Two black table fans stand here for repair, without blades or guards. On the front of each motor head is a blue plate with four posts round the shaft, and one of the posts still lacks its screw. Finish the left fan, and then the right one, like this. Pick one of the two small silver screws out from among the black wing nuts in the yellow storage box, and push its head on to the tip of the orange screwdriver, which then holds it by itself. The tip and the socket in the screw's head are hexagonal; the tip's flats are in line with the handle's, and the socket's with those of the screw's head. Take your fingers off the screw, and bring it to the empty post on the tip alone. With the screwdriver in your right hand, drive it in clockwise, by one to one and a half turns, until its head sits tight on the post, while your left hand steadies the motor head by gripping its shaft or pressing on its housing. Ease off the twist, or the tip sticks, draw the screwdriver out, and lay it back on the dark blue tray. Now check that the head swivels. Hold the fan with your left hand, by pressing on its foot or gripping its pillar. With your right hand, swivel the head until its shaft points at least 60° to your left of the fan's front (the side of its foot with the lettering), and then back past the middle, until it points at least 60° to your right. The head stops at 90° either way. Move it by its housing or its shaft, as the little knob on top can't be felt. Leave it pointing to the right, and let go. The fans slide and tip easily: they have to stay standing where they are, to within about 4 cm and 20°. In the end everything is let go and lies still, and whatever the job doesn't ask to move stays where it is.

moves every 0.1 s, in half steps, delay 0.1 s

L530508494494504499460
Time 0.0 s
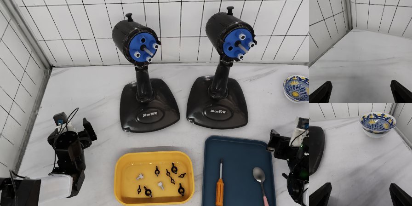C557 R596700343516548586598505479092 L416694356470534589595500532092

L557516485488508495460
L557514485488508495468
L559510481486508495490
L558508479484506495494
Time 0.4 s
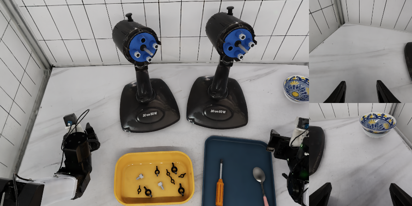C557 R596700343516548586598505479092 L424696354477540589597500525046

L572510478482506496500
L555504485488504497500
L551506482486502497500
L552504480484502497500
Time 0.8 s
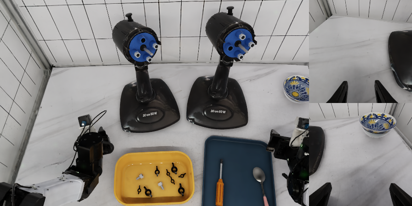C557 R596700343516548586598505479092 L436698351484547587598500518043

L570498478484506497500
L555494483488504497500
L551498480488502499500
L552498476486502501500
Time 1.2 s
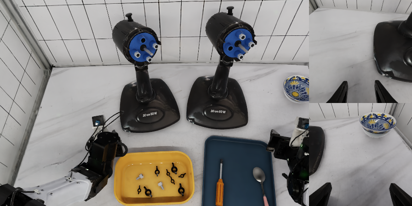C557 R596700343516548586598505479092 L447699348491554584599500511043

L570492474484506501500
L553492482488504501500
L547494480488502501500
L548498474486502503500
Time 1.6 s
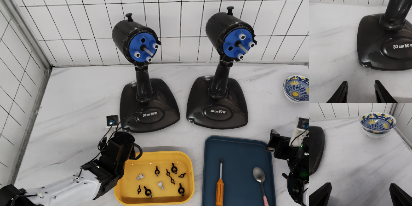C557 R596700343516548586598505479092 L459698345497559580600499505043

L566496470484504503500
L552498478488502503500
L546502476486500505500
L546504470485500507500
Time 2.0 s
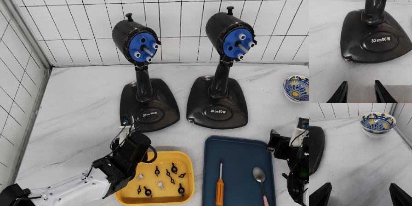C557 R596700343516548586598505479092 L470696342502564577600498499043

L564496469485504507500
L546494474488502505500
L542498472489502507500
L544500468487502509500
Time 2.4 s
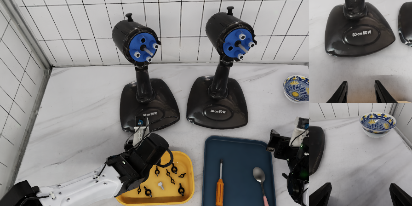C557 R596700343516548586598505479092 L481695338506568573600498494043

L561498465485504507500
L546496470489502507500
L542498468489500507500
L543502462485502509500
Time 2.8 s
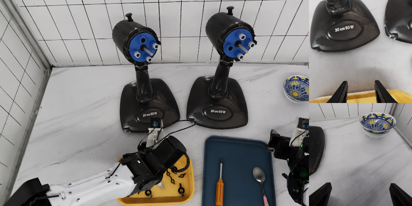C557 R596700343516548586598505479092 L491693333509572569599498490043

L563500457485504507500
L545500464489504507500
L541504462487502507500
L543508458485502509500
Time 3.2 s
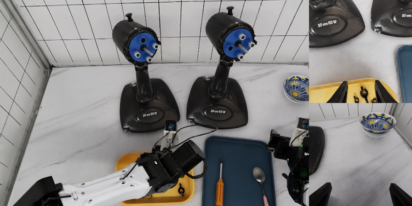C557 R596700343516548586598505479092 L502692328511576565599498485043

L560504455483504509500
L545506458485504507500
L539510457485502509500
L538514455483502509500
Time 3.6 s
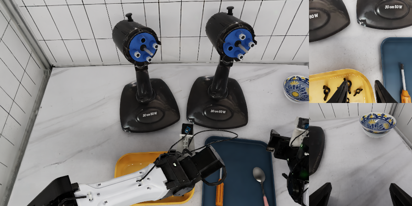C557 R596700343516548586598505479092 L512691322513579559598497482043

L556514449481502510500
L542514454485502509500
L538520453483502511500
L536526451481500514500
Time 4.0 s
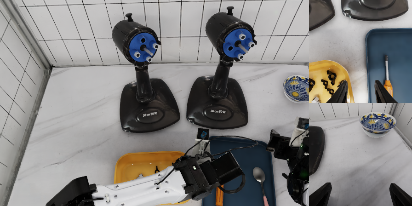C557 R596700343516548586598505479092 L522691316514583554598496479043

L550528446479502514500
L534526453483502511500
L524532456481500514500
L515536465481498514500
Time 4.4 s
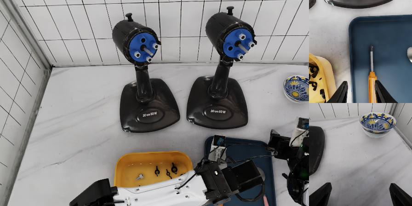C557 R596700343516548586598505479092 L532694310514587547597496477043

L524538470483498513500
L515538469483500513500
L509532469487500513500
L502528476487500513500
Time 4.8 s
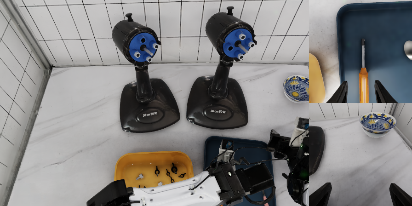C557 R596700343516548586598505479092 L537698307513591540597497477043

L501526482489498511500
L497528486491498511500
L495528488491498513500
L497528488491498511500
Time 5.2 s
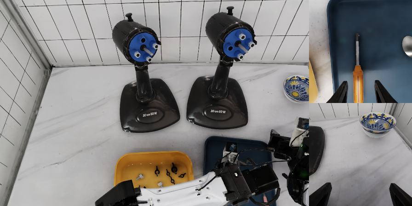C557 R596700343516548586598505479092 L540700305512593536597496477043

L497526490491498511500
L493524491493498511500
L491518493495498510500
L487516493497498510500
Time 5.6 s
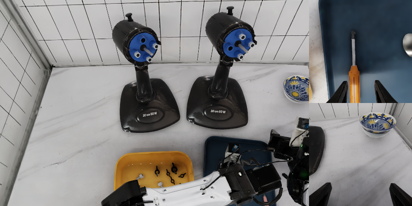C557 R596700343516548586598505479092 L542702304511594533597497477043

L486514495497498510500
L486512495499498508500
L486512495499498508500
L486512495499498508500
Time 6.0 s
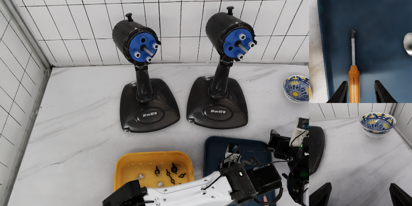C557 R596700343516548586598505479092 L542702304511594533597497477043

L488512495499500508500
L490510497499500508500
L494506499
hold
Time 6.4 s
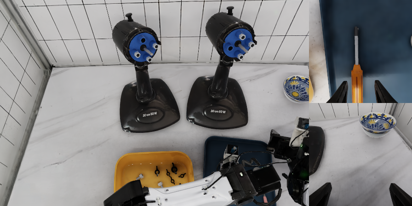C557 R596700343516548586598505479092 L540704304507595532598500478043

L502496500
L502494502
L502496502
L502496502
L502496502
L502496502
L502496502
L502496502
hold
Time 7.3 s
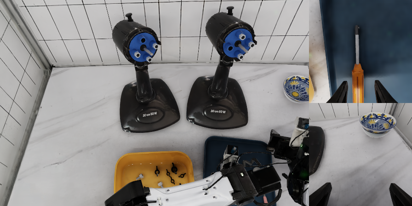C557 R596700343516548586598505479092 L540704304506595531598501478043

hold
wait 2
L494510504502500496500
L491518507501500494500
L487524507501502494500
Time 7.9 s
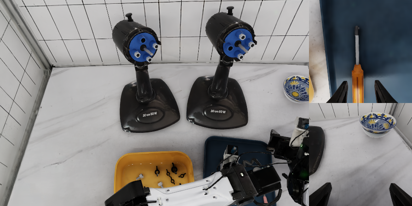C557 R596700343516548586598505479092 L539706304506595532598501478043

L497506508503502492500
L511490511503502488500
L513484511503500490500
L507490509501500494500
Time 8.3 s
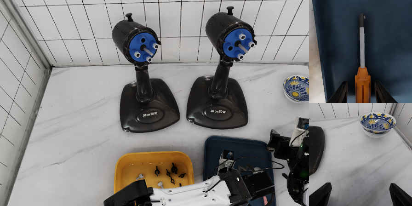C557 R596700343516548586598505479092 L538712303505595531597502477043

L503496508
L502498506
L502498506
L500498506
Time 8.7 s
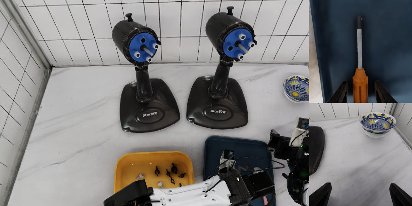C557 R596700343516548586598505479092 L538712303506595532597501477043

L499498506
L499498506
L497498506
L496498504
L496498504
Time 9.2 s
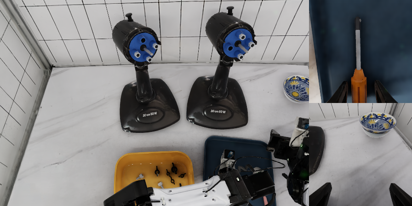C557 R596700343516548586598505479092 L539712303507595532597501477043

L496494504
L496494504
L496496504
L498496502
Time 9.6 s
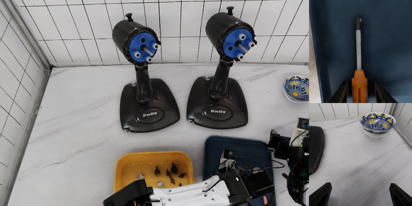C557 R596700343516548586598505479092 L538712304507594532597500477043

L500496500500500500460
L500496498500500500460
L502496496500502500479
L502496496500500500481
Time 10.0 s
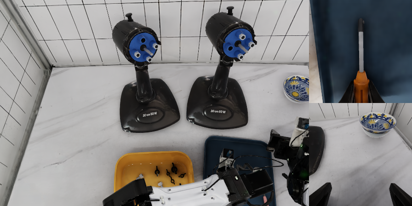C557 R596700343516548586598505479092 L538712304507594532597501477020

L502496498500500500481
L502496498500500500481
L504496498
L502496498
L502494500
L502496500
L504496500
L504494500
L504494502
L502496502
hold
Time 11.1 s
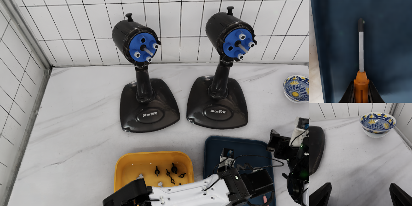C557 R596700343516548586598505479092 L538711304507594532597501477020

hold
hold
R469496495494494500460 L498470502
R439492487486490499460 L498440502
R400488478480482502460 L482410526493492491490
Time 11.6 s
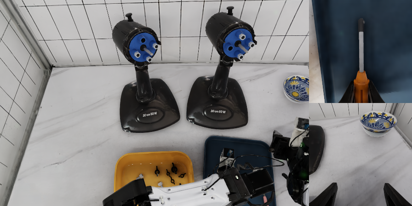C557 R594701343515550585598505480063 L538710304507595532597501477020

R379484474476480502476 L464396545486486481490
R377492468470480504484 L437402565478478476490
R379498464464482505500 L424416581474474472490
R384500457462482503500 L418440575471474470490
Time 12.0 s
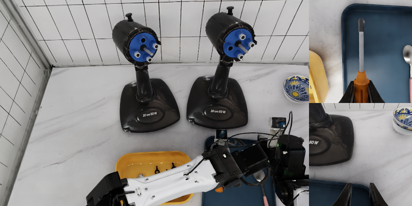C557 R573698340501558581600504496029 L534692313515594529598488486020

R386498451460482503500 L423456565471478468490
R387494447460482499500 L431460558473480462490
R387490443460482497500 L441452563478480456490
R389486439459482495500 L445444567482480449490
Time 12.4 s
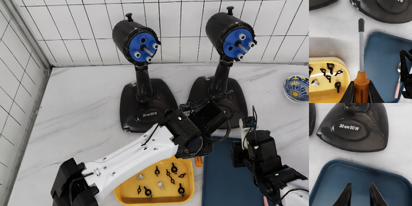C557 R551696334488571569599506511029 L518681327525594522596473506020

R392488437457482492500 L448440571486478447490
R398494432457482488500 L450438570487476441490
R398494430456482484500 L450436572489474439490
R400494430456482482500 L455436568488472433490
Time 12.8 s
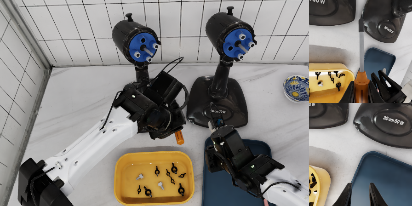C557 R530692327480582554597507525029 L503671340542588522585453524020

R400494432458482479500 L463432565488472427490
R400498432458482477500 L480434552484474423490
R398504430458480475500 L492434543481476419490
R404514432458480475500 L510438525477480422490
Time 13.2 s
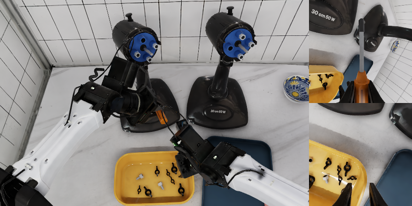C557 R509690320481591537593505536029 L492662350561574528560433544020

R412520435460482475500 L519440512474484424490
R437524441464486477500 L526446504477492436490
R456522449470488478500 L526452500479498444490
R485514459479494484500 L524462500489502461490
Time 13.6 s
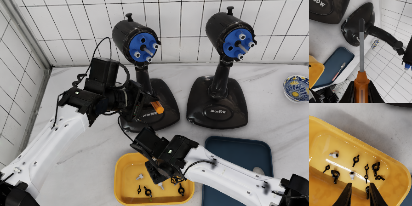C557 R491693314486597520589503546029 L491656352577557529532427560020

R504506470485498487500 L520474500494504472490
R512500477489500491500 L516480501501506482490
R511498483492500495500 L512486501503506486490
R507498487494500497500 L510488501503506488490
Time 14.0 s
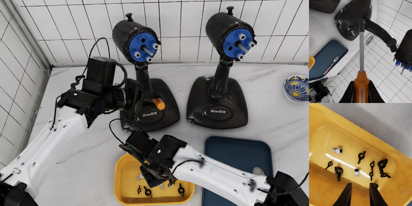C557 R490694311490598515588501548029 L492654352582551527524427564021

R505498488494500497500 L510490501505506488490
R503498490 L508490501505506490490
R501498492 L504492504503504494490
R501502494 L502492504
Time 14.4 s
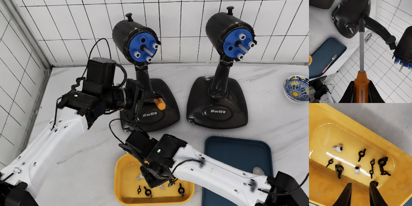C557 R490693310491599513588502548029 L493653352584547526522426563021

R502504496 L502496502
hold
hold
hold
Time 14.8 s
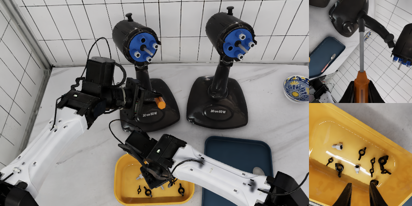C557 R491694310491599512588502548029 L493652352585546526521425562021

hold
R490520501504502506500
R484534499507504509500
R486538499507504509500
R488534503507504509500
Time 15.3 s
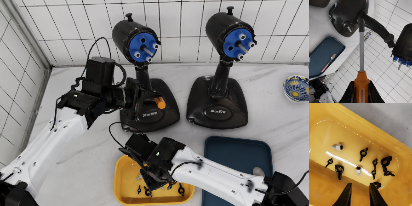C557 R490697309491599512588502547029 L493652352585546526521425562021

R487524509507502509500
R489522509507502507500
R493516507504502506500
R495518506504502504500
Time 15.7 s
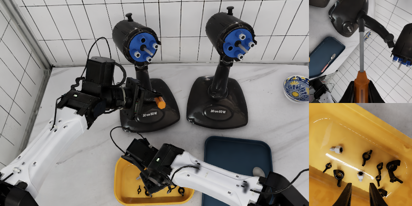C557 R489701309488598514589504546029 L493652352585546526521425562021

R498520504
R500524502 L498504502
R502528502 L498504502
R502528502 L498504502
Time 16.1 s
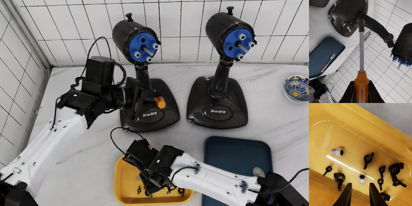C557 R488703309487598515589505546029 L493652352585546526521425562021

R502524504 L500504500
R502518504 L500506500
R502512504 L500504500
R504510504 L500504500
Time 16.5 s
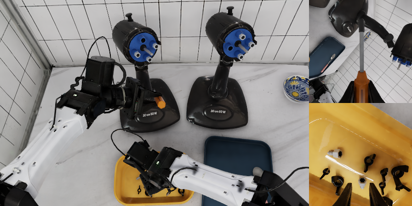C557 R488705309487598515589505546029 L493652352585546526521425562021

R504510502 L500504500
R506510501 L500504500
R504506502
R502502504
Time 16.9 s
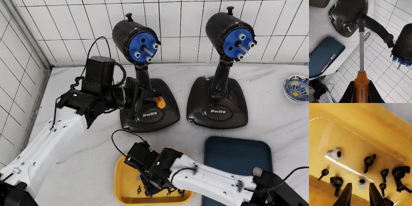C557 R488706309487598515589505546029 L493652352585546526521425562021

R500500504
hold
hold
hold
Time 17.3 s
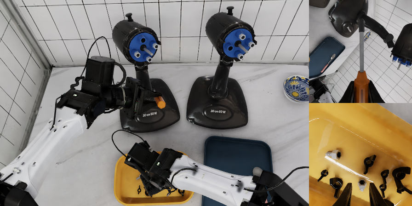C557 R488707309487598515589505546029 L493652352585546526521425562020

hold
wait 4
R502506500
R500512500498500498500
R500510500
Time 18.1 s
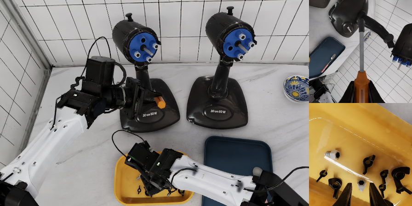C557 R489707309487598516589504546029 L493652352585546526522425562020

R500512500498500496500
R498514498
R500514496498500496500
R500516496498498496500
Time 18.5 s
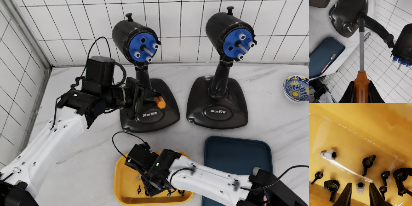C557 R489709309489598515589503546029 L493652352585546526522425562020

R500512496
R500512494498498496500
R501514492
R499512492
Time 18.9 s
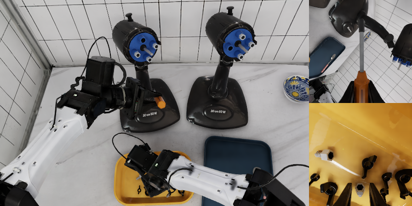C557 R489711308491599514589502546029 L493652352585546526522425562020

R501516492498498496500
R501516492498498496500
R501514494
R501516492496498494500
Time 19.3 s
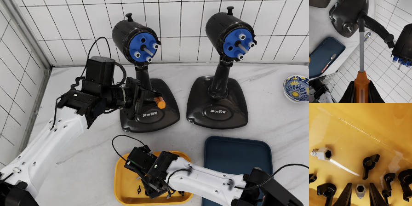C557 R490712308492599513589501546029 L493652352585546526522425562020

R503522490496498494500
R500500500500500500500
hold
R500498500
R500496498
hold
R500498498500500500471
R500498498500500500471
R502498500500500500487
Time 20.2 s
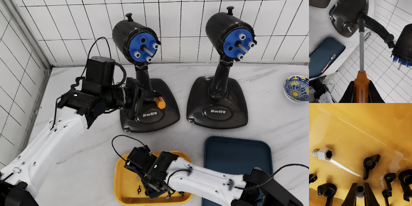C557 R489712308492599513589501546014 L493652352585546526522425562020

R502498500500500500487
R502498500500500500487
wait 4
R502464506 L507492489502504496490
R503432512 L514486479501508492490
R519400535515484511490 L523474464501514488490
R533378557530468524490 L528458456503518484490
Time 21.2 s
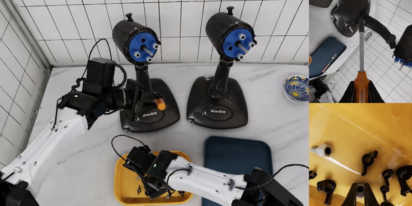C557 R490710307493599512588500547014 L493654351585546524522426563020

R564386571547454530490 L536444445504522480490
R577406578557446533490 L537438437504524478490
R575428578567442533490 L537438433504524476490
R563434579573438534490 L537438433504524476490
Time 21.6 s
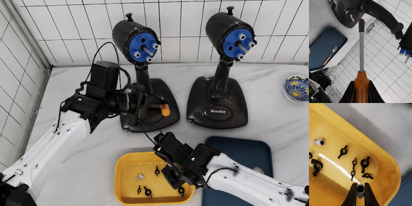C557 R505696314479594527580500560014 L498652345590541516523426563020

R545426583579438536490 L539444435502524478490
R535414583585438537490 L541446434502526480490
R525404582591438533490 L541450434502526480490
R514394577595438530490 L539454435500526480490
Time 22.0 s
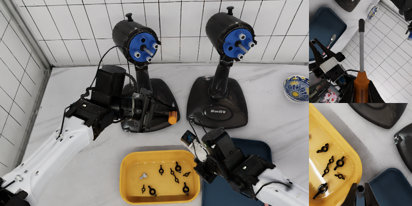C557 R521693323461579546566489575014 L504649337594534505524425561020

R502380572599438528490 L539458435500524480490
R500370568602440526490 L541458438501524482490
R497364558604440519490 L545460440501524482490
R496360550606440515490 L546462444503524484490
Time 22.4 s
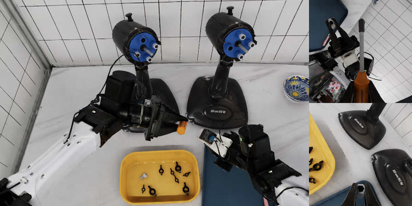C557 R529685333443555561552467579014 L510648329596529493527425561020

R493368537603442510490 L546472452501522486490
R492384523597446506490 L545482458499520488490
R484404497577456504490 L540492469497516490490
R476416482558464503490 L534496477497512492490
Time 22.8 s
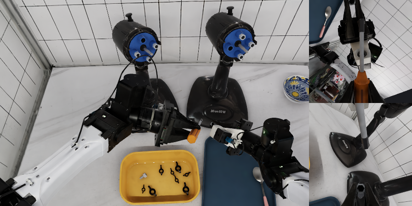C557 R532673341428527564539439569014 L517646322596524484529423558020

R476434478542474503490 L521492486500508494490
R483450483528482502490 L511488491500506494490
R489462489522488502490 L505488494501504494490
R493466491518490503490 L505486494502504496490
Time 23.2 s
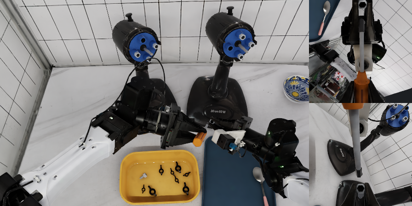C557 R530668340422518560533430563014 L520647320596523481530424557020

R493466493516492503490 L505490494
R493470493514492503490 L503490492
R496474494512494501490 L503490494
R498480496510496501490 L504490496
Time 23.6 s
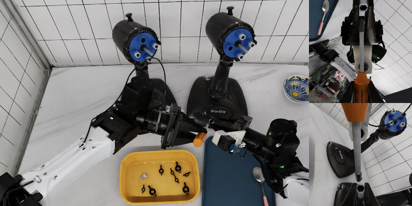C557 R529666339420515559532427561014 L520646320596522480529423557020

R498486498506498500490 L502492498
R500494500 L502492500
L500492502
L500492502
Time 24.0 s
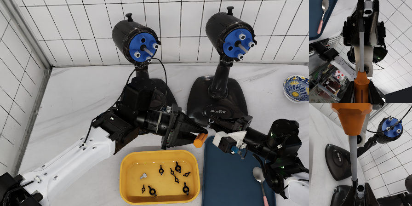C557 R529664338419512558531425559014 L521646319595521479530423557020

L500494502
L500496502
hold
hold
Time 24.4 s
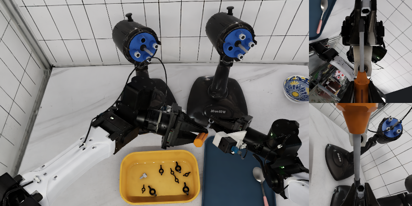C557 R529664338419512558530425559014 L521645320596521479529423556020

R498498498
R495496492500498500490
R495494488
R495496486502498500490
R495498486
R495500488
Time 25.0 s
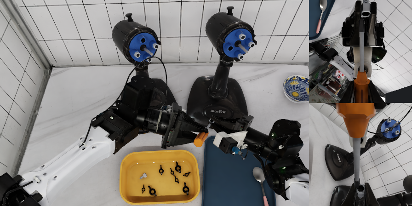C557 R529662338419512558531424558014 L521645319596521479529423556020

R493502489 L500504502
R493504491 L500504502
R493504491 L500504502
R493504491 L500504502
R493504491 L500504502
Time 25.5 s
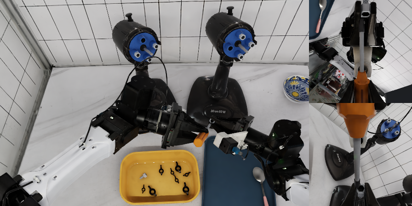C557 R529662337419512558530424558014 L521645319596520479529422556020

R495504492 L500504502
R498502496
hold
hold
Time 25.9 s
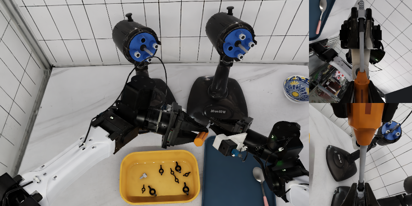C557 R528662336419512557530424558014 L521645320596521480529422556020

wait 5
R496498498
R494494497500498500490
R494490495
R496488494502498500490 L500502500
R493482491506496501490 L500508504498498502490
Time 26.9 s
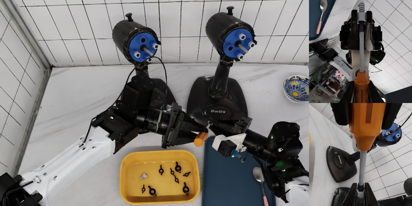C557 R527662336418512557529424558014 L521645320596521479529423556020

R489476487508492501490 L499514510498494504490
R482464481514488503490 L499526518497490506490
R478454476518484504490 L498534526495486510490
R473446470520482504490 L498542530495484512490
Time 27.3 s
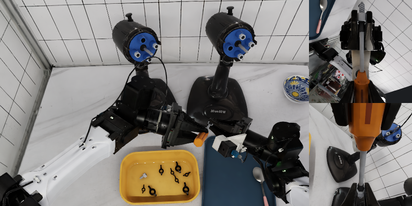C557 R527662335418511556529424558014 L521645320596521479529423556020

R476448474520482504490 L498542528495486512490
R473444470522480504490 L498546530495484512490
R471438466525478506490 L499552534493482515490
R471434462527476506490 L499556536493480517490
R469430460529474506490 L497560538494478519490
R466426457531472507490 L497564542492478519490
R464422453533470507490 L498570544492476521490
R464420453533472507490 L498570544492476521490
R464422455533472507490 L496568545492476521490
R464422455533472507490 L496570545492476521490
R464422455533472507490 L498570546492474521490
R464422455533472507490 L496570547492474521490
R464422455533472507490 L496570547492474521490
R464422455533472507490 L498570546492476521490
R464422455533472507490 L496570547492476521490
R464422455533472507490 L496570547492476521490
R464420455533470507490 L496570547492474521490
R464420455533470507490 L496568547492474521490
R476446472522482504490 L498546526493484515490
R489474489510492501490 L501524508495494508490
R494484495506496501524 L500516500494496504490
R498494500500500500524 L500508494494500502490
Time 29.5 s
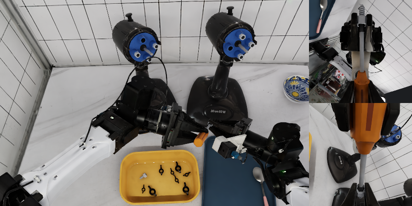C557 R527661335418511556529424558016 L521645320595521479529423557020

R498494500500500500520 L498506496
R502500504 L498504496
R518498495500506500500 L498504496
R533498483502510500500 L498504496
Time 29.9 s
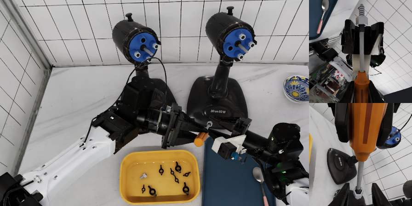C557 R526660334417510555529423557037 L521646320595522480530424558020

R544498476504514500500 L498502496
R552498478504516500500 L498502496
R529470492491520507500 L493486509504488502490
R506444501475522514500 L488468521510474503490
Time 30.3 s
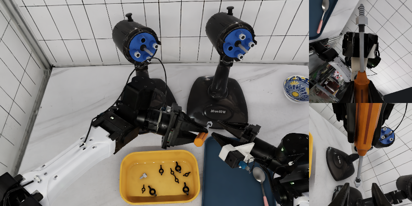C557 R531658329420508559532421553037 L521646320595522480530425559020

R489410509458526524500 L479440536518456503490
R481384514444532531500 L470414547526444502490
R485380511435540536500 L464398551530436500490
R491394507425544534500 L463400557530432500490
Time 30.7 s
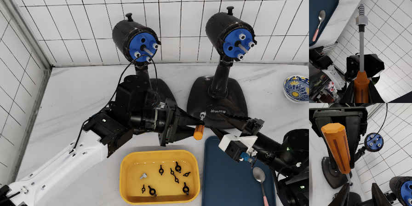C557 R527640327423505563543431558037 L518640324597525499521421558020

R494410504417548535500 L463402563528430498490
R498418504414550533500 L463400567528428498490
R498422500414552533500 L464390569532426495490
R498430500414554531500 L461382565534426493490
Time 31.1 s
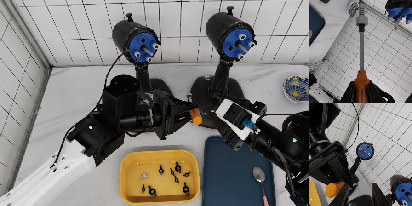C557 R520614324430510571562460567037 L515631331592526530507415553020

R494448502422552529500 L459380562534428493490
R495460506430552528500 L457382560532430493490
R502504522447542516500 L456392552528438494490
R505532536462534505500 L459408543524446494490
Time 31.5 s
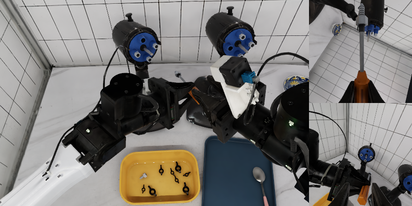C557 R513597322439521576577493564037 L513618338579520558493409541020

R515544533476524498500 L467438533518460495490
R514526525486518497500 L476462524512474497490
R515504515494512500500 L481472518508484497490
R513494511498510502500 L487474513508488497490
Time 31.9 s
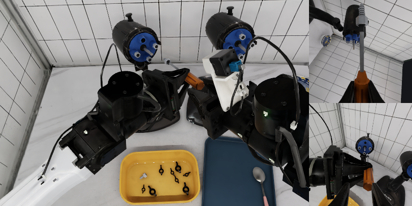C557 R513603325445531578582501557037 L510612341569516571486407534020

R511492511500510502500 L489472511508492497490
R511492511500508500500 L491470509508492495490
R509494509500508500500 L493470507508494495490
R505498508 L494478504506496498490
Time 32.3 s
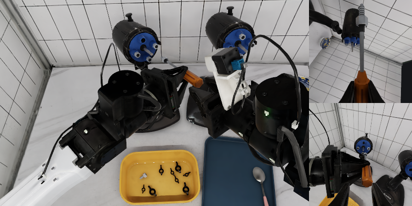C557 R514602325447531579583501555037 L509611342567515573485407533020

R504504506 L498486502
R502504504 L500490500
L502496500
L502496500
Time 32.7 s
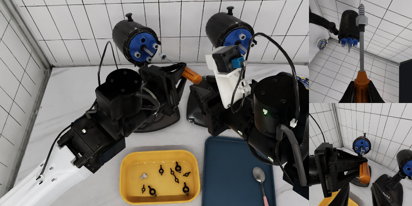C557 R514602326449531580584501554037 L508609343566513574484406531020

L502496500
L502496500
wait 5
R495506516498500498500
R493512531496502496500
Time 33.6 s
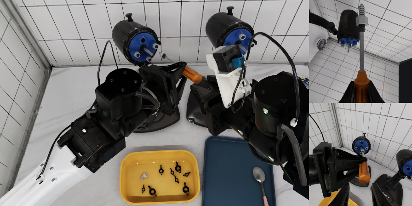C557 R515602326449531580585501553037 L508609343566513574484406530020

R489516537496504496500
R488518525496502496500
R487514515
R491504513498500498500
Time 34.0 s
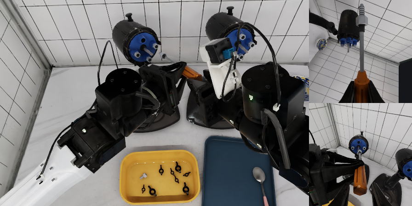C557 R513605332452534581586501551037 L508609343566513574484406530020

R491502515
R489504517
R489512515
R489510513498500498500
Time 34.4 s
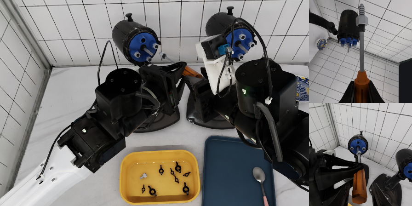C557 R512605334453535581586501550037 L508609343566513574484406530020

R487506513
R491500511
R494500504
R496498502
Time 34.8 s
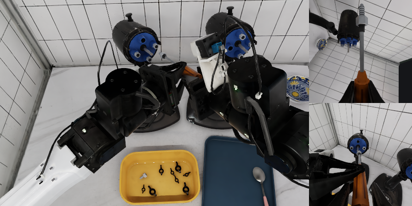C557 R511607336453537580586500550037 L508609343566513574484406530020

R498496500
R496496500
R496496500
R496496500
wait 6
R498498498500498500463
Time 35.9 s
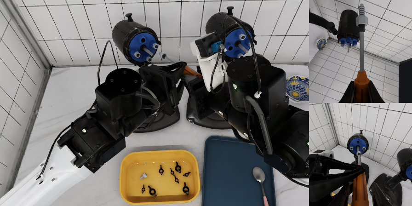C557 R511607336453537580587500550037 L508609343566513574484406530020

R500498498500498500463
R500500498500498500481
R500500500500500500481
R500502500500500500481
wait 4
L500502500500500500514
L500502500500500500511
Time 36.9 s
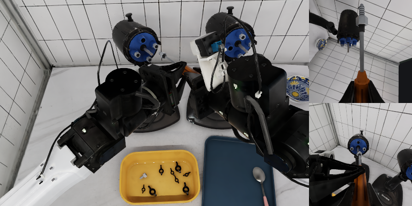C557 R511606336453536580586500550020 L508608343566513574484406530021

L500502500500500500509
L500504498
L500506498
L500506498
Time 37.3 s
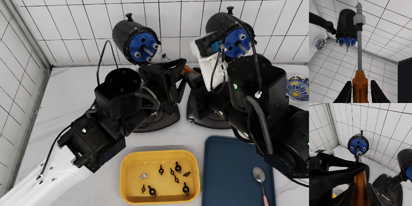C557 R511606336453536580586500550020 L508608343566512574483406529031

L484504481498500500510
L469502464498500500510
L444514475502494498494
R500496498 L423520494505486494489
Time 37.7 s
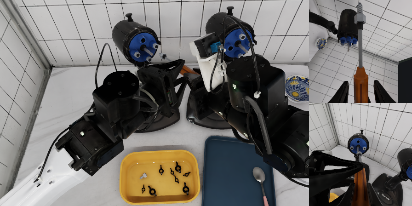C557 R511607336453537580586500550020 L507608341566512574484406530038

R500496500 L438520507503488494493
L451524538505484492500
R500496500 L461526557509482489500
L459532564509482487500
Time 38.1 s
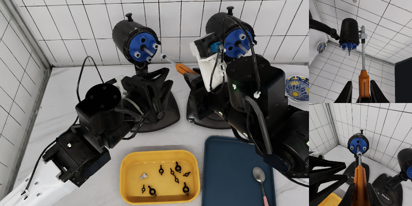C557 R511607336453537580586500550020 L498612341562509578480406526029

R500496500514490477490 L458536570509480487500
R500498500526480454490 L462534571511480485500
R500496500533476441490 L465532567511482485500
R500496500528480452490 L474522548507486489500
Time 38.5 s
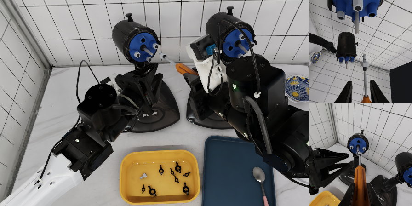C557 R511607336453537580583488554020 L493619351555503584473406521029

R500498498528480452490 L475514542507488489500
R500496500528480452490 L475508536507490489500
R502496500528480452490 L473518538505488492500
R502498500524482456490 L477526536501490494500
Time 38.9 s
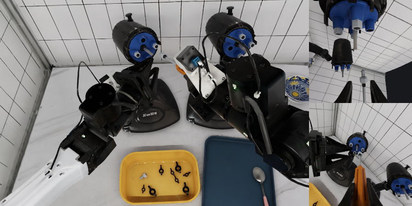C557 R511607336453537580571462559020 L490620357550497586468406515029

R502498498521484462490 L480524530502492496500
R502498498517486468490 L482522526502492496500
R500498498523482460490 L484518525500492496500
R500498498528478450490 L490520525500494498500
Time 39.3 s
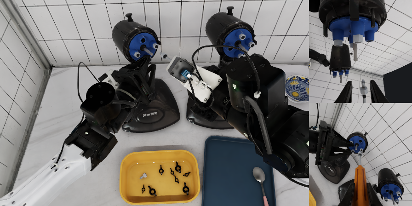C557 R511607336454538580558444559020 L488622361548494588466407512029

R502498498533474439490 L490520527498494498500
R500498498532476445490 L490514525498494498500
R500498498540470428490 L490508519
R502498500549464412490 L489502513
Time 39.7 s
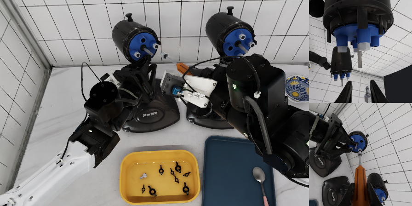C557 R511607336455538581534424555020 L489625364547495588466407513029

R502498498558458397490 L487496511
R500498498563454388490 L487496511
R502498498565452384490 L489498509
R502498500566452382490 L495498506
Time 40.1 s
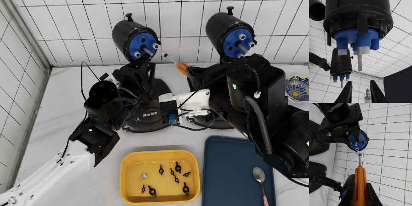C557 R511607336456538581484407534020 L488625365546495589465407512029

R502498498549464412490
R502498498530478445490
R502498498516488471490
R502498498507494485490
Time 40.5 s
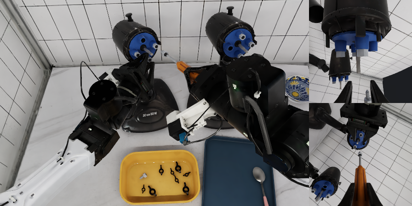C557 R512607337456537582445417508020 L487624365545494589464407512029

R502498498503496492490
hold
hold
hold
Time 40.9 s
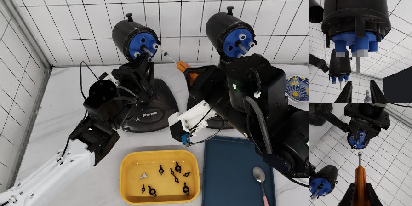C557 R512607337456537582441420505020 L487624365545494589464407512029

hold
hold
hold
R500504500
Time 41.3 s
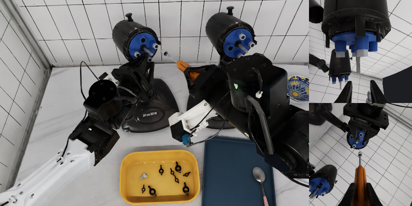C557 R512607336456537582440420504020 L487624365545494589464407512029

R500504502
hold
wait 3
R485506517 L497508510498498502500
R473510534500498502490 L494516523
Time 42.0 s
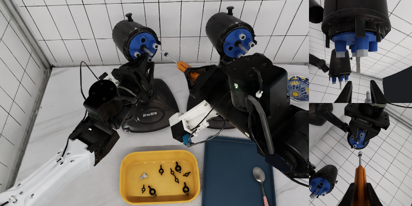C557 R512607336456537582440420504020 L487624365545494589464407512029

R464512545 L496518530496496502500
R464508545502498506490 L500516530
R467496535505498508490 L506506524
R480484520507498507490 L505500512
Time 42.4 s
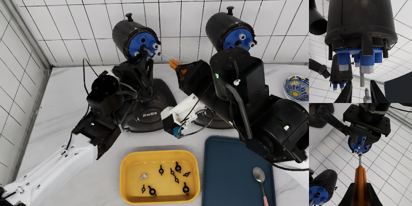C557 R507612343456541580439421507020 L486627370543496590465407513029

R483478517509498509490 L505498510
R485480517507498507490 L507498507
R484486519507498507490 L509498509
R482492520504498506490 L509500509
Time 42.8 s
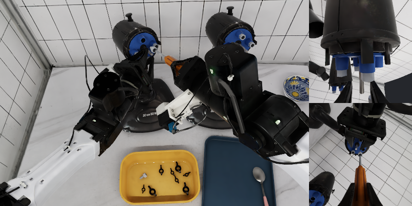C557 R505611345455539580440420505020 L487627372542496590465407513029

R483496517504498506490 L507498509
R483492517504498506490 L507498509
R483492515504498506490 L507498507
R485492511 L506498503
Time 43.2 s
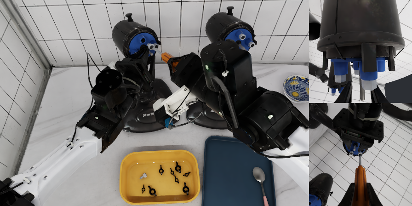C557 R503611348454538581441419504020 L487627374542496591465407513029

R489494507 L506500500
R492494503 L504498500
R492494503 L504498498
R492494503 L504498498
R492494503 L504498498
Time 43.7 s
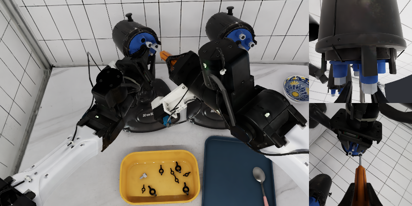C557 R503611349454537581442419504020 L488627375542496591465407513029

R494496502 L504498498
R496496502 L504498498
R498496500 L504500498
hold
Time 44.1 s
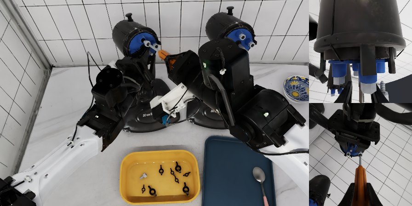C557 R502610349453536581443418503020 L488627375542496591465407513029

hold
hold
hold
hold
L500502500500498500477
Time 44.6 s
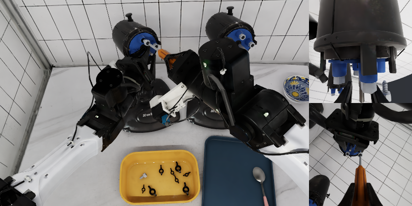C557 R502610349453535581443418502020 L488627375543496590465407513029

L500500500500498500477
L500500500500498500489
L496500502
hold
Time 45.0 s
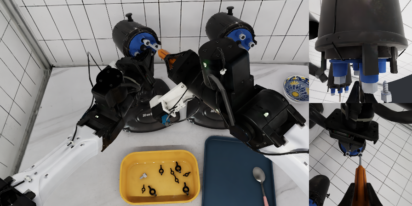C557 R502610349453535581443418502020 L488627375543496590464408513008

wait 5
R498506504
R495508510
R493512515
R493512513
R495508510
R499504508
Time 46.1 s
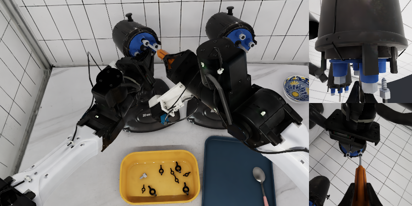C557 R501611350453535581443418503019 L488627375543496590464408513008

R499504506
R499504506
R499504506
R499504506
R499506506
R500504504
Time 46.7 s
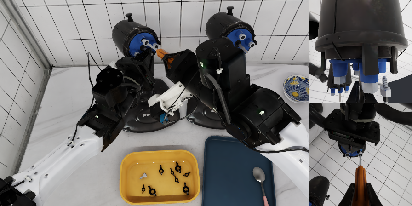C557 R501611350453535581443418502019 L488627375543496590464408513008

hold
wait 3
R500502500
R502504504
R499506506
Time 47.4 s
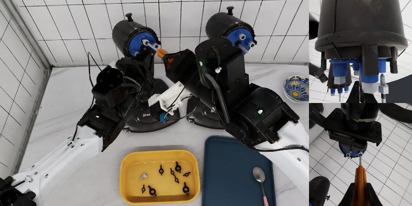C557 R501612351453536581443418503019 L488627375542496590464407513008

R495504510
R491502509500500500490
R491502507
R494498504
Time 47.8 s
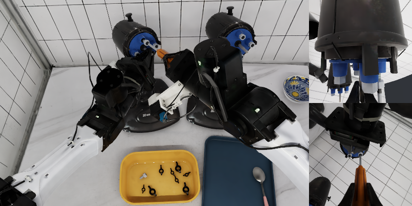C557 R501613352454536581443418504019 L488627375542496590464407513008

R498494498
R498494498
R498494498
R498494498
R498494498
R500494498
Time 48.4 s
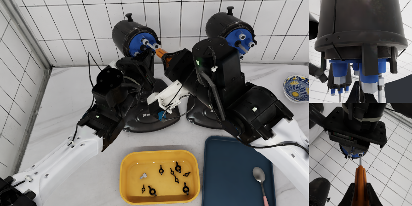C557 R500613353454536581443418503019 L488627375542496590465407513008

R502496496
R502498498
hold
hold
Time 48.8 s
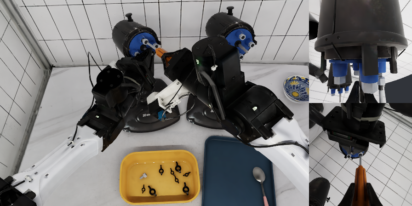C557 R500613353454536581443418503019 L488627375542496590465407513008

R498500500
R494502504
R491504511
R487508517
R488508519
R488508519
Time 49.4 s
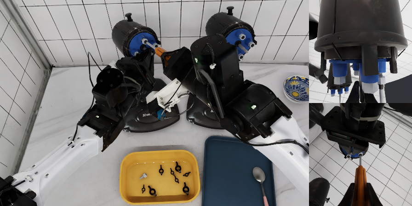C557 R500613354454536581443418504020 L488627375542496591465407512008

R489508517477514538490 L504500498
R489508515456530576490 L506500496
R491508513437542608490 L506500496
R491510513426550625490 L504500498
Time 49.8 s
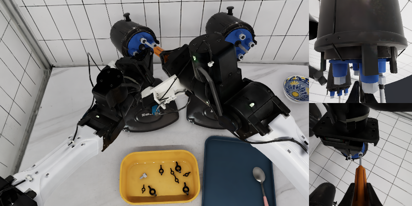C557 R499613354453537580459410517020 L487627375540496591465407511008

R491510513421554633490 L504500498
R489512515419554637490 L504500498
R489512517417556639490 L504500496
R489514515415556639490 L504500498
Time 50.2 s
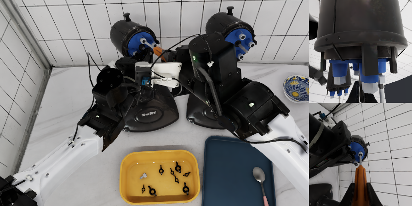C557 R498613354452537579523418552020 L487627375540496591465407511008

R489514515415556639490 L504500498
R491514513415556639490 L504500498
R491516513415556639490 L504500498
R491516513413556640490 L504500498
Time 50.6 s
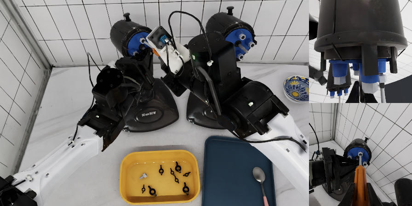C557 R497612354450535579577475559020 L487627375540496591465407511008

R491516513413554642490
R489516511413554642490
R489516511415554639490 L504500498
R489516511415554639490 L504500498
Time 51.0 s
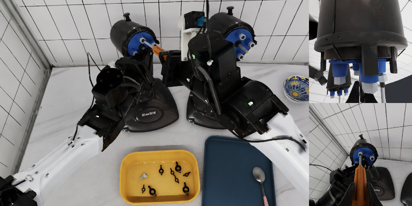C557 R498611355450534580582549530020 L487627375541496591465407511008

R487518513415554639490
R485516513415552639490
R485516513438538601490
R485516511461522565490
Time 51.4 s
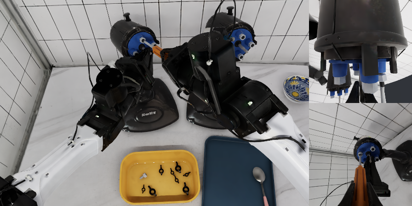C557 R498611356451533581535592484020 L487627375541496591465407512008

R485514511481510534490 L504500498
R483514513491504517490
R500500500500500500490
R500500500500500500490
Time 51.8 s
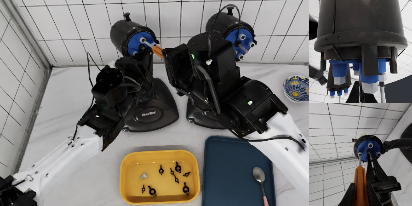C557 R499611356452533581515594471020 L487627375541496591465407512008

hold
hold
hold
hold
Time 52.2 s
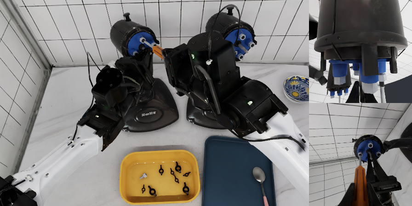C557 R499611356452533581515594471020 L487627375541496591465407512008

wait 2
R502508498502500498526
R502514496502500498526
R504520496500500498522
R507518491
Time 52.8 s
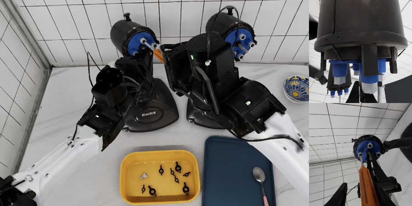C557 R498613356452534581515594470044 L487627375541496591465407512008

R511506489
R513500485
R515492483506500503500
R515486483506500503540
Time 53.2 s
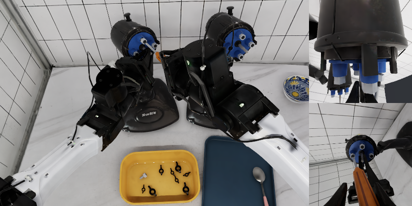C557 R498618357452535580517593469044 L487627375542496591465407512008

R513482485506500501540
R513484487504500502529
R513488487502500500508
R513490487
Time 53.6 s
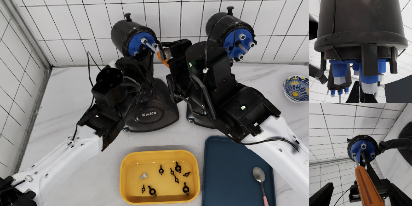C557 R498617356452533581515594470088 L488627375542496591465407512008

R511490487
R507496491 L496500502
R504504496 L496500502
R500512500
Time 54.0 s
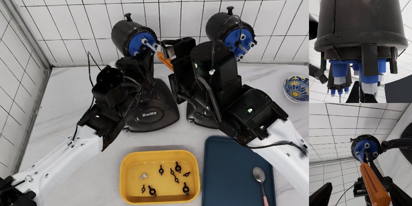C557 R500614355451531582514595472090 L488627375542496591465407512008

R500514502
R500510502 L496500500
R500508502
R498506500
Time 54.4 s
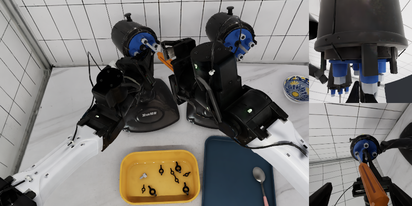C557 R500615354452532581515595472090 L488627375542496591465407512008

R498506500
R498504502
hold
hold
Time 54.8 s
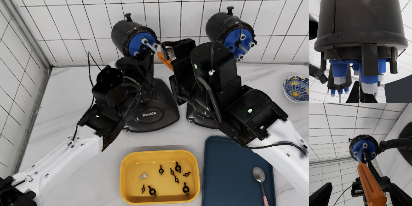C557 R500616354452533581516594471090 L488627375542496591465407512008

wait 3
R504500506521486464500
R511500509544470426500
R509500507562458397500
R506500505570452380500
R502500504574448373500
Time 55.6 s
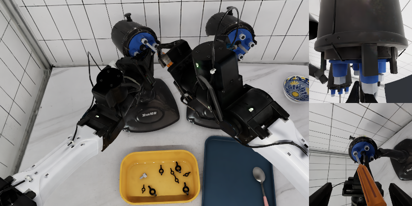C557 R500616355451533581547588492090 L488627375542496591465407512008

R500500502577446369500
R500500502577446367500
R500500502579446367500
R502500502579446367500
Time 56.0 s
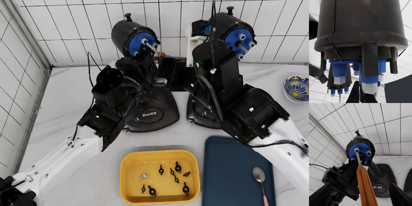C557 R500616354451535580585540535090 L488627375542496591465407512008

R502500502579446367500
R502500502579446367500
R502500502579446367500
R502500502579446367500
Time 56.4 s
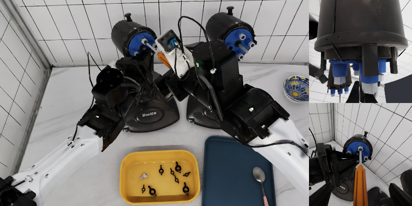C557 R500617354452536579573467560090 L488627375542496591465407512008

R502500502579446367500
R502500502579446367500
R500500502577446367500
R500500502556462405460
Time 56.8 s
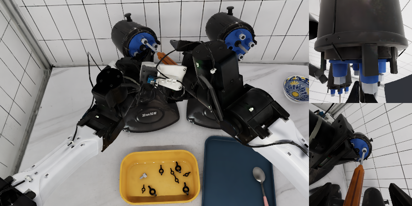C557 R500617354453537580517415550090 L488627375542496591465407512008

R502500502535476441460
R500498502518488472460
R500498502509494487476
R500498504504498496485
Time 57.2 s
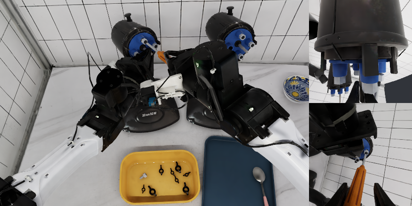C557 R501618354454538580482407533037 L488627375542496591465407512008

R500496504
R500496504
R500496502
R500498502
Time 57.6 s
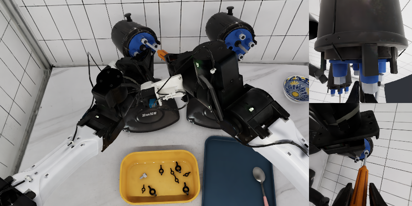C557 R501618354454538580480407532029 L488627375542496591465407512008

R490480503
R480462506
R482462503500500504471
R492478499500502502471
R499498492498502500481
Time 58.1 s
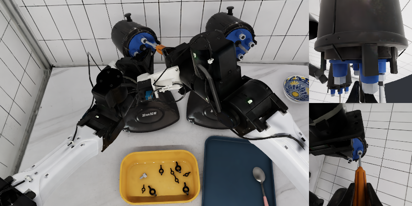C557 R499613356454536581481407531020 L488627375542496591465407512008

R498496494498502502481
R498496494498502502481
R498496494
R498496494
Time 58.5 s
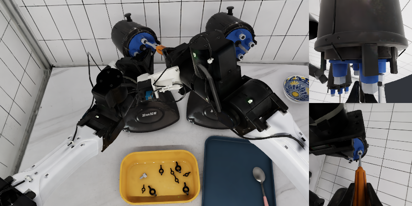C557 R499613356454537581481407531020 L488627375542496591465407512008

R498496494
R498496496
R500496498
hold
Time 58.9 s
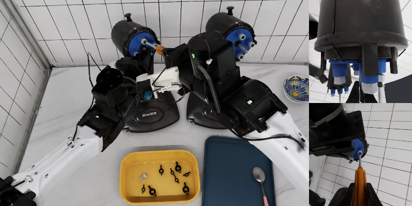C557 R499613356454537581481407532020 L488627375542496591465407512008

hold
hold
R500498500483512534490
R498498502463526565490
R496500504445536593490
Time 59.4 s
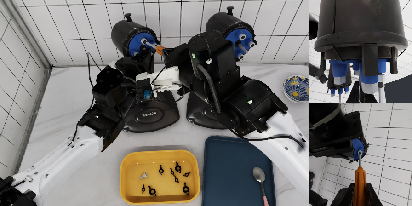C557 R499613356454537581488407536020 L488627375542496591465407512008

R495500506439542607490
R493502509433546616490
R493502511432548620490
R493500511432548622490
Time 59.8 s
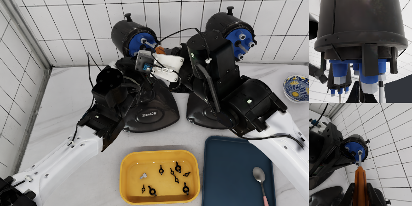C557 R499613356453538580539428557020 L488627375542496591465407512008

R493500513432548622490
R493498511432550624490
R493496511432550624490
R495496512439546615490
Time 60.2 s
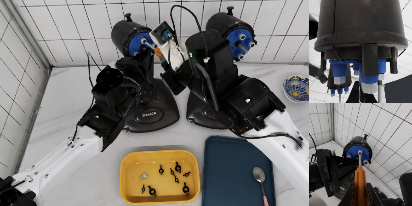C557 R498614356452538579581483557020 L488627375542496591465407512008

R495494512445544607490
R495496512448540599490
R495496516452538594490
R494496519451538592490
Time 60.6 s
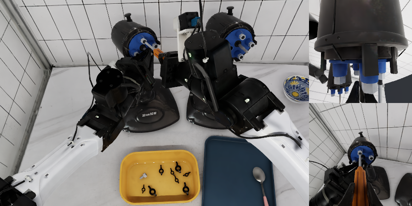C557 R497613356451537579585540534020 L488627375542496591465407512008

R494498521453538592490
R494498521453538590490
R496500520453538590490
R494500525453538590490
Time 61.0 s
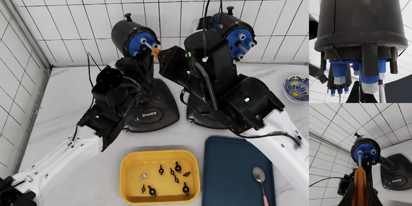C557 R497613356450536579564577505020 L488627375542496591465407512008

R494502525453540590490
R496502524453540590490
R496504524453540588490
R498504524453540588490
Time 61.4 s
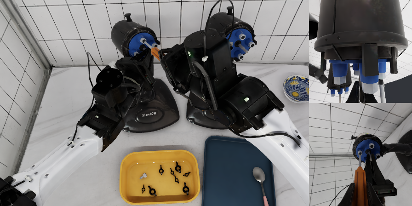C557 R497612356451535580525593474020 L488627375542496591465407512008

R496506526453540588490
R496506526467530565490
R500500500500500500490
R500500500500500500490
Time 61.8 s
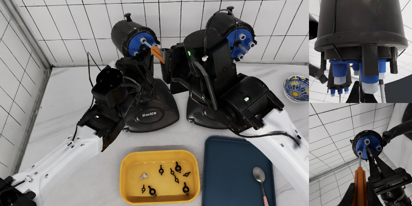C557 R497612357451534580489589455020 L488627375542496591465407512008

hold
hold
hold
R504506502500500500526
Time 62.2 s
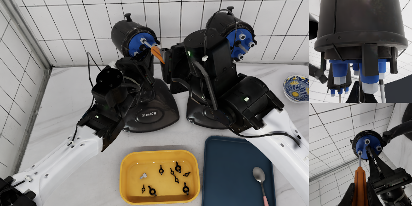C557 R497612357451534580490589456020 L488627375542496591465407512008

R506512500500500500526
R508516499500500500521
R512520499
R514506497
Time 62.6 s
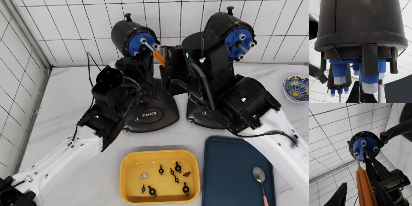C557 R497615357452537580490588453044 L488627375542496591465407512008

R514490495506500501540
R511480493508500503540
R511482493506500501529
R514488495506498500508
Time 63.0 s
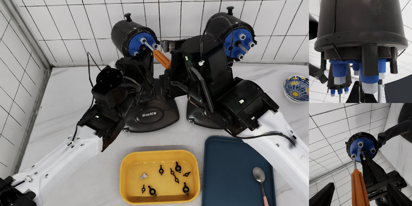C557 R497616357452536580489588454085 L488627375542496591465407512008

R514490495
R510492495
R508492497
R504498502
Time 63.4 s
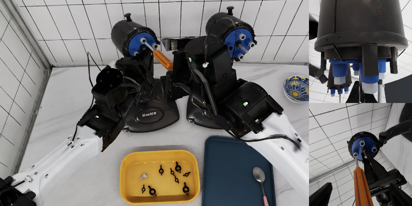C557 R498615356451534580489589455090 L488627375542496591465407512008

R502504504
R500506504
R498506502
R498506502
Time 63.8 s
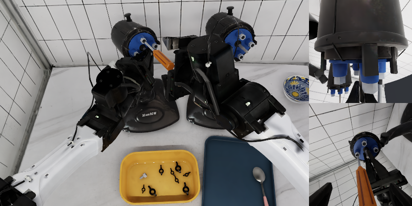C557 R498614356451534580490589456090 L488627375542496591465407512008

R498506502
R498506502
R498506502
R498504502
R498506502
R498504502
R500504500
R500504500
R500504500
R500504502
R500504502
R500504500
R500504500
R500504500
R500504500
R500504500
hold
R500504500
R498504500
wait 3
R498502500523484462500
R500502500548468422500
R498502500567452388500
R498500500579444369500
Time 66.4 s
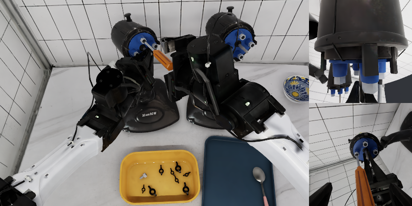C557 R498615356451534580510594466090 L488627375542496591465407512008

R498498500585440361500
R498496500588438356500
R498496500588438354500
R498496500590436352500
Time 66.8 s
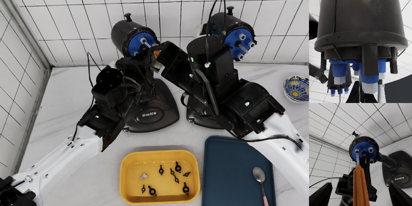C557 R498615356450536579569572512090 L488627375542496591465407512008

R498496500590436352500
R500494500590436354500
R500490500590436354500
R500490500592436354500
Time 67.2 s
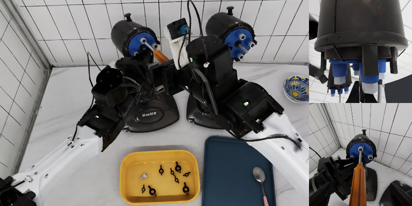C557 R497617355450538578584501554090 L488627375542496591465407512008

R500490500592436354500
R500490500592436356500
R500490500590436356500
R500490500590438356500
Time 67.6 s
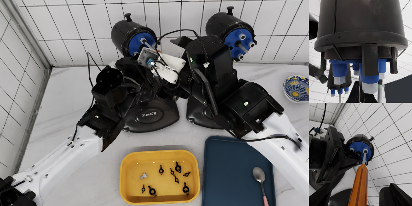C557 R498617355452540578539430560090 L488627375542496591465407512008

R498480502568454396469
R497470506543472436469
R497470506523486468460
R500472502515492485460
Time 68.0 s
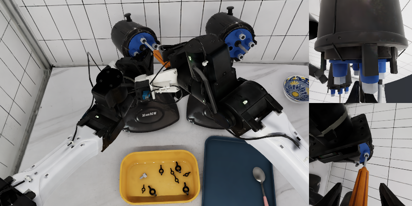C557 R498617356453540579486409538055 L488627375542496591465407512008

R504482498507496493460
R504482498506498498470
R504480498504500500478
R504482498504500502478
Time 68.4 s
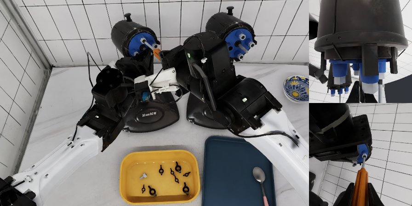C557 R497616356453540579480408535022 L488627375542496591465407512008

R502484498502500502479
R502490498
R502490498
R502494500
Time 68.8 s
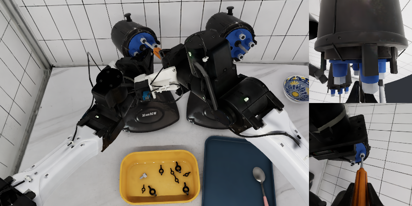C557 R498615356453539579480408534021 L488627375542496591465407512008

R500496502
R500496502
R500496502
R500496502
R500496502
R500496502
R500496502
R500496502
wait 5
R500498500486512525490
R498498504470522551490
R497500506458532572490
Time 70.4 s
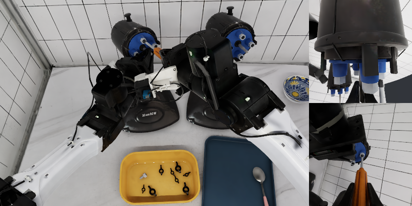C557 R498614356452539579486408537021 L488627375542496591465407512008

R495500508451536584490
R497502508447540589490
R500500500500500500490
R500500500500500500490
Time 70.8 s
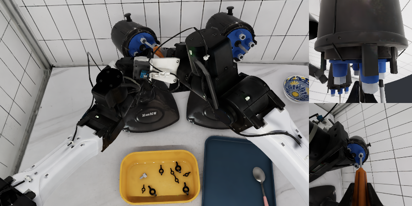C557 R497613356451539578520418553020 L488627375542496591465407512008

R500502500505496492490
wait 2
R500502500497504506490
R500502500491506513490
R500502502488508519490
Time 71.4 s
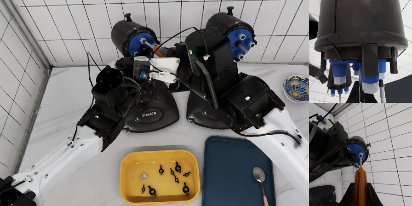C557 R497613356451538578518417552020 L488627375542496591465407512008

R500502502484510523490
R498504504482512528490
R497504506482514530490
R497506506484510523490
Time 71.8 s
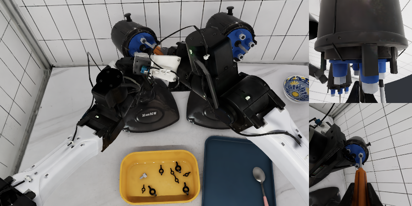C557 R497613356451539578526421555020 L488627375542496591465407512008

R497506506489508517490
R495506506493506513490
R495506506495504510490
R500500500500500500490
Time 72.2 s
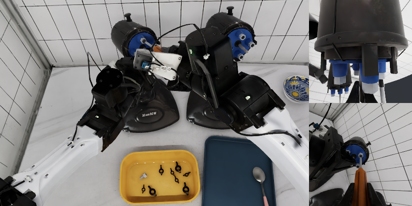C557 R497613356451539578532424557020 L488627375542496591465407512008

hold
hold
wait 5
R500500500484510525490
R500500500468522553490
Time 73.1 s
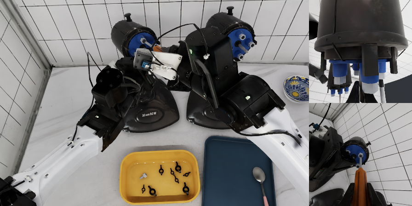C557 R497613356451539578533425557020 L488627375542496591465407512008

R500500500452532576490
R500500500445538591490
R498508502455530568490 L506494498502502498500
R495514506471520543490 L509488493504506498500
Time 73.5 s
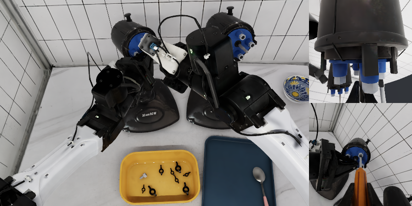C557 R497613356450538578561451563020 L488627375542496591465407512008

R493522511482510520490 L517480489506508498500
R489530517489506507490 L523472484508512495500
R490534519490504503490 L526468480510514495500
R491538517490504499490 L532462475512516495500
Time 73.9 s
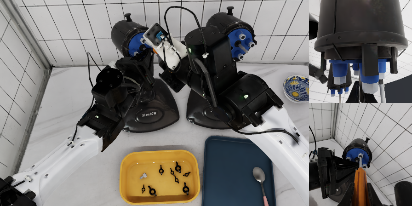C557 R496613357450538578570464562020 L488627375542496591465407512008

R493532513492502499490 L526468480510514495500
R493528511494502499490 L523472482508512495500
R493524509 L519476484506510496500
R495520506 L517480489506508498500
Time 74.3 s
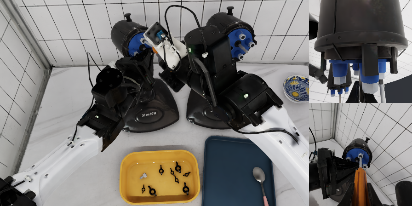C557 R496613357450538578571466562020 L487627375542496591465407512008

R494516504496500498490 L513484491504506498500
R496512502 L509488493504504498500
R496512502 L509488493
R496512502 L509488493
R496514502 L509488493
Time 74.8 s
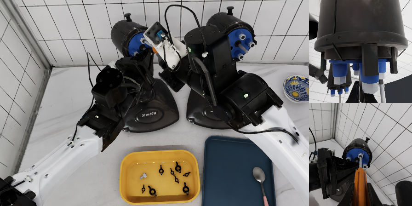C557 R496613357450538578571466562020 L487627375542496591465407512008

R496514502 L509488493
R496514502 L509488493
R496512502 L509488493
R496512502 L509488493
R496512502 L510488495
R496512502 L510488495
R496512502 L508488495
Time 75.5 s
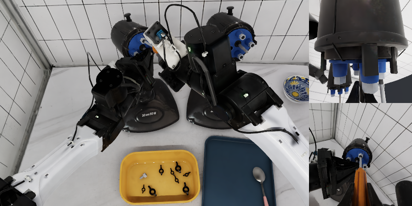C557 R496613357450538578571466562020 L487627375542496591465407512008

R496512502 L508490495
R496512502 L508490495
R496512502 L508490495
R496512502 L508490495
R496512502493504509490 L508490495
R496512502486508521490 L508490495
R496512502480512530490 L508490495
R496512502477514534490 L508490495
R496512502475516536490 L508490495
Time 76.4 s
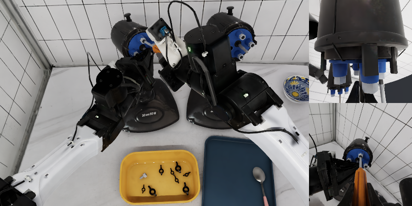C557 R496612357450538578576475561020 L487627375542496591465407512008

R496512502473518540490 L508490495
R496512502479514532490 L508490495
R496512502484510523490 L508490495
R496512502489506515490 L508490495
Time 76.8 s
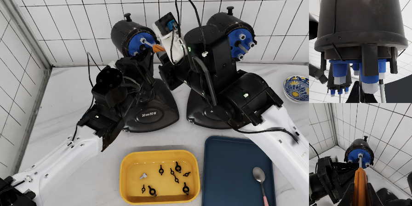C557 R496612358450537578582490557020 L487627375542496591465407512008

R496512502491504511490 L508490495
R496512502493504509490 L508490495
R496512502493504509490 L508490495
R496512502493504509490 L508490495
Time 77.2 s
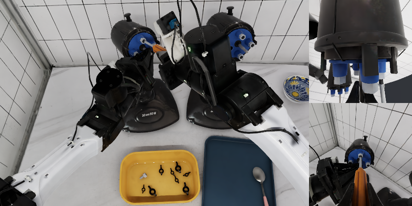C557 R496612358450537578582493556020 L487627375542496591465407512008

R496512500493502507490 L508490495
R496512502514488473490 L508490495
R496512500535474439490 L508490495
R498512500533474441490 L502496500500502500500
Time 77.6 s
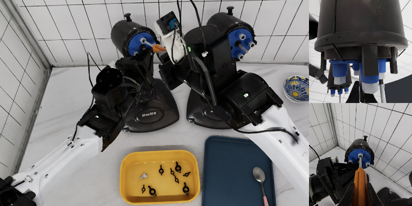C557 R496612358450538578581489557020 L487627375542496591465407512008

R500510496525480458490 L496502502500498500500
R501508492512488477490 L498502502
R505508488507494485490
R509506483503496490490
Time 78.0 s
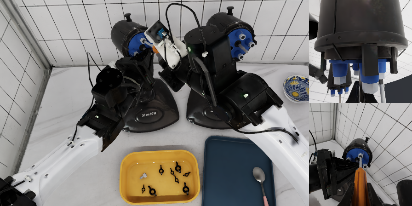C557 R496613357450538578572468562020 L487627375542496591465407512008

R512502477501496494490
R514500473501496494490
R517498468500496494490
R519498466500498494490 L496502502
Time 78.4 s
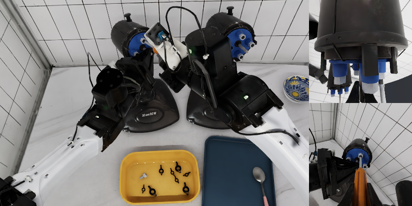C557 R497613357450537578571466561020 L488627375542496591465407512008

R521494462500498494490 L496502504
R523492458500496494490 L494502504
R523492458500496494490 L492502505
R523492460498496494490 L491502507
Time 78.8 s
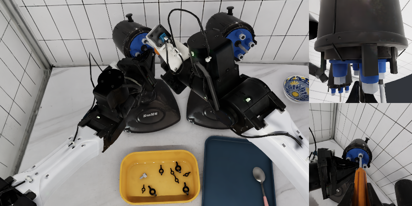C557 R498613356450536579572466561020 L489627374542496590465407513008

R519492462498496494490 L489502507
R517492466498496494490 L489502507
R517492464498496494490 L489502507
R517492466498496494490 L491500507
R517492466498496494490 L494500504
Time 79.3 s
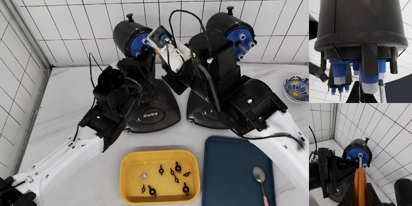C557 R498613356450536579571465561020 L489627374543496590465407513008

R518494470498498494490 L494502504
R508490481 L494500504
R499486492 L494500504
R494488499504498504490 L494500504
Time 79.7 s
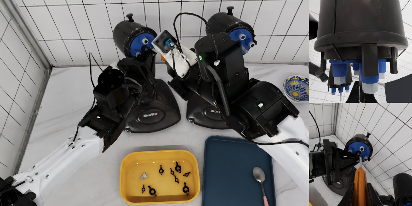C557 R501613352452541577570465562020 L489627374543496590465407513008

R492490501504498504490 L494500504
R494488500504498504490 L494500504
R494486500504498506490 L494500502
R494486502504500506490 L496500502
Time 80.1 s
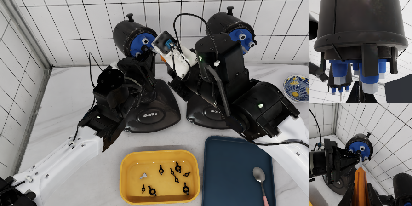C557 R501614351451541577569464563020 L489627374543496590465407513008

R496488502 L496502502
R498490500 L496500502
R500494502 L496500502
hold
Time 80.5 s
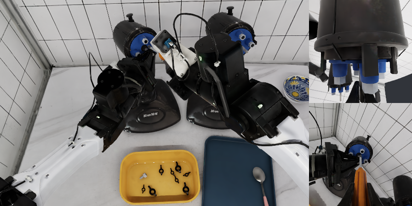C557 R500612352450539578570464562020 L489627374543496590465407513008

hold
hold
hold
R516484477 L498500500500500500521
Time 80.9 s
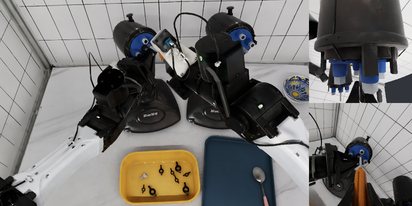C557 R500612352450538578570465562020 L489627374543496590465407513008

R530466451 L500502500500500500521
R540490445492508501490 L500506494498500500515
R544528448484516499490 L501518484492502501500
R545578460474528500490 L491524459492502503500
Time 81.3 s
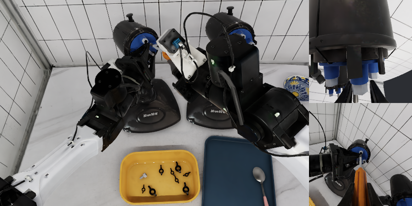C557 R503606345449535579571466561020 L488625375542493590465407509028

R546616470466536499490 L478528434494502504500
R548626472464540501490 L474550432504502526540
R554614469468542505490 L479566446516504545540
R559600467474544506490 L488592471523506564540
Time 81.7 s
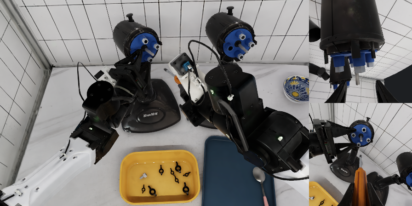C557 R509622338459547578579476556020 L483626367542490590470405503057

R561592465477544508490 L491610489526506574525
R559590465479544508490 L496608496529508578516
R557594467481542508490 L502610502531510580500
R557598467481542508490 L504616506529512582500
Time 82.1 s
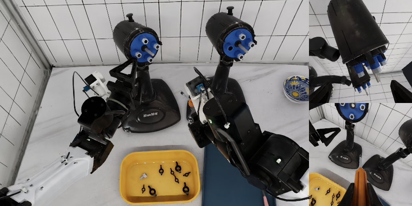C557 R517636331471555578589485543020 L478638367543488590504401485091

R557598467481542508490 L504618506529512582500
R555592467483540507490 L502616506529512582500
R555592467485540507490 L502616506531512582500
R557594465484540505490 L501618508531512582500
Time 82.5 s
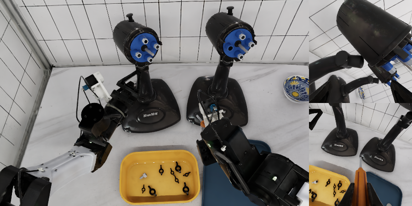C557 R524652325482563576596493528020 L475652370547490587541414468091

R557594465486540505490 L499618508531512582500
R555592465486538505490 L497618506531514582500
R557592465488538503490 L496618504531514582500
R555590467488536503490 L498620502531514582500
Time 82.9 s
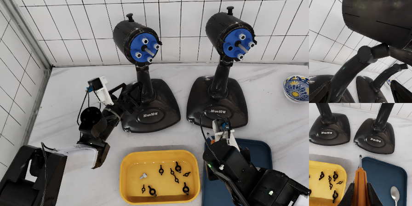C557 R531667318491569572599500513020 L471666375551492585569445453091

R552588470490534501490 L500622502529514580500
R540578479494526499490 L506614505526514574500
R529566488498520496490 L511604511526514568500
R520548498502514496490 L525572516516512547500
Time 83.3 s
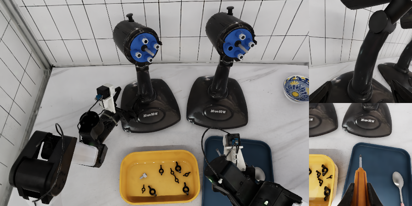C557 R537681313498573568600503499020 L467681378555497584582485445091

R514536503503510494490 L536548517506512528500
R512522505503506492490 L535534507495510512500
R514514505501506490490 L528534498488510505500
R514512503499504488490 L523546490480508502500
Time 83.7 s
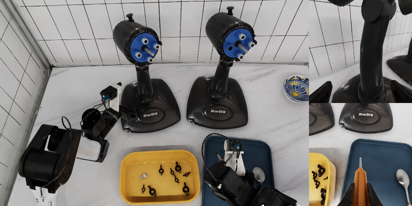C557 R537685312498573569600506496020 L468683382556495583583505444091

R518512501499504486490 L523552488478508502500
R518514501499504486490 L523552488476508500500
R520514500497504486490 L523552488476508500500
R518514499497504486490 L521550488476508500500
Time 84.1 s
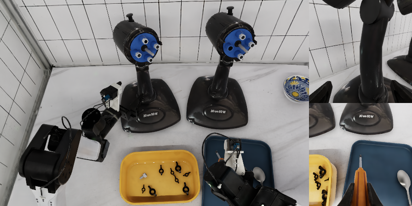C557 R537685313498572570600507496020 L468683382556495582583507444091

R516512499497502488490 L517546491478506500500
R512508497497502492490 L509538493482504499500
R510504497 L502526496488502499500
R506504498 L500516496494500499500
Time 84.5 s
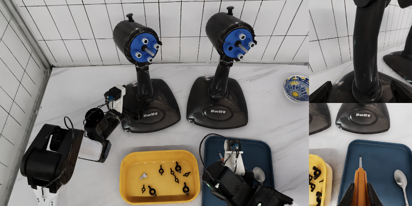C557 R539686313502572569600503495020 L470688381559501581581502441091

R504502498 L500506498
hold
L498494500
L498494500
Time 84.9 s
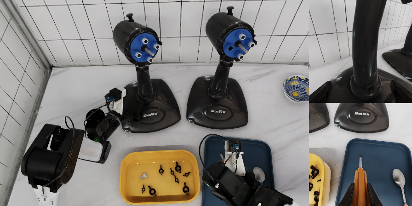C557 R539687312503573569600501494020 L471690381559503581581500441091

L498494500
L498492500
L500492500
L500492500
L500492500
L500494500
L500496500
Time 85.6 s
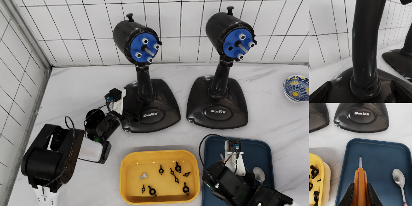C557 R539687312503573569600501494020 L471689381559503581581500441091

hold
hold
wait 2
R497514484500498500509
R497528468
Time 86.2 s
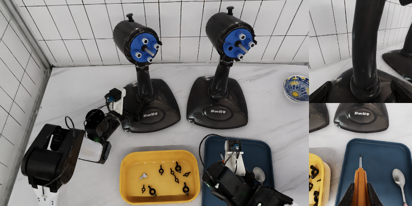C557 R539687312503573568600501494020 L471689381559502581581501441091

R497540458
R495538458504502504500
R495536468506506505500
R497548466502506506500
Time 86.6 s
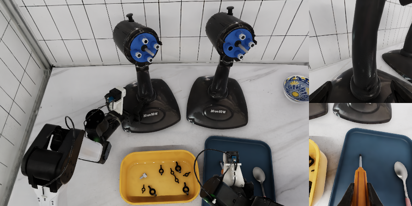C557 R539693306503573569600498497021 L471689381559502581581501441091

R499560466499506506500
R500566470499504506500
R498558480500506504500
R493544491502506506500
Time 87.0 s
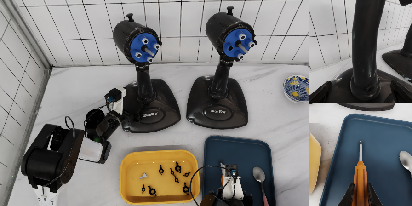C557 R540703301503573568600498497020 L471689381559502581581501441091

R492536497503506508500
R494534497503504508500
R496524496502502506500
R494514497
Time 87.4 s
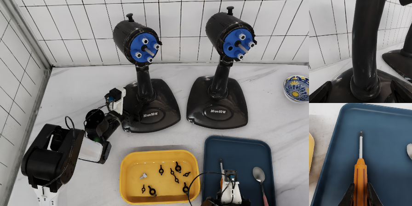C557 R539709300504573569600499496020 L471689381559502581581501441091

R494504499
R496504498
hold
hold
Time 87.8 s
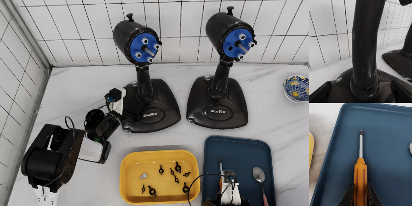C557 R539709300503572569600500496020 L471689381559502581581501441091

hold
hold
hold
hold
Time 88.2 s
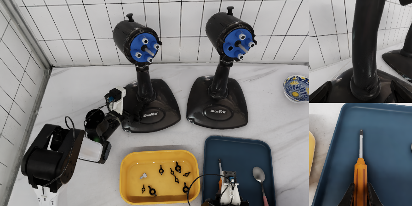C557 R538709300502572569600501495020 L471689381559502581581501441091

hold
hold
R502498498500500500514
R502496498500500500514
R500496498500500500508
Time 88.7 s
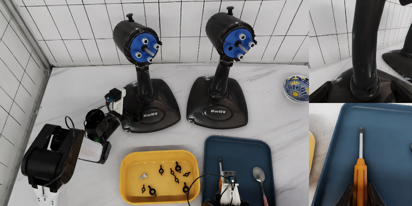C557 R538710299502572569600501495029 L471689381559502581581501441091

R502496500
R502462506
R503430514
R493388531504498504500
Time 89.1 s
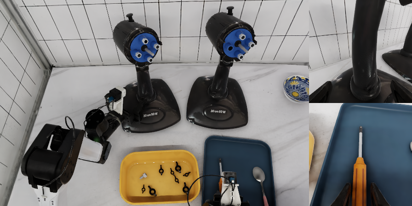C557 R539708299503572569600501495033 L471689381559502581581501441091

R482362544508496505500
R469370561519492506500
R458386570527486506500
R445400583537484509500
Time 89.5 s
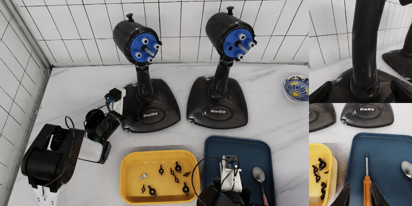C557 R535689307498566575600508496033 L471689381559502581581501441091

R428392596547484516500
R413378608556484521500
R407362614560484527500
R407350618565482529500
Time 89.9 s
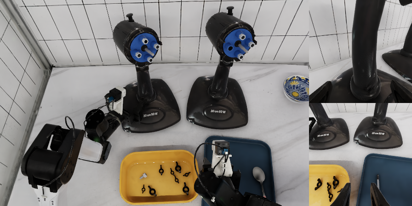C557 R526681318490553584599511505033 L471689381559502581581501441091

R409340616567482531500
R407336612569480532500
R404332606571476532500
R406328604575474532500
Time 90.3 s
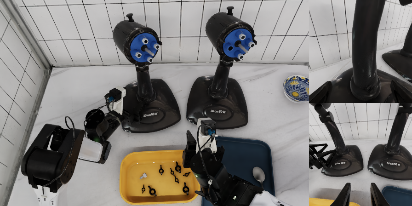C557 R515668335481530594597517514033 L471689381559502581581501441091

R410324600579474532500
R414320595585474533500
R415316589591474533500
R432328576587478531500
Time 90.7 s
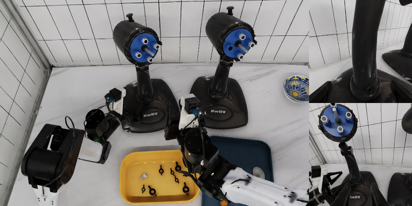C557 R501653352471499596594521528033 L471689381559502581581501441091

R449340562579482528500
R471364539560488523500
R484386525546492518500
R493418509531494511500
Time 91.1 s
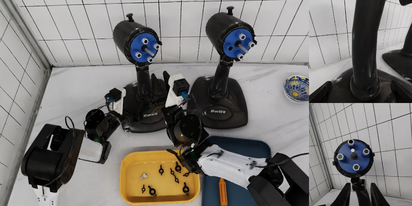C557 R493639364468469590589523540033 L471689381559502581581501441091

R496444502523494506500
R500464500516496501500
R500470502514496499500
R500470502512496499500
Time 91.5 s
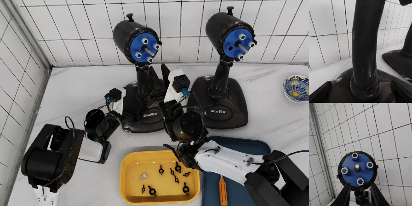C557 R492634365469462587588523542033 L471689381559502581581501441091

R500472502512496499500
R500474500510496501500
R498482498508498501500
R498492498
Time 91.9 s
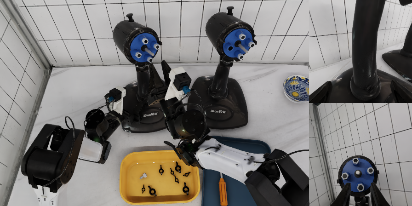C557 R492631365468458585587522544033 L471689381559502581581501441091

hold
hold
hold
hold
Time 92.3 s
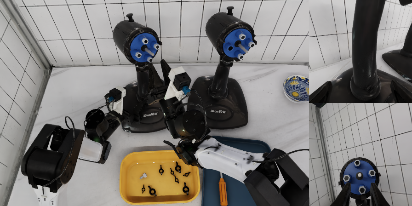C557 R492630365467457584587521545033 L471689381559502581581501441091

R497496508500500502500 L515500515500502500500
R493490515502500504500 L530500528
R492486519504502504500 L540498541
R494490521504502504500 L538506541
R495494516 L527516538
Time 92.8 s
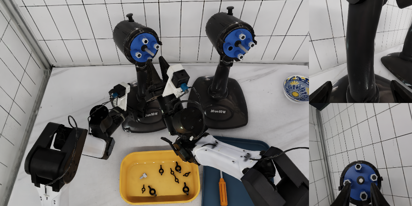C557 R491628367468454583587522545033 L475687384561500579579502439091

R497496512 L512520527494498502500
R499496510502500502500 L508518525494498502500
R499496510 L508514523
R499500510 L510512525
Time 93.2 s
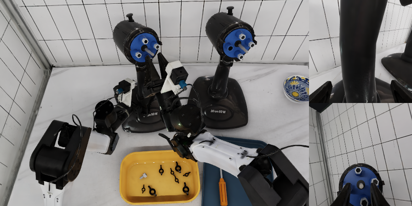C557 R490627369469452582587522545033 L478688387561501579579501439091

R499500508500502502500 L512514523
R497498508 L512514521
R497498508 L512514521
R499498508 L510512521
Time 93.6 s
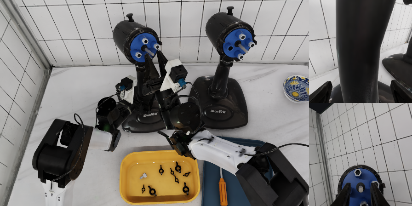C557 R490626370470451582586522545033 L480688390561502579579501439091

R500502506 L505510516
R500504506 L503510512
R500508506 L501510508498498500460
R500508506 L501510508500498500460
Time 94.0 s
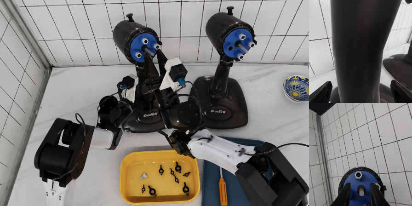C557 R489625370470450582586522545033 L481688391561502579579501439083

R500508506 L501508508500498500460
R500508506 L501508508500498500460
R500508506 L501508508500498500460
R500506504 L500508506500498502460
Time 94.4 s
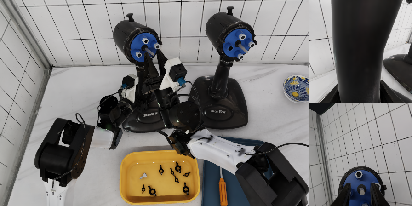C557 R489625370470451582586522545033 L481688392561502579579501439055

R500504504 L498508504
L498508502
L498508500
L498508500
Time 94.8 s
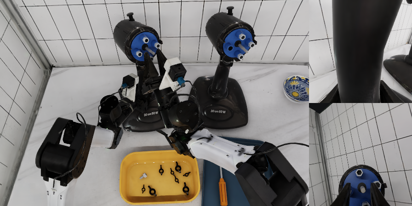C557 R489626371470452582587522544033 L481688392561502579579500439054

L498508500
L498508500
L498508500
L498508500
L498508500
L498508500
L498508500
L498506500
L498508500
R500500498502500500495 L498508500
R500500498502500500495 L498506500
R500500498502500500492 L498508500
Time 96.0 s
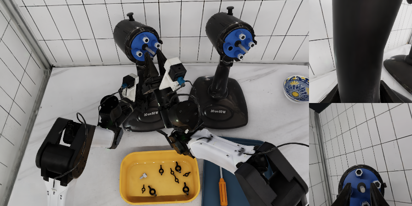C557 R489626371470452583587522544030 L481688392561502579579500439054

R502496498502500502492 L498506500
R502494498502500502492 L498506500
R502496498502500502492 L498506500
R502496498502500502492 L498508500
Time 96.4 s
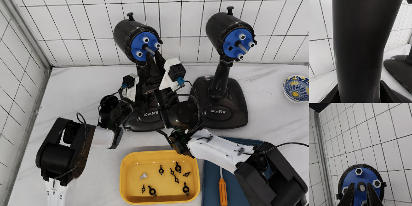C557 R489627371470452583587522544019 L481688392561502579579500439054

R502496498502500500492 L498508500
R500498498500500500493 L498506500
R498498498500498500495 L498506500
R496498496502498500495 L498508500
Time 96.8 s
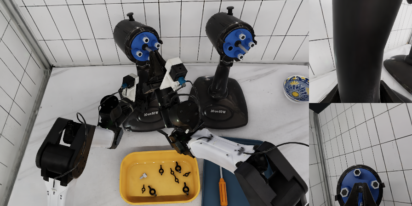C557 R490626371471452583587523543008 L481688392561502579579500439054

R496498496502498500495 L498508500
R496498496502498500495 L498506500
R498498496502498500495 L498506500
R498498498500498500506 L498506500
L498506500
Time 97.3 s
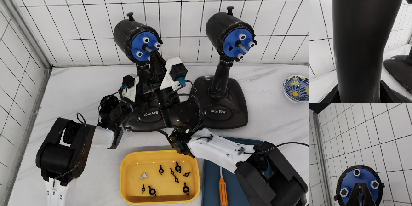C557 R490626371471452583587523543007 L481688392561502579579500439054

L498506500
L498506500
L498506500
L498508500
L498508500
L498506500
R494498495507502489500 L498508500
R487498493512504479500 L500508500
R483496489516508471500 L500508498
R479496488519510466500 L500506498
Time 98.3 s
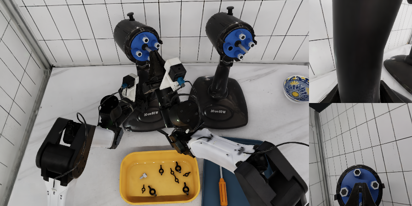C557 R490626371470451582588518543007 L481688392560502580580500440054

R477496486519510462500 L502508498
R475496486519510460500 L504508496
R473498486519510460500 L504508496
R471498484517510458500 L505508494
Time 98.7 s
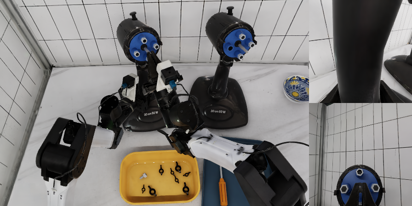C557 R488626370466450580592500540007 L481688392560502580580500440054

R469498487515508459500 L505506494
R467498487512508457500 L507508493
R465498487510508455500 L507506491
R463500487508510453500 L509506491
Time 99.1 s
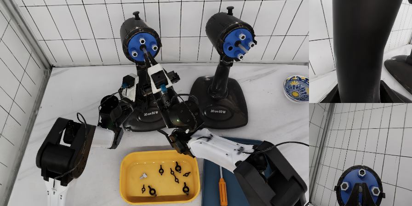C557 R486626370461451578592482534007 L481688392560502580580500440054

R463500487504510455500 L509508491
R461500489502510456500 L511508489
R461502489501510458500 L513508487
R459502489501510458500 L515508487
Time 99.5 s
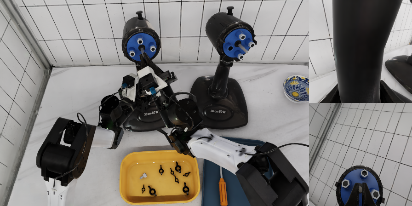C557 R483627369457454578589464528007 L481688393558502581581500441054

R461502489499512460500 L517506485498506502490
R463502489497512462500 L519508484498508502490
R465502491495514464500 L521508482498510502490
R467502491495514466500 L523508482498510502490
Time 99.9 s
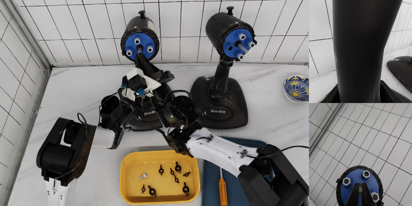C557 R480627369456460580584449521007 L480688393557501582582500443054

R467502491493514466500 L522508480498510502490
R469502491491514469500 L523508482498510502490
R469502493491514469500 L521508482498510502490
R471502492491514469500 L523508482498510502490
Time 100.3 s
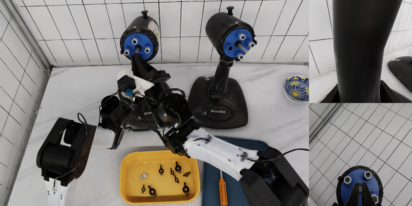C557 R477627369457466584578439515007 L480688393556501583583500444054

R471504494489514469500 L522508480498510502490
R473504494489514469500 L524506480498512502490
R473504494489514469500 L524508480498512502490
R476504496490514471500 L524508480498512502490
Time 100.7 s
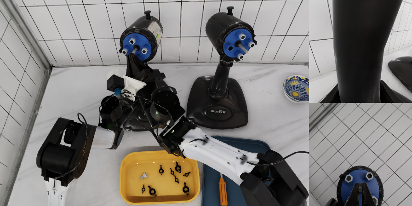C557 R475627370460473588570429510007 L479688394555501583583500445054

R478504496488514471500 L524508480498512502490
R478504498488514473500 L526508480498512502490
R478502498488514473500 L526508480498512502490
R478502498490514475500 L526508480498512502490
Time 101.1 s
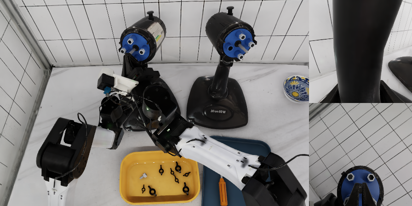C557 R472628370463483591559420509007 L479688394555501583583500445054

R476504502488520471500 L526508480498512502490
R472504504485524467500 L526508480498512502490
R471504508487526469500 L526508480498512502490
R473504510492526475500 L526508480498512502490
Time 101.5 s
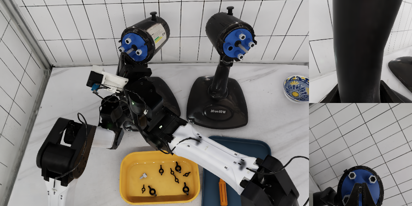C557 R470628371471494595546412508007 L479688394555501583583500445054

R475504510498522480500 L526508480498512502490
R475504512501520482500 L526508478498514502490
R477504514507512485500 L528508478498514502490
R477504516511506487500 L528508478498514502490
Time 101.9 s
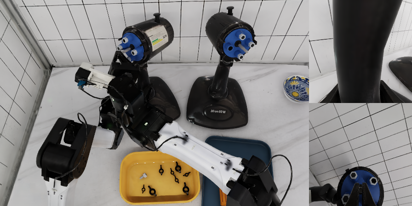C557 R466629374483499599537407505007 L479688394555501584584500445054

R477504518515502489500 L526508478498514502490
R478504522517502489500 L526508480498514502490
R480504522519500488500 L526508480498514502490
R482502520517498491500 L526508480498514502490
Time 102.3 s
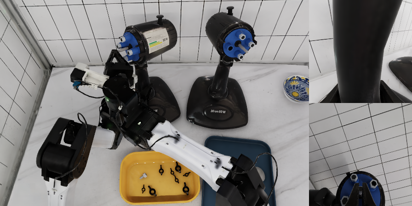C557 R464630376485494599531405499007 L479688394555501584584500445054

R483502517513496491500 L526508480498514502490
R484502519511502491500 L526508480498514502490
R486502519507508491500 L524508480498514502490
R488502521507514491500 L524508480498514502490
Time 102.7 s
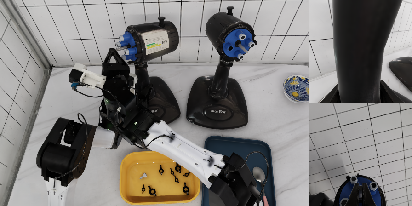C557 R462630378487490599526404493007 L479688394555501584584500445054

R493502515503510494500 L524508480498514502490
R497500506 L524508480498514502490
L524508480498514502490
L524508480498514502490
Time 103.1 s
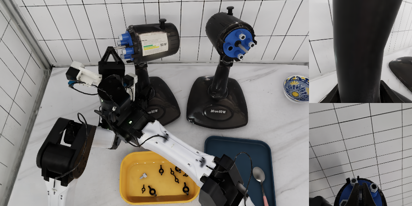C557 R461631380492488599523403490007 L479688394555501584584500445054

L524508480498514502490
L524506480498514502490
L524508480498514502490
L524508480498514502490
L524508480498514502490
L524508480498514502490
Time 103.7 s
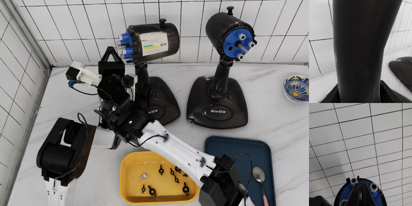C557 R461631380492488599522403490007 L479688394555501584584500445054

L524506480498514502490
R503496490500490504500 L521508482498514502490
R508494477499480508500 L519508484498514502490
R517492466495480512500 L515508489498514502490
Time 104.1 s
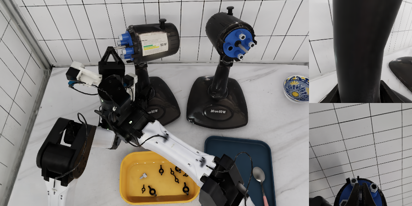C557 R461631380490487599523403490007 L479688394555501584584500445054

R523492460489486515500 L509506491498514502490
R533492463485498515500 L505506494498514502490
R539492459481504518500 L500508498498512502490
R545492458479506516500 L492508503498510502490
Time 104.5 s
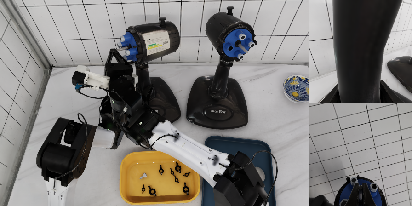C557 R463630377480490597528404496007 L480688393557501582582500443054

R551494458477506516500 L487506509498508502490
R551494460481500518500 L489506509498508502490
R551494466486494519500 L485508509
R548496470492488523500 L483506511
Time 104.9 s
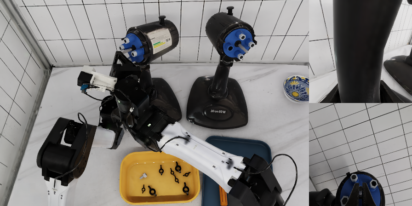C557 R467629373477495597535406504007 L482688392560501580580500440054

R546496474496484526500 L479506512
R540496479500486528500 L477506512
R537496483500490528500 L477506512
R533496485502492528500 L479506512
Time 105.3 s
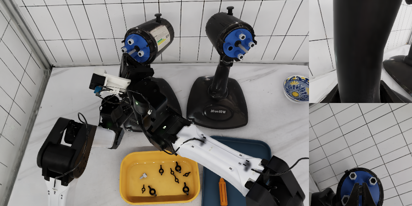C557 R472628370466492594545411509007 L482688392561501579579500439054

R533498487502492528500 L479506512
R533498487502490528500 L479506512
R533498487500490528500 L479506512
R533496487500490530500 L479506512
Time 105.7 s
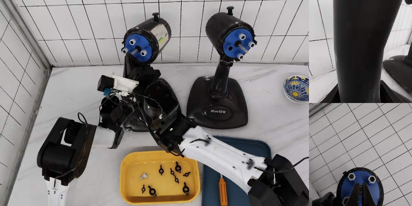C557 R474628369461484591554417509007 L482688392561501579579500439054

R531498487498490530500 L479506510
R533498489498490530500 L479508510
R533498489496490530500 L481506510
R533498489497488532500 L481506510
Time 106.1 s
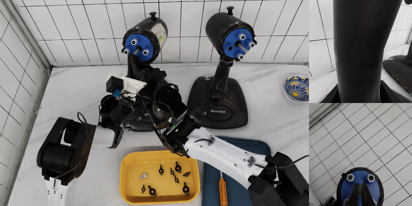C557 R476627369456477587563423512007 L482688392562501578578500438054

R535498491495488533500 L481506510
R536498493495488533500 L483506507
R536498493493490533500 L485506507
R536498495493490533500 L484506505
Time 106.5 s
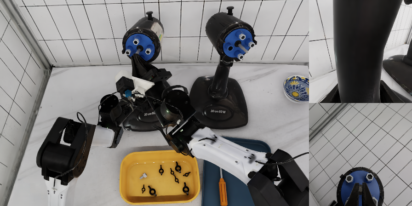C557 R478627369452470582571432517007 L482688392563501578578500437054

R536498495493490535500 L484506505
R536498497493490537500 L486506505
R536498499491490537500 L486506505498494502490
R536498499491490539500 L486506505
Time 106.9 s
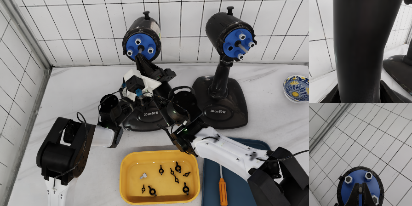C557 R480627369449465579577441523007 L482688392563501578578500437054

R534498501493490539500 L486506505
R534498501492490545500 L488506505
R536498503490492549500 L488508505
R536498503488492551500 L490506503
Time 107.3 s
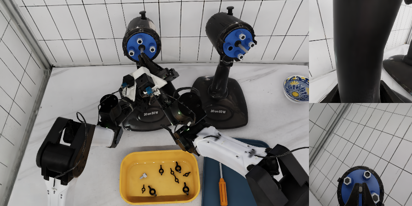C557 R483627369449460576583453530007 L482688393563501578578500437054

R539498505488492553500 L490506503
R539498505486494553500 L492506501
R539500505484494553500 L494506500
R539500507482494554500 L494506500
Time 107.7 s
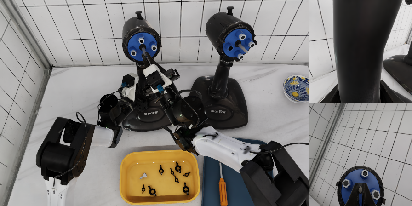C557 R485626370453453575588470537007 L481688393563501578578500437054

R537500507480494554500 L494506500
R537500509478494554500 L496506500
R537500511478496554500 L496506500
R537502511478496554500 L496506498
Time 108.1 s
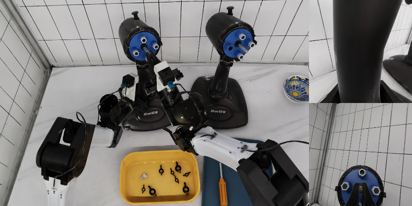C557 R487626371459450576590491543007 L481688393563501578578500437054

R537502513476496554500 L496506498
R535502513476496552500 L496506498
R535502515474496548500 L498506498
R533502515474496546500 L498506498
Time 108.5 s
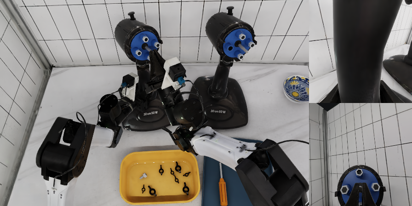C557 R490626372464450579587513548007 L481688393563501578578500437054

R531504515474496546500 L498506498
R532504517471496543500 L500506496
R532504517469496541500 L500506496
R530504518469496539500 L500506496
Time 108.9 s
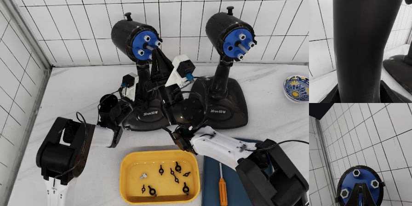C557 R492627373469451581580533550007 L481688393562501578578500438054

R527504516467494537500 L502506496
R525506516471494535500 L501506494
R523506516473494534500 L503506494
R523506516477496534500 L503506494
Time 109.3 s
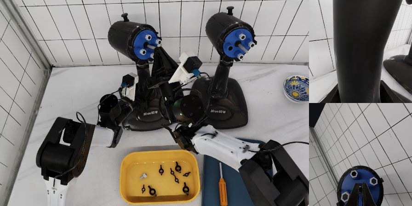C557 R494627375472454585570550550007 L481688393562501578578500438054

R523506516477498534500 L505506492
R526508520475498542500 L507506491
R528508524472498548500 L509506489
R528510528471500557500 L511506487
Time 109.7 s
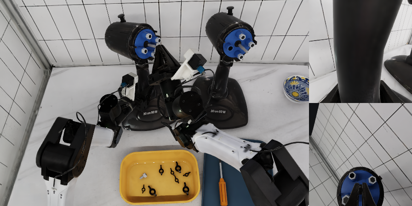C557 R495627377475457587560564549007 L481688393561501579579500439054

R529512530469504559500 L513506487
R529512532473508558500 L517506485
R527512532476510554500 L519506482
R529512530484510547500 L518506480
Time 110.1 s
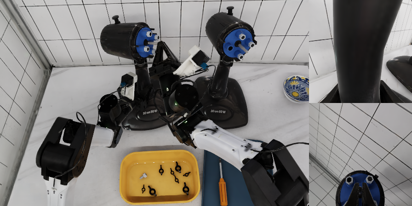C557 R496628382482463591542581541007 L479688394558501581581500442054

R526512526491510541500 L520508480498506502490
R524512522495508535500 L522506480498506502490
R520512520496506530500 L522506478498506502490
R520512520496504528500 L524508478498508502490
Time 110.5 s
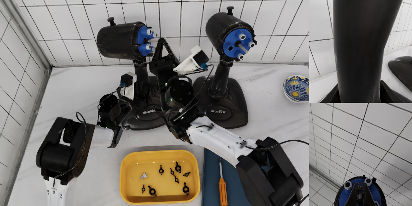C557 R497628385488464593530588538008 L479688394557501582582500443054

R518512521496502528500 L524508476498508502490
R517512517498504522500 L526508476498508502490
R517510511497504518500 L526508476498508502490
R517508507497506512500 L526508476498508502490
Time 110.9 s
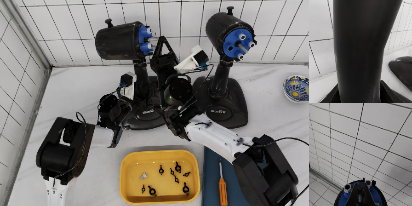C557 R497629387490463592522590538008 L479688395557501582582500443054

R516508505495506510500 L526506476498508502490
R516508505497506510500 L526506476498508502490
R516508505497506510500 L526506476498508502490
R516508505497506508500 L526508476498510502490
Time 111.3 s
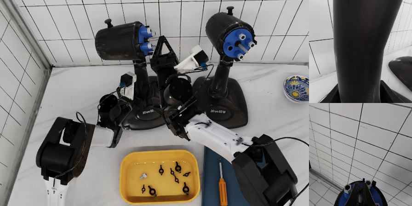C557 R497629388490463592521590539008 L479688395557501582582500443054

R514508505497506508500 L526508476498510502490
R514508503497506506500 L526506476498508502490
R513508507493506509500 L526506476498508502490
R511510511489504511500 L526508476498508502490
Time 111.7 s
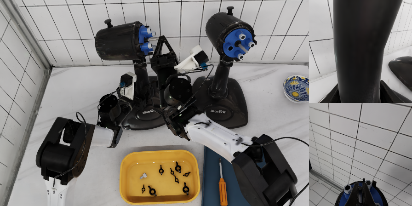C557 R497629388490463592519590538008 L479688395557501582582500443054

R509510515487502511500 L528508476498508502490
R509510517485502509500 L528508476498508502490
R507510517485500507500 L528506476498508502490
R505510518484500505500 L528508476498508502490
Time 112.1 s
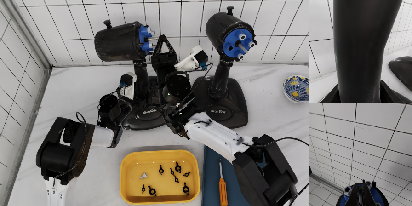C557 R497629389492466594512593535008 L479688394557501582582500443054

R505510516488500501500 L528508476498508502490
R505510512490500497500 L528508476498508502490
R505508510494500495500 L528508476498510502490
R505508508493500493500 L528508476498508502490
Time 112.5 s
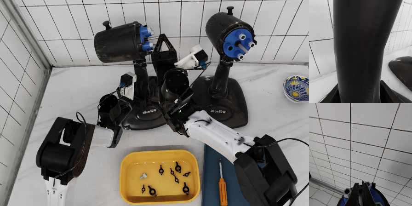C557 R497630390493469595507595531008 L479688394557501582582500443054

R507508507495502492500 L528506476498508502490
R507508507495502490500 L528506476498508502490
R504508506495502490500 L528508476498508502490
R504508506495502490500 L528508476498508502490
R504508506495502492500 L528506476498508502490
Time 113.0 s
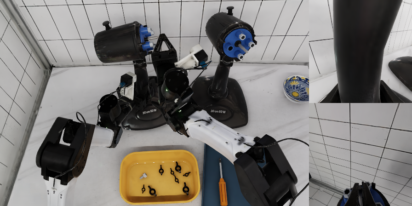C557 R497630390492470595507595531008 L479688394557501582582500443054

R504508506495502492500 L528506476498510502490
R504506504495502492500 L528508476498510502490
R504506502498502494500 L528508476498508502490
R504506502498502494500 L528508476498508502490
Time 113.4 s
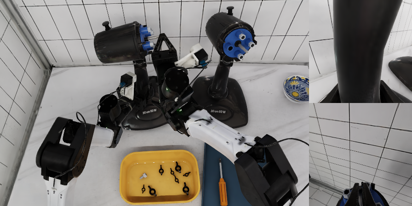C557 R497630391492471595507595530008 L479688394557501582582500443054

R504506502498502494500 L528508476498510502490
R504506502 L528508476498510502490
R504506502 L528506476498508502490
R504506500 L528506476498508502490
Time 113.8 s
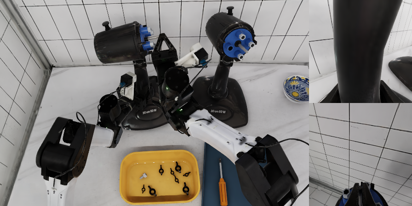C557 R497630391491471595509595529008 L479688394557501582582500443054

R504506500 L528508476498508502490
R504506500 L528506476498508502490
R502504500500500500509 L515504487500504502507
R500502500 L500500500500500500500
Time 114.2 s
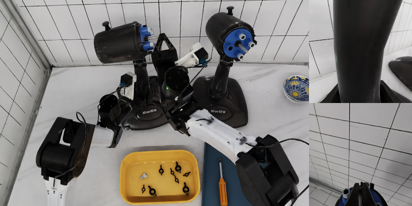C557 R497630391491472595510595529008 L479688394557501582582500443054

R500502500500500500514 L500500500500500500514
R500502500500500500508 L508500497500502500508
L508492497
R491494493 L512462497505502488500
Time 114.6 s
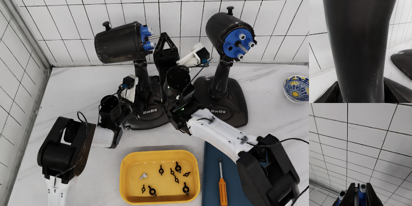C557 R499631392492473596512595528018 L478694394557507582582504443064

R489496493 L512446497509502483500
R489496493 L512444497508502481500
R490496495 L512444497508502481500
R493498487502498502509 L501436484509502483523
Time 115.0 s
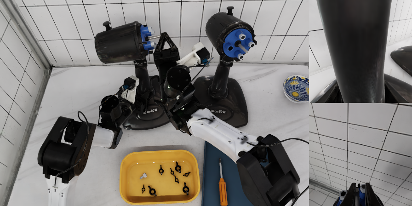C557 R499631392492473596512595528017 L478695394557508582582504443063

R496500478502498502509 L488428471507500485523
R503502462502498502506 L469430444507500489513
R504500448 L458428427507500491500
R503500440 L445438418507500493500
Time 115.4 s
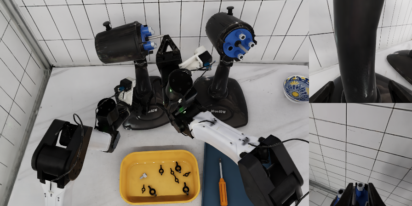C557 R501635390493476597514596525025 L476690388557506582582501443085

R502470432513494509500 L441446419507502493500
R506436431509494513500 L488458431495502492460
R511416437503496516500 L539468443481504494460
R525416440489498515500 L587482441463504495475
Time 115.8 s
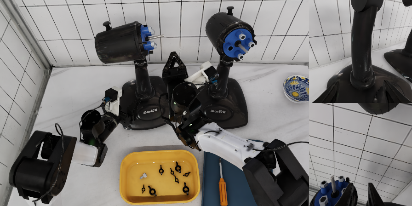C557 R506643384496484599519597517025 L468685377555506583583500444057

R535436443477500514500 L613506430448502498500
R541466442465500509500 L608532423436496505500
R546490448456500508500 L596550424431490512500
R548510450450498506500 L588550426431486516500
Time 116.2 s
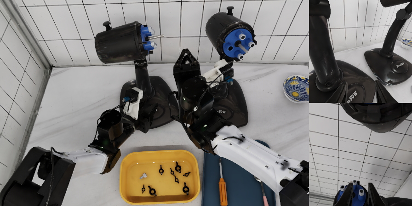C557 R514634376500495600516599505025 L488681365561520577579489440043

R552518452449498508500 L584540425435484519500
R556514453447498510500 L582532419440482521500
R554502451449496516500 L577528415442480525500
R550490446451496520500 L573522412446478527500
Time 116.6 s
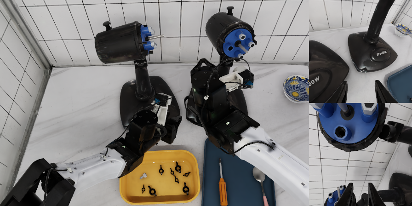C557 R526638370506523597516596477025 L507683353557545568581480445043

R549486440454496524500 L571522410448478528500
R549486436454498526500 L564536406450476532500
R547488434456500528500 L560554403449474536500
R544488430458502528500 L552566395451472540500
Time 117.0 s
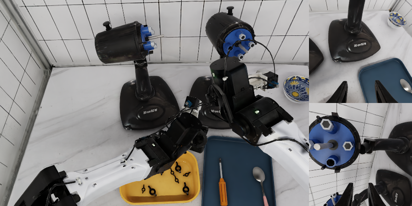C557 R539638363508546588509588453025 L525679339551562560585476453043

R542488426460502527500 L545564394453470542500
R540484424464504527500 L533572391455466544500
R540480422466506527500 L521578390456462546500
R536476425470508527500 L497592394458458548500
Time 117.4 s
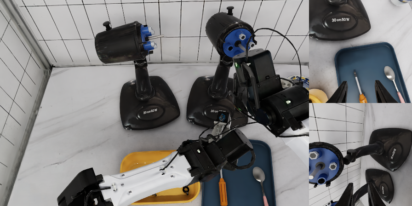C557 R550639354509565575498576435025 L541685323538579548591479464043

R530476427474508526500 L479600397460456551500
R519476436480506524500 L457594415466458549500
R509478445486504521500 L444580432474462544500
R495476464494500519500 L438552455483472536500
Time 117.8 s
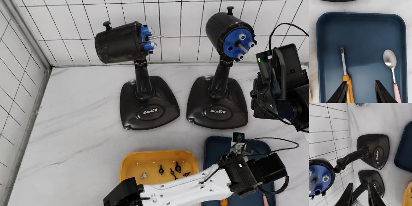C557 R559639345510577563488564424025 L547697310518591537598489482043

R484474479501498516500 L448528472490482525500
R479470492507496513500 L460512483494488519500
R478468500509496513500 L471510488495492514500
R478466502511496513500 L475508488497494512500
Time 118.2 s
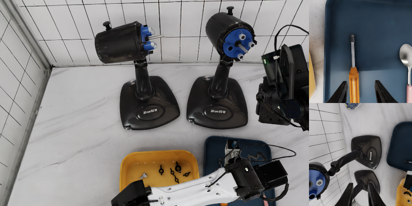C557 R560640341510581559486559421025 L543700307508594534599495490043

R478464504513496513500 L477514488497496512500
R480470504511498511500 L479516490497498512500
R486478503509498507500 L483514491497500510500
R490488505506498503500 L490508495499500506500
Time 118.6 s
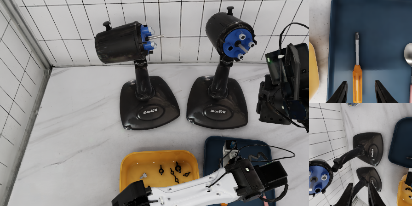C557 R559637340506579561484561422025 L541701306504594533600498492043

R493496507
R494500504 L500496500
R496500502 L502496500
R498502502 L502496502
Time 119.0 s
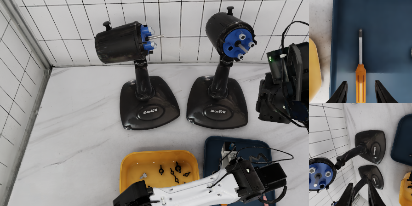C557 R558635341505578563483563424025 L540702305502595532600501492043

L502496502
L502496502
L502496502
L502496502
L502496502
L502496502
L502496502
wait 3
L502496502
hold
L500512502502502496500
L500526502503504492500
L498528502503504492500
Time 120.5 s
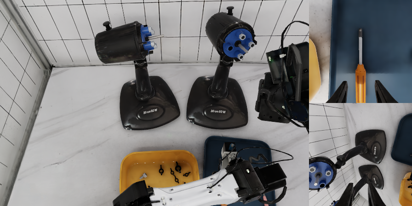C557 R558635341504577563484563424025 L540704305502595532600501492043

L504514506503502492500
L517496509505502490500
L515494507503502492500
L504494506
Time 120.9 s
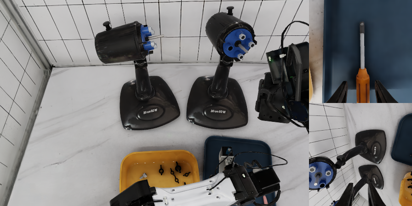C557 R558635341504577563484563424025 L540709305503594533600500491043

L500502504500500500500
L496508502
L496514502500500504500
L496518502
L496518502
L496516502
L494518502
L494518502
L494516502
L494516500
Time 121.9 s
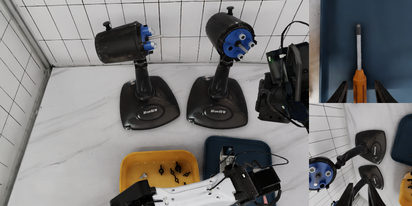C557 R558635341505577563484563424025 L541709305504594533600499491043

L494514500
L496508500
L496502500
hold
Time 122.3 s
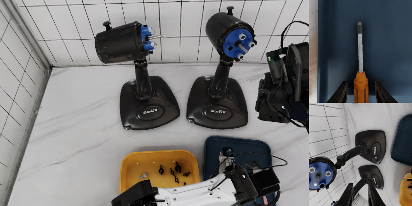C557 R558635341505577563484563424025 L540711305503594533600500491043

hold
hold
hold
L500498500500500500460
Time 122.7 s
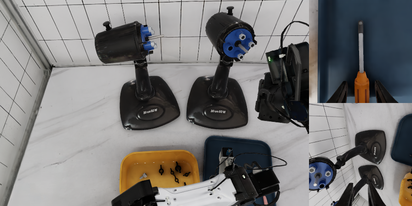C557 R558635341505578563484563424025 L540711305502594533600501491043

L500498500500500500460
L502498500500500500478
L502498500500500500482
L502498502500500500482
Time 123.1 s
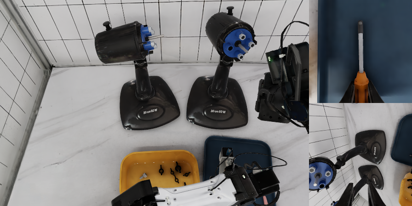C557 R558635341505578563484563424025 L540711305503594533600501491019

L502498502500500500482
hold
hold
hold
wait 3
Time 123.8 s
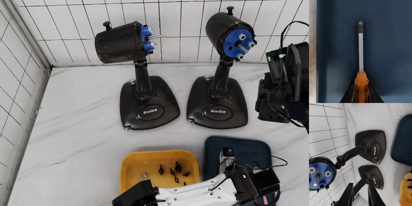C557 R558635341505578563484563424025 L540711305503594533600501491019

R491472485506496500500 L500466500501500492490
R481442469514490497500 L500434500503500486490
R469414436520482494500 L489394509500498478490
R464390407525478492500 L479352516497498468490
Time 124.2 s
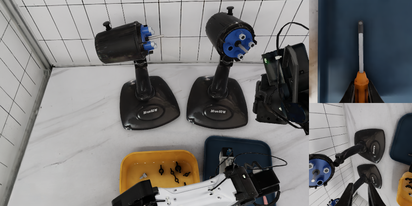C557 R555634340503577563488563424025 L540710305503594533600501490019

R464398375521474490500 L453348538485492463490
R466418360515470487500 L425368558471486462490
R450470376500468480500 L405404570459480463490
R433512397488466475500 L401428566453478464490
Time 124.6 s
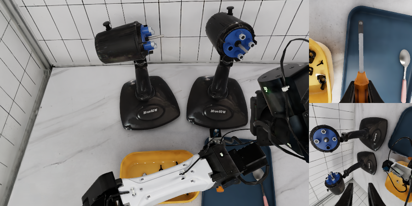C557 R544620322493570571505571430025 L532690313516595528599484498019

R413546437478470472500 L408430552452478458490
R403564468474476474500 L419420541454478452490
R397572494474484478500 L425404536459476445490
R396574503477486484500 L427394536463474441490
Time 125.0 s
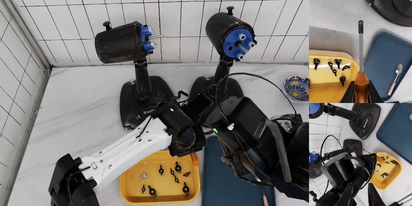C557 R527628312491579560531560426025 L514682328527596512593471521019

R398570504477488490500 L428390532467472439490
R396572505477490494500 L430386528469470436490
R394578507476492496500 L436380523473470436490
R394586507474492498500 L438374521476472434490
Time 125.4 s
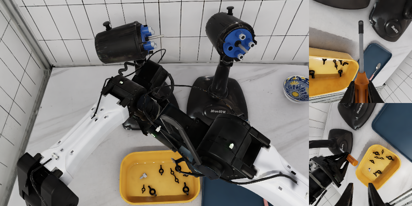C557 R509643314496587549543546422025 L498668339548588507577454544019

R398594506474494500500 L441364517480472433490
R402598506474494500500 L445352515484474431490
R406602506476496502500 L452334508488476431490
R408606506476496502500 L456324500490478431490
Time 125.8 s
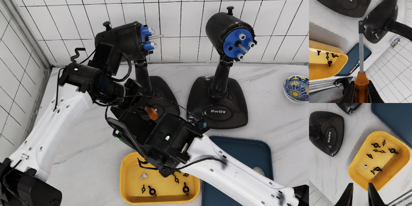C557 R494661316500593537550532419025 L485655347566574511553443563019

R422608504476498502500 L474314482492484432490
R428606504476500502500 L487310467491488435490
R446596500478502502500 L526324446491498445490
R458586497482502499500 L551338432492506452490
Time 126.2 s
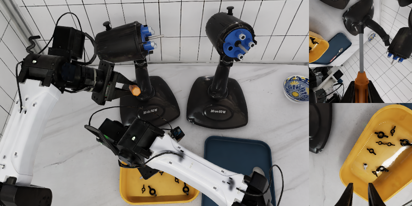C557 R483681318503596526552520417025 L478633350581556519528435571019

R475566494484502497500 L560374427491512465490
R486550495488502497500 L564402428494516472490
R490524495492504501500 L544434444494514480490
R496506494494504502500 L525456462497510484490
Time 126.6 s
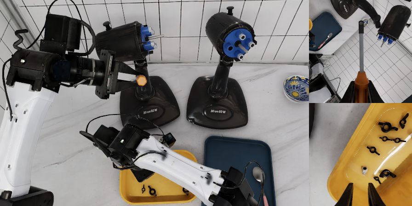C557 R479693318507598520553513416025 L485618344587546517521434572019

R496498494496504502500 L512464475499508486490
R498498494 L508468479501506486490
R498498496 L508468479503508488490
R498498496 L508468481503508488490
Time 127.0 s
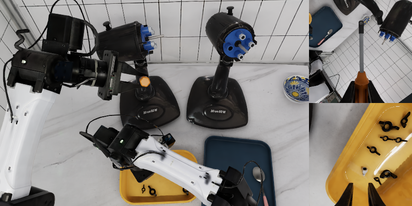C557 R479694318507598519553513416025 L486617342588546515521436574019

R498498494 L506468481505508488490
R501500494 L505470486505506490490
R505502494 L503474488507504493490
R506502496 L501482492506502496490
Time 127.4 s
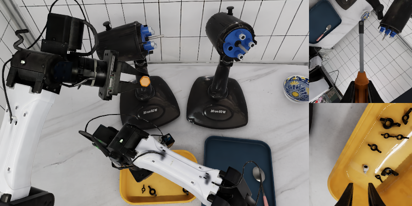C557 R478693318506598518552513416025 L487615341590542512520436574019

R504500498 L500492498
hold
L500504504
L500506504
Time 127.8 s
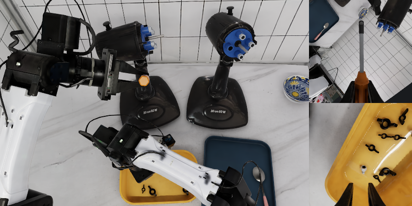C557 R479693317507598517552511415025 L487613340591540513519433572019

L500506504
L500506504
L500506504
L500506504
L500506504
L500506502
L500506502
L500506502
L500506502
L500506502
L500506502
L500504502
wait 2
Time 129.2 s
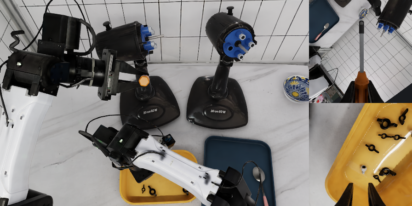C557 R479693317507598517552511415025 L487613340591540513519434572019

hold
R502522500498500496506
R504538500496500494506
R504540500495500492500
R504544500495500492500
R504542500495500492500
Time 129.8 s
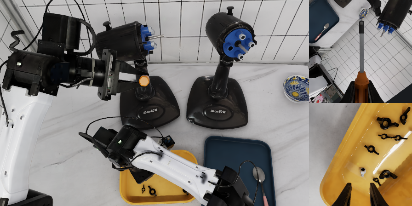C557 R479697317509598516552509415030 L487613340591540513519434572019

R502538500496500494500
R504528500
R504524500
R504522500498500496500
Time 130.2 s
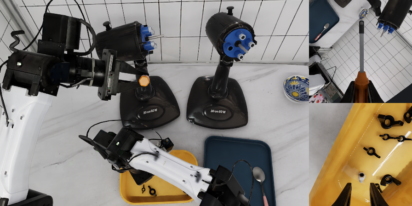C557 R479702317512598514552506415030 L487613340591540513519434572019

R504524500
R502526500498500494500
R502526500
R502522500
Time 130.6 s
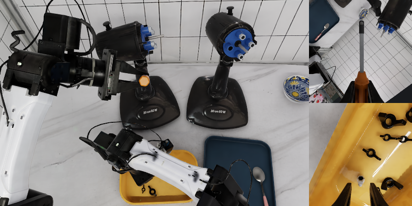C557 R479705317514598513552504415030 L487613340591540513519434572019

R502510500
R502504502
R504504500
R504504500
R504504500
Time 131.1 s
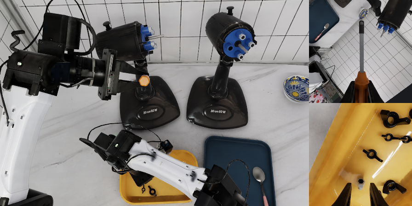C557 R479706317514598513552503415030 L487613340591540513519434572019

R504502500
hold
hold
R500496502
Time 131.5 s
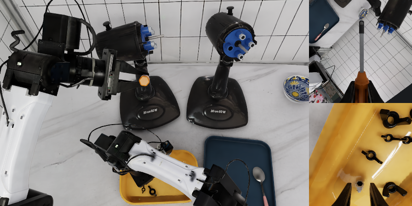C557 R480707317515598512552503415030 L487613340591540513519434572019

R500494502
R500494502
R500494502
R500494502
R500494502
R500494502
R500494502
R500494502
R500496502
R500496500
R500496500
R500496500
R500496500
R500496500
R500496500
R500496500
R496500500
R492506501
R492508499
R490512499
R486518497500498500500
R486518497
R484522497
R484530495498496498500
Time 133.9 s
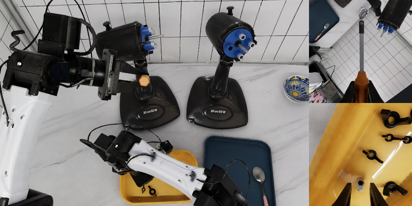C557 R479707317514598513553504415030 L487613340591540513519434572019

R486530495
R485538493498498496500
R489548491496498494500
R491550491495498492500
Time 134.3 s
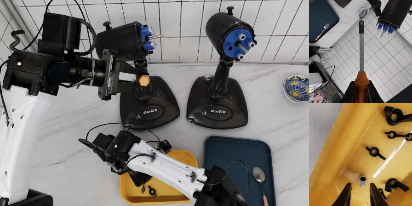C557 R478706317513598514553505415030 L487613340591540513519434572019

R489550491495496492500
R487550491495496492500
R489546491496498494500
R493548491495498492500
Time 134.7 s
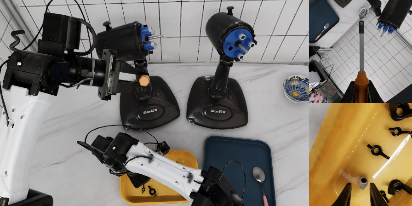C557 R476708317513598514554505416030 L487613340591540513519434572019

R495548488495498492500
R495548490495498492500
R495544490495498492500
R495542492495498492500
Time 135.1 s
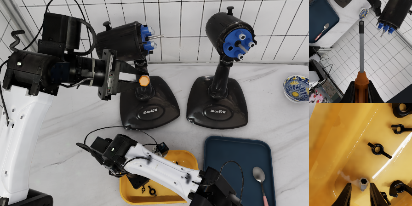C557 R476710316514598513554504416031 L487613340591540513519434572019

R495538492496498494500
R499536492496498494500
R501536490495498492500
R501534492495498492500
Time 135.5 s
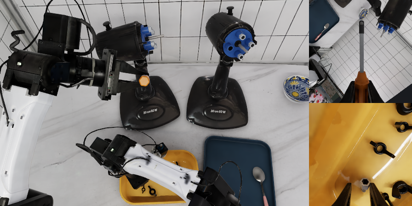C557 R476711316514598513554504416031 L487613340591540513519434572019

R501528492496498494500
R500520494
R500500500500500500500
hold
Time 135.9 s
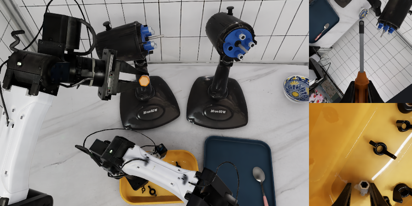C557 R476712316516598513555502416031 L487613340591540513519434572019

R500498500
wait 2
R500498500500500500469
R500498500500500500469
R500498500500500500487
R500498500500500500486
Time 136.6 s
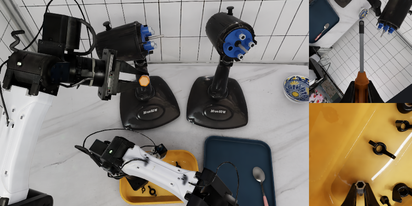C557 R476712316516598513555502416014 L487613340591540513519434572019

R500498500500500500486
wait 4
R500464500502500506490 L503498492500502500490
R500432500507500513490 L507494485502504500490
R500386504514498521490 L510488475502506498490
R500342506520494528490 L509484467504508498490
R502324524536476527490 L509478459506510496490
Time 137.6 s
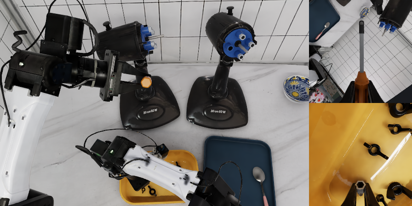C557 R477708315515598514555503417014 L488613339591541511521434572020

R515334535550458518490 L508474453506512496490
R525370540556444503490 L508470447507512493490
R526396544562436495490 L507468443507514493490
R520404547565434491490 L505468443507514493490
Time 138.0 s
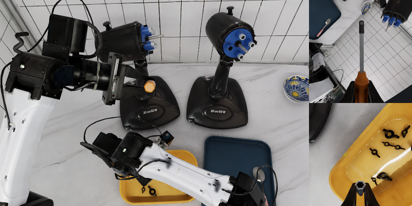C557 R481688317505594532569520430014 L491612334591540508523433571020

R516398547569434490490 L506470445507514493490
R514384545574436492490 L506472447507514493490
R514376543578438492490 L506470445509514493490
R517370539580440491490 L505472443509514493490
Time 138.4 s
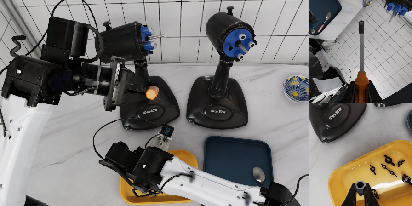C557 R487681319500583555590524463014 L492609329592538503526432569020

R519366535581442489490 L505472443509514493490
R520364528583446487490 L504476446507514493490
R522360524583450487490 L504478448507514493490
R524358522585454485490 L504482450505516494490
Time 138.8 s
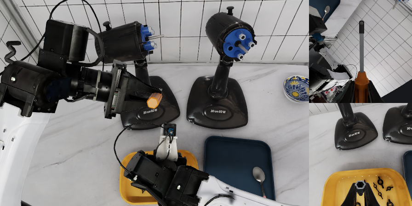C557 R493671321488564576598518500014 L494605322593536500528429565020

R528354520587458485490 L506482447505516494490
R530348518589460485490 L506480447505516494490
R531344515591464486490 L506478445507516493490
R529336516593468488490 L504478446507516493490
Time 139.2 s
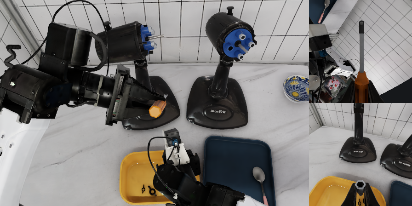C557 R499661321474540588596498529014 L496604316594534494530428562020

R531330513595470488490 L504480446507516493490
R527326506597470488490 L506482445507516493490
R526324496599472488490 L506482445507516493490
R525324486601474488490 L506486445505516494490
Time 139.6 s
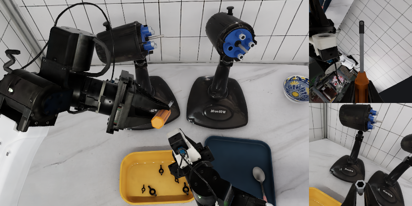C557 R504649324465512593588471537014 L498602310594533488533426559020

R524326476603476487490 L508488449505516494490
R523332466599478490490 L508492451504516496490
R522338454596480492490 L506490455506516496490
R516360447576482502490 L503492462506512496490
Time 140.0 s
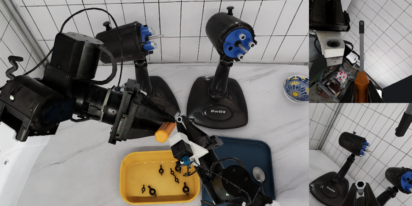C557 R506636326454484587578446531014 L500601304593533482537426556020

R511384443557484509490 L499492466506510496490
R512412451539488513490 L496490474504508496490
R517430460529492514490 L494490480506506496490
R521438466523494514490 L495492486504504496490
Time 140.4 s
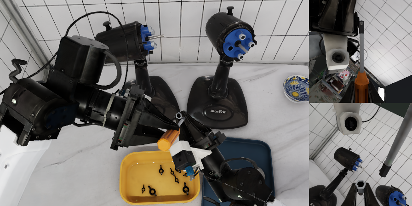C557 R505627323449469580574437523014 L501601300592533479539425554020

R522444470521494514490 L495490486504504496490
R522446470519494514490 L495490486504504496490
R522446470517494517490 L495490488504504496490
R522450474515496515490 L495492488504504496490
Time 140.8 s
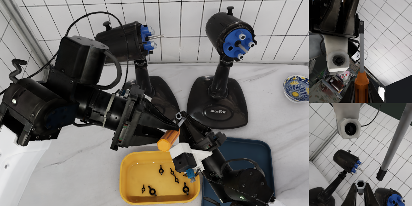C557 R505625322448466578574437522014 L501601300592532478539425554020

R519462482513498511490 L495494490504502496490
R509480491507498507490 L498496494
R502498498
R498504502 L504500506
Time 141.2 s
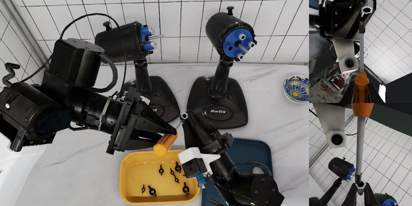C557 R507618319448458574578440520014 L500600298592531478538424553020

R498506504 L505502508
R498506504 L504502506
R498506504 L502504506
R498506504 L502504504
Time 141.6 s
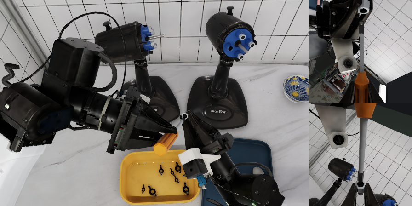C557 R507618318448457574578440520014 L500600298593530478538423551020

R498506504 L502506504
R498506502 L502504504
R498506504 L500502502
R498506502 L500502502
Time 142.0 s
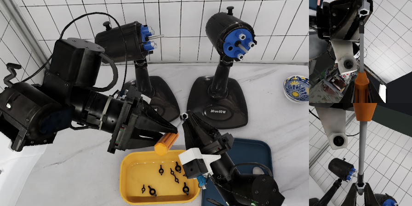C557 R507618318448457574578441520014 L500600298593531478538423552020

R498506502
R498506502
R498506502
R498504502
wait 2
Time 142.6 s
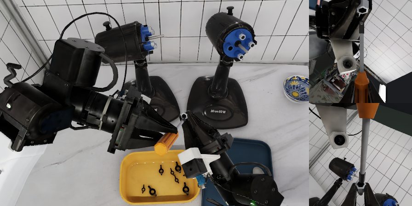C557 R507619319448458574578440521014 L500600298593531478538423552020

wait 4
R499492490502498502490
R498484478502494504490
R500484480502496504490
R503486482
R505488488
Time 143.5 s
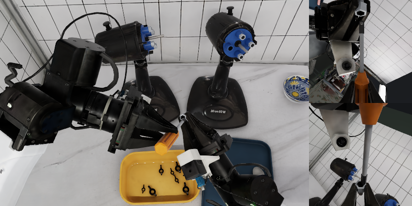C557 R506619318447458574577440522014 L500600299593531478538423552020

R505490492
R505490492
R505490492
R505490494
R504494496
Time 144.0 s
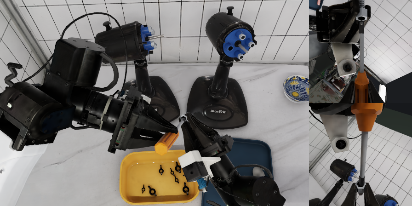C557 R507618317447457573578441521014 L500600299593531478538423552020

hold
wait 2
R498498496
R498496494
R495492492500498500490
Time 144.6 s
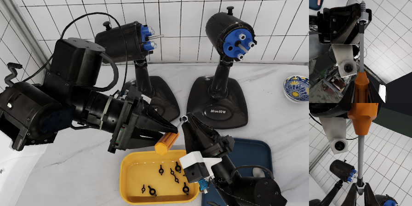C557 R507617316447457573578441522014 L500600299593531478538423552020

R497488492502496502490 L500502502
R497478486506494503490 L501506508500498504490
R496470480509492507490 L503512514500496506490
R498452470515488511490 L504522524501492508490
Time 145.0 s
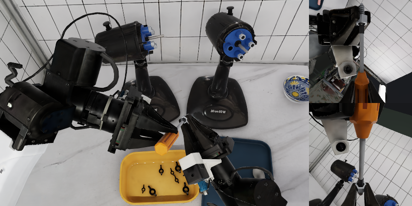C557 R507617316447457573578441522014 L500600299592531478538424552020

R499438460519486514490 L505530532501490512490
R500428452524482518490 L505538538501488514490
R500428454524484518490 L505536536501488514490
R502420450526482520490 L505540540501488514490
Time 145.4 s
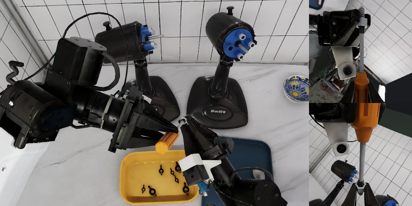C557 R506617315447457573578442523014 L500601299592531477539425553020

R503414444528480522490 L506544544501486516490
R503410442530478522490 L506548548501484518490
R505404437532478523490 L506550550501484518490
R505400433534476525490 L506554554502482520490
R504396429534476525490 L507556558500482522490
R506390425536474527490 L507560560500480522490
R506390425536474527490 L507560560500480522490
R506390425536474527490 L507562560502480522490
R506390425536474527490 L507562560502480522490
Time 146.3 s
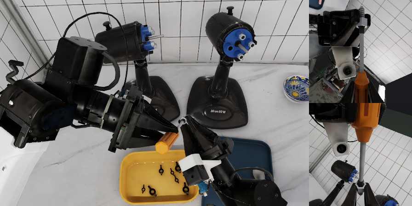C557 R506617315447457573578442523014 L500600299592531477539425553020

R506390425536474527490 L507560560502480522490
R506390425536474527490 L507562562502480522490
R506390425536474527490 L507562562502480522490
R506390425536474527490 L507560562502480522490
R506390425536474527490 L507560560502480522490
R506390425536474527490 L507560560502480522490
R505406439532478523490 L506550548501484518490
R504422452526484520490 L505540536501488514490
R503438464519488514490 L502530526499490512490
R502454476513492511490 L501520514499494508490
R503468486509496507525 L500512504498498504490
R502482496504498506525 L498502494498500502490
R501482494504498506520 L498504496
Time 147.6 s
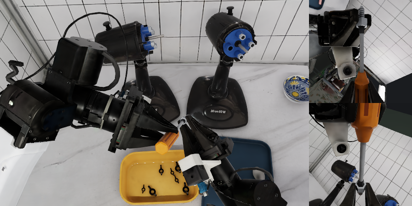C557 R506617315447457573578442523027 L500601299592532477539425553020

R502482498504498504500 L498502496
R511492485
R520500472504496504500
R527510462502494504500
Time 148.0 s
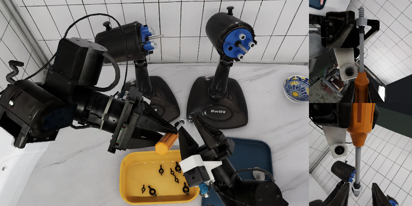C557 R507617314447457573578442523037 L500601299592532477540426554020

R527514458502494502500
R540498479492500501500 L524504518508492501490
R552486502482506499500 L547510536512486501490
R576476520467514495500 L579514560520474500490
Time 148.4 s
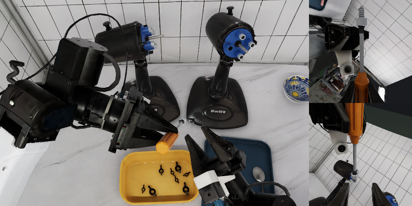C557 R512618307445456572578443525037 L501602299592534479540426555020

R589478533457520492500 L601514580526466498490
R595482536449522486500 L612510597530458494490
R595498534440522483500 L619508609533452489490
R591518529432520480500 L622508614533446483490
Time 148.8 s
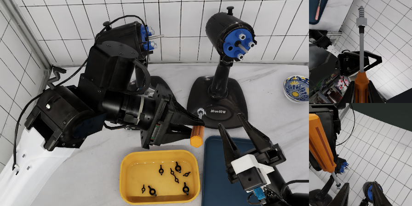C557 R529607309454466582582449524037 L515607306592538492536423552020

R590528521428520478500 L622504612534444479490
R589534511426520478500 L620498613536442475490
R585538503424518480500 L620490611540442471490
R567544507428514482500 L613488605540442469490
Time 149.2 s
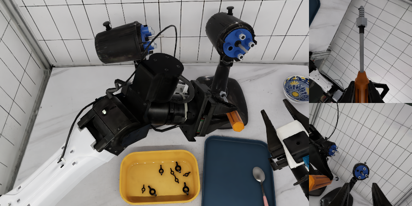C557 R548601311468491594584452524037 L534615318592535517523416549020

R549550514433510486500 L604486598537444467490
R516558523447502488500 L583478583533450467490
R494554525463496493500 L564472571530456469490
R485538515480492498500 L534462551524468474490
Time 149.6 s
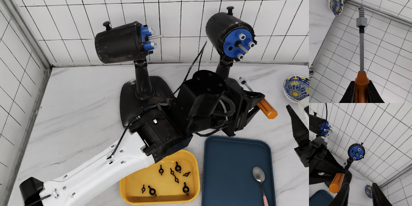C557 R557604314478519596584453528037 L550620329588525540508409540020

R488512505492492501500 L513456535518478478490
R492498501498494502500 L502454522514486481490
R496494500 L501458514511490485490
R496492502 L501466510509494487490
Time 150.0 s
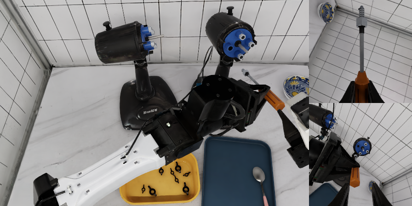C557 R556608315476526594582454533037 L553619333585518549500406535020

R496492502 L503470508507494489490
R496490502 L502474506507496489490
R496490502 L504480502505498492490
R498490502 L504488500
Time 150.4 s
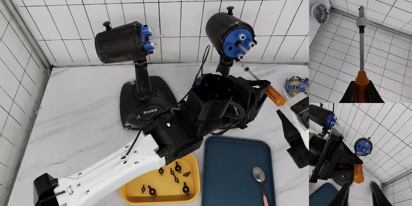C557 R555608315475526593582455535037 L553617334584514552496405532020

R500494502 L502496500
L502504500
L502506500
L502506500
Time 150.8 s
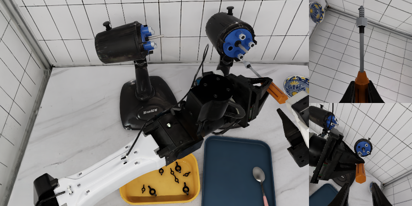C557 R555608315475526593582455535037 L553615334584511552493405530020

L502506500
L502506500
L502506500
L500504498
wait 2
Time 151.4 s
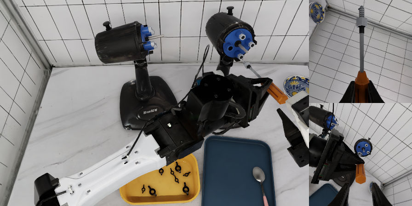C557 R555608315475526593582455535037 L553615334584511552493405531020

hold
R501508516498502498500
R502520530492504497500
R500518528492504499500
R496520530492502497500
R494514527494502499500
R496510528494502499500
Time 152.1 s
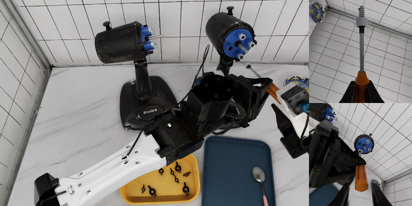C557 R555612321477532592582456536037 L553615334584511552493405531020

R499500518
R499498514
R497500512498500500500
R495500514
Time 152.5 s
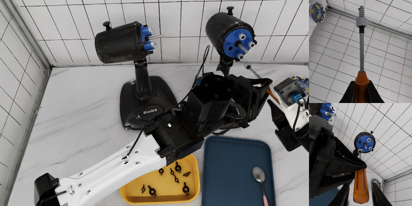C557 R555614324479535591582456536037 L553616334584512552494405531020

R495504516496500498500
R495506516
R497504514
R499502508
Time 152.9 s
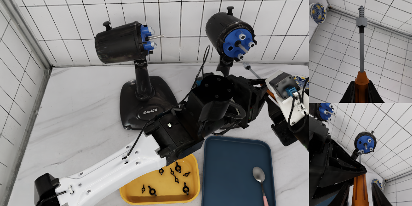C557 R554614327479537591582456537037 L553616334584512553494405531020

R498502504 L500494500
L500494500
L500492500
L500492500
L500492500
L500494500
L500494500
L500494500
R498504500 L500494500
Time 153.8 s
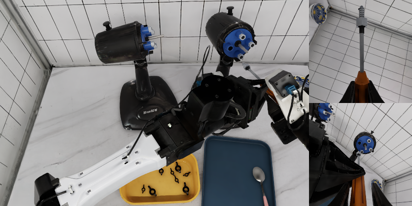C557 R554614328479536591582456536037 L553617334584513553495405531020

L500494500
L500494500
L500494500
L500494500
L500494500
L500494500
L500494500
L500494500
L500494500
L500494500
L500494500
L500494500
L500494498
L500494498
L500494498
L500494498
R500504498 L500496498
R498504498 L500494498
R500504498 L500494498
R500504498 L500496498
R500504498 L500496498
L500496498
R500504498 L500496500
L500496498
L500496498
L500496500
R500504500 L500496500
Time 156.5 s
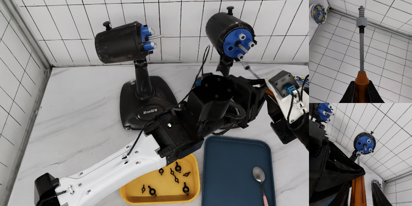C557 R554614328479536591582456536037 L553616335584513553494405531020

L500496500
L500496500
L500496500
L500496500
L500496500
L500496500
L500496500
hold
L500496500
L500496500
L500496500
L500496500
hold
L500496500
hold
R500502500500500500462
R500502498500500500462
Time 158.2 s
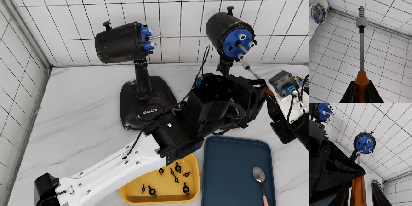C557 R554614328480536591582456536028 L553616334584512552494405531020

R500496500502500502482 L498506500
R500496500502500502481 L498506500
R500496500502500502481 L498506500
L498506500
L498506500
L500506500
L498506500
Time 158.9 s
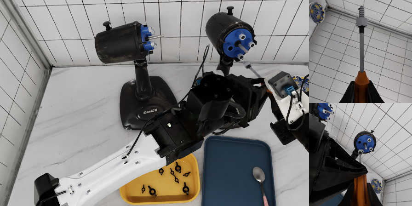C557 R554615328480537591582456536019 L553615334585511552494405530020

L498506500
L498506500
L498504500
L500506500
L500506500
L500504500
L500506500
L500504500
L500506500
L500504500
L500504500
L500504500
L500504500
L500504500
L500504500
L500504500
L500504500
L500504500
L500504500
L500504500
hold
L500504500498500502514
L500504500498500502512
L500502500500500502510
R502494500 L500504502
R502494500 L498506504
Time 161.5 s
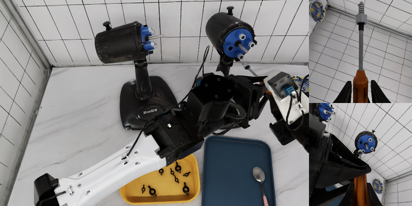C557 R554615328479537590583457537019 L553615334585511552493406532031

R502494500 L498504504
R502494500 L477502490502500504506
R502494500 L454498476502500504506
R502494500 L437496493521496516474
R502494500 L437490519542492527471
R502494500 L461498557559488539485
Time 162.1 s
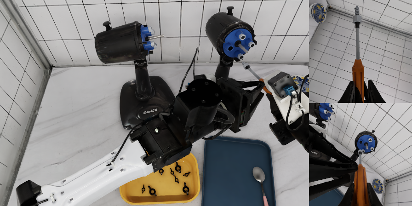C557 R554615328479537590583457537020 L547612330585510552495404527013

R502494500 L475520586566484549500
R502494500 L486528603569482555500
R502494500 L495526607571484556500
R502496500 L499528606571484558500
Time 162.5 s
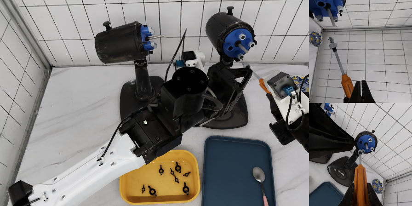C557 R554615328479537591582457537020 L541607339580506559511401496004

R500496500 L499530606573484560500
R500496500 L499524606573482560500
R500496500 L499522606573482558500
R500496500509488467490 L497520607573482558500
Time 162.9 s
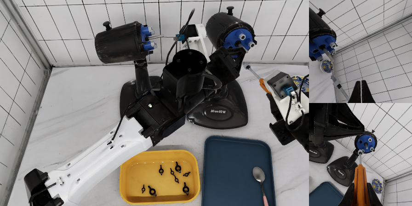C557 R554615328479537591582456537020 L541606352575503566535414464004

R500496500517476434490 L497522607573482558500
R500496500522466408490 L495522607573482560500
R500498500523462394490 L495522605573482558500
R500498498525460388490 L496522601573482558500
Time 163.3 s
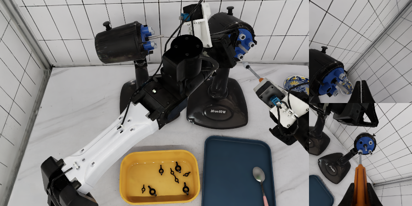C557 R554615328480537591562433541019 L539604366570495571557443441004

R500498498524458384490 L496524597573482558500
R500498498526458381490 L499530590567484555500
R500498498526458381490 L503538584563486553500
R500498498526458381490 L509550565542492541500
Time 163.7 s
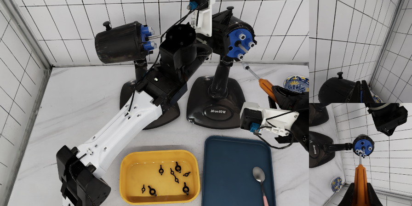C557 R554615328481537591509408539019 L537603379565485574572481433004

R500498498526458379490 L516562547523496530500
R500498498519468412490 L517560531510498519500
R500498498511480445490 L516550525503500512500
R500498498506490473490 L514548523501500508500
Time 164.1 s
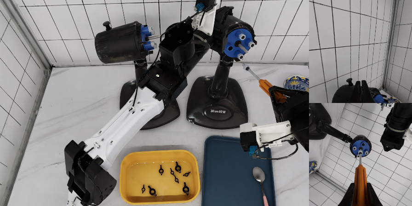C557 R555615328482536592457414526019 L537605383565482574575499434004

R500498498503494486490 L514552523497500508500
R500498498501496494490 L514554525497500508500
L514554525495500508500
L512552523495500506500
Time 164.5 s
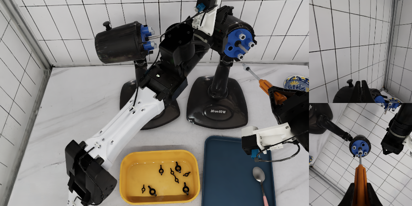C557 R555615328482536592448417523019 L537605384566482573575501434004

L505534516496500504500
L497512508
L494500502
hold
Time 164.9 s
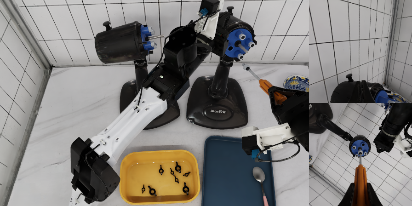C557 R555615328482536592448418522019 L539611386566485574575502433004

hold
hold
hold
L498494496
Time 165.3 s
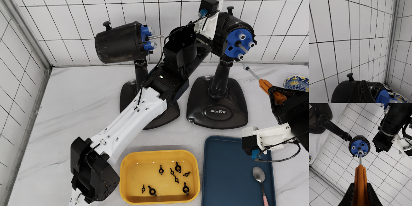C557 R555615328482536592448418522019 L539612386566486574575502433004

L498492496
L498490496
L498488496
L498488496
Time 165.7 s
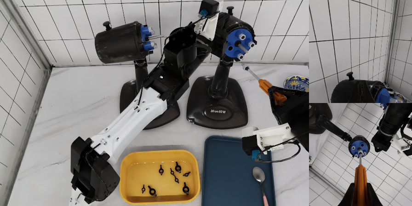C557 R555615328482536592448417522019 L539613386566486574575502433004

L498486496
L498488496
L498488496
L498488496
L498488496
L498488496
R499504508 L504502500500500500500
R495506516 L508516503498500502500
R494506525 L512528505496502502500
R491508533 L517540509494502504500
R489504537504500502490 L517550511493500507500
R489500537 L519558514491500507500
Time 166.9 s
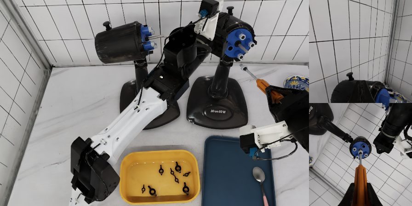C557 R554617330482537591448418523019 L539613386566486574575502433004

R489496537506500501490 L519572516489500511500
R489502539 L520584520485500513500
R489506539502500502490 L522600522481500516500
R491502535 L524610524479500518500
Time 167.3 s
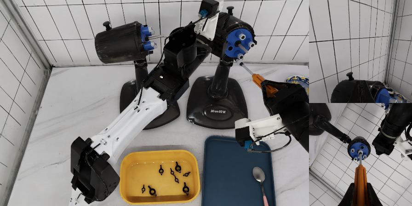C557 R552617334482537591448418523019 L539613386566486574574502433004

R494494529506498501490 L526616524477500518500
R496494522506498501490 L526612524479500518500
R494496521506498501490 L524610522479500518500
R494496521 L520602520481500516500
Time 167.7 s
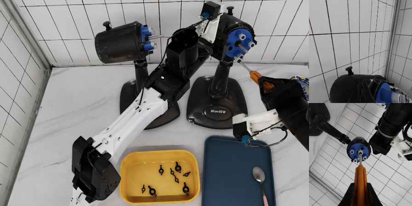C557 R552617336481536591449417522019 L540618387567492574574502433004

R494500521 L520596518483500513500
R494504523 L520598518483500513500
R494504523 L520604518481500516500
R494504521 L520610520481500518500
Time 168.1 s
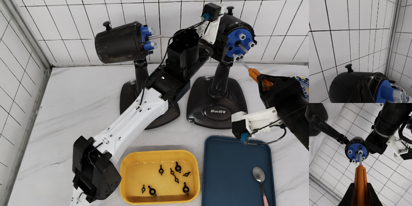C557 R551617338480535592449417521020 L540619388567493574574502433004

R496502518 L522610518481500518500
R495500516 L522610518481500516500
R497500514 L522608518481500516500
R497500514 L520608520481500516500
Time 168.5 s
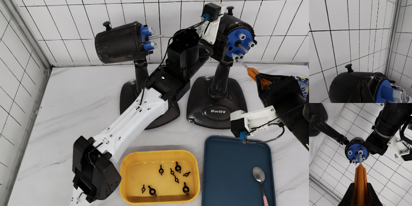C557 R551618338480535591449417521020 L540619388567493574574502433004

R497498512 L520610520479500518500
R497500512 L522610518479500518500
R497500510 L522608518481500516500
R499500506 L518606519481500518500
L514602519479500518500
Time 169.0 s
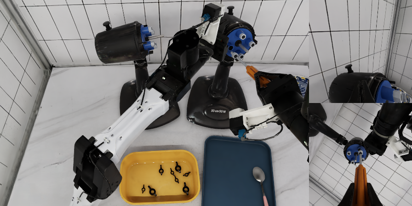C557 R551617340480534592449416520020 L540619388567491574574502433004

L513602517477500518500
R500504500 L515602515478500520500
R500506500 L515602515478500520500
R500506500 L515602515478500520500
R500506500 L513602515478500520500
R500504500 L513602515478500520500
R500504500 L513602515478500520500
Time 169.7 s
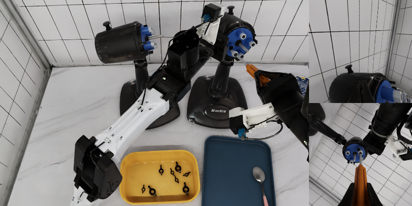C557 R551617340480534592449416520020 L540619388567491574574502433004

R500504500 L513602515478500520500
R500504500 L515602515478500520500
R500504500 L515602515478500520500
R500504500 L513602515478500520500
R500504500 L513602517478500520500
R500504500 L513602515478500520500
R500504500 L515602515478500520500
R500504500 L515602515478500520500
R500504500 L513602515478500520500
R500504500 L513602515478500520500
R502506506 L513602515478500520500
R503508512498502500490 L515602515478500520500
R503508516498502498490 L513602515478500520500
R503504518498502500490 L515602515478500520500
R505500518498504500490 L513602515478500520500
R505492512 L513602515478500520500
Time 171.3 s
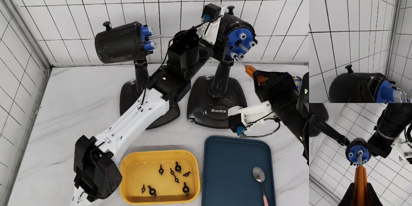C557 R551620343482537591448418523020 L540619388567491574574502433004

R502484506 L513602515478500520500
R502476500 L515602515478500520500
R504474498506502501490 L515602515478500520500
R504474498506502501490 L513602515478500520500
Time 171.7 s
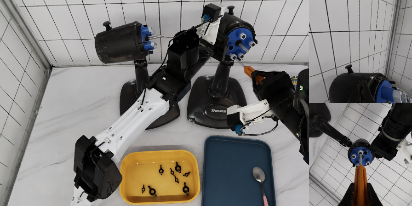C557 R551622344482539590448418525020 L540619388567491574574502433004

R502474498506502501490 L513602517478500520500
R504476498506502501490 L513602517478500520500
R502484498 L515602515478500520500
R502494500 L515602515478500520500
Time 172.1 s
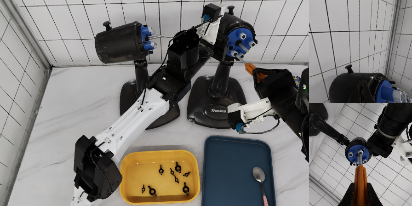C557 R551619344482537591448417523020 L540619388567491574574502433004

L513602515478500520500
L513602515478500520500
L513602515478500520500
L515602515478500520500
L513602515478500520500
L513602515478500520500
R498494500 L513602515478500520500
R498492502 L515602515478500520500
R497494508 L515602515478500520500
R495500514 L515602515478500520500
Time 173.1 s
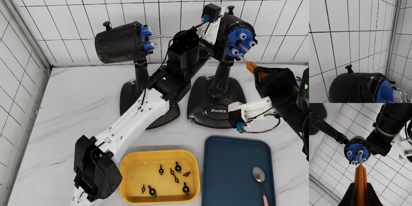C557 R552618344482535592449417522020 L540619388567491574574502433004

R496508518 L513602515478500520500
R495510516 L513602515478500520500
R497508510 L513602515478500520500
R497502506 L513602515478500520500
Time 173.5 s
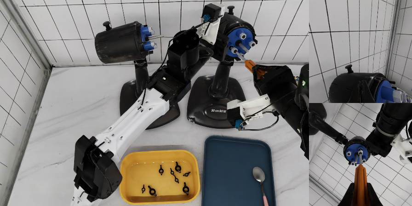C557 R551619345483536592448417523020 L540619388567491574574502433004

R499500506 L513602515478500520500
R499500506 L513602515478500520500
R497500506 L513602515478500520500
R496500504 L515602515478500520500
R498502504 L515602515478500520500
L513602515478500520500
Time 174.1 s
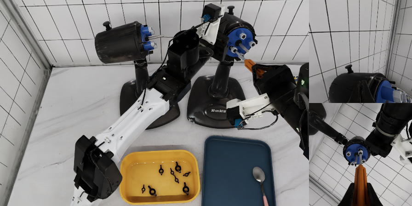C557 R551619346483536592448417523020 L540619388567491574574502433004

L513602515478500520500
L513602515478500520500
L515602515478500520500
L513602515478500520500
R498506504496500500490 L513602515478500520500
R497508506 L513602515478500520500
R497510510496500498490 L515602515478500520500
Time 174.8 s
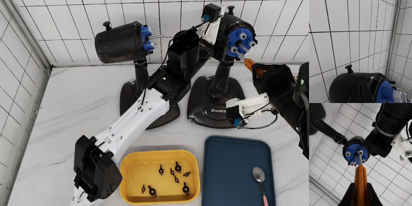C557 R551619347483536592449417523020 L540619388567491574574502433004

R497510508 L515602515478500520500
R497512508496500498490 L513602515478500520500
R497516508494498499490 L513602515478500520500
R499518508485514537490 L513602515478500520500
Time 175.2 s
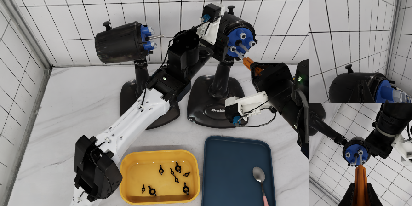C557 R551619348483536592449417523020 L540619388567490574574502433003

R499522506478528574490 L515602513478500520500
R500524504471540607490 L513600513478500520500
R500524502468546623490 L513600515478500520500
R498524500467548631490 L513600515478500520500
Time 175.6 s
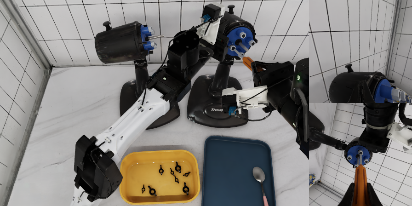C557 R550619348482537591482408534019 L540619388566490574575502433003

R498526500467550635490 L513598513478500520500
R496526500465550639490 L513598513478500520500
R496526498465552639490 L513598513478500520500
R494526499466552641490 L513600513478500520500
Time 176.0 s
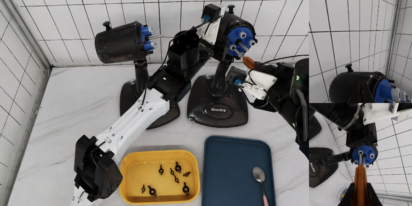C557 R550620348481538591548423542019 L540619388566490574575502433003

R492524499465552639490 L513598513478500520500
R494524499465552639490 L511598513478500520500
R492522499467552639490 L511598513478500520500
R490522499467552639490 L513598513478500520500
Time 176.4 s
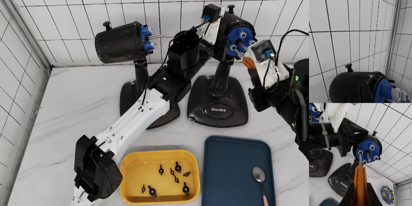C557 R549620348479538590592478531019 L540619388566490574575502433003

R490520499467554639490 L513598513478500520500
R490518499467554639490 L513598513478500520500
R490516499467554639490 L513598513478500520500
R492514501467554639490 L513598513478500520500
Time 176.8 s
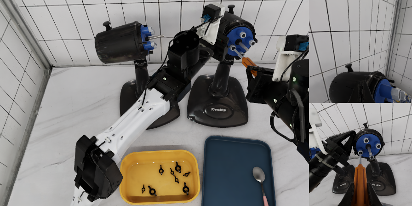C557 R548620348478536591590544504019 L540619388566490574575502434003

R494514500467554639490 L511598513478500520500
R496508500467552637490 L511598513478500520500
R496504498467552637490 L513598513478500520500
R496504498476538598490 L513598513478500520500
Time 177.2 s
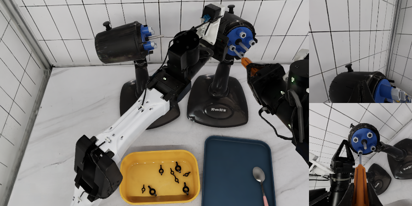C557 R548619349479534592540589476020 L540619388566490574575502434003

R498506498483524562490 L513598513478500520500
R498506496490512529490 L511598513478500520500
R498508496493506513490 L511598513478500520500
R498508496496502504490 L513598513478500520500
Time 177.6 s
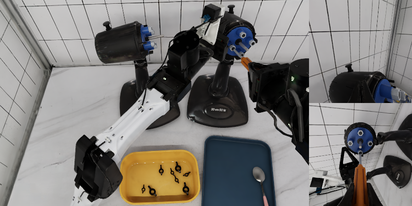C557 R548619349479534592505594467020 L540619388566490574575502434003

R498508496 L513598513478500520500
R500508496 L513598513478500520500
R500508496 L513598513478500520500
R500508498 L513598513478500520500
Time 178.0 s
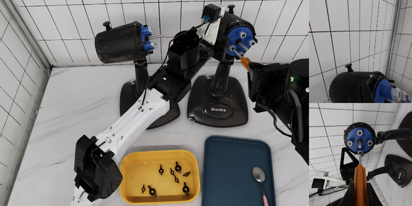C557 R548619349480534592502594466020 L540619388566490574575502434003

R500508498 L513598513478500520500
R500508498 L511598513478500520500
R500508498 L511598513478500520500
R500508498 L513598513478500520500
R500508498 L513598513478500520500
R500508498 L513598513478500520500
R500508498 L511598513478500520500
R500508498 L513598513478500520500
R500506498 L511598513478500520500
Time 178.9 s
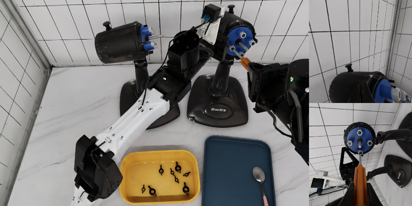C557 R548619349480534592503594466020 L540619388566490574575502434003

R500506498 L513598513478500520500
R500506498 L513598513478500520500
R500506498 L513598513478500520500
R500504498 L511598513478500520500
R500504498 L511598513478500520500
R500504498 L513598513478500520500
R500504498 L513598513478500520500
R504510496498500498526 L513598513478500520500
R506516496498500498526 L513598513478500520500
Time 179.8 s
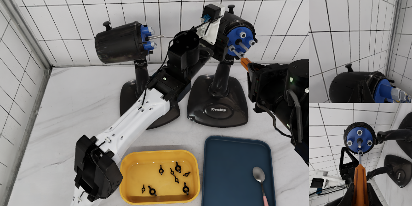C557 R548619349480534592503594466021 L540619388566490574575502434003

R507520493498500500522 L513598513478500520500
R510502497 L511598513478500520500
R510486497510500503500 L511598513478500520500
R510478499512500505500 L511598513478500520500
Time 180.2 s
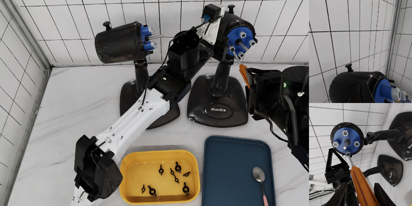C557 R548627347481540589506591460044 L540619388566490574575502434003

R508474503512500505540 L513598513478500520500
R507470507512500505540 L513598513478500520500
R505468510514500505528 L513598513478500520500
R505468510514500505508 L513598513478500520500
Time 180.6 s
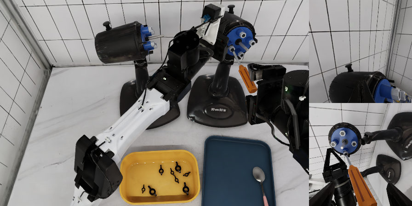C557 R549628346480541589506591459085 L540619388566490574575502434003

R505468510514500505505 L513598513478500520500
R505466510514500505500 L511598513478500520500
R503468508512500503500 L511598513478500520500
R500476506508500501500 L511598513478500520500
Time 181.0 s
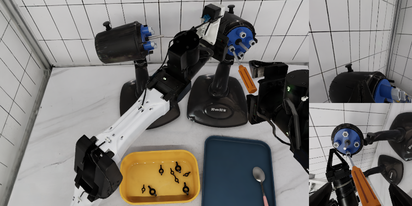C557 R549626347480538590505592462090 L540619388566490574575502434003

R500486504 L513598513478500520500
R500490502 L513598513478500520500
R500492502 L513598513478500520500
R500494500 L513598513478500520500
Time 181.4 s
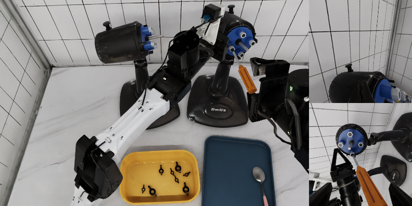C557 R549625347480536591504593464090 L540619388566490574575502434003

R500494500 L513598513478500520500
R500496500 L513598513478500520500
L511598513478500520500
L511598513478500520500
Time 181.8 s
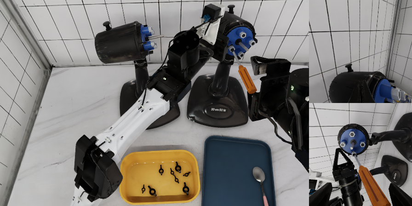C557 R549623347480535592504594465090 L540619388566490574575502434003

R500504500 L513598513478500520500
R500504500 L513598513478500520500
R500504500 L513598513478500520500
R500504500 L511598513478500520500
R500506500 L511598513478500520500
R500506500 L513598513478500520500
R500506500 L513598513478500520500
R500506500 L513598513478500520500
R500504500 L511598513478500520500
R500504500 L511598513478500520500
L513598513478500520500
L513598513478500520500
L513598513478500520500
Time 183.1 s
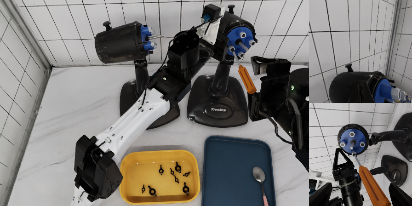C557 R549623347480535591504594465090 L540619388566490574575502434003

R500502502509484459500 L511598513478500520500
R500502502517468418500 L513598513478500520500
R500500500524456384500 L513598513478500520500
R500500500529448365500 L513598513478500520500
R500500500530444357500 L511598513478500520500
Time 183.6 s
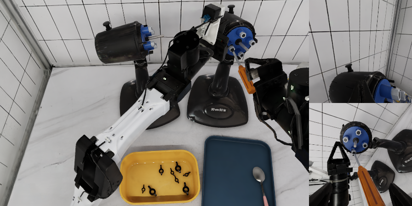C557 R549624347479536591541588475090 L540619388566490574575502434003

R500500500532442353500 L511598513478500520500
R500500500534442351500 L513598513478500520500
R500498500534442349500 L513598513478500520500
R500498502534442349500 L513598513478500520500
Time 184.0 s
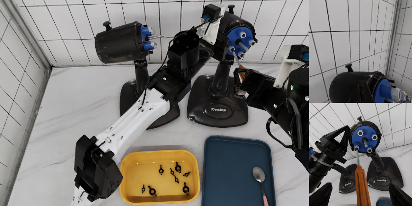C557 R549624347478537590591541505090 L540619388566490574575502434003

R500498502534442349500 L511598513478500520500
R500498500534442351500 L511598513478500520500
R500498500534442351500 L513598513478500520500
R500498502534442351500 L513598513478500520500
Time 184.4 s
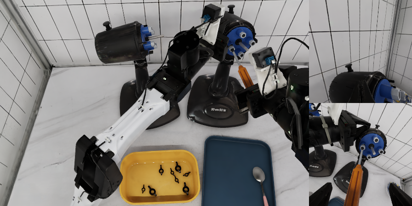C557 R549625346479539590589469534090 L540619388566490574575502434003

R500498502534442351500 L513598513478500520500
R500498500534442351500 L511598513478500520500
R500498500534442351500 L511598513478500520500
R499480508525458392469 L513598513478500520500
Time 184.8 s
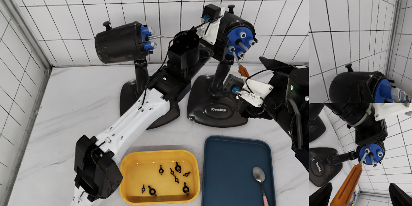C557 R549625346481540590533416544090 L540619388566490574575502434003

R497462514515474435469 L513598513478500520500
R497464512509488469460 L513598513478500520500
R500476506505494486460 L511598513478500520500
R502496498501498494460 L513598513478500520500
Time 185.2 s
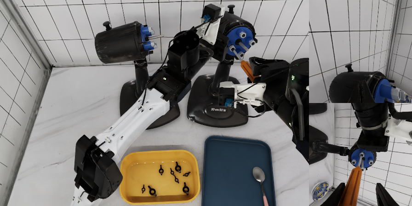C557 R549621348481539590494408539040 L540619388566490574575502434003

R502498498500500498470 L513598513478500520500
R502496500502500502480 L513598513478500520500
R502496500502500502480 L511598513478500520500
R502496500500500502480 L511598513478500520500
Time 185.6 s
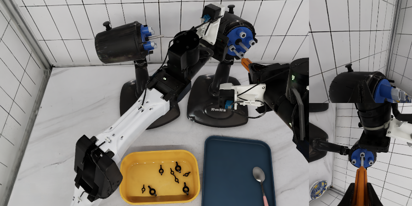C557 R549621348482540590491408539020 L540619388566490574575502434003

R500496500 L511598513478500520500
R500496500 L513598513478500520500
R500496500 L513598513478500520500
L513598513478500520500
L513598513478500520500
L513598513478500520500
L513598513478500520500
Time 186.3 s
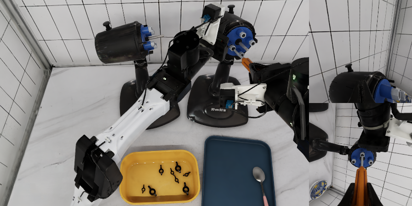C557 R549621348482540590492408539020 L540619388566490574575502434003

L511598513478500520500
R500502502497516538490 L511598513478500520500
R498506504492530577490 L513598513478500520500
R498506504487542605490 L513598513478500520500
R500506504482546622490 L513598513478500520500
R500504504477548628490 L511598513478500520500
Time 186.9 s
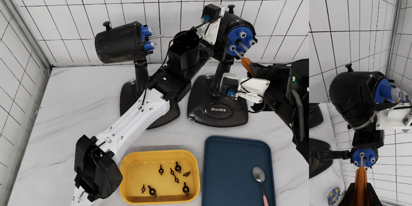C557 R549621348480538590527413542020 L540619388566490574575502434003

R502504504475550633490 L513598513478500520500
R500506502475550635490 L513598513478500520500
R500506502475552635490 L513598513478500520500
R500508502473552635490 L511598513478500520500
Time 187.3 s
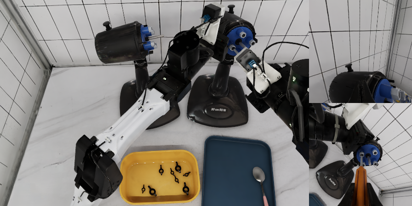C557 R548620349478537590580453538020 L540619388566490574575502434003

R502508502473552635490 L511598513478500520500
R504510504473552635490 L513598513478500520500
R504510504471552635490 L513598513478500520500
R502512502471552635490 L513598513478500520500
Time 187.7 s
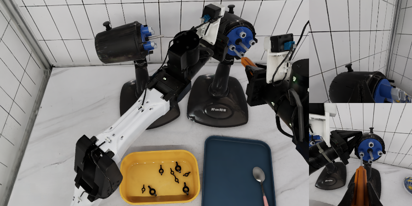C557 R548619349478535591597517518020 L540619388566490574575502434003

R502512502471550635490 L511598513478500520500
R500512502471550635490 L513598513478500520500
R500514502471550635490 L513598513478500520500
R500512500471548635490 L513598513478500520500
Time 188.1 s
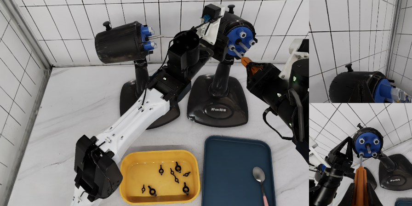C557 R548619349478533592567573490020 L540619388566490574575502434003

R500510500473548633490 L511598513478500520500
R498510500480534596490 L511598513478500520500
R498510500487522559490 L513598513478500520500
R498510500494510529490 L513598513478500520500
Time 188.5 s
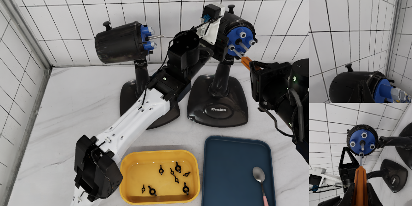C557 R549618350480532593513595470020 L540619388566490574575502434003

R498510500497506512490 L513598513478500520500
R498512500 L513598513478500520500
R498510500 L513598513478500520500
R500510500 L511598513478500520500
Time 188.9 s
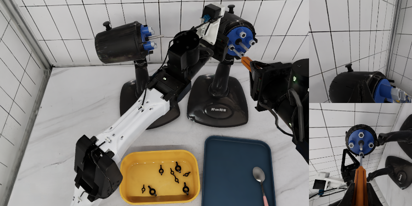C557 R549619350480532593503595468020 L540619388566490574575502434003

R500510500 L511598513478500520500
R500508498 L511598513478500520500
R500506498 L513598513478500520500
R500506498 L513598513478500520500
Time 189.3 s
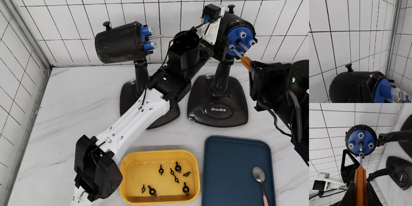C557 R549619350480531593502595469020 L540619388566490574575502434003

R502506498 L513598513478500520500
R502506498 L513598513478500520500
R502506498 L513598513478500520500
R502506498 L511598513478500520500
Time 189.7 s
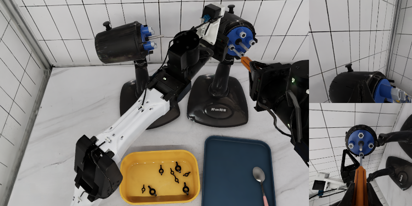C557 R549619350480531593502595469020 L540619388566490574575502434003

R502506498 L511598513478500520500
R502506498 L513598513478500520500
R502504498 L513598513478500520500
R500504498 L513598513478500520500
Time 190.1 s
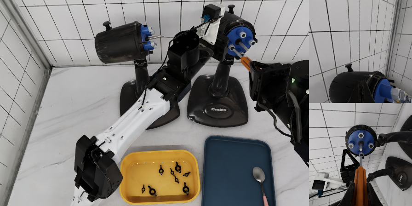C557 R549619350481531593503595469020 L540619388566490574575502434003

R500504498 L511598513478500520500
R502504498 L513598513478500520500
R502504498 L513598513478500520500
R502504498 L513598513478500520500
R502504498 L511598513478500520500
R500504498 L511598513478500520500
R502510498498500500526 L513598513478500520500
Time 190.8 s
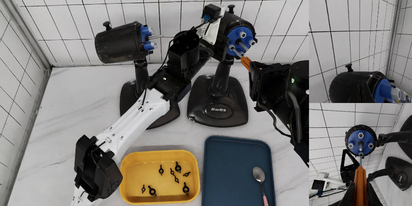C557 R549619350481531593503595469020 L540619388566490574575502434003

R502514496498500500526 L513598513478500520500
R502514496500500500522 L513598513478500520500
R500490502506498503540 L511598513478500520500
R500472504512498505540 L511598513478500520500
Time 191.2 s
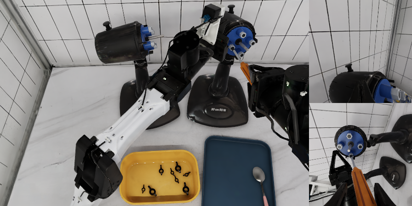C557 R550625349482538591505593463053 L540619388566490574575502434003

R499466506512498505529 L511598513478500520500
R494468504512498505508 L513598513478500520500
R495468506512498505500 L513598513478500520500
R495468506512498505500 L513598513478500520500
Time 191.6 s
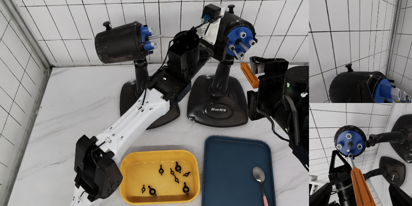C557 R550625348482538591505593463090 L540619388566490574575502434003

R497470506512498505500 L513598513478500520500
R494472504512498505500 L513598513478500520500
R496476504508498503500 L511598513478500520500
R498486502 L511598513478500520500
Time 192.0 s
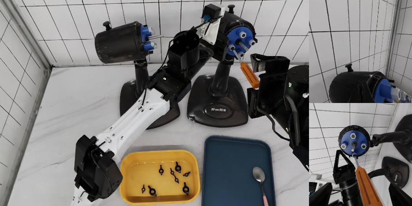C557 R550623349481534592504594466090 L540619388566490574575502434003

R498494502 L511598513478500520500
R498496502 L513598513478500520500
L513598513478500520500
L513598513478500520500
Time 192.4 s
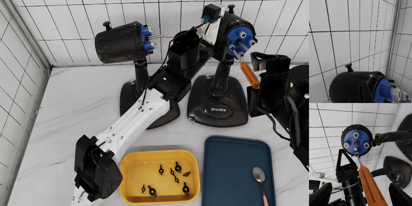C557 R549622349480532593504595468090 L540619388566490574575502434003

L513598513478500520500
L513598513478500520500
R500504502 L511598513478500520500
R500508502 L511598513478500520500
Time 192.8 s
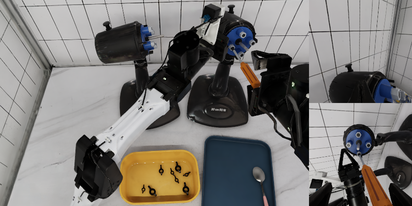C557 R549620349480531593503595469090 L540619388566490574575502434003

R500508502 L511598513478500520500
R500508502 L513598513478500520500
R500506502 L513598513478500520500
R500504500 L513598513478500520500
L513598513478500520500
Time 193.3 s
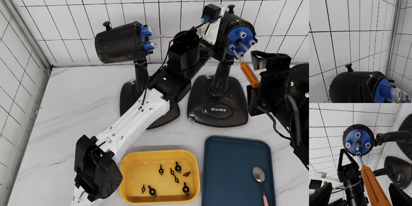C557 R549621349480532593503595468090 L540619388566490574575502434003

L511598513478500520500
L511598513478500520500
R502502498508486457500 L513598513478500520500
R502502498517472416500 L513598513478500520500
R500502500524460382500 L513598513478500520500
R500502498529452363500 L511598513478500520500
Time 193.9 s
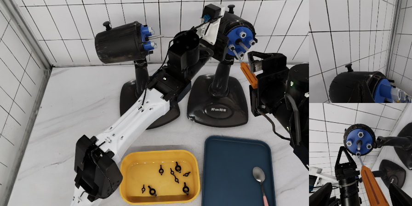C557 R549621349480532592525593473090 L540619388566490574575502434003

R500502498530450353500 L511598513478500520500
R500502498530448349500 L513598513478500520500
R502502500531448347500 L513598513478500520500
R500502498531446347500 L513598513478500520500
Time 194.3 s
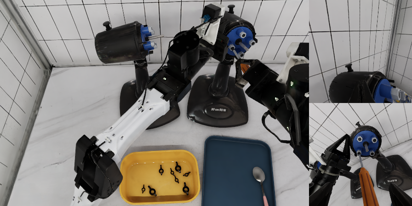C557 R548621349479534592582557498090 L540619388566490574575502434003

R500502498531446345500 L511598513478500520500
R500502500531446345500 L513598513478500520500
R502502500531448347500 L513598513478500520500
R502502500531448347500 L513598513478500520500
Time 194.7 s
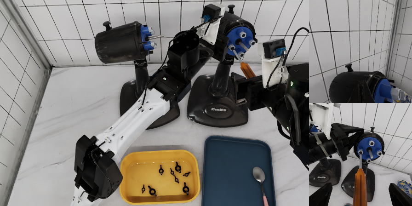C557 R548622349479535591595487527090 L540619388566490574575502434003

R502502500531448347500 L511598513478500520500
R500502500531448347500 L511598513478500520500
R500502500531448347500 L511598513478500520500
R502502500531448347500 L513598513478500520500
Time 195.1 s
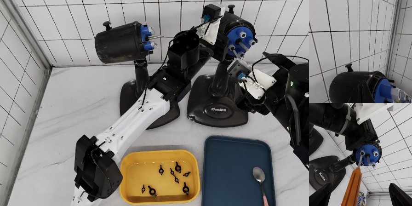C557 R549622349481536591551425541090 L540619388566490574575502434003

R500492502523462390469 L513598513478500520500
R500482506514476433469 L513598513478500520500
R500484506507488465460 L511598513478500520500
R500488504505494484460 L513598513478500520500
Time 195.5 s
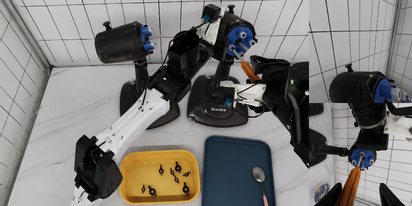C557 R549621349482536591499407537055 L540619388566490574575502434003

R498498500501498494460 L513598513478500520500
R498500500500500498470 L513598513478500520500
R498498500500500500480 L511598513478500520500
R498498500500500500481 L511598513478500520500
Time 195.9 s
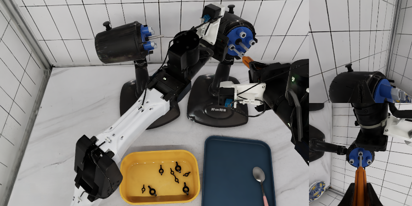C557 R549621349482536591493407536020 L540619388566490574575502434003

R500498500500500500481 L513598513478500520500
L513598513478500520500
L513598513478500520500
L511598513478500520500
L511598513478500520500
L513598513478500520500
L513598513478500520500
L513598513478500520500
L511598513478500520500
R500502500497506516490 L511598513478500520500
R498504502495512531490 L513598513478500520500
R500504502490518551490 L513598513478500520500
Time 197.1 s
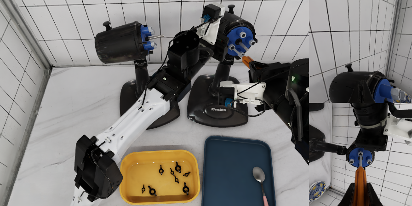C557 R549621349482537591496407537020 L540619388566490574575502434003

R500504502487522563490 L513598513478500520500
R500504502486526571490 L511598513478500520500
R500504502484528578490 L511598513478500520500
R500504502485528580490 L513598513478500520500
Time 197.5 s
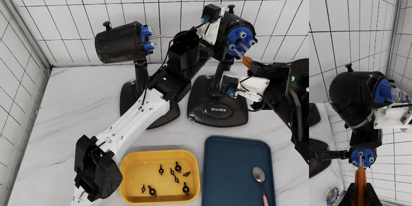C557 R549621349482537591524412541020 L540619388566490574575502434003

R500504502485528580490 L513598513478500520500
R500504502485528582490 L513598513478500520500
R500504502483530582490 L511598513478500520500
R500504502483530582490 L513598513478500520500
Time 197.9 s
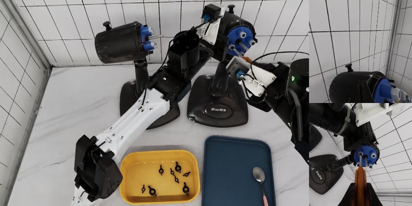C557 R549621349481537591559430541020 L540619388566490574575502434003

R500504502483530582490 L513598513478500520500
R500502502483530584490 L513598513478500520500
R500500500500500500490 L511598513478500520500
R500500500500500500490 L511598513478500520500
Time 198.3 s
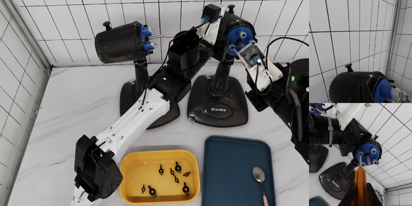C557 R548620349480537591582455536020 L541619388566490574575502433003

R500500500501498494490 L511598513478500520500
L513598513478500520500
L513598513478500520500
R500500500499504510490 L513598513478500520500
R500500500497506516490 L511598513478500520500
R500500500496508524490 L511598513478500520500
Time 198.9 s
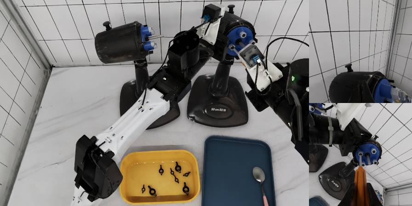C557 R548620349480537591580453537020 L541619388566490574575502433003

R502500500495510531490 L513598513478500520500
R500500500494510527490 L513598513478500520500
R500500500496508520490 L513598513478500520500
R500500500497506516490 L511598513478500520500
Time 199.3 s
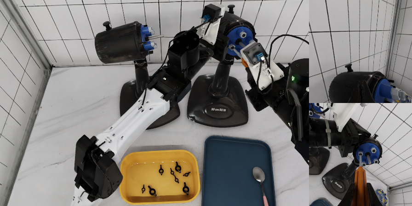C557 R548620349480537591584459535020 L541619388566490574575502433003

R502500500497506512490 L511598513478500520500
R500500500499504512490 L511598513478500520500
R500500500499504510490 L513598513478500520500
R502502500499504508490 L513598513478500520500
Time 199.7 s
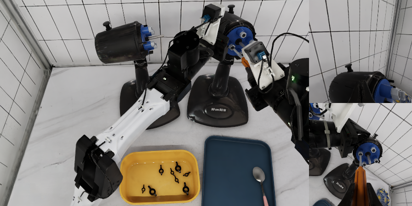C557 R548620349480537591586462534020 L541619388566490574575502433003

R500502500499502506490 L513598513478500520500
L511598513478500520500
L511598513478500520500
L513598513478500520500
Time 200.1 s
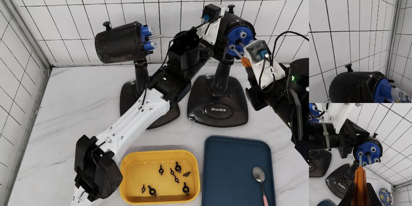C557 R548620349480537591588466533020 L541619388566490574575502433003

L513598513478500520500
R500500500508484457490 L513598513478500520500
R500500500517470416490 L511598513478500520500
R500500498517472418490 L513598513478500520500
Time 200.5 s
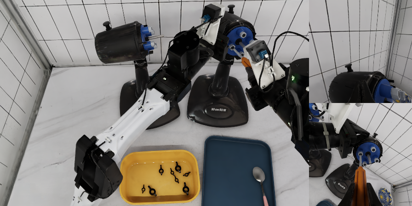C557 R549620349480537591585461534020 L541619388566490574575502433003

R501500494513478439490 L513598513478500520500
R503498490509486463490 L511598513478500520500
R505498484508490477490 L511598513478500520500
R503498484507492483490 L511598513478500520500
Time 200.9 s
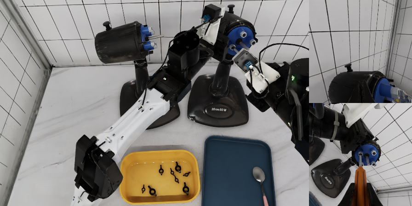C557 R549620349481537591570440539020 L541619388566490574575502433003

R504496478505494486490 L513598511478500520500
R504494474505494488490 L513598513478500520500
R506494471505494488490 L513598513478500520500
R507492467505496490490 L511598513478500520500
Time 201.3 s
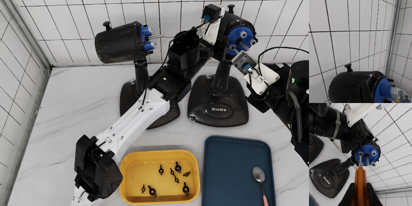C557 R549621349481536591569438538020 L541619388567490574574502433003

R500500500500500500490 L511598513478500520500
R500500500 L511598513478500520500
R497504506 L511598513478498520500
L511598513478498520500
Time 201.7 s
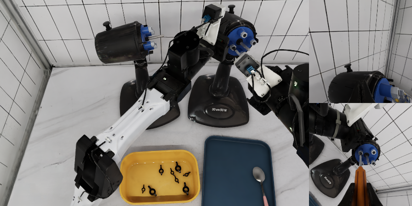C557 R549621348481535592570440538020 L541619388567490573574502433003

R498500502501498494490 L511598513478498520500
R498500502501496492490 L509598515478500520500
R501498492503496494490 L509578511481500516500
R504494480503496494490 L507558509487500511500
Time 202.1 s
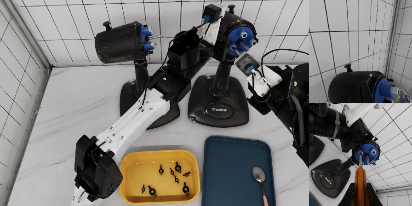C557 R549621348481535592571440538020 L541619388567490573574502433003

R509492461508498497490 L504524504494500504500
R515488443510498499490 L498490498502500498500
R521482420514498501490 L484464481504500498500
R521472412518496501490 L467438463506500496500
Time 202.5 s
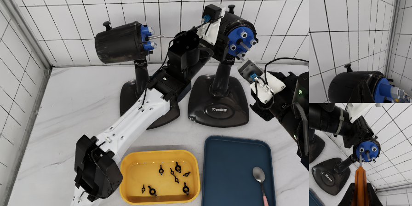C557 R551621343481534592570439537020 L541619388567490573574502433003

R510506427505504508490 L454450448502500498500
R498542448489512515490 L443456437498500500500
R487588463472520524490 L434464425502500498540
R491624467458530532490 L429464418507500493540
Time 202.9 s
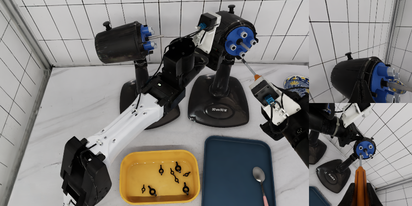C557 R551619332479529593574442534020 L536627383568500574574502432012

R497632460457538536490 L442472429513502489540
R500624456461542537490 L459462445521502482540
R500616456465546537490 L481460469526502478540
R501614458467546535490 L497470484526502478522
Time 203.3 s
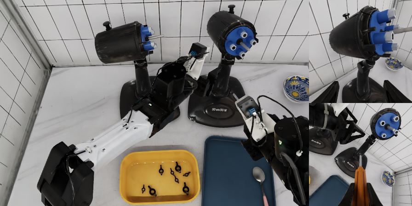C557 R546639326485547587586462535020 L530647375567515573573501432078

R499616458469548535490 L506476498526500476507
R499620460469548533490 L517492509526500476500
R497624460470548529490 L521520514524500480500
R495624460472548526490 L523530516522500480500
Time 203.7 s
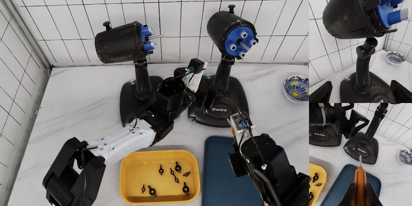C557 R543656320492559580596482523020 L530661375567515572573501432091

R495620460476548524490 L523524516522500480500
R499618460478546522490 L526512518524498478500
R508600471485538515490 L530482524526500476500
R514582481491528511490 L535460529528500476500
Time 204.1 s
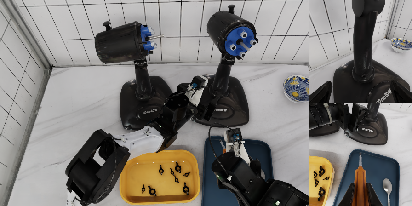C557 R539675314499570571600495507020 L533685377567520572573501432091

R515556493499520506490 L537426533530500473500
R510540499504512502490 L537398533532500473500
R508522501506508500490 L528382524530498473500
R508512501506504498490 L519382514528498476500
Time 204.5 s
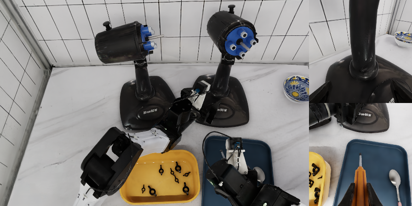C557 R540684312502573568600500498020 L536694381567518572573501432091

R510506501504504496490 L515388507526500478500
R512504499503502494490 L512394505524500478500
R514506499501502494490 L513394507524500480500
R514506497501502492490 L513396507524500480500
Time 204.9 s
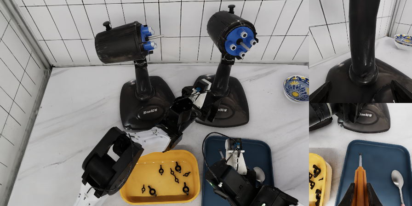C557 R539685313501572569600501497020 L537692381567516572573501432091

R512506497501502494490 L510402505522500480500
R510502497 L506420501519500484500
R506502498 L502442500513500489500
L498456502507498493500
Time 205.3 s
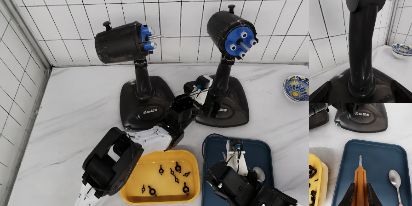C557 R541686312504572569600499496020 L539685382568507573573501431091

L498464502506498496500
L498470502
L498478500
L498490500
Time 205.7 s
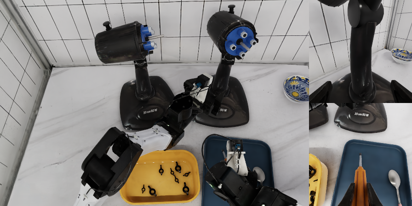C557 R541686312504572570600499496020 L539680382568503573573502432091

hold
L500510500
L500512500
L500512500
L500512500
L500510500
L500510500
L500510500
L500510500
L500510500
L500510500
R495512486498500502509 L500510500
R490524473 L500510500
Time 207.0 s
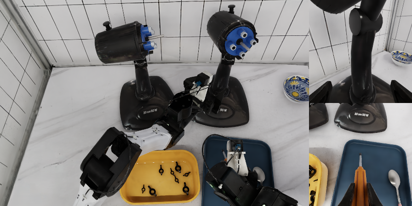C557 R541686312504572570600499496020 L539679383568502573573502432091

R489536463498502504500 L500508500
R493538462500506506500 L500508500
R499538468502510506500 L500506500
R500538472504510506500 L500506500
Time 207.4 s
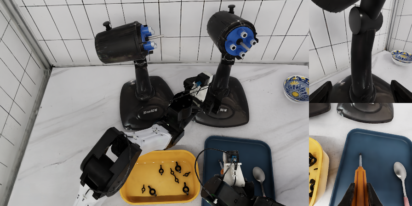C557 R539692306502573568600498499020 L539679383568503573573502432091

R500544474502508506500 L500506500
R502556472498506504500 L500506500
R502558478498506502500 L500506500
R501560482498506502500 L500506500
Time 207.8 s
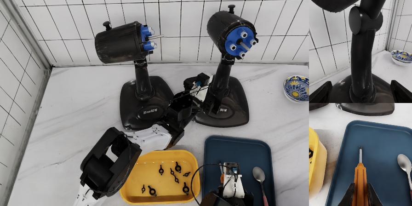C557 R539698301502572570600500497020 L539679383568503573573502432091

R499554488498506502500 L500506500
R499546492498506502500 L500504500
R498538496 L500504500
R500538496 L500504500
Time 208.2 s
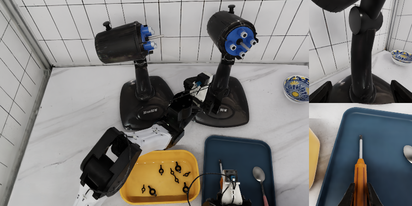C557 R539705299503572570600500496020 L539679383568503573573502432091

R500530496 L500504500
R502520496 L500504500
R500512496 L500504500
R502512496 L500504500
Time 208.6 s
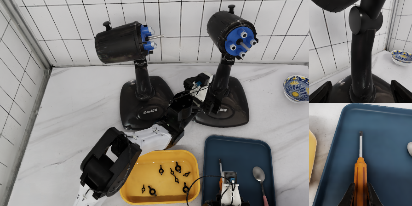C557 R539708299503571570600500495020 L539679383568503573573502432091

R502512496 L500504500
R502512496 L500504500
R502510496 L500504500
R502508496 L500504500
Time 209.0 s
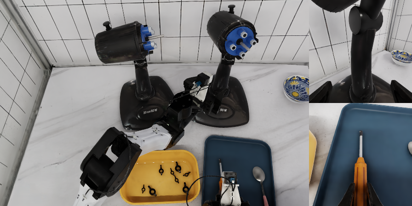C557 R539708299503571570600501494020 L539679383568503573573502432091

R504508496 L500504500
R502506496 L500504500
R502504496 L500504500
R502504498
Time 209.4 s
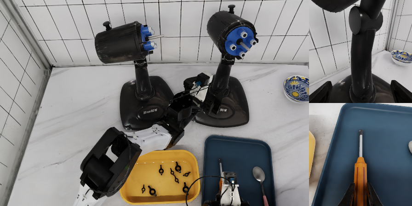C557 R539709299504571570600501494020 L539679383568503573573502432091

R502502498 L500504500
hold
hold
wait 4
R500498500500500500514
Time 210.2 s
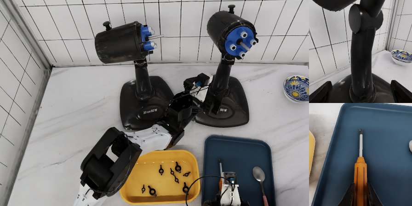C557 R539709299503572570600501494020 L539679383568503573573502432091

R500496500500500500514
R500492504504500500509
R499488508506502501500
R497454516508502501500
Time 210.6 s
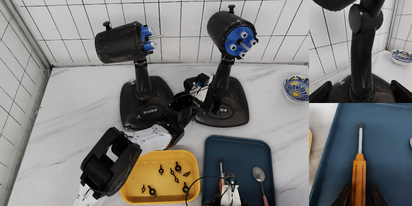C557 R539710297504574567600499495033 L539679383568503573573502432091

R498420522508502501500
R493376541514502505500
R493350559521500508500
R507356580535500509500
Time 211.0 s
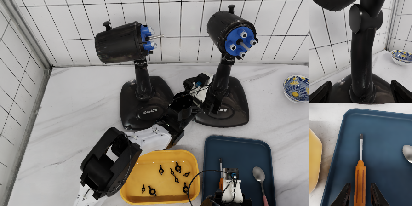C557 R538700300502573569600503495033 L539679383568503573573502432091

R514370595547500508500
R517378611561500509500
R508370626571500514500
R509360630580498515500
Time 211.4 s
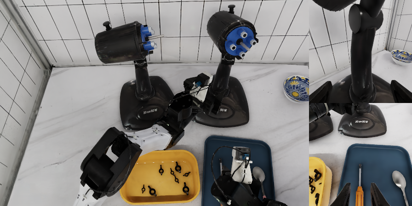C557 R542684313499560580599509494033 L539679383568503573573502432091

R505348630584498517500
R503332628588494519500
R502324624590492517500
R508316616594492514500
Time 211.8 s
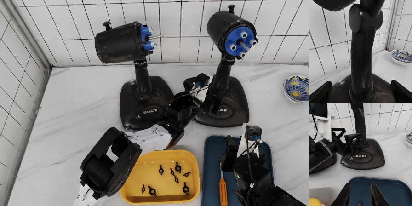C557 R546671332498534594599515497033 L539679383568503573573502432091

R509306608599490514500
R512296601605488513500
R518278595614488515500
R515280581608488515500
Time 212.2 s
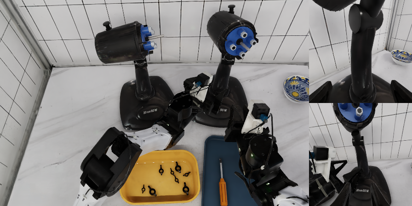C557 R549659350495503600598517504033 L539679383568503573573502432091

R511294561599490514500
R505330536577494510500
R502366520559496507500
R504406502541500507500
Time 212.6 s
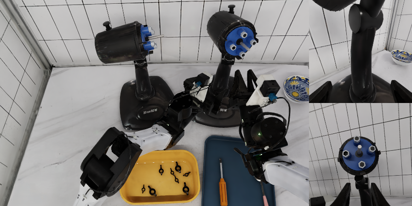C557 R551640364491469595597519515033 L539679383568503573573502432091

R506432496529502506500
R509450491522502504500
R509456493518504504500
R509458493518504504500
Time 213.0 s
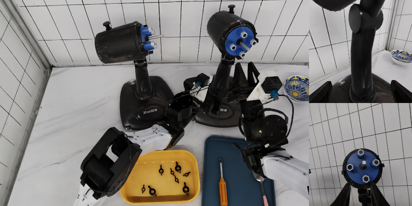C557 R550635365490462592597518518033 L539679383568503573573502432091

R510460495516504505500
R510464495514504505500
R510474495510504503500
R508488497506502501500
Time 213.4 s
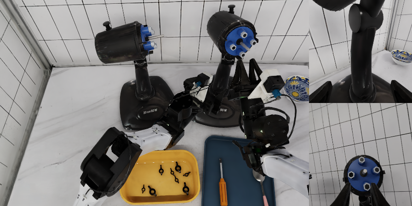C557 R550631364491456589597518519033 L539679383568503573573502432091

R506498500
R502502502
hold
hold
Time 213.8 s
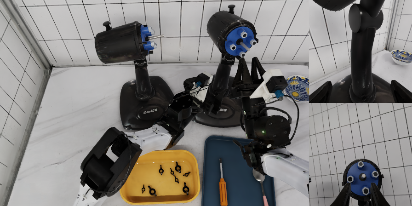C557 R551629364492454588597518518033 L539679383568503573573502432091

hold
R501500510500502500500 L511512511
R506494520 L520526522
R506490528504502500500 L531536534
R508488529504504502500 L533534537
R506496520 L522512526
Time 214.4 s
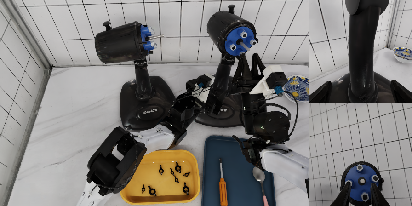C557 R552628367493452588597518518033 L542686386568504573573502432091

R501494516 L522502526
R501490514502500500500 L522496526
R501490518504500500500 L525496530
R503500514 L516502521
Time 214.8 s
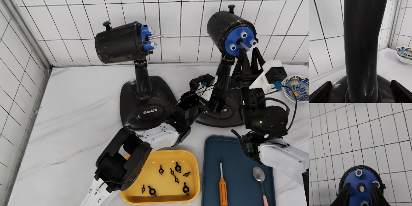C557 R552626370494450586597519517033 L545689390568502573573502432091

R503506508 L513506517
L513500517
L516492519
L516492519
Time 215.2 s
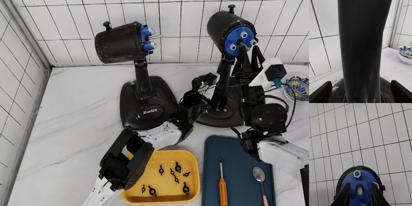C557 R552626371495450587597519517033 L547691392568503573573502432091

L513496517
L513498517
L511500515
L507498511
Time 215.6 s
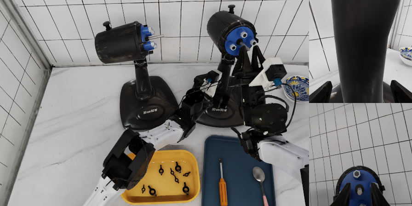C557 R553626371495450587597519517033 L549691394568502573573502432091

L505496508
L502492504498500500460
L502488506500500500460
L502486504500500500460
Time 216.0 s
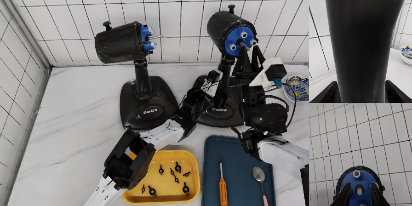C557 R553626371494450587597518517033 L550692394568504573573502432064

L499486508500498498460
L500486506500500498460
L500486504502500498460
L500486502
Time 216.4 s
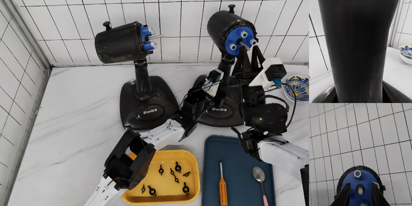C557 R552626371494450587597518517033 L551692395568505573573502431053

L502488500
L500486500
L502488500
L500488500
L502488500
L500488500
L500488500
L500488500
L500488500
L500488500
L500488500
L500488500
L500488500
L500488500
L500490500
L500490500
L500490500
L500490500
L500490500
L500490500
L500490500
L500490500
L500490500
L500490500
R500500500500500500495 L500492500
R500500500500500500495 L500492500
R500500500500500500492 L500490500
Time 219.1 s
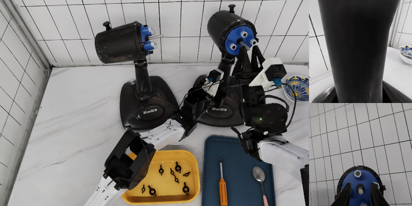C557 R552626371494450587597518517031 L551692395568505573573502431052

R500500500500500500492 L500492500
R500500500500500500492 L500492500
R500500500500500500492 L500492500
R500500500500500500492 L500492502
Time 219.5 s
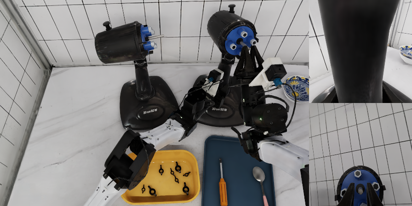C557 R552626371494450587597518517019 L551692395568505573573502431052

R500500500500500500492 L500492500
R500500500500500500493 L500492500
R500500500500500500495 L500492500
R500500500500500500495 L500492500
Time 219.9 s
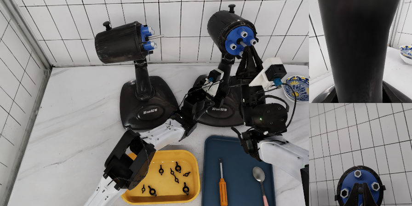C557 R552626371494450587597518517008 L551692395568505573573502431052

R498500500500500500495 L500492500
R498500500500500500495 L500492500
R498500500500500500495 L500492500
R498500500500500500506 L500492500
L500492500
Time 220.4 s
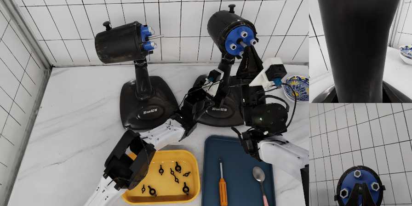C557 R553626371494450587597518517007 L551692395568505573573502431052

L500492500
L500492500
L500494500
L500492500
L500494500
L500494500
R494500499501504488500 L500494500
R488500497504506476500 L502494500
R484498497505508465500 L504494498
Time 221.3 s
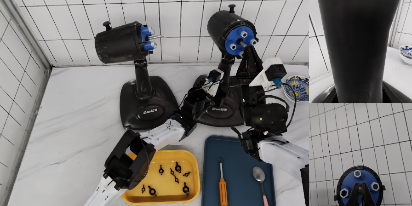C557 R552626371494450586597517517007 L551692395568505573573502431052

R480500496507508459500 L504492498
R476500496506508455500 L504492498
R472500496506508453500 L504494498
R470500496504508452500 L506494496
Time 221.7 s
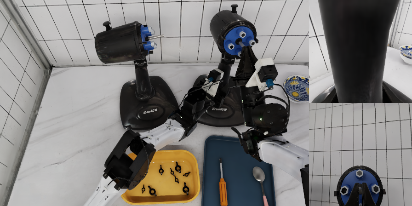C557 R550626371489450586599500513007 L551692395568505573573502431052

R468500497504508450500 L507494493
R468502499500508450500 L509494493
R468502499498508450500 L509494491
R468502501496508448500 L511494491
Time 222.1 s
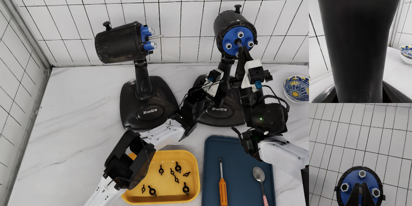C557 R548626371483451586598479507007 L551692395568505573573502431052

R466504501494508448500 L513494489
R466504503492508451500 L515494487
R464504505490508451500 L517494487
R462504505490508451500 L517494485
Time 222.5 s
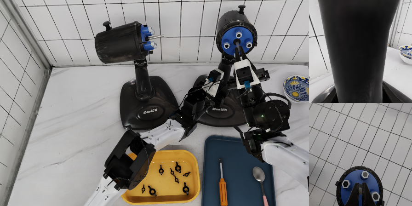C557 R545626371478457588591459503007 L551692395569505573573502431052

R462506507488508451500 L519492484
R464506507486506453500 L519494484
R465506509486506453500 L519492484
R467506509484506453500 L521494482
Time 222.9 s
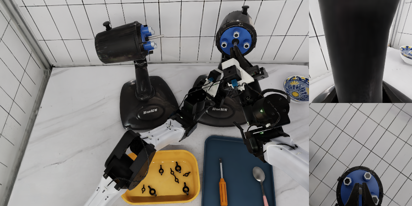C557 R542626371475466591581441500007 L551692395568505573573502432052

R469506509484506453500 L521494482
R471506508482506455500 L522492480
R473506508480508455500 L522494480
R473506508480508457500 L522494480
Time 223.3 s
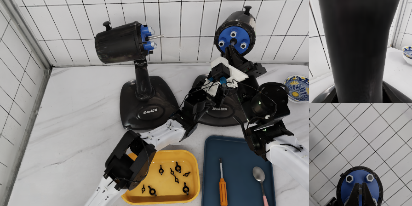C557 R540627372473478594567426502007 L550692395566505575575501434052

R475506508478508458500 L522494480
R477506508479508460500 L522494480500506500490
R477506510477508460500 L522494480500506500490
R477508510477508460500 L522494480500508500490
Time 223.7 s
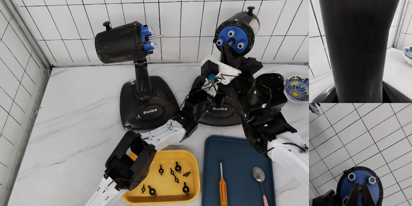C557 R538627373475492596552415506007 L550692395565505576576501435052

R479508508477508460500 L522494480502508500490
R481508508475508462500 L524494480502508502490
R481508510475510464500 L522494480502508502490
R479508512475510464500 L521494482502508502490
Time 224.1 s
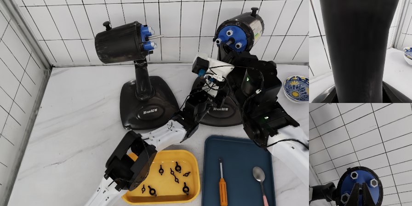C557 R536628374480508598535408514007 L550692395564504576576501436052

R477508514475510466500 L517496487502508502490
R479506514478510472500 L517496487502508502490
R479506514482510475500 L517494487502508502490
R481506516484510477500 L517496487502508502490
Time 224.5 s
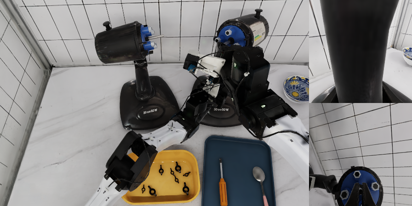C557 R534628376489523597521405525007 L551692395564504576576501435052

R481504516484512479500 L517496487502508502490
R480506522482520477500 L515494487502508502490
R478506526482526477500 L515496489502508502490
R478506530489524483500 L515496489502508502490
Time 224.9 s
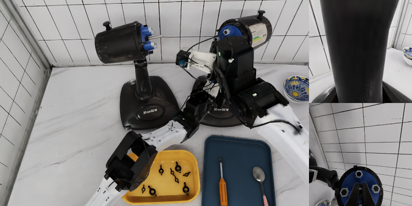C557 R533629377501533594513406533007 L551692395564504576576501435052

R480506530495520490500 L515496489502508502490
R483504532500514498500 L513496489502508502490
R483504534504510502500 L513494489502508502490
R483504536506506505500 L513496491502508502490
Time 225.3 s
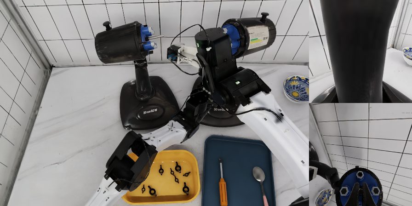C557 R531629380514538592510407537007 L551692395564504576576501435052

R481504538509502507500 L511496491502508502490
R481504536509498507500 L511494491502508502490
R481504538508502505500 L511496491502508502490
R483504540508504505500 L509496493502508502490
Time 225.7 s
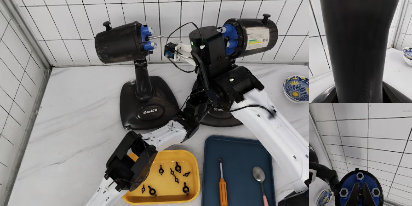C557 R530630382516537591511407535007 L551692395564504576576501435052

R484504544508508503500 L509496493502508502490
R487502535506506503500 L509494493502508502490
R490502527506504503500 L509496493502508502490
R492500519504500504500 L509496493502508502490
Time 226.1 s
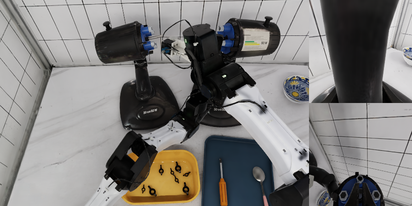C557 R529631385520536591513407534007 L551692395564504576576501435052

R491500517504498504500 L509496493502508502490
R491500517504498504500 L509494493502508502490
R491500517504498504500 L509494493502508502490
R493500517504498504500 L509496493500508502490
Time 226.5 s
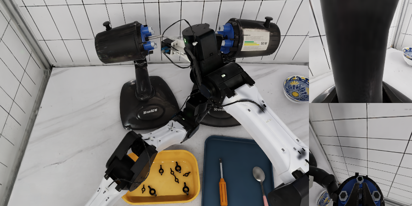C557 R529631386520536591513407534007 L551692395564504576576501435052

R493498515504498504500 L509496493502508502490
R493498515504498504500 L509496493502508502490
R493498515504498504500 L509496493500508502490
R493498513 L509496493502508502490
R493498513 L509496493502508502490
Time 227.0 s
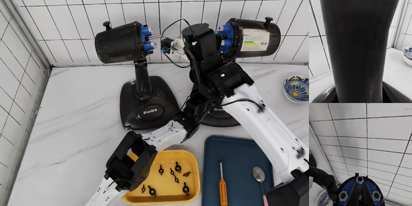C557 R528631386521535591513407533007 L551692395564504576576501435052

R493498513 L509496493502508502490
R496498498504492504500 L504496498502508502490
R499496484502486504500 L500496502502508502490
R502496472500484504500 L495496506500508502490
R507494461496486500500 L489494511500508502490
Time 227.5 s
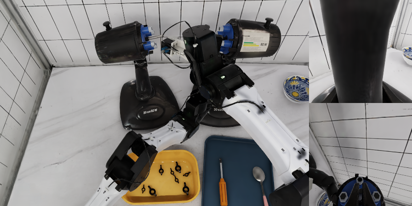C557 R529631386519534592514406532007 L551692394565504576576501435052

R512494455494486499500 L480494520
R514494451494486495500 L468494531
R522494448496482496500 L455494542
R528494446498480494500 L442496553500490500490
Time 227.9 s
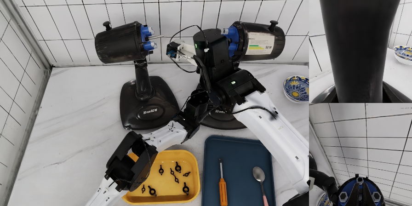C557 R531630382514534593515407532007 L554692391571504570570501429052

R528494450502472500500 L437496559500486500490
R524494454508466505500 L435496560498482500490
R521496462513470511500 L433498564498480500490
R518496470515476513500 L429498566498478500490
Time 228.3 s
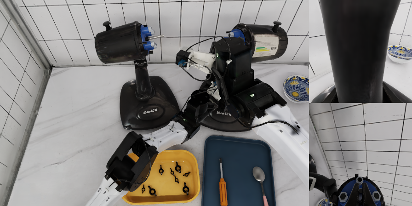C557 R534629377499531595515406530007 L556691389575504566565502424052

R516496479515482515500 L427498568498476500490
R518496480515484517500 L428496570498476500490
R520496480516486523500 L429496566500476500490
R522494478518488529500 L433494564500478500490
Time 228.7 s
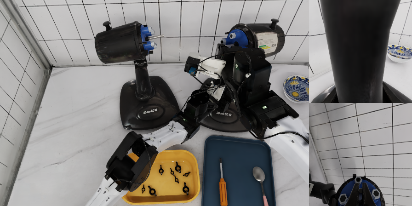C557 R535629375485520597520405523007 L556692389576504565565501424052

R526494480519492533500 L439494559500478500490
R530494479517494535500 L442494555500478500490
R533496481515494539500 L446494551500478500490
R537496483515496541500 L452494546500480500490
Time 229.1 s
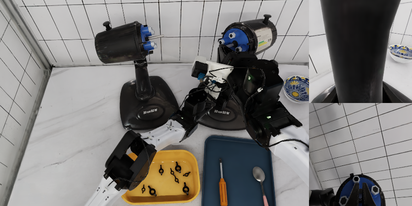C557 R536628374475506597531406514007 L554692391575504566566501425052

R539498483513496541500 L455494542500482500490
R539498485513496541500 L461496535500482500490
R539498485511496541500 L466496531500484500490
R539498487510496543500 L468496529500484500490
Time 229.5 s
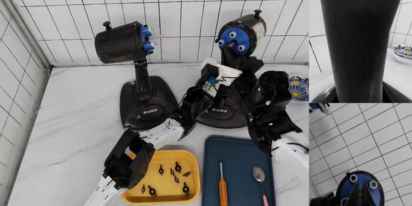C557 R538627372469492595547412508007 L552692393574504567567501426052

R537498489510496543500 L470496527500486500490
R535498491510496545500 L470494527500486500490
R534500493510494547500 L472496526500486500490
R536500493510494547500 L474496524500486500490
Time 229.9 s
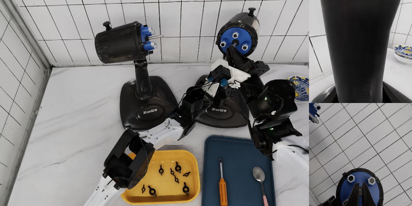C557 R541627371467480592562422505007 L552692394573504568568501427052

R536500493510494547500 L476496522500486500490
R538500493508494548500 L478496520500488500490
R538500495506494548500 L480496520500488500490
R538500495506494550500 L481496518500490500490
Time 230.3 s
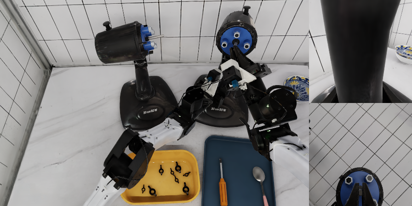C557 R543626371467468589576435505007 L551692394572504569569501428052

R538500495504494550500 L483494515500490500490
R540500495504496552500 L485496513500492500490
R542500495502496552500 L489496511500492500490
R542502495500496554500 L491496509500494500490
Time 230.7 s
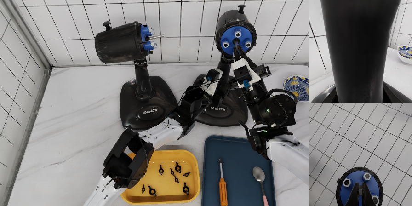C557 R545626371470459586587452508007 L550692395571504570570501429052

R542502495500496554500 L493496507
R544502494500496554500 L493496507
R544502496498496554500 L495496506
R544504496496496554500 L496496504
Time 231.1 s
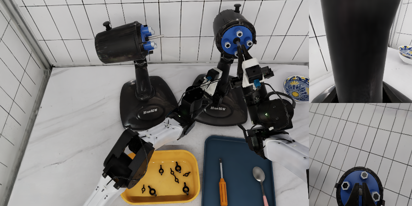C557 R547626371475453584595471512007 L550692395570504571571501430052

R544504496494496555500 L496496502
R544504496494496555500 L496496502
R542504499493496557500 L498496502
R542504499493498557500 L498496500
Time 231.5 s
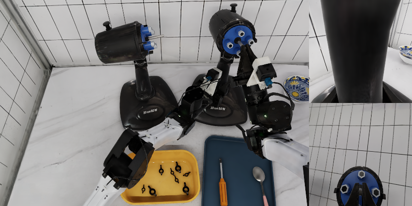C557 R550626372481450584598493518007 L550692396570504571571501430052

R542506501491498557500 L500496500
R540506501491498555500 L500496500
R540506503490496551500 L500496500
R538506503488496549500 L502496500
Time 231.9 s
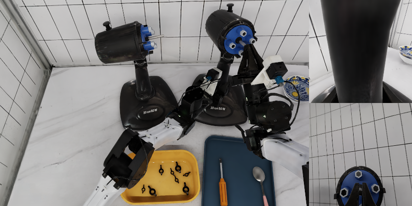C557 R553626372488449585596515523007 L550692396570504571571501430052

R537506505486494545500 L502496498
R537506507486494543500 L502496498
R537508507483492542500 L504496498
R537506507481490540500 L506496496
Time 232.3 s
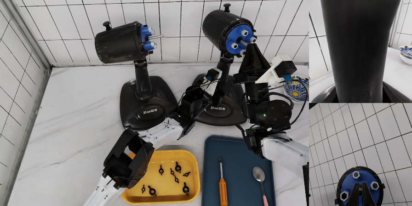C557 R555626373492451587591533527007 L550692396570504571571501430052

R535508509481490538500 L506496496
R535508509481490536500 L507496493
R537508513479484538500 L507496493
R540510517475476540500 L509496491
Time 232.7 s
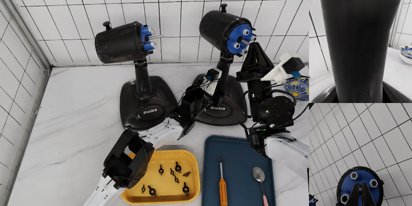C557 R557626375493454589582548531007 L550692396570504572572501430052

R540510521471472543500 L513496489
R540512523469470543500 L515496487
R538512523467468543500 L517496485
R536512523467468541500 L521496482
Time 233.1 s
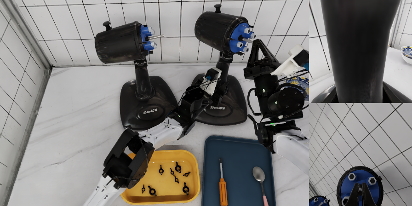C557 R560627378485461591566565538007 L549692396568505573573501432052

R534512523471466535500 L524496478
R532512525474464528500 L526496476
R528508518482474520500 L526496476
R526508518487476517500 L528496476
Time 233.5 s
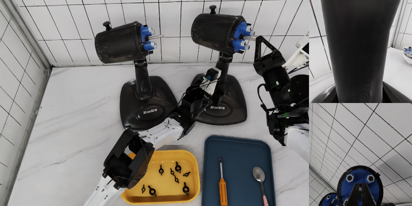C557 R563628381473469591549577541007 L549692397567505574574501433052

R523508516489478513500 L528496474
R522508518491476513500 L530496473500506500490
R522508518493476513500 L530496473500506500490
R520508518493476511500 L530496473500508500490
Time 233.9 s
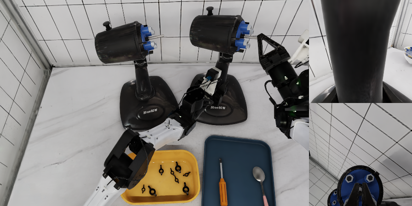C557 R564628384462470587539581545007 L549692397566505575575501434052

R518506519493476511500 L532496471500510500490
R517508515493482511500 L532496471500512500490
R517506509493490509500 L532496471500512500490
R516504505495498506500 L534496471502512500490
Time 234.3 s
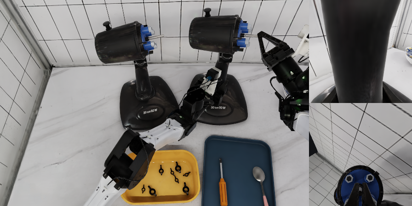C557 R565629386452469582531582549007 L548692397565505576576501435052

R516504503495500506500 L534496471502512500490
R516504505495502506500 L532496471500512500490
R516504505495502506500 L528496474500512500490
R514504505494502504500 L522496480500512500490
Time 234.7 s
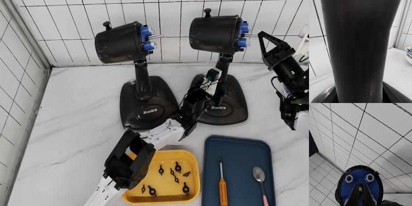C557 R565629386451469582529582549007 L549692396565505576576501435052

R512504505494502504500 L521496482500510500490
R510504505496504504500 L519496484500510500490
R508504505 L517496485500508500490
R508502505 L515496487500508500490
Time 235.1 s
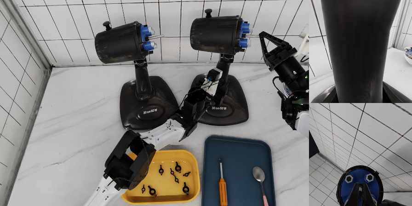C557 R566629386451469581528583548007 L549692396565505576576501435052

R506502505 L515496487500508500490
R502502502500502500514 L505504494500504500509
R498500500500500500500 L498510500500500500500
R496500498502498498507 L496510502500498500514
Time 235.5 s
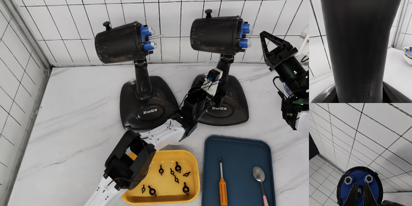C557 R567629387452470582527584547015 L550692396566505575575501434052

R484498495502494496500 L492510505500496502510
R482498496503494494500 L491530507492494505505
R482500496503494494500 L485586511479492516500
R477498494503492494500 L485630515470492523500
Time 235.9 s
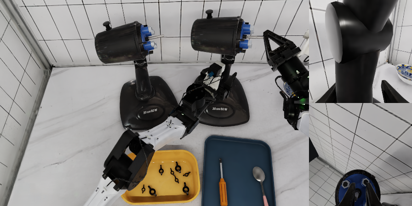C557 R569630387454470584526585545019 L552674394568486572573503432063

R475496494503492494500 L485658517462490527500
R479496494503494494500 L485660517462490527500
R491498485503494494513 L478644506464492527523
R498502478504494496513 L471618494466494525523
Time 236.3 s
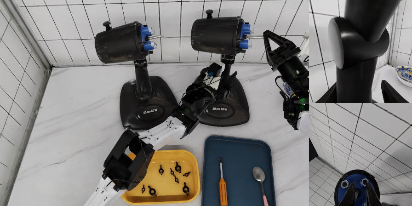C557 R569630387454470583527585546021 L551676394567487573574503432067

R507506465502496498508 L464576477474496520513
R518510454 L457502467485496511500
R530506445 L455434464496496500500
R537500441 L455400464503496494500
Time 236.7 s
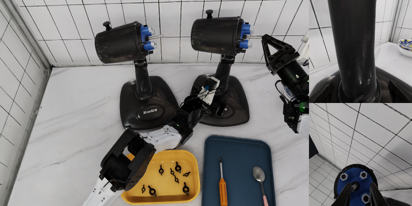C557 R569633384451471582527585546031 L546695388567507574574502433085

R539496437 L450406458503496494500
R534490429508498499500 L446430450
R532484423510496499500 L443448444
R534484421510496499500 L443450443496496502500
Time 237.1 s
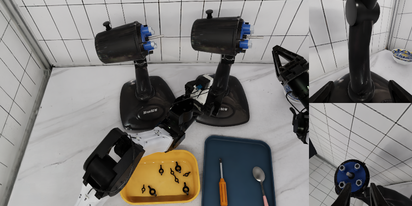C557 R576637378453473584528586543031 L538681381567502574574502433085

R519480438510496499500 L461462463
R504476455510496499500 L480474482
R492474471508494501500 L496492494
R492478477506496501500 L498514496492498505500
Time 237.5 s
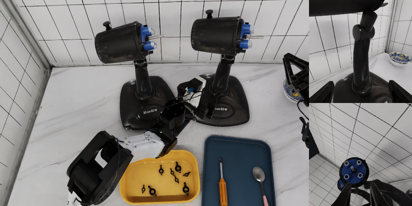C557 R581637372453472583528585545031 L532673375566499575575502434085

R492482479 L498516496491500507500
R494482480 L498514498491500507500
R495484482 L498512498490500505500
R497488488 L498510500492500505500
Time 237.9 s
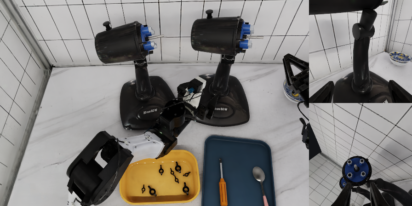C557 R580636370451470582527584546031 L532674375566501575575502434085

R500496494 L498506500494500502500
L498506500
R502504502 L500504500
R500504502
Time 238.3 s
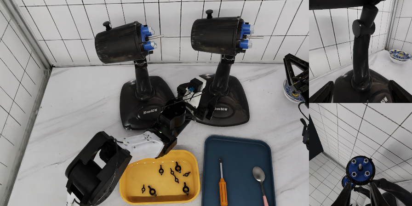C557 R580634368451469581527583548031 L532675375566504575575501434085

R500504502
R500504502
R502504502
R502504502
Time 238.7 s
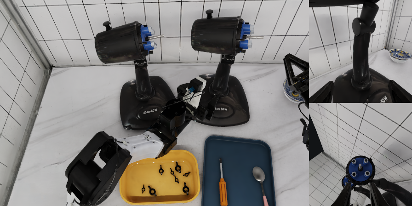C557 R580634368451469581527583548031 L532676375566505575575501434085

R500504502
R500504502
R500504502
R502504502
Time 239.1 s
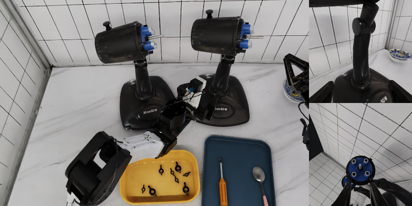C557 R580634368451469581527583548031 L532676375566505575575501434085

R500504502
hold
hold
hold
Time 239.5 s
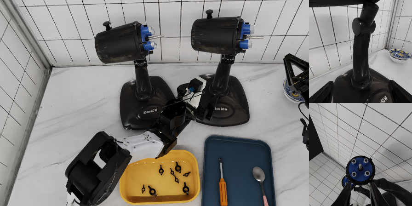C557 R580634368451469581527584548031 L532676375566505575575501434085

hold
hold
hold
hold
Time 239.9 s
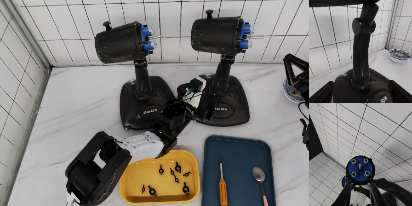C557 R580634368451469581527584548031 L532676375566505575575501434085

done
